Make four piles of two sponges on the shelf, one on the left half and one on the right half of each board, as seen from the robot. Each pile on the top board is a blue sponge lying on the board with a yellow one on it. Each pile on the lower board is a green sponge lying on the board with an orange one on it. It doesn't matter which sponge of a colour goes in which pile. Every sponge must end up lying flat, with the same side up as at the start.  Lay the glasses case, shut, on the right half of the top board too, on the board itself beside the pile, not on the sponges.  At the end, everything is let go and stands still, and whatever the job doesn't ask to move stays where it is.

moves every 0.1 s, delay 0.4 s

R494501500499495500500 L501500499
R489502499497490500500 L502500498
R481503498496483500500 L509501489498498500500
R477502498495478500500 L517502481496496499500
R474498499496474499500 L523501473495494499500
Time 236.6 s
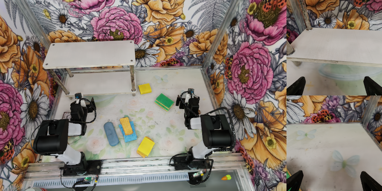C556 R577717393509530595599504490095 L412714386486527595599500515095

R471495500496472499500 L521498470495491499500
R469492501497471499500 L518502466494489499500
R468492500498470499500 L516507464492487499500
R469494498498471498500 L514511462492487499500
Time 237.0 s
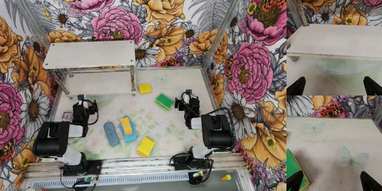C556 R572721392494536593600504504095 L417716382487530594599501513095

R470496497498471498500 L511512462491486499500
R472498496497473498500 L509513460492486500500
R475501496497475499500 L508512460493487501500
R477504494496477499500 L508510460494488501500
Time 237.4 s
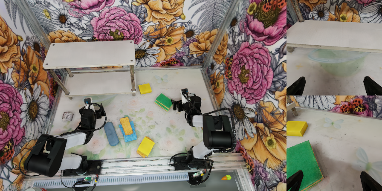C556 R565721391471541586595505530095 L429714374485534593599500516095

R478505493496478499500 L507508461495488501500
R481503494497480499500 L507505462496489501500
R483502495498482499500 L508501464498490501500
R487502495498487500500 L507500464500491502500
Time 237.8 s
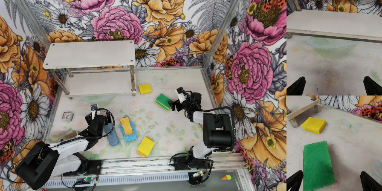C556 R558720391451543576585504552095 L439717362483540590598500519095

R491501496499491501500 L505500464500492503500
R494500497499495501500 L503501465501493504500
R496499499499496501500 L501500466502494504500
R496499500499497501500 L493497478503493505500
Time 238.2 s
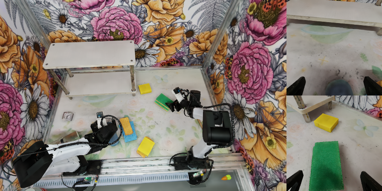C556 R553721391440546566575504566095 L448719351483546587598499519095

R497498500499497501500 L492495482504494505500
R497498500 L493493484505495504500
R498499500 L495493486505497505500
L495492489506497505500
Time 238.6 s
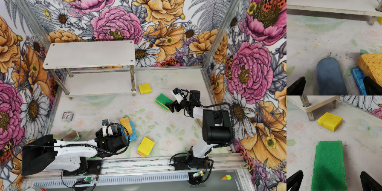C556 R552722390438547563573504569095 L456721339485549586598499518095

L493491491506497506500
L493490494506498506500
L494490494506499506500
L493489495506499506500
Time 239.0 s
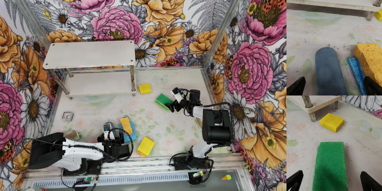C556 R552721390436546561571505570095 L458722334484550585598498520095

L495490495506501507500
L494489497505500507500
L493490497505500507500
L495490497505501508500
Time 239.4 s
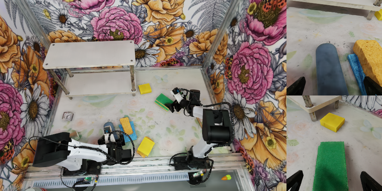C556 R552721390436547561571505570095 L460723330483549585598497521095

L495491496505501508500
L493491498505501508500
L492490500505500508500
L491490502505500508500
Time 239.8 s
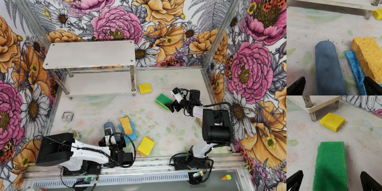C556 R552721390436547561571505570095 L461723328484549586598496521095

L491490502505501508500
L491491503504501508500
L491491503504501509500
L492491503504501508500
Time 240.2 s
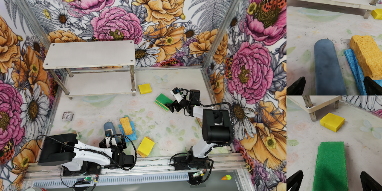C556 R552721390436547561571505570095 L462723327484548586598495521095

L493492502504501507500
L495495502503501505500
L496497501501500503500
L498499500
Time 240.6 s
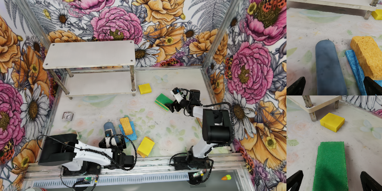C556 R552721390436547561571505570095 L461722327483547587598497521095

hold
hold
hold
hold
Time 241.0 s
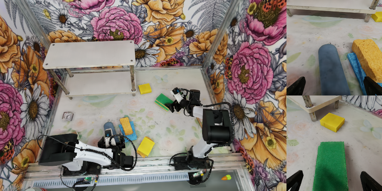C556 R552721390436547561571505570095 L460720327481544588598502520095

R498503501 L501501499
R495506503502499500500 L501502498
R490515509 L501511500
R484523513 L500520502
R484524513 L499530509
R488519514 L497536515
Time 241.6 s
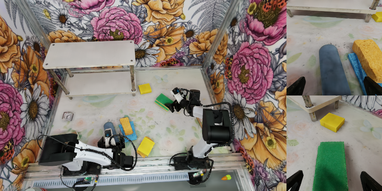C556 R552722390436546561571505570095 L460720327481544588598502520095

R494510514504502499500 L498532517
R496506513504502500500 L504526515501501497500
R498502509503502500500 L508519511502502496500
R499500505 L507516509502502497500
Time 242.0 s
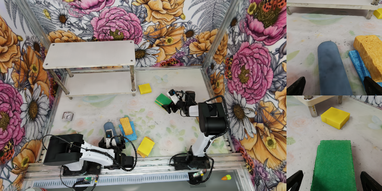C556 R547730392434548558569506572095 L459726328480544588598503521095

R500499503502502500492 L504510506501502497500
R500500502501501499492 L502506505
R499501501500501499484 L501503503
R499502500500501499488 L500502503
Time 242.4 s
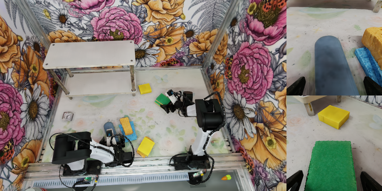C556 R546733394435546560569505572095 L458734332480544587598504521095

R499502500500501500475 L499501502501500499479
R500502500500501500481 L498501502501500500479
R501497499499501500477 L498501501501500500470
R500492498499500500486 L499501501501500500481
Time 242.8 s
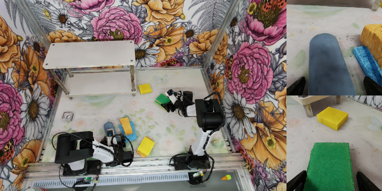C556 R545733395435546561570504572079 L459736333482545588598502520095

R496480497499501500492 L499496501500500500483
R492470497499501500492 L499492501500500500486
R492468498501501500492 L499491500500500500486
R492476499 L499484500500500500486
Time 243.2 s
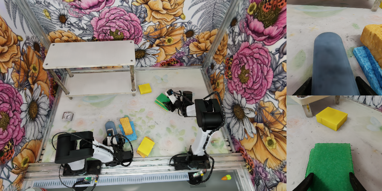C556 R545733396436546562570503571053 L459736333482544588598501520067

R495489498 L499481501
R494494496498502500490 L500478501
R495492497 L501479501
R496491498 L501482501
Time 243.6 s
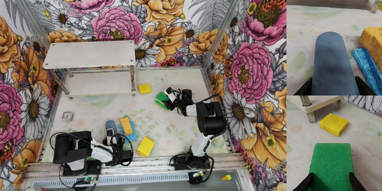C556 R543726395436545562570503571053 L459735334482544588598501520065

R498491498 L500486501
R499492498 L501487502
R500492498 L502487502
R500492498 L503485503
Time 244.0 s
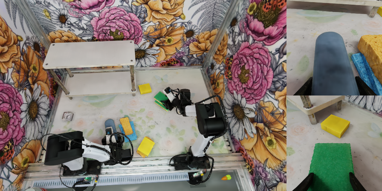C556 R541726394437546562571504570053 L458730334482544588598500520065

R500492498 L504484503
R500492497 L504487502
R500493498 L504490501
R500497498 L504493501
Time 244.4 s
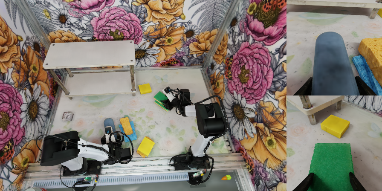C556 R541726394437547562572504570053 L457728334481544588598502520065

R500501497 L504493501
R500503498 L504493501
R500502498 L505493501
L504494500
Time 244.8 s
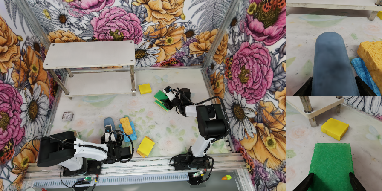C556 R541723395437545563572503569053 L457726335481544588598503520065

L503496500
hold
hold
hold
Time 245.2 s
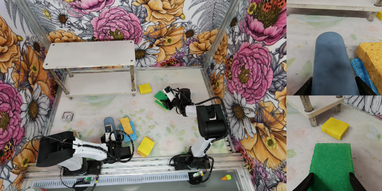C556 R541723394437546563572503569053 L458725335482544588598502519065

hold
hold
R498499500 L501498501
R497499500 L500496502
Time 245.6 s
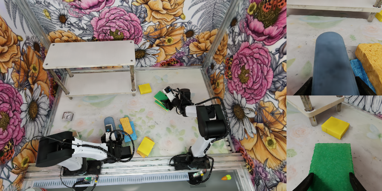C556 R541724394437546563572503569053 L458724335481544588598502519065

R486497498500501500490 L500484506501501500490
R477495497500503500490 L500473511502501500490
R472493496500504500490 L499463514502502502490
R474491498501505500490 L499459516502503503490
R479491501502506500490 L498459516502504506490
R489492504503506500490 L499473511501504507490
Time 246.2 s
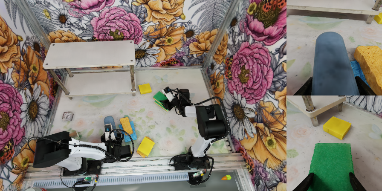C556 R538724393437547562571504570053 L459722336483544588598499520065

R488492504503506500490 L501473511500504506490
R486491504503506501490 L501470513500505506490
R479489502503505501490 L501461516501504503490
R484490504503505501490 L503469512500505502490
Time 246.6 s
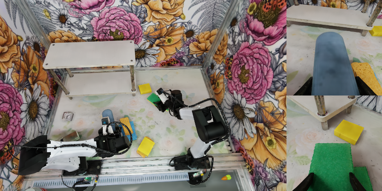C556 R528723389437548561571505570053 L458708341484542589598497519065

R484488505504506501490 L505470512499506502490
R483487507504506501490 L505470513499507503490
R477484506505506502490 L506462516500507501490
R483483508505505502490 L508469512500507500490
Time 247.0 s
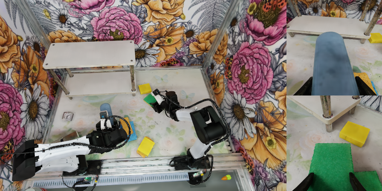C556 R522723387439549562573505568053 L456698345484539591598500518065

R482481511506506502490 L509468513500508499490
R480479513506506502490 L509467514500509499490
R473478511506506503490 L508458517501509498490
R479482511505505503490 L510465514502508497490
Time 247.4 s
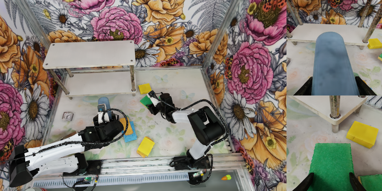C556 R516723384441551562574505567053 L455687349484538591599503516065

R481487511504507502490 L511464514502509497490
R481489512503508501490 L511464515502510498490
R475489511503507501490 L511455519503510497490
R480493510502506501490 L512463515503509496490
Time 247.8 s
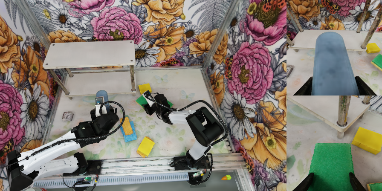C556 R508720383441549564575505566053 L453677353486537592599504513065

R482496511501507500490 L513465516503510497490
R482497512501508500490 L514466519502511498490
R475495512501508500490 L513458523503511497490
R481495512502507500490 L514463519504511496490
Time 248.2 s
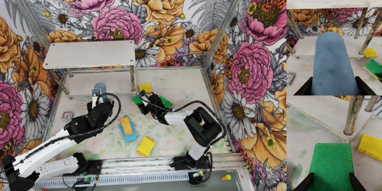C556 R501717382442546567577505564053 L452666357489536593599504510065

R481496513502508500490 L514464521504512496490
R480496515501510500490 L514465525503512497490
R475495515501510500490 L514460530504512496490
R469493518502511501490 L515460534504513496490
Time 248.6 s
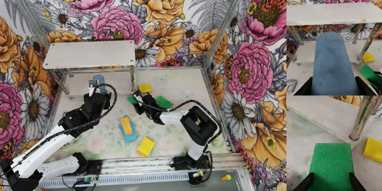C556 R494716382444546569579505561053 L451657362492536593600505507065

R468494521502513500490 L515463536504514496490
R467496526502515500490 L515468541504515496490
R467497529501516500490 L516472543504515496490
R471498533501516499490 L517477545503515496490
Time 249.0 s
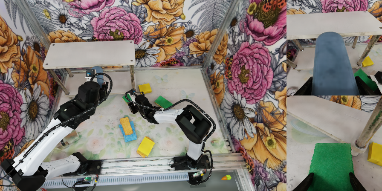C556 R486714383448545572582505557053 L449648369495536593600505503065

R474500535501516499490 L518478546504515496490
R479503538500515498490 L517480547504515496490
R483506540500514498490 L516481547505515496490
R487508543499513497490 L515481547505515496490
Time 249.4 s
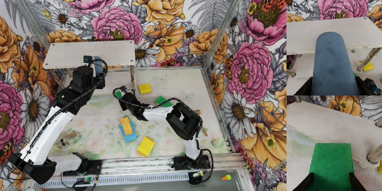C556 R473711389454544577587505549053 L447643381499539592600505499065

R491510545499512497490 L515482547505514496490
R495512546498511497490 L514483547505514496490
R501515550498510496490 L514485547505513496490
R507517548498510496490 L513487547505513496490
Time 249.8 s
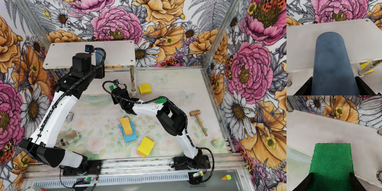C556 R462710399462543582592506539053 L446643394504544590600505493065

R509518544498509496490 L512489547505513497490
R510520534498507496490 L512491542506512497490
R508519527498506496490 L512493537506512497490
R508522519499505496490 L514495527506511497490
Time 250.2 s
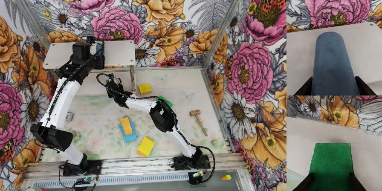C556 R455710411467543584594507533053 L444643408509547588599504488065

R507523516499504497490 L515494521508510496490
R508524514500504498490 L514495516509509496490
R507522514500504498490 L514498515509508496490
R507515514501504499490 L513498514508508496490
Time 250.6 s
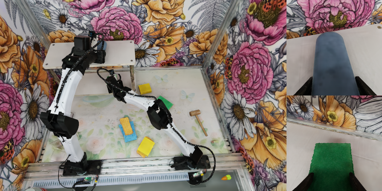C556 R455713420472545585596506529053 L444647420513551585599503484065

R507508513502504500490 L512498510507507497490
R508505512502504500490 L512499508506507497490
R508504512502504500490 L511501508505507497490
R507504511502503500514 L511501508505507497490
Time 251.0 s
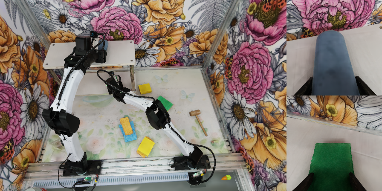C556 R454719421473547584596504528053 L444649423514549586598503482064

R506504510502502500505 L511502507504507497490
R505503508502501500538 L509502507503505497490
R502501505502500500532 L508502508503504497490
R500502503502499500520 L507502509503503497531
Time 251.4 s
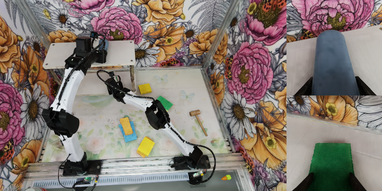C556 R454720421473547584596504528054 L445649424515547587598503481064

R500502502 L506501510503502497531
R500503501 L507500509503502497522
R500504501 L507499509503503497500
R500503501 L508499509504503497500
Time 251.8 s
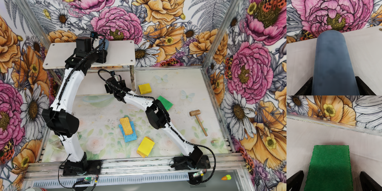C556 R455720423474547585596504527093 L445649424515546587598503481068

R500502501 L509498510504504497500
R501502500 L509497510504504497500
R501502500 L509497510504504497500
L508497510504504497500
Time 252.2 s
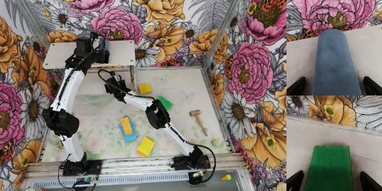C556 R455720423474546585596505527093 L444650424514547587598503482093

R500497501 L507495508505503497500
R499496501 L506495506504502498500
R499497500 L503495504503502499500
R499497500 L502497502
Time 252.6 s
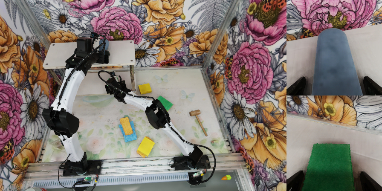C556 R455721423474546585596503528093 L444651425514547587598503482093

R499497500
R499497500
R499497500
R499497500
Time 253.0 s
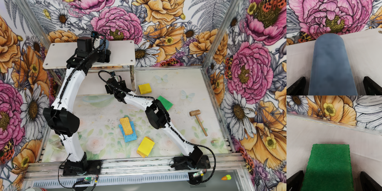C556 R456721423474546585596503528093 L446650426517544588598502480093

R499497500
R501488496 L499499499
R502480492 L499498499
R505465484 L498488494
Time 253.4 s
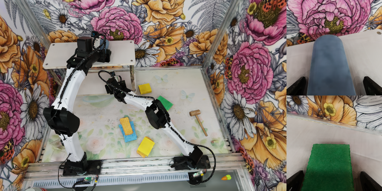C556 R456721423473546585596503528093 L446650427518544588598502479093

R507448475 L496478489
R507443470501500501488 L495466482
R505448468502501502488 L493462476
R503464467501501501493 L493468475497499501500
R504487462 L491478470495498501500
R506501459 L490487466494498501500
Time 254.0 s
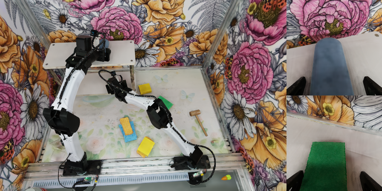C556 R458716420474547584596503528091 L446645426518542589598502479093

R506501467 L491498472493498501500
R504496468501502502500 L488492463498495500500
R504491466503503504500 L484483454502493499500
R507493459503503504500 L479483448505491499500
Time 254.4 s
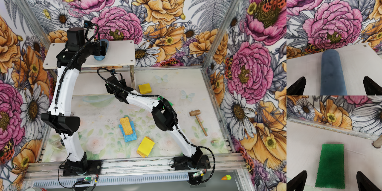C556 R460706411473547584596503529082 L445631420518538591598502479093

R506493456503502504500 L476478452510490498500
R506493456503502504500 L473489461510489498500
R508493458503503504500 L471500471508489499500
R511493458503503504500 L468508479506489499500
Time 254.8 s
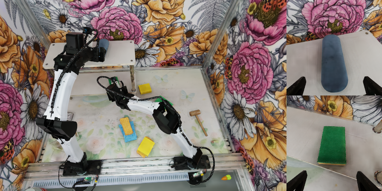C556 R463711400474550583596501530082 L443636411516546587598501482093

R513493458503503504500 L466513483505490499500
R515493458503503504500 L467514485504491499500
R516492458502503504500 L469513486505492499500
R518493459502503503500 L474509489505494500500
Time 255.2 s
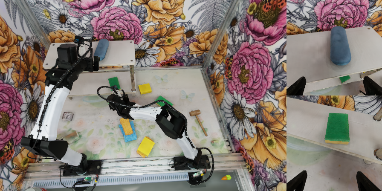C556 R465713386473550582595501531082 L436637397509542590599502489093

R519495459502503503500 L479508491505495500500
R519499459503503502500 L484503494505497500500
R520503459502502502500 L488502495505498500500
R519506459502502502500 L489500495504499500500
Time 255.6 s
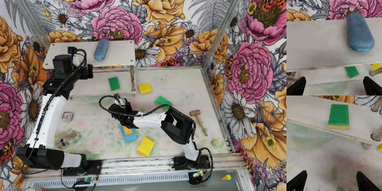C556 R469714372471550582595502532082 L426647393500544590600502499093

R520505461503502502500 L490500495504499500500
R515502473503503502500 L494497495504499500500
R514500478503503502500 L495497495504500501500
R514500480503503502500 L495497496504500501500
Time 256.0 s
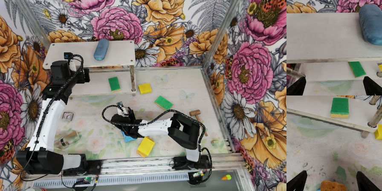C556 R474715359470549582594503533082 L420653392496544590600501504093

R514500484502503501500 L495495496504500501500
R513500483502502500500 L497493495503500500500
R512500486502503500500 L500491495504500500500
R513501488502503499500 L500491495503500500500
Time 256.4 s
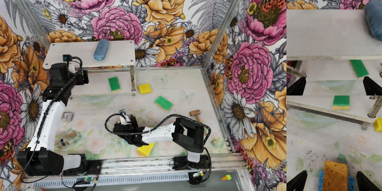C556 R477717350468548581594504535082 L418656392495543590600501505093

R513502488502502499500 L500491495503500501500
R514502489502502498500 L500491494
R515503488502502498500 L500492495
R512501490502502498500 L500495497
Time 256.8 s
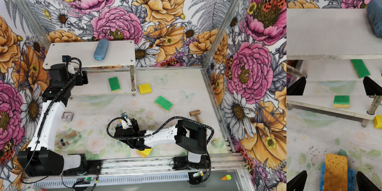C556 R479717346467547581593506535082 L417657392495543590600501505093

R513502490502502498500
R513503491502502498500 L500503501
R514504490502502497500 L500503501
R513503492502502498500 L500503501
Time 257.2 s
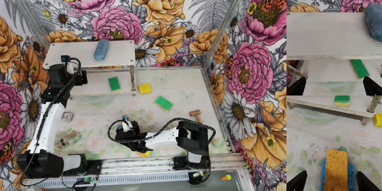C556 R480717343466547581593506536082 L417654391495540591600501505093

R512501495502503498500 L501502501
R512501497502503498500 L501502501
R511501497502503497500
R511501497502502497500
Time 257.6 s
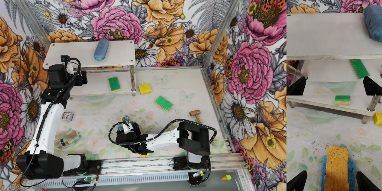C556 R481717340465547581593506536082 L417654390495540591600502505093

R511501497502502497500
R510502498502502497500
R507502499501502497500
R504502500
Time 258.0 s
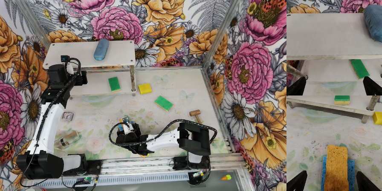C556 R481717340466547582593507536082 L417654390495540591600502505093

R502502500
hold
hold
hold
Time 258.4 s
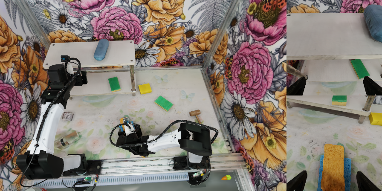C556 R483717339468546583594504534082 L417654390495540591600502505093

hold
hold
hold
R497504502
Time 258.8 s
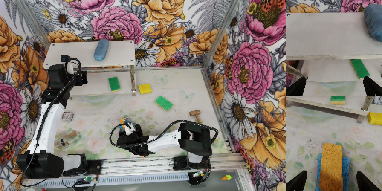C556 R484717340469546583594503533082 L417654391495541591600502505093

R495509505
R493519512
R490530519
R491533520
R492529518
R492521512500498502500
R492518508500497502500
R495515506
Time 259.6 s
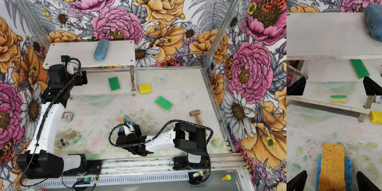C556 R482722342470546584595503533082 L417654391495541591600502505093

R497512504
R499509504499498500492
R499509503499498500492
R500510503498498499485
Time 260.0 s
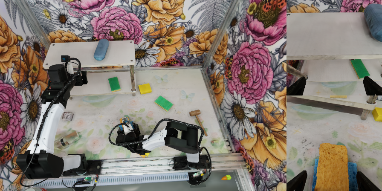C556 R480728345469545584595503532082 L417654391495541591600502505093

R501511503498499499488
R501510502498499499475
R500507501499499499481
R499498500500499500477
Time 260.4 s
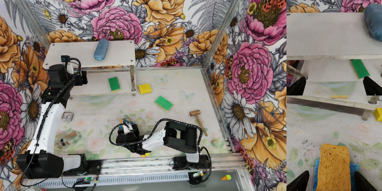C556 R480728345468544584594505533072 L417654391495541591600502505093

R499490500500500500486
R499478504500500500492
R498466507500501501494
R496464510500501502494
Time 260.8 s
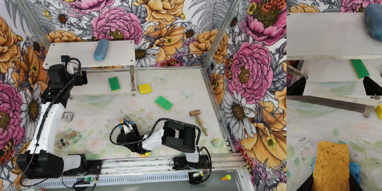C556 R480731346468545583594504534043 L417654391495541591600502505093

R493466510501501503494
R493475509501501502504
R495482507
R495483506
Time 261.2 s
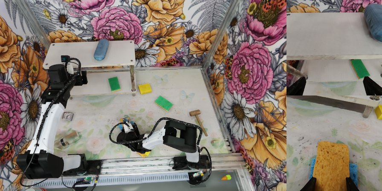C556 R481729347469547583594502534039 L417654391495541591600502505093

R495484504
R495484502
R495484502
R495484502
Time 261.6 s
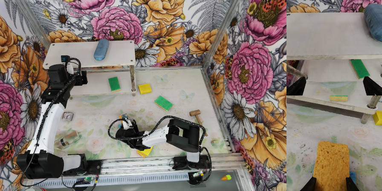C556 R480725349469546583594503533039 L417654391495541591600502505093

R495484502501500503500
R496485502501500503500
R498488501
R499492501
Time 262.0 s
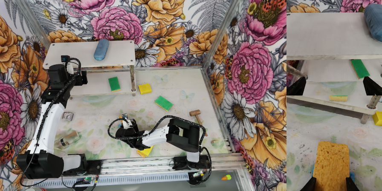C556 R480725350470547583594502533039 L417654391495541591600502505093

R499497500
hold
hold
hold
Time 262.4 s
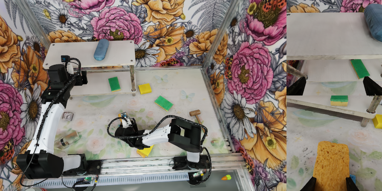C556 R479721350469546583594504533039 L417654391495541591600502505093

R497497509
R494494518500501500500
R491491530500502500500
R489492535
R488499537499501497500
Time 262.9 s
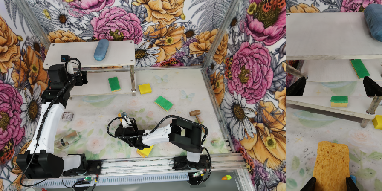C556 R478721350468545583594504533039 L417654391495541591600502505093

R488505536499500495500
R487507535498499494500
R487505534498499495500
R487503535498498495500
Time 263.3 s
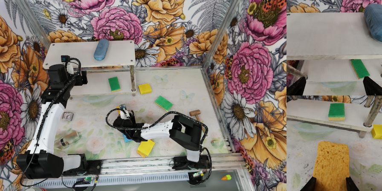C556 R475713361470542585595508530039 L417654391495541591600502505093

R486503535498498496500
R486505535498497496500
R485507535498497495500
R485509536498496495500
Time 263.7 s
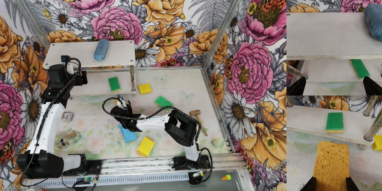C556 R471709374472542586596507528039 L417654391495541591600502505093

R485510536498496495500
R485513537498496496500
R485515537497497496500
R485518538497497496500
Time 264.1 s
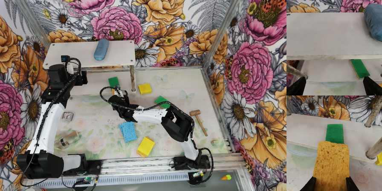C556 R466704386472541587596507528039 L417654391495541591600502505093

R485521538496497496500
R486524537496497496500
R486526537496497496500
R490527523496497496500
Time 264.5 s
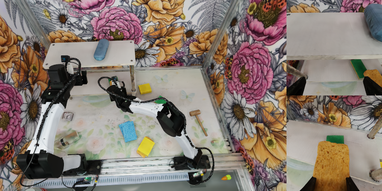C556 R462701400471540587596507528039 L417654391495541591600502505093

R490528519496497496500
R490528517496497496500
R489524514497497497500
R493527512496497497500
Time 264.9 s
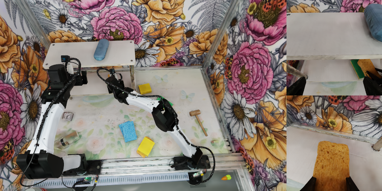C556 R457702413471541587596507529039 L417654391495541591600502505093

R496530511496498496500
R494531510497498497500
R495534507497498497500
R496534504497498497500
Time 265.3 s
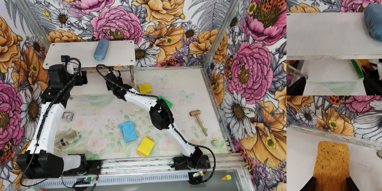C556 R455703419470542586595506530039 L417654391495541591600502505093

R496531503498498498500
R495527503
R495525504
R495524503
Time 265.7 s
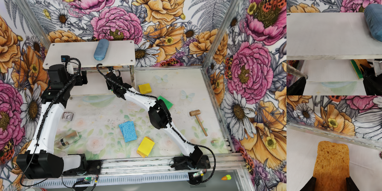C556 R454707422470543585595505531039 L417654391495541591600502505093

R495523503
R497520503499501501514
R498519503499502501507
R499518504500503501539
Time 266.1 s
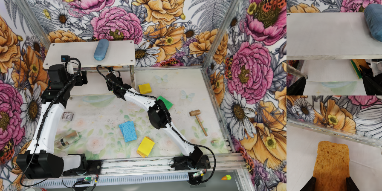C556 R454710422471545584595504531039 L417654391495541591600502505093

R501517503500504501533
R501517503500504500519
R500517503499503500500
R499517503
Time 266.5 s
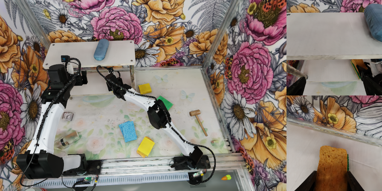C556 R454711422471545584595503531055 L417654391495541591600502505093

R499518502
R500520501
R500521501
R500520501
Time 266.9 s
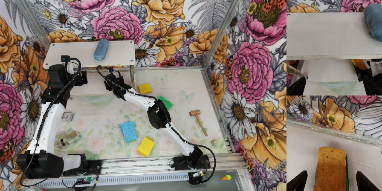C556 R455710423472544585595503530081 L417654391495541591600502505093

R499514501
R499504501
R499496501
R499492501
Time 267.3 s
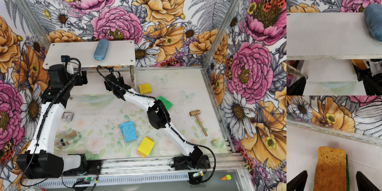C556 R455712423473545585596503529081 L417654391495541591600502505093

R498492501
R498493500
R498493500
R499494500
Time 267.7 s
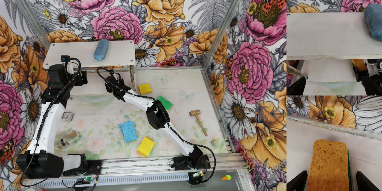C556 R455717423474547584596503528081 L417654391495541591600502505093

R499495500
R499495500
R499496499
R499496499
R501491494
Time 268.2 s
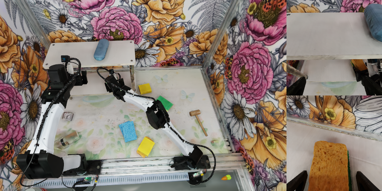C556 R455716423474546585596503528081 L417654391495541591600502505093

R503486488
R507476476
R510461467
R508452461502498503500
R506451459503497504500
R509466458501493503513
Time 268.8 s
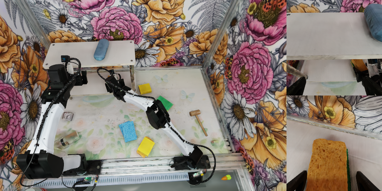C556 R456717422475548584596502528081 L417654391495541591600502505093

R513484458498491501513
R518498459496488499508
R518503460495485498500
R521504464495484498500
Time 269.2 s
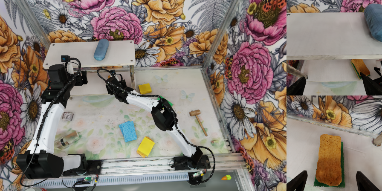C556 R460705411473547584596503529083 L417654391495541591600502505093

R525504469495484498500
R529506476495485498500
R535509483495487498500
R538512488495489498500
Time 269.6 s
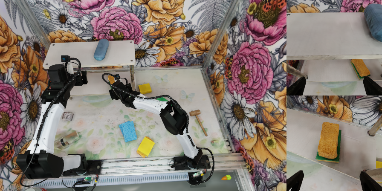C556 R468704399467551579593503537093 L417654391495541591600502505093

R539514488495490497500
R538515488495489497500
R537515489495489497500
R538515490495489497500
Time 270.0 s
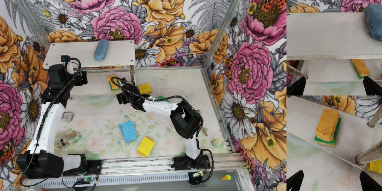C556 R479706393460556573588503547093 L417654391495541591600502505093

R538516489496489497500
R538516488496488498500
R538517487496488498500
R537516488497487498500
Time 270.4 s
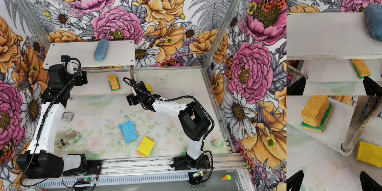C556 R493709392458560568586503551093 L417654391495541591600502505093

R536516487497487498500
R536517486497486498500
R536517486497486499500
R536518485497486499500
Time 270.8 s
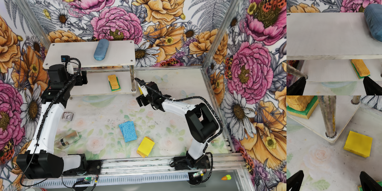C556 R508713392457564564584502555093 L417654391495541591600502505093

R535518484497487499500
R534518483497487499500
R532518482497487500500
R520515482497488500500
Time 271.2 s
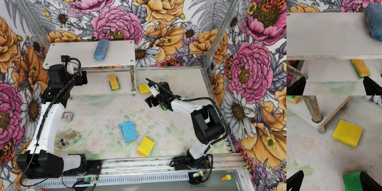C556 R522717393455566560580501559093 L417654391495541591600502505093

R516515480497488501500
R513515479496489501500
R511515479495491501500
R511514481495492501500
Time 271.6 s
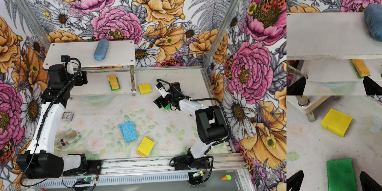C556 R536720394453567558577500563093 L417654391495541591600502505093

R508515480494492501500
R505515479494493502500
R505517479493493502500
R504517478493493502500
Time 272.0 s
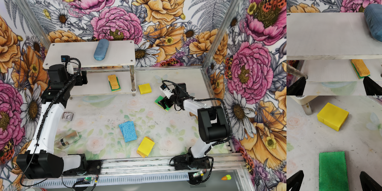C556 R542721394451566557574498567093 L417654391495541591600502505093

R505517479493494502500
R503517479492494502500
R503518478492494502500
R502518478492494502500
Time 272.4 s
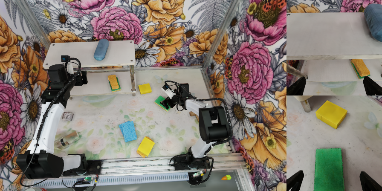C556 R545722394450566556573496569093 L417654391495541591600502505093

R504519479492495502500
R501519479491495503500
R498519478491495503500
R496519478491495503500
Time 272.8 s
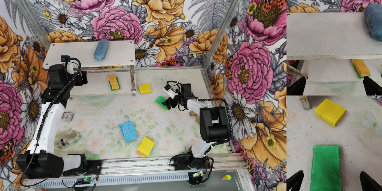C556 R548722394449565556571495570093 L417654391495541591600502505093

R495519479491496503500
R495519479491496503500
R495519479490496503500
R496516482491497503500
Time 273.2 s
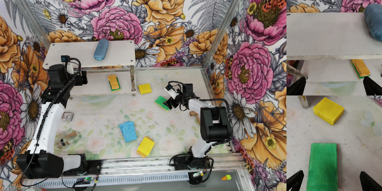C556 R549722394449565556571495570093 L417654391495541591600502505093

R498511488494498502500
R499507493497499501500
R500504497
hold
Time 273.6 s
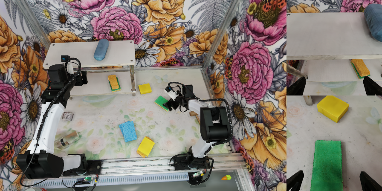C556 R549724391447567552569498572093 L417654391495541591600502505093

hold
hold
hold
R499501503
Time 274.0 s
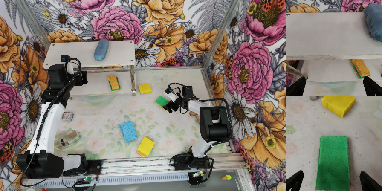C556 R548727388446568549568502573093 L417654391495541591600502505093

R498502504
R493511509
R488518514
R487520516
R486517516
R490510516504502499500
R493507515504502499500
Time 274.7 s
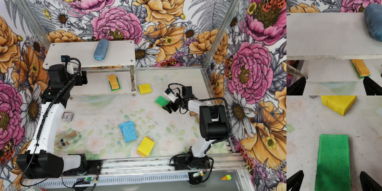C556 R548730389445569548568503573093 L417654391495541591600502505093

R496502513504502499500
R497498511504502499500
R497496509504502499493
R497496508503502499493
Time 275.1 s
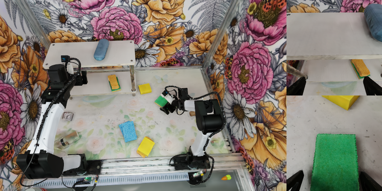C556 R545737390445570546567505574093 L417654391495541591600502505093

R497497506502502499484
R497498505502502499488
R498498505502501499475
R500499504501501500481
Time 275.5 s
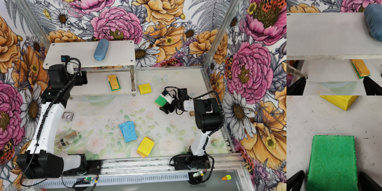C556 R545738392445569547568504573089 L417654391495541591600502505093

R501495503500501500477
R500490502500500500486
R496479501500501500490
R492467500500502500490
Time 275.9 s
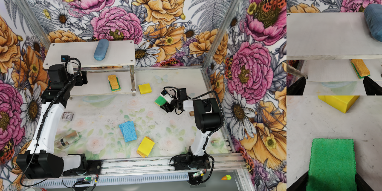C556 R544738393446568549568502573063 L417654391495541591600502505093

R489467501501502500490
R489471502502502500490
R492482502
R493489500500503500490
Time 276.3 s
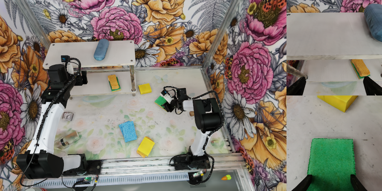C556 R543737392447569548569503572054 L417654391495541591600502505093

R496488501
R498487502
R500487503
R500486503
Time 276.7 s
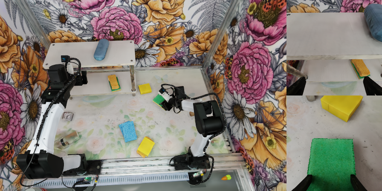C556 R540732392447569549570503571054 L417654391495541591600502505093

R500486503503500501490
R500488502
R500492502
R500497501
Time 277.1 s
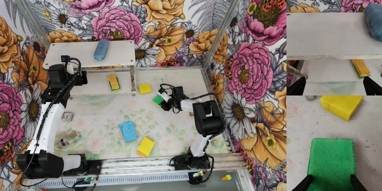C556 R539732392449570549572503570054 L417654391495541591600502505093

hold
hold
R499498501
hold
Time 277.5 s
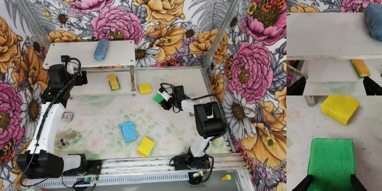C556 R539730392448569551572502570054 L417654391495541591600502505093

hold
hold
R491500499500501500490
R484500498500502500490
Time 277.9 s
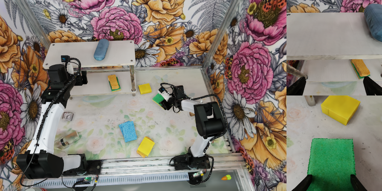C556 R539729392448569551572502570054 L417654391495541591600502505093

R472500497500505500490
R464500497500508499490
R461500498501511499490
R463500499501514499490
R465500502502516499490
R466501505502518499490
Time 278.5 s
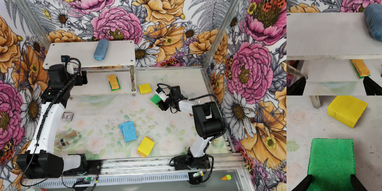C556 R532730390448569550571504570055 L417654391495541591600502505093

R466502507502518500490
R466506506501519500490
R467509504501519499490
R467509503501519499490
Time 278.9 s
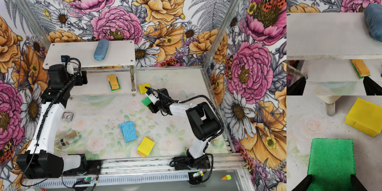C556 R518729386452570552576504565055 L417654391495541591600502505093

R467509503501519499490
R469510502501519499490
R470512501500520498490
R471513500500520497490
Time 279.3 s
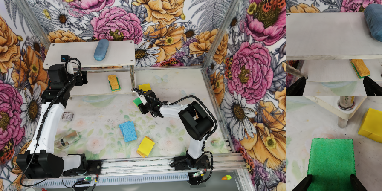C556 R503728384457570557582504557055 L417654391495541591600502505093

R471513500500520497490
R472514500501520497490
R488515500501516496490
R493517501501515496490
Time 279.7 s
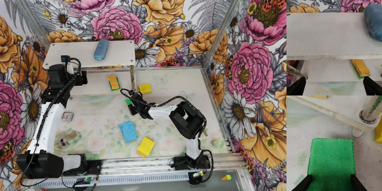C556 R488728382463568563588506547055 L417654391495541591600502505093

R495517501500515495490
R496515504501512495490
R496516502501510495490
R499519500501509495490
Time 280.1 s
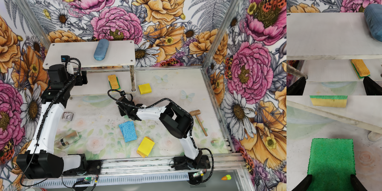C556 R475728380469568567593507536055 L417654391495541591600502505093

R500524503501508495490
R503526503502507495490
R506525503502505495490
R506522504502505495490
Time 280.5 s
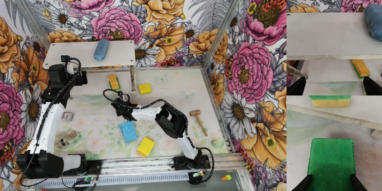C556 R470728380475568569596507528055 L417654391495541591600502505093

R505520504502504496490
R504520505503504497490
R505517505503503497490
R504514505503503497490
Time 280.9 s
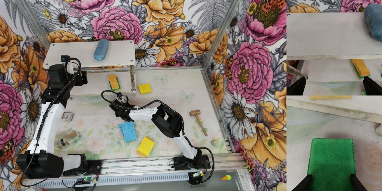C556 R469732380478569569597506525055 L417654391495541591600502505093

R504513503503502497514
R504513501503501497500
R504512500503500497537
R504512498503499496527
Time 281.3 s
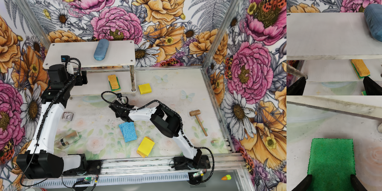C556 R469735381478570569597506525055 L417654391495541591600502505093

R505513497502499496514
R506514497502500496500
R506513497502500496500
R506512497502500496500
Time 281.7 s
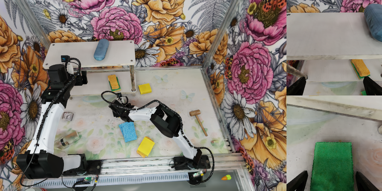C556 R469734381477569569597507525086 L417654391495541591600502505093

R506512497502500496500
R506512498502500496500
R505510499502501496500
R504506501502501497500
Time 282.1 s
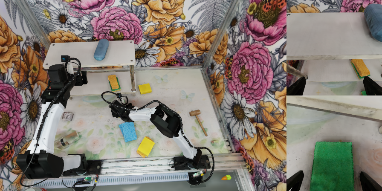C556 R469734381477568569596507525093 L417654391495541591600502505093

R503505502
R503507501
R503507500
R503505499
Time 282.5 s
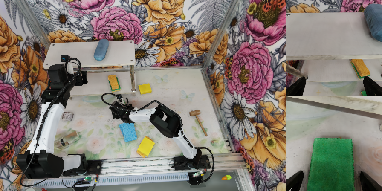C556 R469736380478568570596505526093 L417654391495541591600502505093

R501502499
hold
hold
hold
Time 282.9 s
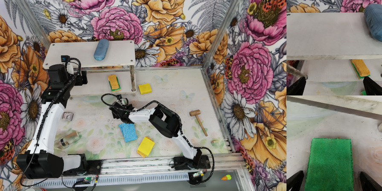C556 R470737380479568571597503526093 L417654391495541591600502505093

R501491496 L505505496498500499500
R502483491 L510511492496499499500
R505470484 L515518487494499499500
R507457479 L519525482492498499500
R507449481 L514526480491497500500
R515449484501502504500 L515529477490496500500
R527458484500502503500 L516532475489495500500
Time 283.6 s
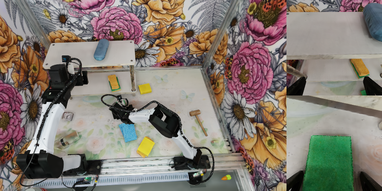C556 R470738379480568570597501526093 L419655391495541591600501504093

R540471486 L520537472488494499500
R544477489498502501500 L519539471487494499500
R544479493 L517539471487493500500
R545481497499502502500 L515539471487493500500
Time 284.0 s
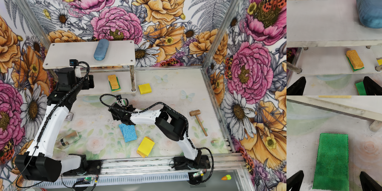C556 R473727373479568570596502528093 L426660387496547588600501504093

R544482498499501503500 L516539471487492500500
R540481497499499504500 L515539470487492500500
R538480496499499504500 L515539470488492501500
R537479496500499505500 L514541470487492501500
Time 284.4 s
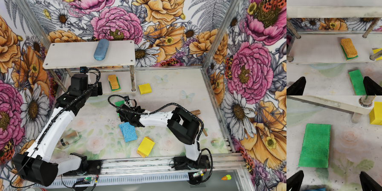C556 R487723369482570569597499526093 L436669380496556583600500504093

R537479496500499505500 L513543471487492502500
R538481495500498504500 L513544472487492502500
R538481495500498504500 L513546471486492503500
R538482493500498503500 L513545471486492503500
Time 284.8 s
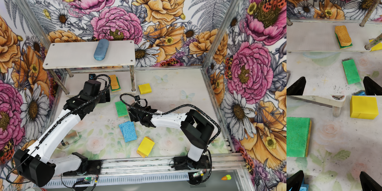C556 R502721368484571569597499524093 L446677373496564577600499506093

R539484492500498503500 L512544470487492503500
R540486491 L511544470487492504500
R541488490499498501500 L510544469488493504500
R540488489 L510543470488493505500
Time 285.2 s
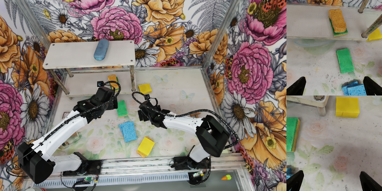C556 R515717367484570569597500522093 L455686366496571570600497508093

R539489488499498501500 L509542469488492505500
R539490487 L509541470489492505500
R539491486499498501500 L508540470489492505500
R539492486499498501500 L507540469489492505500
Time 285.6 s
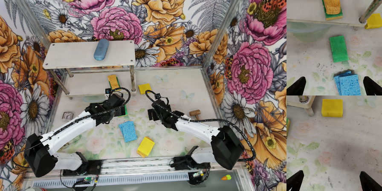C556 R529712366484569571598501521093 L464695359497578563599495511093

R533494487499498501500 L507540469489493506500
R527495487499497501500 L507540468489493506500
R513498490498496501500 L500531475491494505500
R509498491499496502500 L498526477491495505500
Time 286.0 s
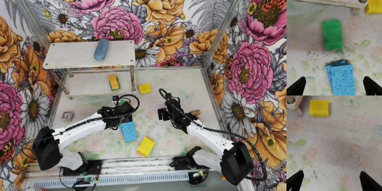C556 R543709364486568572598501518093 L473705352496583556599495514093

R508498492499496502500 L498523479492495504500
R507497493500497502500 L496522481493496505500
R508496493500498503500 L497521482493497505500
R509497493500498503500 L496518484494497505500
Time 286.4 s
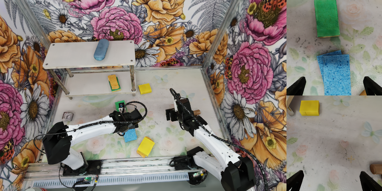C556 R553707363488567573599501516093 L480713346494586550598496518093

R508498493500498503500 L494516486494498505500
R505497494500497502500 L495515486494498505500
R502497494500497502500 L495513488495498505500
R503497495500498502500 L495514487495498505500
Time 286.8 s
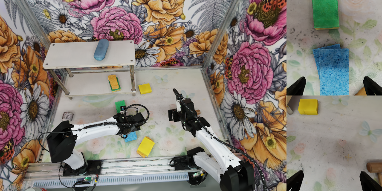C556 R556706362488567573599501516093 L482717342494588547598496521094

R503496496501498503500 L494512488495499506500
R501497496501498503500 L494511488495499505500
R498497496500498503500 L494512489495499505500
R497498496500498503500 L494513488495499506500
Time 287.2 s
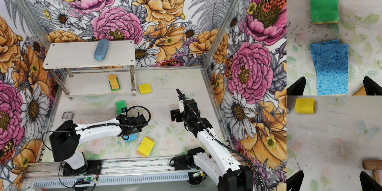C556 R560706361489567573599500515093 L484720341494589544597496523094

R497498497500498503500 L492512489496499506500
R497497497501498503500 L491509490496499506500
R498497498 L489507492497499506500
R499499498 L488507493497499506500
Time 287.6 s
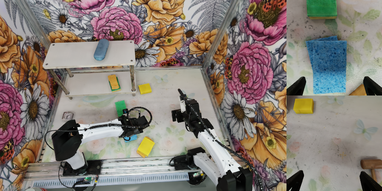C556 R561706361489567573599500515093 L486721339494590543597495523094

R499500499 L488507493497499506500
L488507493497500506500
L488507493497500506500
L489506493497500506500
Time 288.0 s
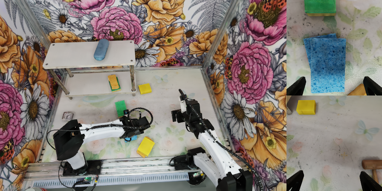C556 R560705360486566574599502516093 L487722339494590542597495524094

L491505495498500505500
L493504496498500503500
L496502498
L498502499
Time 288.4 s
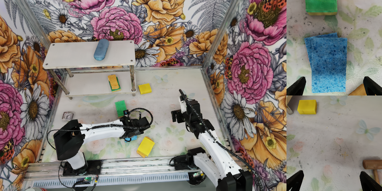C556 R560705360486567573599503517093 L486722338493591542597497524094

L498501500
hold
hold
hold
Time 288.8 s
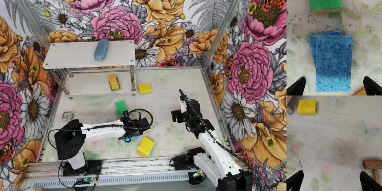C556 R560705360486567573599503517093 L485723337490591540597500524094

hold
hold
L501507505501501500500
L500514509501503500500
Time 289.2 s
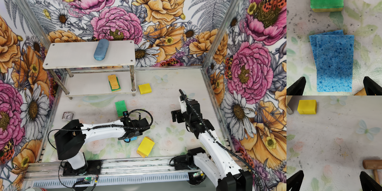C556 R560705360486567573599503517093 L484724337490591539597501524094

L500520511
L502522513
L505519512
L506516510
L506509508
L505505506
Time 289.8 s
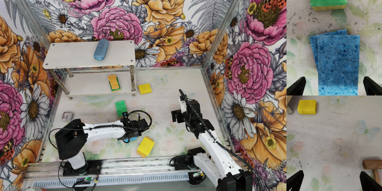C556 R560705360486567573599503517093 L483728337488591539597503523094

L504502505
L503502504
L502502504
L502502504
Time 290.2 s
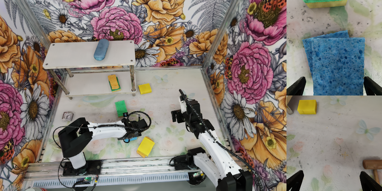C556 R560705360486567573599503517093 L483732339489591539598502522094

L501502503500500499491
L501501502500500500491
L501500501500500500476
L501500500500500500481
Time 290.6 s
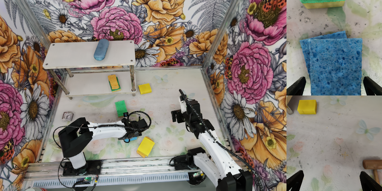C556 R560705360486567573599503517093 L484733339490591540598501521094

L501495500500500500480
L501489500500500500489
L497478503500499500491
L494467507501499499491
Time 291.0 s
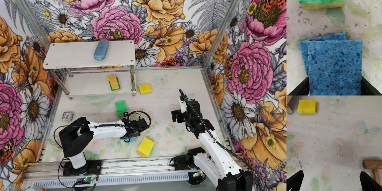C556 R560705360486567573599503517093 L484733340490591540598501521072

L493469509501499498491
L493474508
L494483506
L495487505
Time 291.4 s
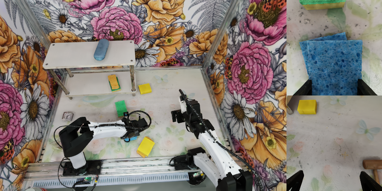C556 R560705360486567573599503517093 L483732340489591539598502522066

L497488504
L499488502
L500488500
L500489499
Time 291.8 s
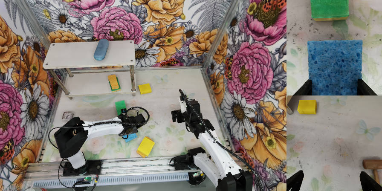C556 R560705360486567573599503517093 L481728343489591539597502523066

L500489500
L500489500
L500491500
L500495500
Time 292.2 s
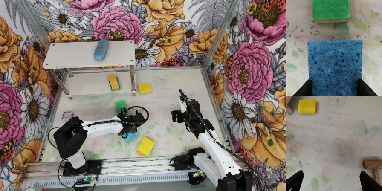C556 R560705360486567573599503517093 L480727344489591539597502523066

L501498500
hold
hold
L502499501
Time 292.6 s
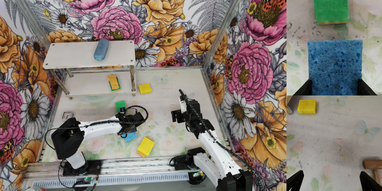C556 R560705360486567573599503517093 L479725343490591540597501522066

L502499501
L502499501
L502499501
hold
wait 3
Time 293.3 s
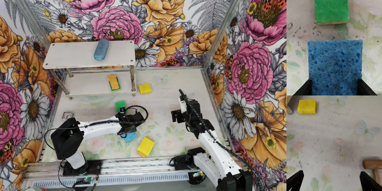C556 R560705360486567573599503517093 L479725343490591540597501522066

L499501501
L498501502
L489501509
L480501516500499501490
L471501523501498501490
L466502524
L465504524
L467504525500502500490
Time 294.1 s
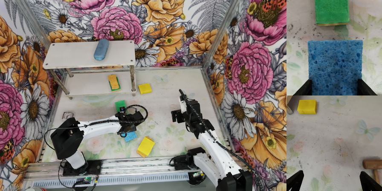C556 R560705360486567573599503517093 L478724345490591539597501523066

L469505526
L470505526500503500490
L471507526501504500490
L471507527501504500490
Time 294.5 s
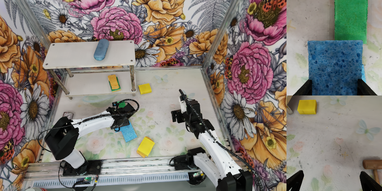C556 R560705360486567573599503517093 L467724353487591539596501528066

L472508527501505500490
L472509528501505500490
L473512528501505500490
L473515529500505500490
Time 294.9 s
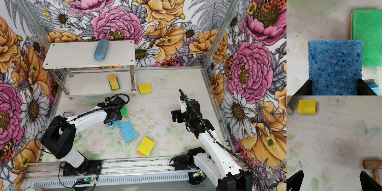C556 R560705360486567573599503517093 L455725361486591538595502530066

L477517527499505500490
L481515526500505500490
L493508520502505499490
L497506519503505499490
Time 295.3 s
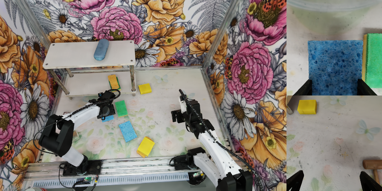C556 R560705360486567573599503517093 L444726370487591539595501530066

L498507517503504499490
L497512516502503499490
L498515514
L501513512
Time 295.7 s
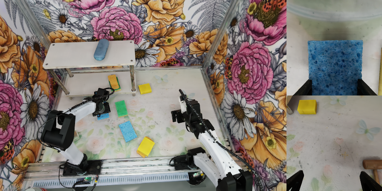C556 R560705360486567573599503517093 L437730375487592537596502528066

L502513510503501499490
L501512508
L500514506
L500514503
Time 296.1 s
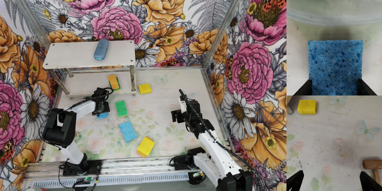C556 R560705360486567573599503517093 L436732377488592537596502527066

L499514501
L497512500500500500514
L495511499499499500500
L494510498499498500525
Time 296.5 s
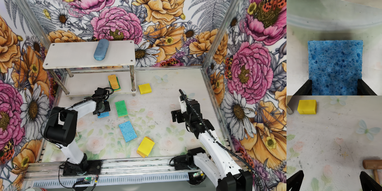C556 R560705360486567573599503517093 L436733379488591539597501526066

L494509497499497500516
L496509497499498500509
L496509496
L496509496
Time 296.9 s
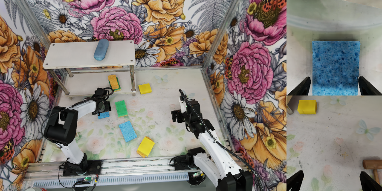C556 R560705360486567573599503517093 L436734380488591540596501527082

L496509497
L497509497
L497509497
L498508498
L499506500
L500503501
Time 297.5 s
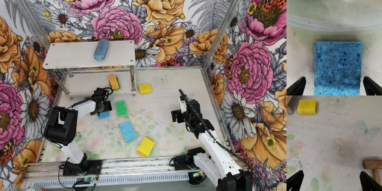C556 R560705360486567573599503517093 L435734380488591539596501527093

hold
hold
hold
hold
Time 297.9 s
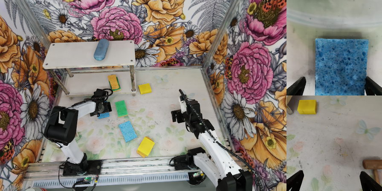C556 R560705360486567573599503517093 L434736379488591538596501528093

hold
L500497498
L501493496
L503480489
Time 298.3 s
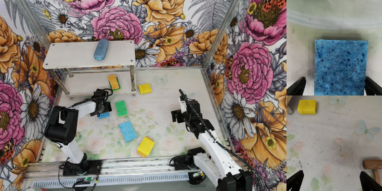C556 R560705360486567573599503517093 L435736379488591539596501528093

L505467483
L518463484505500501500
L531466489509500502500
L541479493511500504500
L540489496512499505500
L538491500514497505500
L536493504516496505500
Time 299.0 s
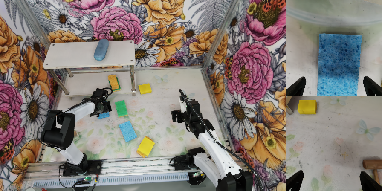C556 R560705360486567573599503517093 L437730376488591541596500529093

L523495506512496504500
L520493507512496503500
L519490508512497502500
L517489508511497502500
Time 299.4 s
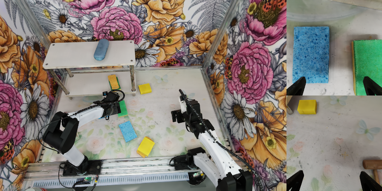C556 R560705360486567573599503517093 L452727374486586550597501525093

L519489506510499502500
L517488508510498502500
L514487508509498501500
L514487508509499501500
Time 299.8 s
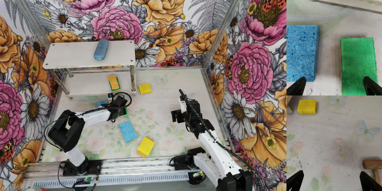C556 R560705360486567573599503517093 L459728374483581556596502527093

L513487508509499501500
L514488508508499502500
L513488507507499501500
L512488507507499501500
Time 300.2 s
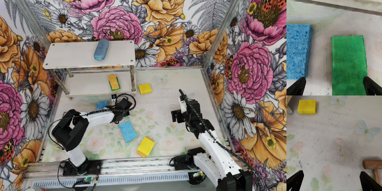C556 R560705360486567573599503517093 L463729374482578560596502527093

L511488506507499501500
L513488506507500501500
L511489506507500501500
L509488506506500501500
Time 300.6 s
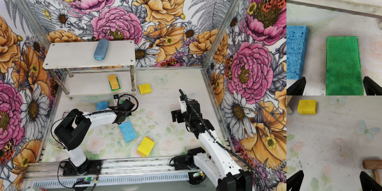C556 R560705360486567573599503517093 L466729374481575563596502527093

L506488506505499501500
L505489505505499501500
L505489505504500501500
L505490504504500501500
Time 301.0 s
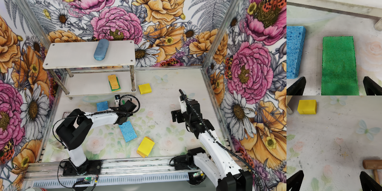C556 R560705360486567573599503517093 L468728374481574565596502527093

L504492504503500501500
L502495503
L500498501
hold
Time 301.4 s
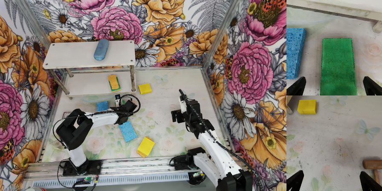C556 R560705360486567573599503517093 L469727375480572566596501527093

hold
hold
L500503500
L500504500
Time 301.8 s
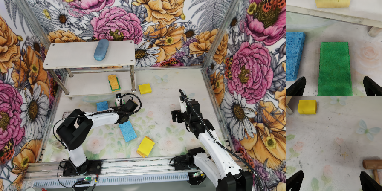C556 R560705360486567573599503517093 L470726376480570568596501528093

L498513507
L497520514
L497524516
L496523517
L498517513
L500515509501501497500
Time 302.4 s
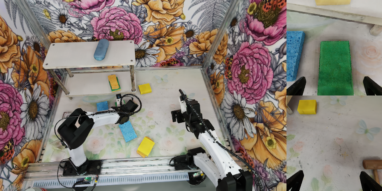C556 R560705360486567573599503517093 L470728376479571567596503528093

L500511505500501497500
L499508502
L498506500499501498493
L497506500499501498493
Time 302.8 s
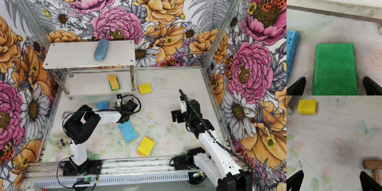C556 R560705360486567573599503517093 L469734381477570568596504528093

L497507499498501498484
L496507498498500499488
L497507498498500499475
L499505499498501499481
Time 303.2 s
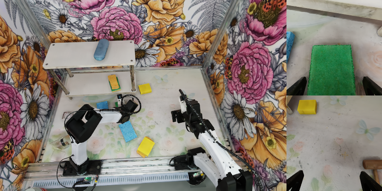C556 R560705360486567573599503517093 L469735382478569569596502528089

L500499499499501499477
L500492499499501499486
L497478499500501500490
L494465499500501500490
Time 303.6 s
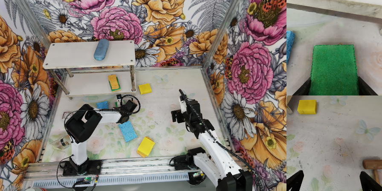C556 R560705360486567573599503517093 L468736382479570568596502528063

L491462499501501500490
L490463501502502499490
L493474501
L496484499
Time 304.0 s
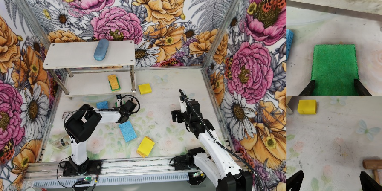C556 R560705360486567573599503517093 L468736381479571567596502527055

L498490497
L499491497
L499490498
L499490498
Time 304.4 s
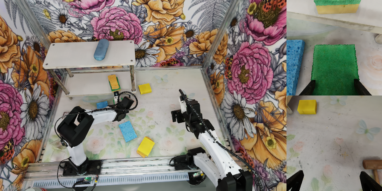C556 R560705360486567573599503517093 L465728382481570568596501526055

L499490498
L500493499
L500497499
hold
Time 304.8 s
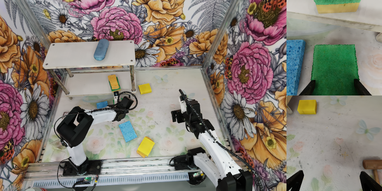C556 R560705360486567573599503517093 L465728382481571568597502525055

hold
hold
hold
L500499500
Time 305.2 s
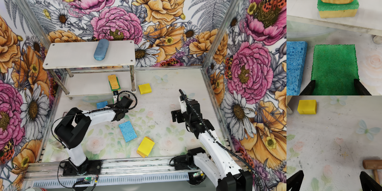C556 R560705360486567573599503517093 L465726381481570568597501525055

L498499500
L490491500501501500490
L482483500501502500490
L471472505502503500490
L464466510502504500490
L464470514501505501490
L467476515500506501490
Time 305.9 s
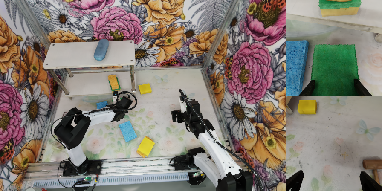C556 R560705360486567573599503517093 L463725380481571568597502525055

L471483517499507502490
L473485520499508501490
L474485525500508501490
L475483530501509500490
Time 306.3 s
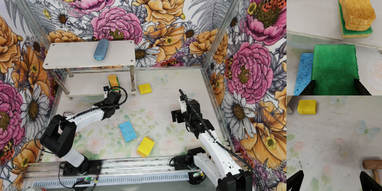C556 R560705360486567573599503517093 L451715383482568571597500525055

L477483535502509499490
L478488538503510498490
L479497539502510499490
L480504540501511499490
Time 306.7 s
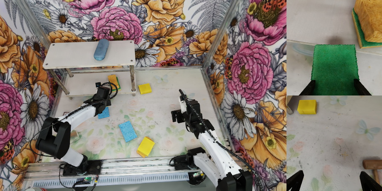C556 R560705360486567573599503517093 L439712388482570569597503522055

L481505543502511499490
L481502545504511498490
L482503546505511498490
L482504546505510498490
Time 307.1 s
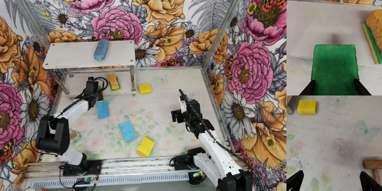C556 R560705360486567573599503517093 L428711395485571568598503518055

L485504544505510499490
L488503541505509499490
L495499532506507499490
L499497529506506498490
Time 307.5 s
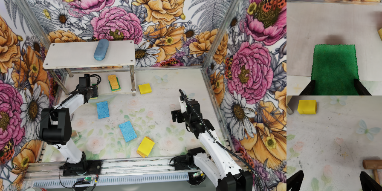C556 R560705360486567573599503517093 L418715404490574567599503512055

L500497528506505498490
L500498531506504498490
L499500530505503499490
L500500526505502499490
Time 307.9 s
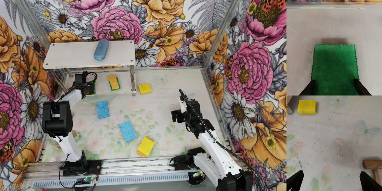C556 R560705360486567573599503517093 L413719412493574567600503506055

L500499523505502499490
L500500521505501499490
L500499522505501499490
L500499520505501499490
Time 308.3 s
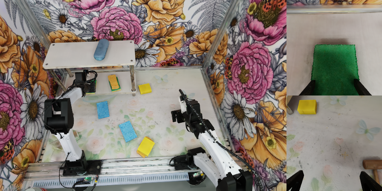C556 R560705360486567573599503517093 L413720417495574568600503504055

L500499518504501499490
L499499514504500498514
L497499513504499498500
L496499511504498498536
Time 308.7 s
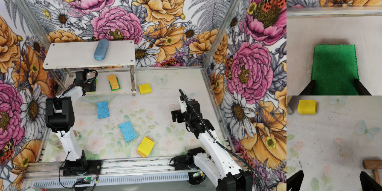C556 R560705360486567573599503517093 L413720419495573568600503504055

L495498511504497499527
L495498511504497499514
L496498511504498498500
L496498511504498499500
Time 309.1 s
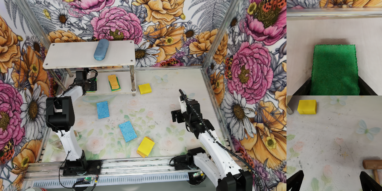C556 R560705360486567573599503517093 L413720420495573568600503504073

L496498511504498499500
L496498511504498499500
L496498511504498499500
L497499510503498499500
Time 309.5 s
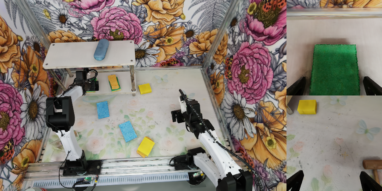C556 R560705360486567573599503517093 L413720420495573568600503504093

L497498508
L498497506
L499496504
L500498502
hold
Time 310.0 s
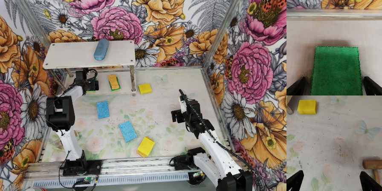C556 R560705360486567573599503517093 L412721421495572569600502506093

hold
hold
hold
L500500498
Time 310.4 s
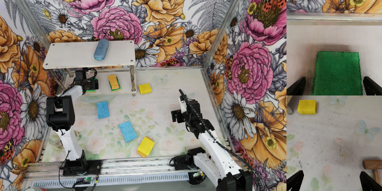C556 R560705360486567573599503517093 L412719423494570571600501507093

L501499497
L501494488
L501488479
L502483466
L502474458
L503470454504499500500
L504474453505497500500
L508482453509492501500
L511485456513488501500
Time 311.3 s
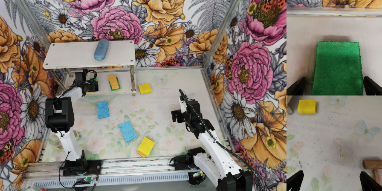C556 R560705360486567573599503517093 L412720417494572569600501507093

L517489459516487502500
L518489464518487502500
L518493469518488501500
L517498471516489501500
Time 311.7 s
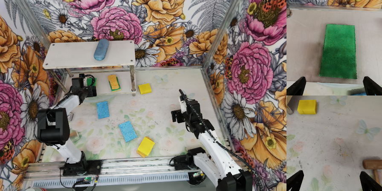C556 R560705360486567573599503517093 L413714402490569572599502512093

L518503473514492501500
L518506473513494501500
L519507473512495500500
L518507474511496500500
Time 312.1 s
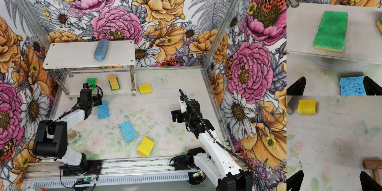C556 R560705360486567573599503517093 L421716389482560578598503521093

L511500483510497499500
L508501485508497499500
L508503485507497500500
L506505486504498500500
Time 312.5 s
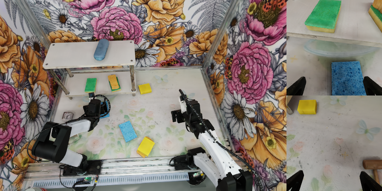C556 R560705360486567573599503517093 L429723380478554581597504523093

L506508485503498501500
L503508486502498501500
L501509487
L502509486
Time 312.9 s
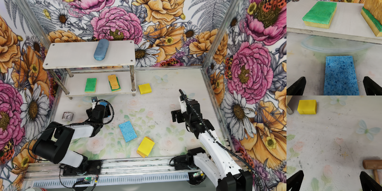C556 R560705360486567573599503517093 L434723376478548585597502524093

L501508487501499501500
L502510486
L500510487
L500508488
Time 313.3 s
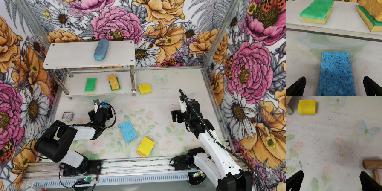C556 R560705360486567573599503517093 L437725374478546586597501524093

L500507487501499502500
L501509486
L499509487
L497506490
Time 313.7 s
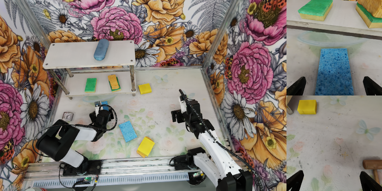C556 R560705360486567573599503517093 L438726373478545587597500524093

L495504492
L495505492
L496505492
L497504493
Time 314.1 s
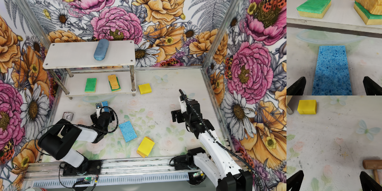C556 R560705360486567573599503517093 L440727371478544587597500524093

L498502496
L498501498
hold
hold
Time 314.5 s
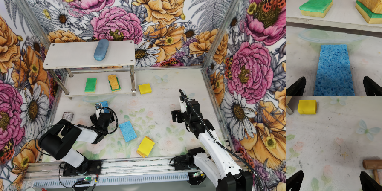C556 R560705360486567573599503517093 L439728370477544587597501525093

hold
L500500501
L500501502
L498508510500499500500
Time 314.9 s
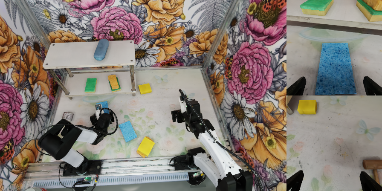C556 R560705360486567573599503517093 L439729369477544587597502525093

L497515519
L497520522
L500515525
L506508522504503497500
L507506519504503497500
L508502514504503497500
L507500511502503498500
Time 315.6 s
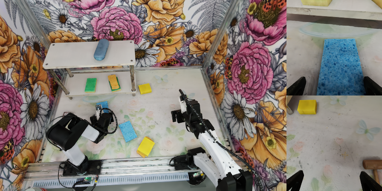C556 R560705360486567573599503517093 L436735371473547584596505528093

L505500508501503498500
L505500507501503498500
L505501506501503498500
L505502506
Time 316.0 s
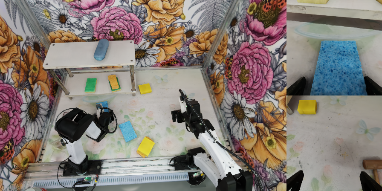C556 R560705360486567573599503517093 L436737375473544586596503528093

L504502505500502499491
L503500504500501499491
L502500501500501500477
L500501500499500500481
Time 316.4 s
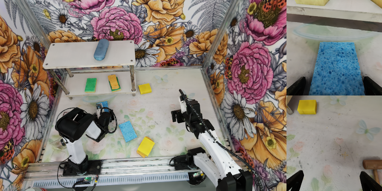C556 R560705360486567573599503517093 L436737376475544586596502527093

L499496499499500500480
L499491499499500500489
L500477499500500501491
L502464499500500501491
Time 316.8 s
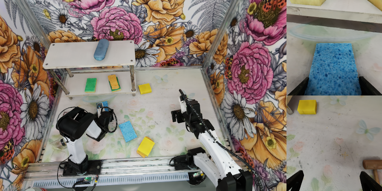C556 R560705360486567573599503517093 L437737377476544587597501526072

L503465498500500501491
L503475495
L500494492496500503490
L499503492495500504490
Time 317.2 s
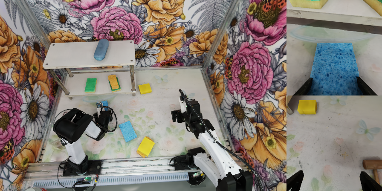C556 R560705360486567573599503517093 L438734377477543587597501525066

L499502494497499503490
L500499495
L500497497
L500496497
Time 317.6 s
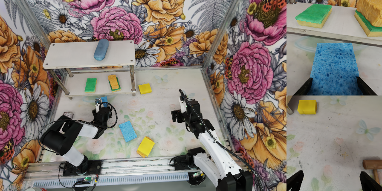C556 R560705360486567573599503517093 L438725378478542588597499525066

L499495498
L499495500
L499497500
hold
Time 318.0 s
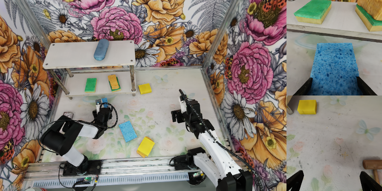C556 R560705360486567573599503517093 L438727377477544587597502524066

hold
hold
hold
L504490501501501499490
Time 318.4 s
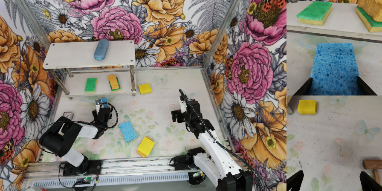C556 R560705360486567573599503517093 L438726376476544587597503525066

L507482500
L512464500502502499490
L514455499502503500490
L515447497500504502490
L516447495498504504490
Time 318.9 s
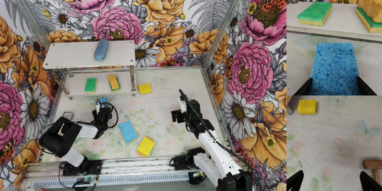C556 R560705360486567573599503517093 L439724376476543587597503525066

L516448495497504505490
L516451495495504506490
L515453495495503506490
L515452495495504507490
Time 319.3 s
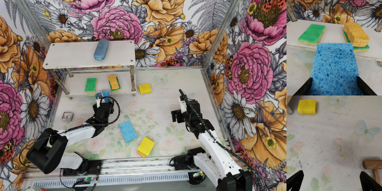C556 R560705360486567573599503517093 L445705378481536591598497521066

L515450495495504506490
L514448494496504506490
L514447494497504506490
L514450493497504507490
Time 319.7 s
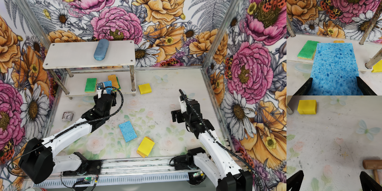C556 R560705360486567573599503517093 L452682379486533593599496517066

L516454498495504508490
L518457502495505509490
L520468512494505509490
L521479520493505508490
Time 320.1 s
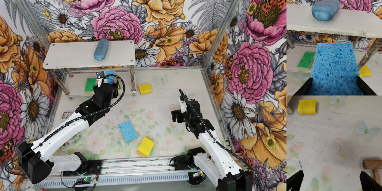C556 R560705360486567573599503517093 L458658378490530595599494512066

L522496531491504508490
L523509538490505507490
L520520543489504507490
L518523544490504505490
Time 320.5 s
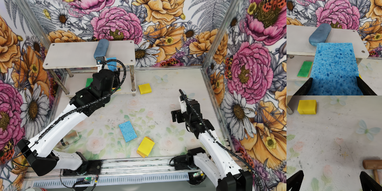C556 R560705360486567573599503517093 L464637379493527596600495508066

L518524544491505504490
L518525544491505503490
L517526544492505502490
L517528545492504502490
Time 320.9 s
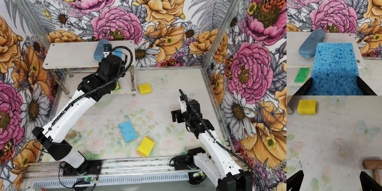C556 R560705360486567573599503517093 L469634391493532594600499508066

L514529540492504502490
L513527536493504502490
L508524524493504502490
L506521519495504502490
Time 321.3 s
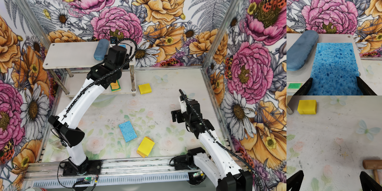C556 R560705360486567573599503517093 L473638404494537593600500507066

L505520518495504501490
L505521520496504501490
L505524522496503501490
L504525518496503502490
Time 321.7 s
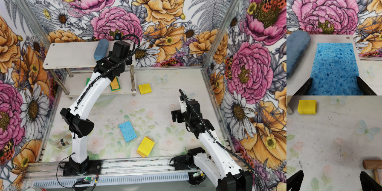C556 R560705360486567573599503517093 L476642413494540591600500506066

L504521517497503501490
L504518516498503501490
L504518517499503500490
L504518517
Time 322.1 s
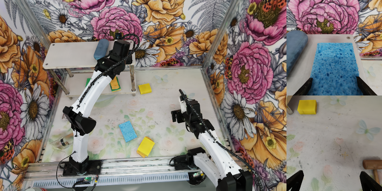C556 R560705360486567573599503517093 L476644416495542591600501505066

L505518515
L503516513498501500514
L502515511498500500500
L500514510498499500526
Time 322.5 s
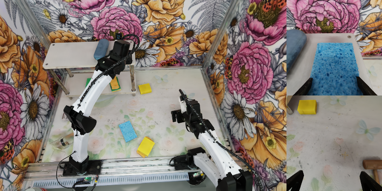C556 R560705360486567573599503517093 L475646418495543590600501505066

L498513509498498500516
L498512509498498501509
L498512509
L499513509
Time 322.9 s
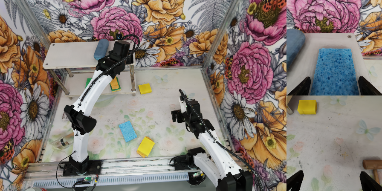C556 R560705360486567573599503517093 L475646418495543590600501505082

L500516509
L500517509
L500516509
L500514508
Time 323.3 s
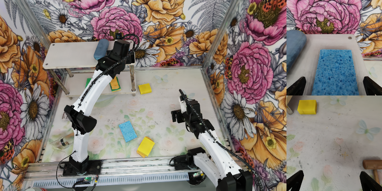C556 R560705360486567573599503517093 L475645418495542591600501506093

L499508505
L499501502
L499497500
L500497499
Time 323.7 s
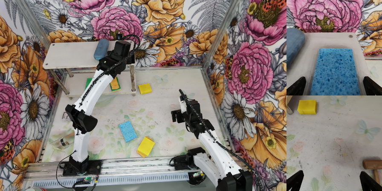C556 R560705360486567573599503517093 L475648420494543590600502506093

L500498499
L500498499
L500498499
hold
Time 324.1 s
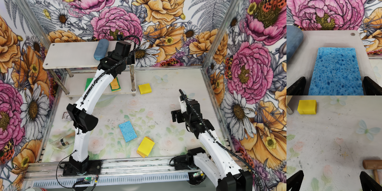C556 R560705360486567573599503517093 L475650421493544589600503507093

L500498499
hold
L500498499
L500498499
L501497498
L501491491
L501484484
L501476471
L500467461
L501465451
L500468448503499499500
L498481448503499500500
L499494452503498501500
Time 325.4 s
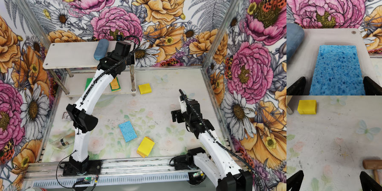C556 R560705360486567573599503517093 L475649418493546588600503507093

L503503456504499501500
L507503460506499500500
L508505463506499499500
L507505465506499498500
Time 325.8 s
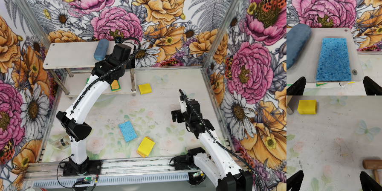C556 R560705360486567573599503517093 L476641402495545589600502504093

L508508467505500497500
L508512467505501497500
L509516469504501498500
L510518470503502498500
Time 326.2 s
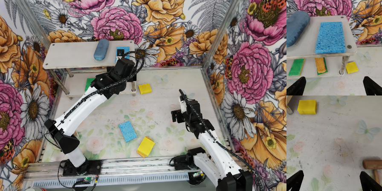C556 R560705360486567573599503517093 L479647388497544590600504501093

L511518471503502498500
L511520471503502498500
L510521471503502498500
L510521471503502498500
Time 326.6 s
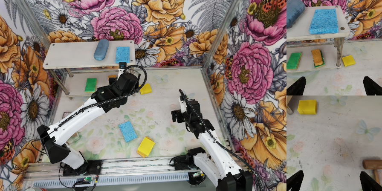C556 R560705360486567573599503517093 L483654377501544590600503497093

L509521471503502498500
L509520470503502498500
L509521470503503499500
L508521470503503499500
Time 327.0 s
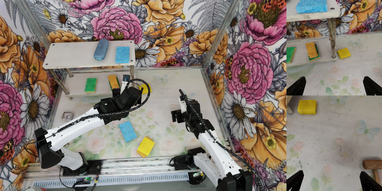C556 R560705360486567573599503517093 L487663367507544590600503491093

L508522470503503499500
L508522470503503499500
L508522470504503499500
L507522471504503499500
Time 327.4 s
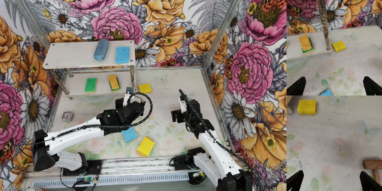C556 R560705360486567573599503517093 L491672357513544589599502484093

L506523471504503498500
L506522471503503498500
L507523471503504498500
L507523471504504498500
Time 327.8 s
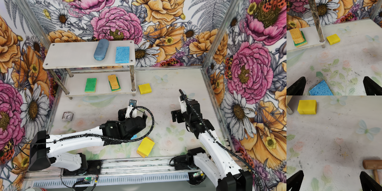C556 R560705360486567573599503517093 L494681346520544588597502477093

L506525471504504499500
L507525471504504499500
L508526471504504500500
L507530471504504501500
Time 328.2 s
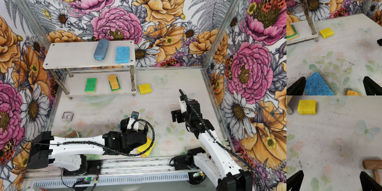C556 R560705360486567573599503517093 L498690336527543586595501469093

L506532470504504502500
L505530472504504501500
L503520482504502501500
L501517486504501501500
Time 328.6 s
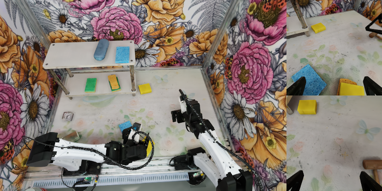C556 R560705360486567573599503517093 L501698326535542584592499461093

L501515487504501501500
L499514489504500502500
L498515490504500503500
L498514492504500503500
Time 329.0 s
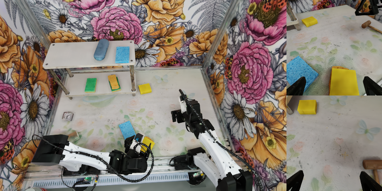C556 R560705360486567573599503517093 L503706317541542581589499455093

L497513494505500503500
L496513494505500504500
L496511494505500504500
L497511493505500504500
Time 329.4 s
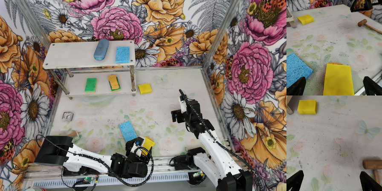C556 R560705360486567573599503517093 L505709313544541580588497453093

L496511495505500504500
L495512496505499504500
L495512496505500504500
L496512495505500505500
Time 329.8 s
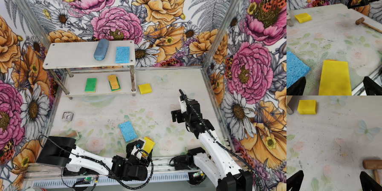C556 R560705360486567573599503517093 L506711311546541579587496451093

L495510497505500505500
L494508499505499505500
L494506501505498504500
L494506501505498504500
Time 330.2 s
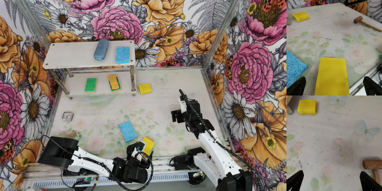C556 R560705360486567573599503517093 L506713309547541578586496450093

L494506501505499505500
L494506500505499505500
L494505501505499505500
L495504501504499504500
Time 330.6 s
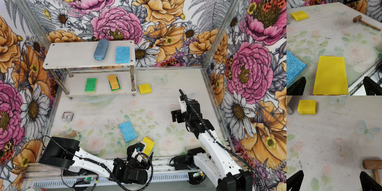C556 R560705360486567573599503517093 L507714308548541578586496449093

L495503502503499503500
L497502501
L498501501
hold
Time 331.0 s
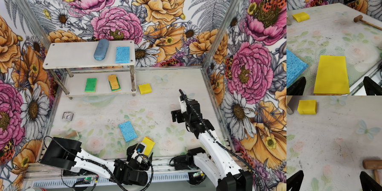C556 R560705360486567573599503517093 L506715308547539579586499450093

hold
hold
L502505502
L504510504
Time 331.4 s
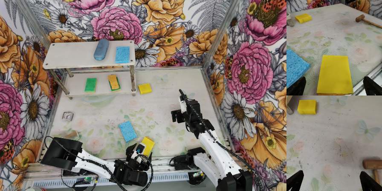C556 R560705360486567573599503517093 L505715308545538581587502451093

L509520511
L514526516
L516524517498501497500
L518519512497503495500
L519511505496504493500
L518509502496504493500
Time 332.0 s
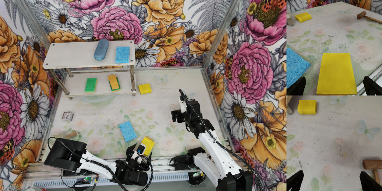C556 R560705360486567573599503517093 L505720310543539581587506451093

L515504500496503494500
L512501499496503495500
L510499499496503496500
L509499500497502496500
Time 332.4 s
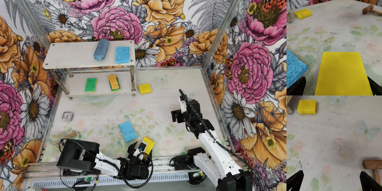C556 R560705360486567573599503517093 L506728315542538582587507452093

L508500500497502497486
L507501500497502497486
L506501499497502498474
L504501499498501498482
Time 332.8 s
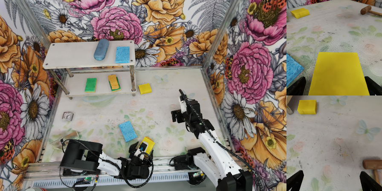C556 R560705360486567573599503517093 L508729315544538582587505451093

L502495499499501499477
L501489500499500500486
L499476503500500500492
L499462505500499499492
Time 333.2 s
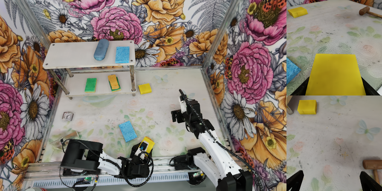C556 R560705360486567573599503517093 L509729315545539580586503450067

L499460508500498498492
L499466509
L498482507
L498491503
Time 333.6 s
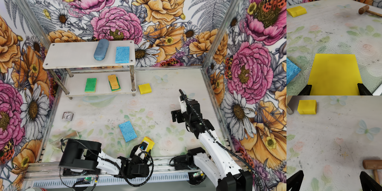C556 R560705360486567573599503517093 L509727315546540580586503449057

L500492500
L501490500
L502489500
L502489500
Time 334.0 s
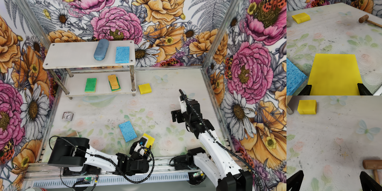C556 R560705360486567573599503517093 L508719318545539580587501451057

L503490500
L502493500
L500497500
hold
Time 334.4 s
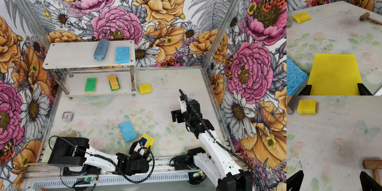C556 R560705360486567573599503517093 L508719318545540580587503450057

hold
hold
L499497502
L499495504
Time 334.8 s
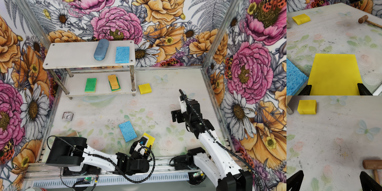C556 R560705360486567573599503517093 L509717318545539580587502450057

L497486512501498500490
L494478520501496500490
L491465530500495501490
L490456536500495501490
L488452541500495502490
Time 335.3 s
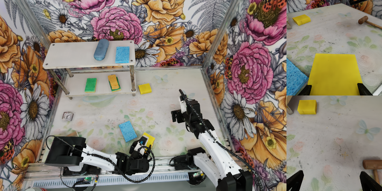C556 R560705360486567573599503517093 L508716318545539580587501451057

L487454541500496504490
L487456540500497505490
L487457539500498506490
L487456539499499506490
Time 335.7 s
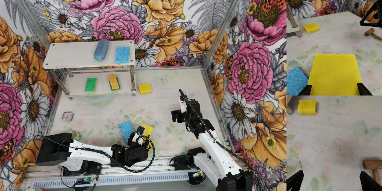C556 R560705360486567573599503517093 L505703329539536584591498458057

L488455539499499505490
L488455539499500504490
L489455538499500504490
L488456539499500504490
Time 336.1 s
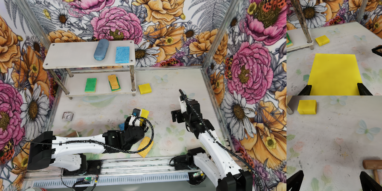C556 R560705360486567573599503517093 L500685344532535588594498467057

L490456539499501503490
L492461541499501504490
L494465541498501505490
L496466541498502505490
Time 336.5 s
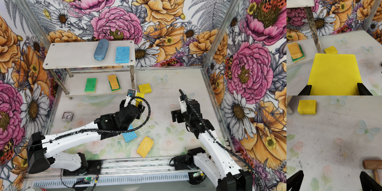C556 R560705360486567573599503517093 L494667359526534590596499473057

L496464542498503504490
L496470540498503504490
L498477538498504504490
L500489536497505504490
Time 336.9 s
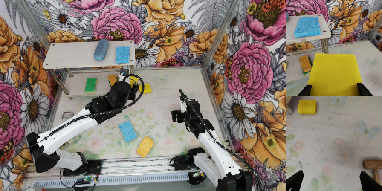C556 R560705360486567573599503517093 L487649373521532592598499478057

L501495538496505503490
L502501540496504503490
L502504542496504502490
L502510543496505502490
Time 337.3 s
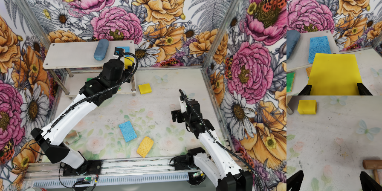C556 R560705360486567573599503517093 L482634386518531593598500481057

L501514544496505502490
L502517544496505501490
L504519543497504501490
L507520538497505500490
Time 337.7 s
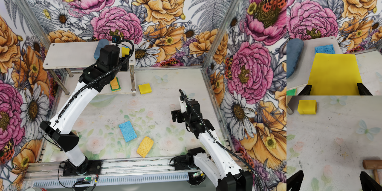C556 R560705360486567573599503517093 L478631399517534593598501481057

L508521534498505500490
L510520527499505500490
L511518521500504499490
L512516518501504498490
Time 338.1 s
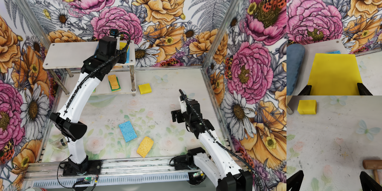C556 R560705360486567573599503517093 L474634412517537591598502481057

L512515518502503498490
L511515518502503498490
L510512518502503498490
L510512518503502498490
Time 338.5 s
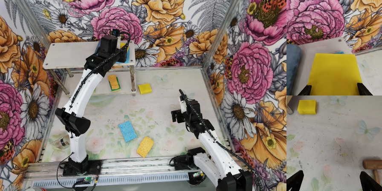C556 R560705360486567573599503517093 L474640418517541590598503480057

L510513518502502498490
L510513516502502498490
L509510515502502498490
L507508513502501498514
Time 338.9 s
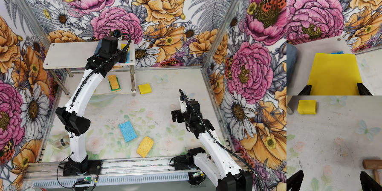C556 R560705360486567573599503517093 L475642419519541589598503479057

L505507512502500498506
L504506511502499498534
L502506511502497498528
L502505510503497498517
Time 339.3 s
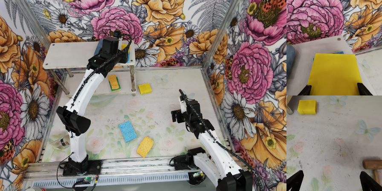C556 R560705360486567573599503517093 L475644420519541589598503479058

L503504510503498498500
L504503509502499498500
L504497508503499497500
L505497508504499497500
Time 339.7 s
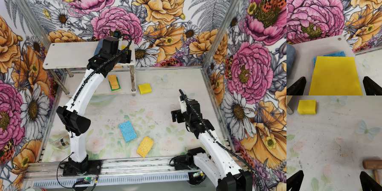C556 R560705360486567573599503517093 L475644421518541589598503479093

L505497508504499497500
L505497508503500497500
L504501506
L504504505
L503504503
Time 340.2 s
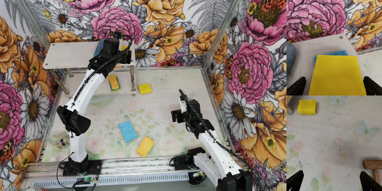C556 R560705360486567573599503517093 L474645421516541590598503481093

L502502501
hold
hold
hold
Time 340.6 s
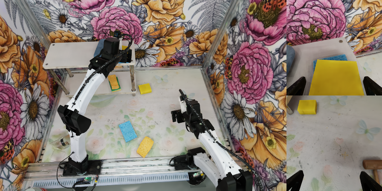C556 R560705360486567573599503517093 L475645423517539591598502481093

L501498498
L501496497
L499486491
L497476484
L494466473
L491463464
L491475459496499502500
L491490456495498503500
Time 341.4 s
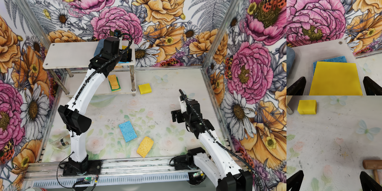C556 R560705360486567573599503517093 L475642423517537591598501481093

L491509453494497504500
L488504449497496503500
L490496448502497500500
L493490453506497498500
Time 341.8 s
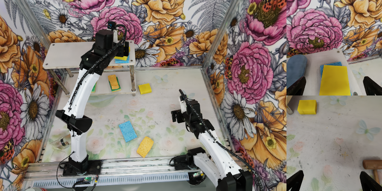C556 R560705360486567573599503517093 L474627414518533593598499481093

L498500458505497498500
L501508464503498498500
L504516468
L504518469501499499500
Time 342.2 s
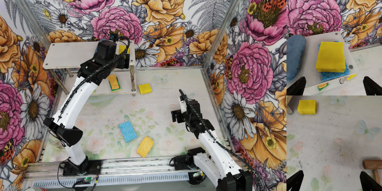C556 R560705360486567573599503517093 L474634400517541590598503481093

L504518469501499499500
L504516469501499498500
L503517469501499498500
L503519469501499498500
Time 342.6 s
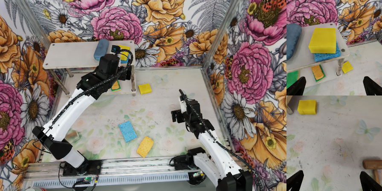C556 R560705360486567573599503517093 L477641388518542589598503479093

L503520470500499499500
L503521471500499499500
L502521471500499499500
L501523470500500499500
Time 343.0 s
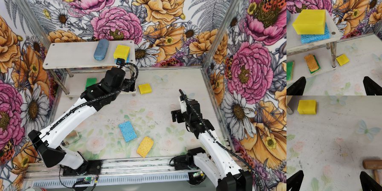C556 R560705360486567573599503517093 L482650379521544587597502476093

L501523470
L501522470501500499500
L501523471501500499500
L500523472501499500500
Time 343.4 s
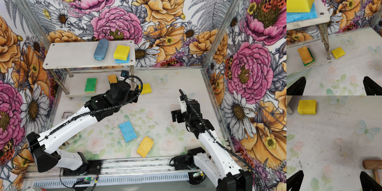C556 R560705360486567573599503517093 L486660369524547585596502472093

L500524472501499500500
L500525472501499500500
L499526472501500500500
L498526473501500499500
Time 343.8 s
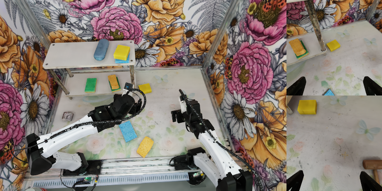C556 R560705360486567573599503517093 L490670359527548583595502468093

L498525473501500499500
L499525474501500499500
L500526474501500500500
L499527474501499500500
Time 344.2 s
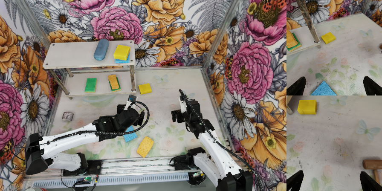C556 R560705360486567573599503517093 L494680349531550581593502464093

L499528475501500500500
L499531475501500501500
L499534476501500502500
L500535475501500503500
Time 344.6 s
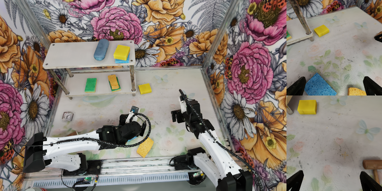C556 R560705360486567573599503517093 L497689340535551579591501459093

L499535475501500503500
L499535476502500503500
L498535476502500502500
L497533478502500502500
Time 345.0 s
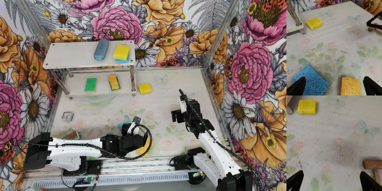C556 R560705360486567573599503517093 L500699330540552576589499454093

L495522487502499502500
L494518491503499502500
L493516492503499502500
L491516493504499503500
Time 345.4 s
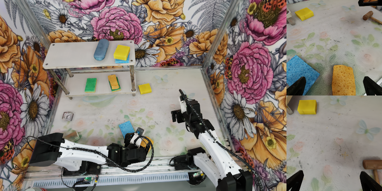C556 R560705360486567573599503517093 L503710320543553573586499450093

L491516494504499504500
L491514496504498504500
L490512498504498505500
L489513499504498505500
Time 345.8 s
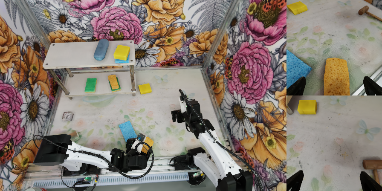C556 R560705360486567573599503517093 L505715315546553571585497447093

L488511499504498505500
L488512499504499505500
L488512499504499506500
L488512500505499506500
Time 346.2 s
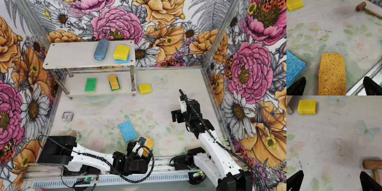C556 R560705360486567573599503517093 L506718312547553570584496446093

L488512499505499506500
L488512500505499505500
L487510502505498505500
L486508504505497505500
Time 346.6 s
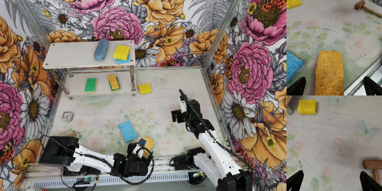C556 R560705360486567573599503517093 L507720310548554570584496446093

L487506505505497505500
L487505505505498506500
L487505505505498506500
L487505505505498506500
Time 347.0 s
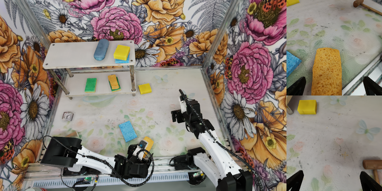C556 R560705360486567573599503517093 L507721309549554569583496445093

L487506505504498506500
L489506504503499505500
L492504503502499504500
L496502501
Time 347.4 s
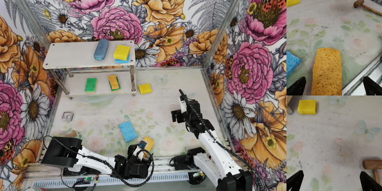C556 R560705360486567573599503517093 L507721309548553570584496445093

hold
hold
hold
L502499500
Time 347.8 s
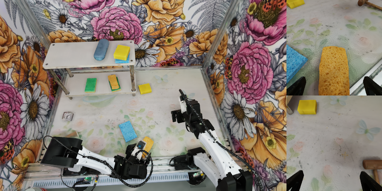C556 R560705360486567573599503517093 L504723310545553572585501447093

L502499500
L502499499
L502499499
L502499499
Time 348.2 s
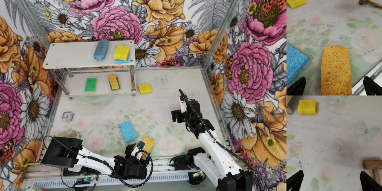C556 R560705360486567573599503517093 L503723310544553573585503447093

L502498500
L502498500
L505503502
L507508505
L511519511
L514526516
L513527516
L511524511498502498500
L511517506498503497500
L509514504498503497500
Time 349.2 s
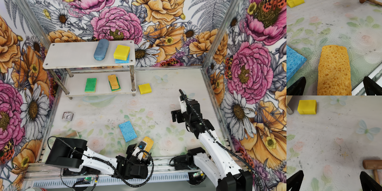C556 R560705360486567573599503517093 L505727312543553573585503448093

L505510502498503498500
L503507501498503499500
L502504501498502499493
L500504501498502500493
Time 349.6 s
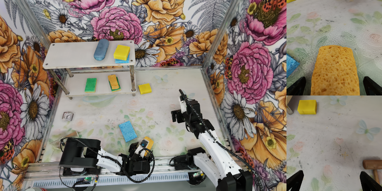C556 R560705360486567573599503517093 L508734316542552574586504448093

L499505501498502500484
L499505501498502501488
L499505500498501501476
L500503499499501500481
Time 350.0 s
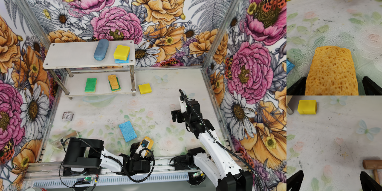C556 R560705360486567573599503517093 L509735316544551574585502448089

L500497499499501500477
L500491500500501500486
L497478504500500500492
L493467508500498500493
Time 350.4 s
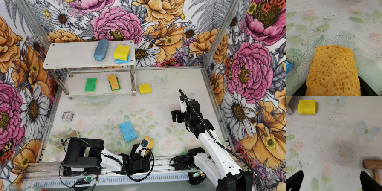C556 R560705360486567573599503517093 L509736316544553573585502447063

L492468509500498499493
L492478508500498500493
L492490507500499502504
L492494507500499503490
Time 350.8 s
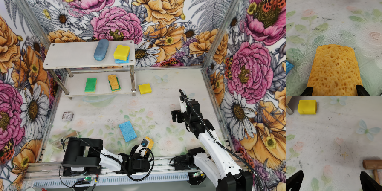C556 R560705360486567573599503517093 L508734317545553572584502446051

L494493505
L496492502500499500504
L497493500
L497493500
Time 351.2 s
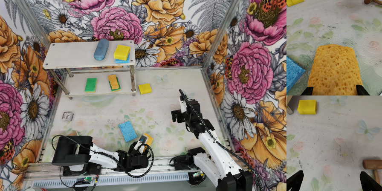C556 R560705360486567573599503517093 L506729319544553573585501448051

L498492500
L498492500
L499493500
L499496500
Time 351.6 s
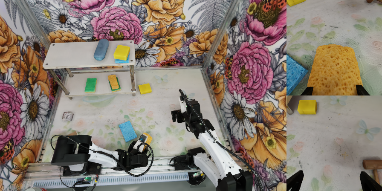C556 R560705360486567573599503517093 L506729320543554573585502448051

hold
hold
hold
hold
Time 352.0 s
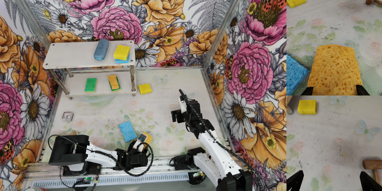C556 R560705360486567573599503517093 L505727320543554573585502448051

L501498500
L498498503
L496497507501499499500
L487495516501497500500
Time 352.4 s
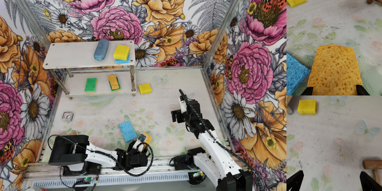C556 R560705360486567573599503517093 L505727320543554573586502448051

L479493525500495500500
L474491531500494500500
L473492531500495501500
L473495529499496503500
L473497529499496504500
L473497528499497504500
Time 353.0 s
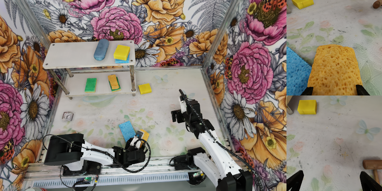C556 R560705360486567573599503517093 L500725325539553575588500453051

L473497528499497504500
L473497528498498504500
L474497528498498503500
L474497527498498503500
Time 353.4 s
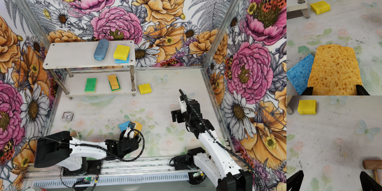C556 R560705360486567573599503517093 L491720336532552579593499463051

L475498526498498503500
L476498527498499503500
L476497527499499503500
L477496528499499502500
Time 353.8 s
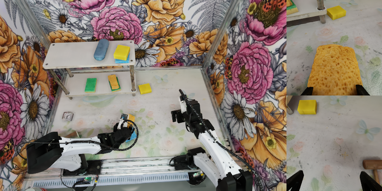C556 R560705360486567573599503517093 L480717347525552582596500471051

L479495528499500501500
L480493530499500501500
L482490531500500500500
L484485534501500499500
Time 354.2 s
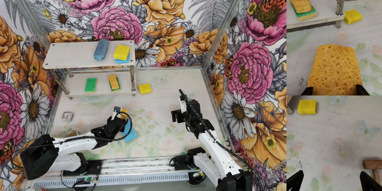C556 R560705360486567573599503517093 L470715356517553583598501480051

L485485535502501499500
L484487536501501499500
L484490535501501500500
L485488537502501499500
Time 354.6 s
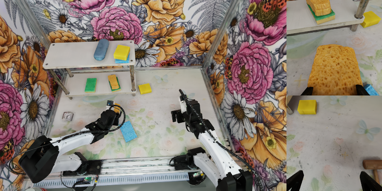C556 R560705360486567573599503517093 L459715365509555583599502487051

L485487537502501499500
L484486539503501499500
L484485540503502499500
L484486540503502499500
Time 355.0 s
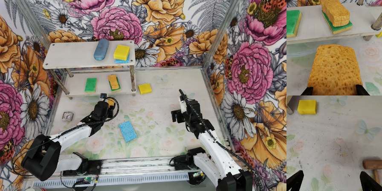C556 R560705360486567573599503517093 L449712375504556583600502494051

L483487540503503499500
L483489540503503499500
L483491541503503499500
L483493541503503499500
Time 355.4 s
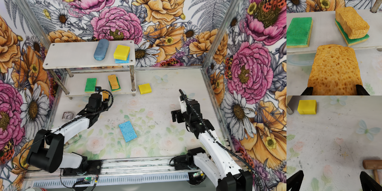C556 R560705360486567573599503517093 L440709385499556583600502499051

L483494542504503499500
L482495542504503500500
L481495543504503500500
L481495544505504500500
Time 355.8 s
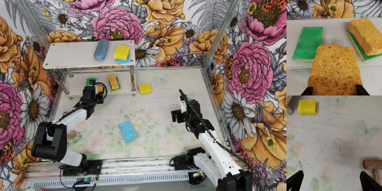C556 R560705360486567573599503517093 L431708395497556583600502503051

L481496544505504499500
L489496533505504499500
L493497529505504500500
L494497528505505500500
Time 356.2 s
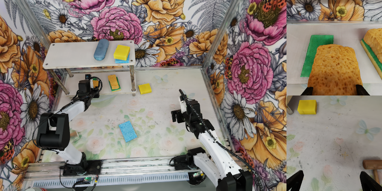C556 R560705360486567573599503517093 L422709406494557582600502506051

L493498530505504500500
L492501528505504500500
L497504523505504500500
L500505520506504499500
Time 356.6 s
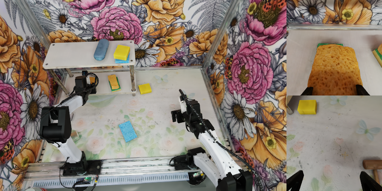C556 R560705360486567573599503517093 L416710413493557582600502507051

L501502518506504499500
L501500517507504499500
L501499516507504500500
L502500516506504500500
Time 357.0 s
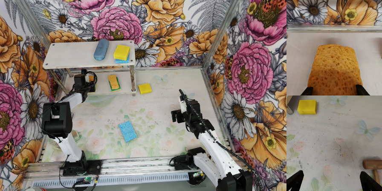C556 R560705360486567573599503517093 L413713417493558582600502507051

L502500514506504500490
L502499513505503500490
L500498512505502500514
L499498511505501500507
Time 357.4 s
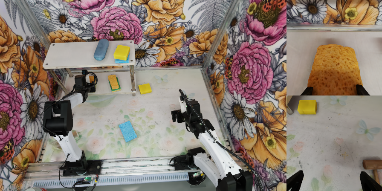C556 R560705360486567573599503517093 L413715419494557582600502506051

L498497510505500500540
L497496510505499499533
L498497510504499499519
L498497509504499500500
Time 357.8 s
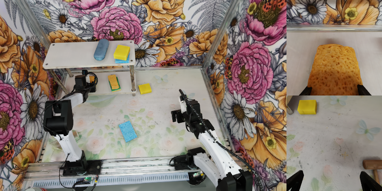C556 R560705360486567573599503517093 L413716419494556582600502506058

L499497509504500500500
L499497509504501500500
L500497510504501499500
L500497509504501499500
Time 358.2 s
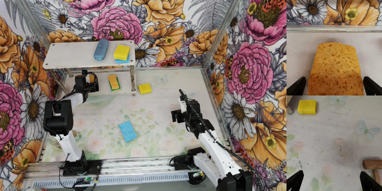C556 R560705360486567573599503517093 L413716419493556583600502507093

L500497507503501499500
L500496505
L500496504
L500498502
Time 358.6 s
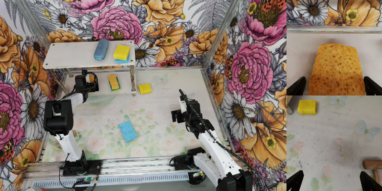C556 R560705360486567573599503517093 L413716420493555583600502507093

hold
L501502499
L501502499
L501502499
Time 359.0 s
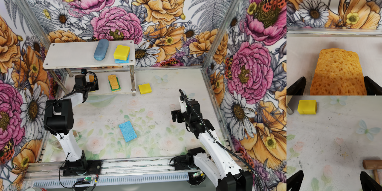C556 R560705360486567573599503517093 L412715422493553585600502508093

hold
hold
hold
hold
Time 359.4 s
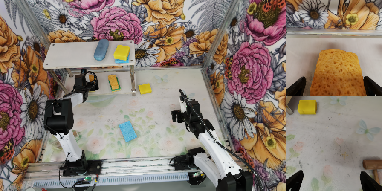C556 R560705360486567573599503517093 L412715422493553585600501507093

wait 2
L500498496
L501494492
L501486481
L501477471
L502472459
L502468456
L504477453500499500500
L507488452498498500500
L513499453497494500500
L517505454496491500500
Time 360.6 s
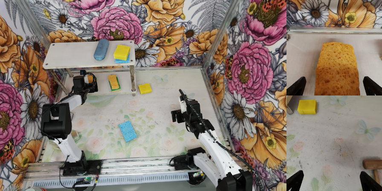C556 R560705360486567573599503517093 L413710415493553584600501507093

L522510456496488500500
L519511458495485500500
L517512459495483501500
L515512459496482501500
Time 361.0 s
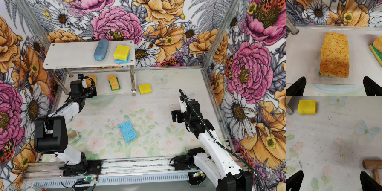C556 R560705360486567573599503517093 L416706402492553584600500509093

L514513459496483501500
L513513458496483501500
L514511459497484501500
L514511459497485502500
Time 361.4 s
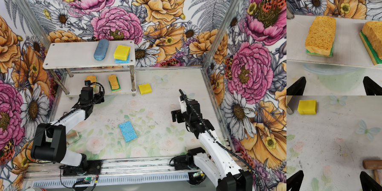C556 R560705360486567573599503517093 L427709391487557581599499516093

L514512459498486503500
L512512460498486503500
L512513460499487504500
L511514461498488505500
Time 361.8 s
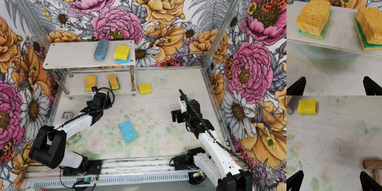C556 R560705360486567573599503517093 L438712382481559578597498525093

L511514462499489506500
L511512464499489506500
L512508465501490506500
L512507465502490506500
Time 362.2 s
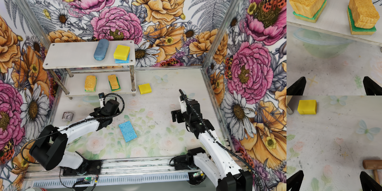C556 R560705360486567573599503517093 L450714372478560577595496531093

L510508465503491507500
L508508465503491508500
L507507466504491509500
L507505466504492509500
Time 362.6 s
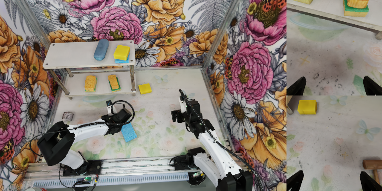C556 R560705360486567573599503517093 L461719362475562574594496534093

L506504467505493510500
L504502468506494510500
L494499478505495511500
L491497482505496511500
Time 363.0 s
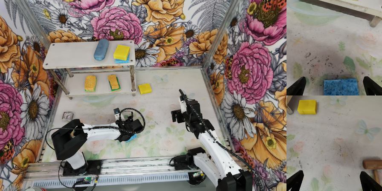C556 R560705360486567573599503517093 L472723352473562573592495538093

L490495484506497512500
L489494488505498512500
L490495487505500513500
L488493489505500513500
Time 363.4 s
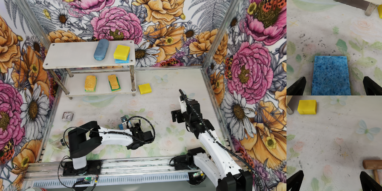C556 R560705360486567573599503517093 L481727343471562573591493541093

L487493492504500513500
L487493492504501513500
L486493494504501513500
L488493493504501514500
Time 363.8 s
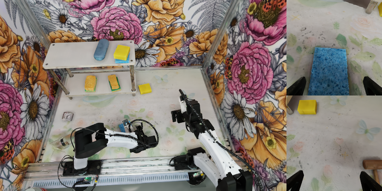C556 R560705360486567573599503517093 L484728340469561573589492544093

L487493494504502514500
L486493494504502514500
L485492494504502514500
L487492494504502514500
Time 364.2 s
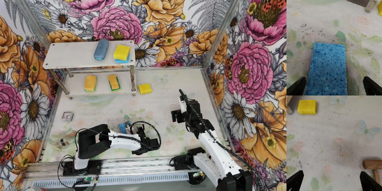C556 R560705360486567573599503517093 L486728338468560573589492545093

L486492495504502514500
L483492497503502514500
L481491499503502514500
L481491500503502514500
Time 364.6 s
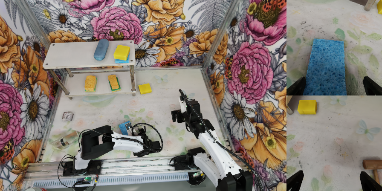C556 R560705360486567573599503517093 L488729336468559574588492546093

L482491500503502514500
L482491500503502514500
L484491500503503512500
L487492500502502510500
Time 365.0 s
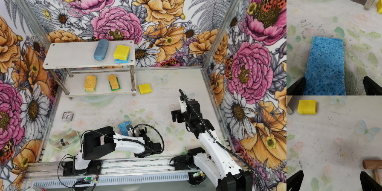C556 R560705360486567573599503517093 L489729335467559574588492546093

L489494500501502508500
L490496499500501506500
L493498499500500504500
L495500499
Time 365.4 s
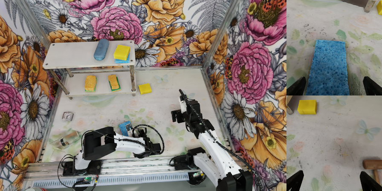C556 R560705360486567573599503517093 L487728335465556575589496545093

L498500499
hold
hold
hold
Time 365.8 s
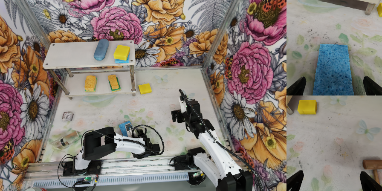C556 R560705360486567573599503517093 L485727335462553576590500544093

L499503502
L498504504
L496512512
L496519519
L497522522
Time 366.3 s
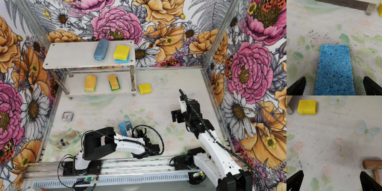C556 R560705360486567573599503517093 L484727335462553576590502544093

L500521521501501497500
L505519516501502497500
L506518512501502497500
L506513510501501497500
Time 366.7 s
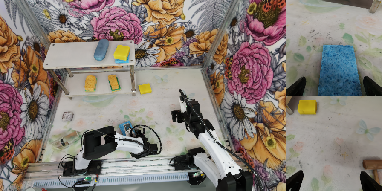C556 R560705360486567573599503517093 L481731337460553575589504545093

L506508508
L505504507
L504503506
L503503506
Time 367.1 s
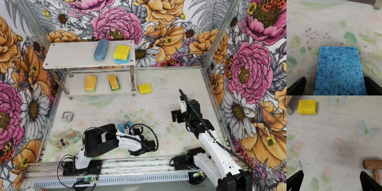C556 R560705360486567573599503517093 L480736340461553575590503544093

L503503505
L502502504501500499493
L502501503500500499493
L502500502500500499478
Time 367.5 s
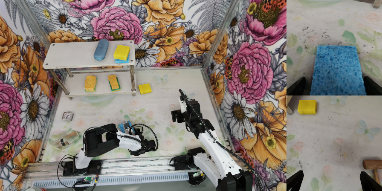C556 R560705360486567573599503517093 L481737341463553576590502543093

L501500501500500500481
L501495500500500500480
L501490499500500500489
L499477500500500500492
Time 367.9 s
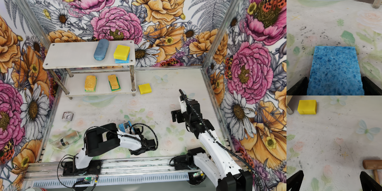C556 R560705360486567573599503517093 L481737342463553576590501543083

L498464502500500500492
L497460504500501499492
L497461505
L497473503
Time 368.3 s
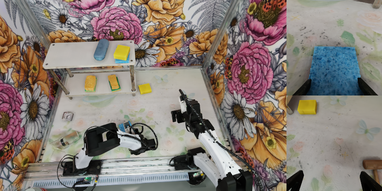C556 R560705360486567573599503517093 L481737342462553576590502543067

L497484501
L499489500
L500490500
L500490500
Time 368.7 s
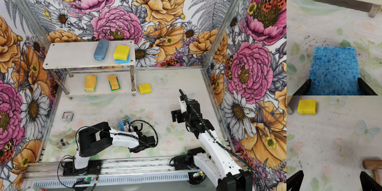C556 R560705360486567573599503517093 L480729343463553576590501543067

L500490500
L501490501
L502493501
L502496501
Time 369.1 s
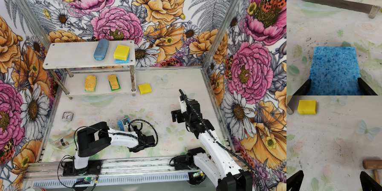C556 R560705360486567573599503517093 L479728343463553576590503543067

hold
hold
hold
L498496502
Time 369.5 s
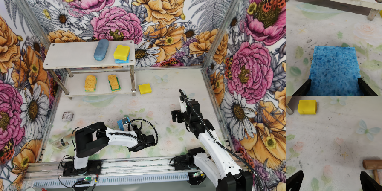C556 R560705360486567573599503517093 L479726343463553576590502543067

L496492503
L490479509
L484468513501501500490
L475455518501502501490
L469449520500504504490
L466447521500505506490
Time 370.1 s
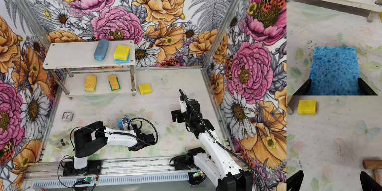C556 R560705360486567573599503517093 L479724344463554576590501543067

L467447521499505507490
L469449521499506508490
L472447522499507507490
L475444523499508505490
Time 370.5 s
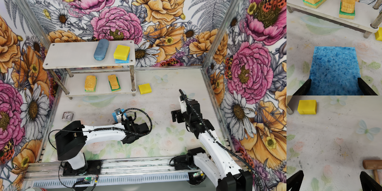C556 R560705360486567573599503517093 L472707350466554577590495544067

L477442524499509504490
L480444523498510503490
L483447523498512502490
L485448524498513502490
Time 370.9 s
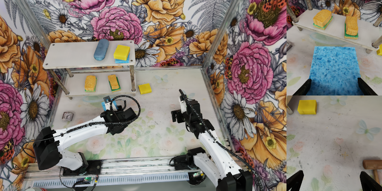C556 R560705360486567573599503517093 L459689357464551578591499542067

L486447525498514501490
L487446529499516500490
L487446531500517500490
L490453533500518499490
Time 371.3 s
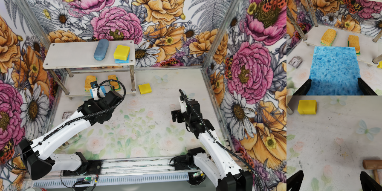C556 R560705360486567573599503517093 L447668364464549580591501540067

L494458537500518499490
L500471541499519499490
L503479543499519499490
L504486545500519498490
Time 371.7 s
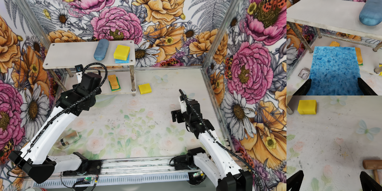C556 R560705360486567573599503517093 L434649371467548581593502536067

L504487547502518497490
L504490550503517497490
L504491553503516496490
L504493555504516496490
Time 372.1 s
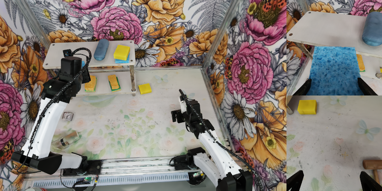C556 R560705360486567573599503517093 L425639380473550582596505529067

L503494555504515496490
L503497554505515496490
L503497554505515496490
L502499554505514496490
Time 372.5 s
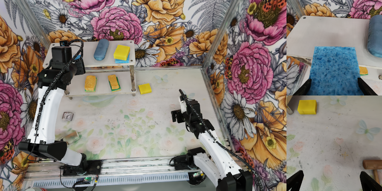C556 R560705360486567573599503517093 L419639391479553582597506522067

L502500554505513496490
L504503549505512496490
L506505544505512497490
L510501532506510497490
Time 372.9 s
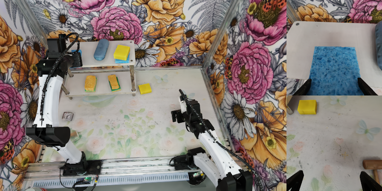C556 R560705360486567573599503517093 L413641404484556581599505515067

L511500527507509497490
L512499525508508497490
L512502527508508496490
L511505529508507496490
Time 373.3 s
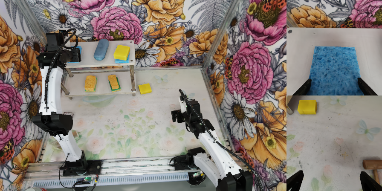C556 R560705360486567573599503517093 L410645415489558581599505511067

L510503528509506496490
L509502528509506497490
L509500528510506497490
L509498527510506497490
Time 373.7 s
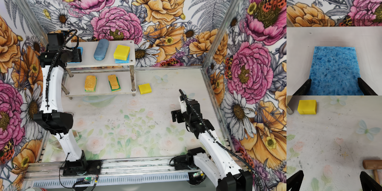C556 R560705360486567573599503517093 L410647416491559580600505508067

L510498524509506497490
L510498521508506497490
L508497519507504497514
L507498517507503497500
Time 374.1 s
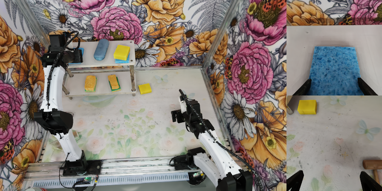C556 R560705360486567573599503517093 L410650419491559580600504508067

L506497516507502497524
L505495515507501497515
L506496513506502497508
L507496513506502497500
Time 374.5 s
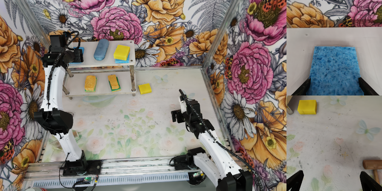C556 R560705360486567573599503517093 L410650420491558581600504508074

L507496513506502497500
L507496513506502497500
L507496513506503497500
L507496513506503497500
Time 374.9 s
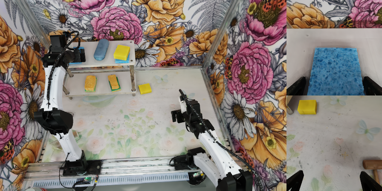C556 R560705360486567573599503517093 L409650420491557582600504509093

L507496512505503497500
L507495510505503498500
L506495508504502498500
L505496508504502499500
L503495506503501499500
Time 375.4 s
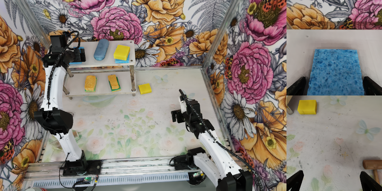C556 R560705360486567573599503517093 L409651421491556582600504509093

L502498504
L501500503
hold
hold
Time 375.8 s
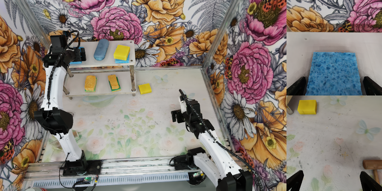C556 R560705360486567573599503517093 L410650423492554584600502508093

L500498500
L500496499
L499496499
L499496499
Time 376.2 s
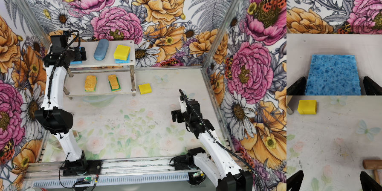C556 R560705360486567573599503517093 L410650424493553584600502508093

L500498499
hold
hold
hold
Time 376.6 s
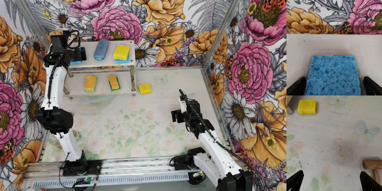C556 R560705360486567573599503517093 L410650424493553584600501508093

L499499497
L499497496
L500487488
L501478480
L504469468
L506464458
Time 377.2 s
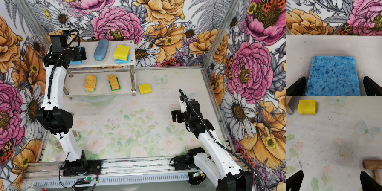C556 R560705360486567573599503517093 L410649424493552585600501508093

L514468455497502500500
L522470454497503500500
L529479456496503500500
L532485457496502500500
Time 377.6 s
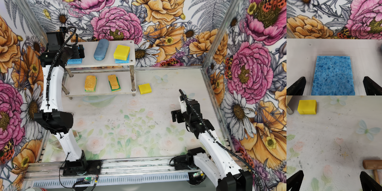C556 R560705360486567573599503517093 L410642420492551586600501508093

L532493459496500500500
L531498462497498500500
L529506466498496501500
L527511472499495501500
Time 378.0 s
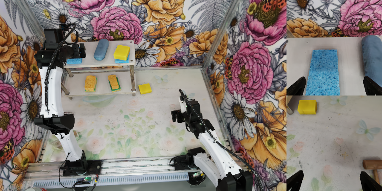C556 R560705360486567573599503517093 L419634411497552585600501503093

L525512479501494501500
L524510484503493500500
L523510486504492500500
L523511486505492499500
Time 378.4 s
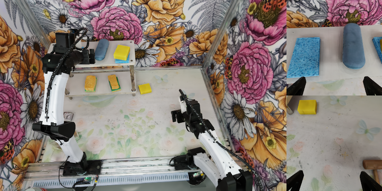C556 R560705360486567573598503517093 L432635401500557582600501500093

L522511488505492499500
L521512489506492499500
L521512491506491499500
L521514492506491499500
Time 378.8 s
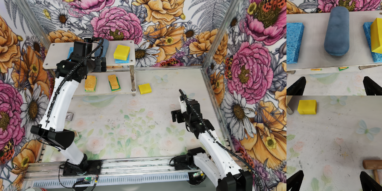C556 R560705360486567573598503517093 L445643396498560580600502501093

L522514494506491499500
L521515495506490499500
L521517497506490499500
L522522499506490500500
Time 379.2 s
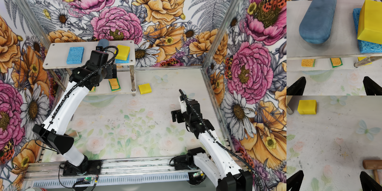C556 R560705360486567573598503517093 L456652393496560580600502503093

L524528502504490501500
L525532504504491502500
L525532504504491502500
L523532503504491502500
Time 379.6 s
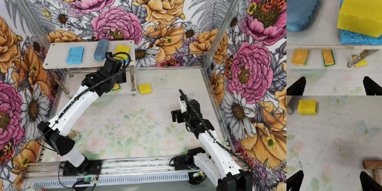C556 R560705360486567573598503517093 L466657391494557582600500507093

L522531503505491502500
L521532503505491502500
L520534503505491503500
L520534504505492503500
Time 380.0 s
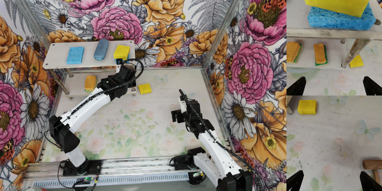C556 R560705360486567573598503517093 L478666392491555583599500511093

L520534505504492503500
L519534505504492503500
L519533506504493503500
L520528508505493502500
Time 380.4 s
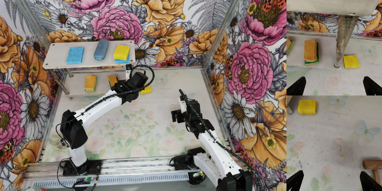C556 R560705360486567573598503517093 L488676393488552584599499515093

L520524510506493502500
L519524512506493502500
L517527512505494502500
L515529513504495503500
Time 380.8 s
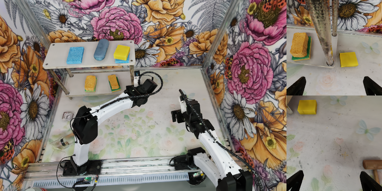C556 R560705360486567573598503517093 L497689395484552584598501519093

L513530515503495503500
L512531516502495503500
L509532517502496503500
L505532517502496504500
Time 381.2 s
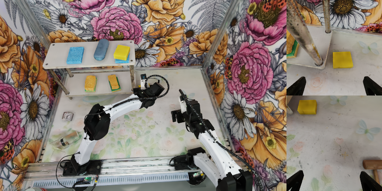C556 R560705360486567573598503517093 L506699399482550585598499522093

L500523512501497504500
L498518511501497504500
L495515511501497503500
L494511510502497503500
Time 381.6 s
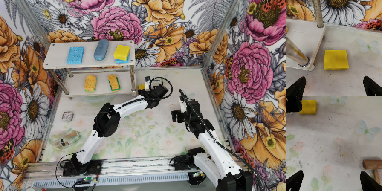C556 R560705360486567573598503517093 L512710405481549585597499523093

L491515510501497504500
L491516509500497505500
L491513508500498505500
L490512508500498505500
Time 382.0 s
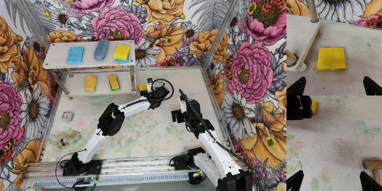C556 R560705360486567573598503517093 L515716407481549585597498523093

L490510507500498505500
L490512507499498505500
L491513506499499505500
L491514506499499505500
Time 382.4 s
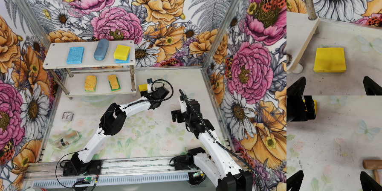C556 R560705360486567573598503517093 L515719409481549585597497524093

L491513506499499505500
L491514505498499505500
L491512503498499505500
L491508502499499504500
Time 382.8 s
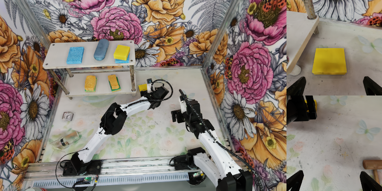C556 R560705360486567573598503517093 L515721411480548585597497524093

L492506502499499504500
L492506501499499504500
L491506501498499505500
L491506500498499505500
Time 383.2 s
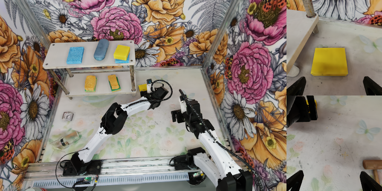C556 R560705360486567573598503517093 L515723412480548585597497524093

L492507500498499504500
L494506499499499504500
L496505498499500503500
L497504498
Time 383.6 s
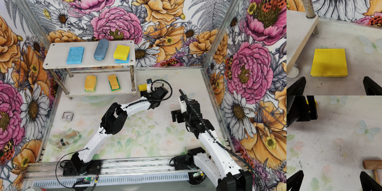C556 R560705360486567573598503517093 L514723412480548585597498524093

L497502498
L498501498
hold
L499498500
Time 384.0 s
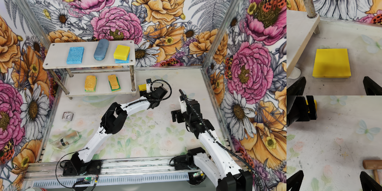C556 R560705360486567573598503517093 L513724413479548585597500524093

L500497500
L500497500
L501496500
L501496500
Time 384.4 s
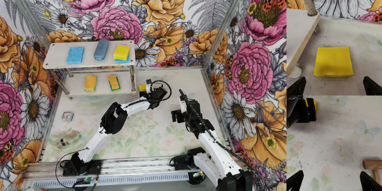C556 R560705360486567573598503517093 L513725412478549584597502524093

L501496500
L501496500
L500498503503499499500
L499500507506499500500
L498510515506499500500
L496520523505500500500
L496525524503500499500
L495528522
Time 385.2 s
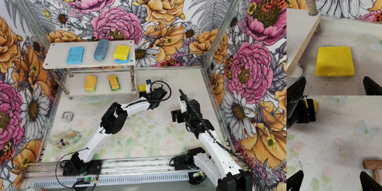C556 R560705360486567573598503517093 L512726412477548585597502525093

L499521517
L506513513502501497500
L509505510502502496500
L508502508502502497500
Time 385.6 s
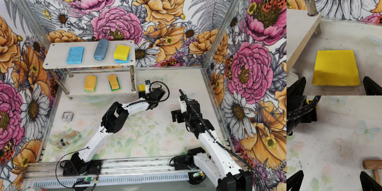C556 R560705360486567573598503517093 L510731417475545586597503526093

L506502506501502497500
L506503505501501497500
L505504504
L505504504
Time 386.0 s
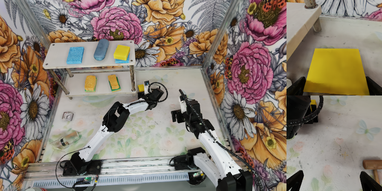C556 R560705360486567573598503517093 L509735419475544586596504527093

L504504504500501498484
L503503503500501498484
L502497502500501498477
L502491501499501499486
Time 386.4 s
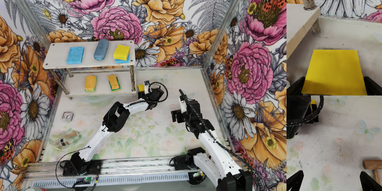C556 R560705360486567573598503517093 L509735420475543587596503526093

L502478498499501499492
L503465495499501500492
L503464491499501500492
L505459489
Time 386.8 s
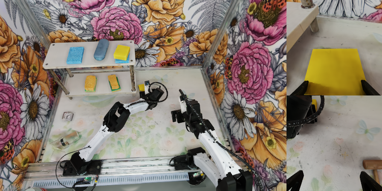C556 R560705360486567573598503517093 L510736420476543587597501526072

L506459491
L505462494502501497490
L505467495502501497490
L505471495502501498490
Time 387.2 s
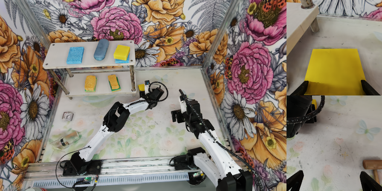C556 R560705360486567573598503517093 L509735420475545586597504526072

L505472494502501498490
L505472494502501498490
L505474495502501498490
L503482496
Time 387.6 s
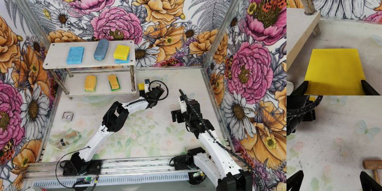C556 R560705360486567573598503517093 L509732420475545586597504526072

L500495498
L497506499
L496511499
L497509499
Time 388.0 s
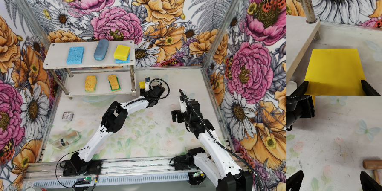C556 R560705360486567573598503517093 L511725419477543587597501525072

L498507500
L499505501
L499504501
L499504501
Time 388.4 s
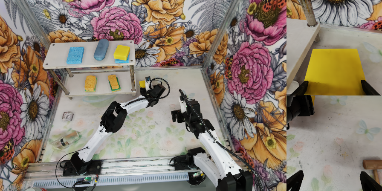C556 R560705360486567573598503517093 L511724419478543587597501524072

L500504501
L500504501
L500504500
L500504500
L500504500
L500503501
L500503501
L500503500
L500503500
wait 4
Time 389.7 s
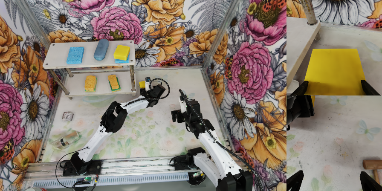C556 R560705360486567573598503517093 L511725418477544587597502525072

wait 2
L501492495
L503485490500501500490
L504470479500503500490
L505455468499505500490
L504435456501506499490
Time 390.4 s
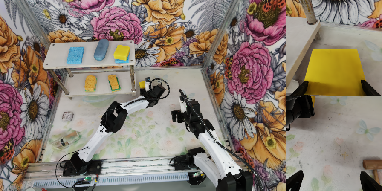C556 R560705360486567573598503517093 L511725418477544587597502525072

L505433468503505496490
L501430465503504495490
L491436462502504497490
L481441452499504500490
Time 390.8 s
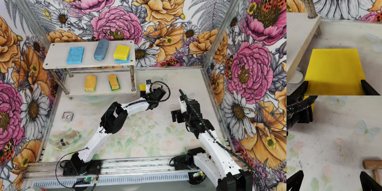C556 R560705360486567573598503517093 L512725412478546586597506522072

L470433455500504500490
L466426460501503498490
L456428468
L450434474501502500490
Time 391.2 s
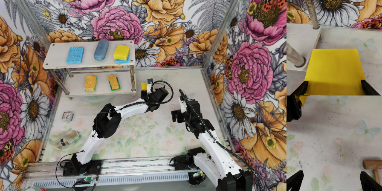C556 R560705360486567573598503517093 L513709401484545588599502516072

L445442478
L441447482499503503490
L439449487498503503490
L439451487497504503490
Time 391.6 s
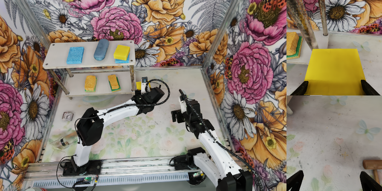C556 R560705360486567573598503517093 L505689389488544589599499513072

L441453488497505503490
L441456487497506503490
L442460488497506503490
L443462489497506503490
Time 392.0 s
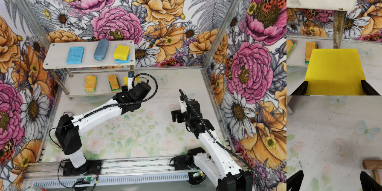C556 R560705360486567573598503517093 L487671385487541590599499514072

L452468491497506503490
L460470492498507503490
L466469494499507502490
L467467494500506501490
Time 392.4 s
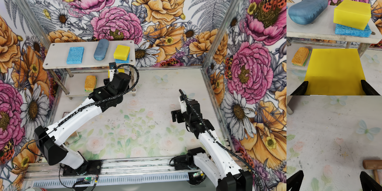C556 R560705360486567573598503517093 L468656383486540590599499516072

L466465495501506500490
L467465496501506499490
L467466498501506499490
L469467499502507499490
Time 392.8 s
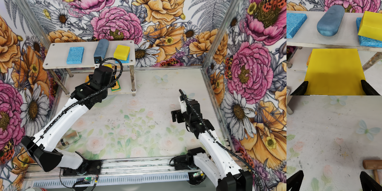C556 R560705360486567573598503517093 L453649384484542589599502516072

L471471503502508499490
L474476507501508500490
L477479514501509500490
L481483520500510500490
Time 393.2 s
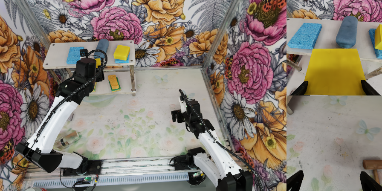C556 R560705360486567573598503517093 L440641386482542589598502519072

L483490525499511500490
L486491526499512500490
L489493527500513499490
L490493528501513499490
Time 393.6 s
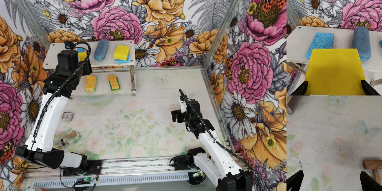C556 R560705360486567573598503517093 L427634390482541589598502519072

L492497529501512499490
L493498530502512499490
L496499527502512499490
L497497523504511499490
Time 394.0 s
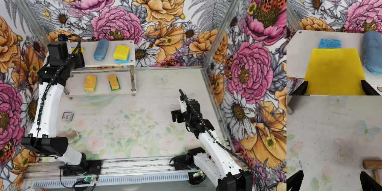C556 R560705360486567573598503517093 L417635400484544588599502516072

L502490514505510500490
L506488508507509500490
L507486506508508500490
L506490505508507499490
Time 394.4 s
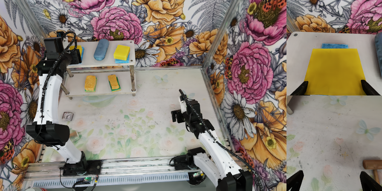C556 R560705360486567573598503517093 L411641410489548587599502512072

L505496504507506499490
L505494502507505499490
L505488500507505500490
L505491497505505500490
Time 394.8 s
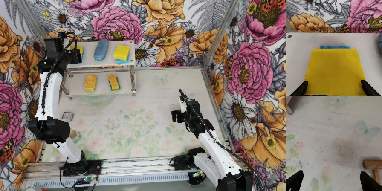C556 R560705360486567573598503517093 L410644414492549587600502508072

L505493496504505500490
L505493495504505499490
L505492493503504499490
L504492493502503499514
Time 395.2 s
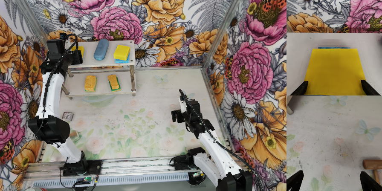C556 R560705360486567573598503517093 L410647416493547588600502507072

L502492493502502499505
L501492494502501499519
L500490495502500499513
L500488495503500499509
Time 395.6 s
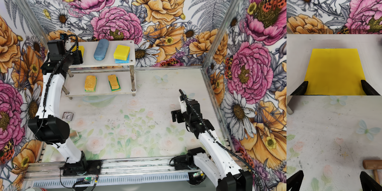C556 R560705360486567573598503517093 L410647417493545589600502507074

L501488495
L502488495503502499500
L503488495503502499500
L503488495503502499500
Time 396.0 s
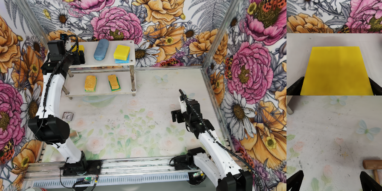C556 R560705360486567573598503517093 L410648417492546589600502508093

L503488495503502499500
L503488495503502499500
L502489495503502499500
L502489496
L501492497
L500496499
hold
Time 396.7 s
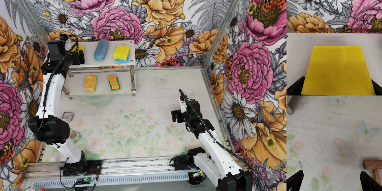C556 R560705360486567573598503517093 L410647417492546589600502508093

hold
hold
L500499500
L500497499
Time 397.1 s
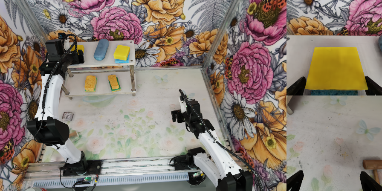C556 R560705360486567573598503517093 L410645416493544590600501507093

L500488492
L500478485
L501466472
L501460461
L502472458
L502486461
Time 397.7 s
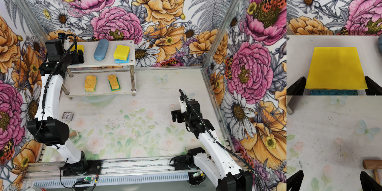C556 R560705360486567573598503517093 L410644415493544590600501507093

L501502475496500500500
L500515484494500500500
L500522490493500500500
L500522493493500500500
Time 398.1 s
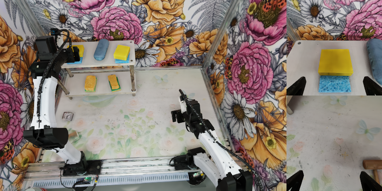C556 R560705360486567573598503517093 L411631405493539592600501507093

L500514491495500500500
L500508490497500501500
L500508489497500501500
L500509491497500501500
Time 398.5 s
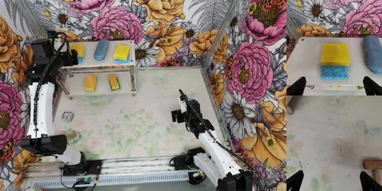C556 R560705360486567573598503517093 L411631399493541591600501507093

L500510493497500500500
L500512493496500500500
L500511493496500500500
L500510495497500500500
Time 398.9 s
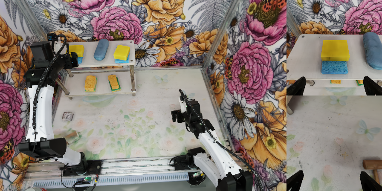C556 R560705360486567573598503517093 L412631396493541591600501507093

L500509497497500500500
L500510500497500501500
L500509501497500501500
L500509501497500501500
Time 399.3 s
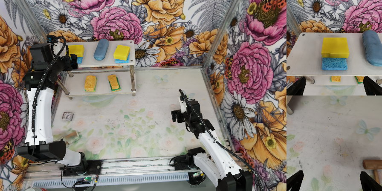C556 R560705360486567573598503517093 L412631393493541591600501507093

L500509501497500500500
L500508501
L500507501
L499505501
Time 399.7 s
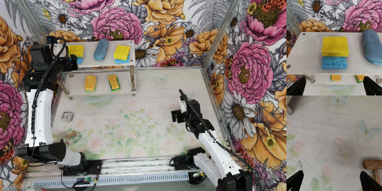C556 R560705360486567573598503517093 L412632392493542591600501507093

L500505501
L500503501
L500502502
L500502502
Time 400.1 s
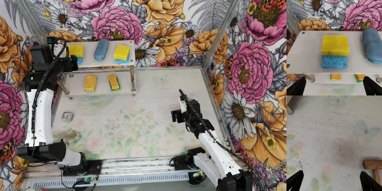C556 R560705360486567573598503517093 L412633392493543590600501507093

L500501502
L499501502
L500501502
L500501502
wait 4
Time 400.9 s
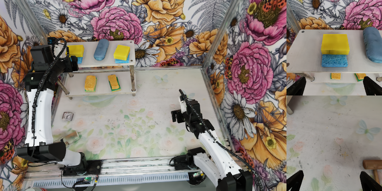C556 R560705360486567573598503517093 L412633392493544590600501507093

hold
hold
hold
hold
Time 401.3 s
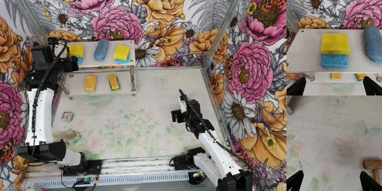C556 R560705360486567573598503517093 L412634393493544589600501507093

hold
hold
hold
hold
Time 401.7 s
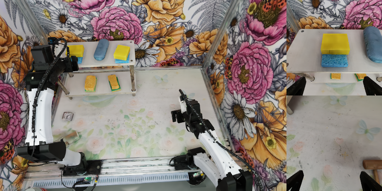C556 R560705360486567573598503517093 L412634393493544589600501507093

hold
hold
hold
hold
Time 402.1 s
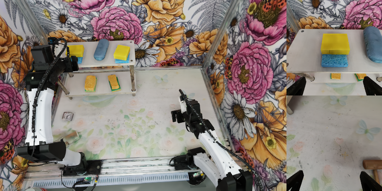C556 R560705360486567573598503517093 L412634393493544589600501507093

done
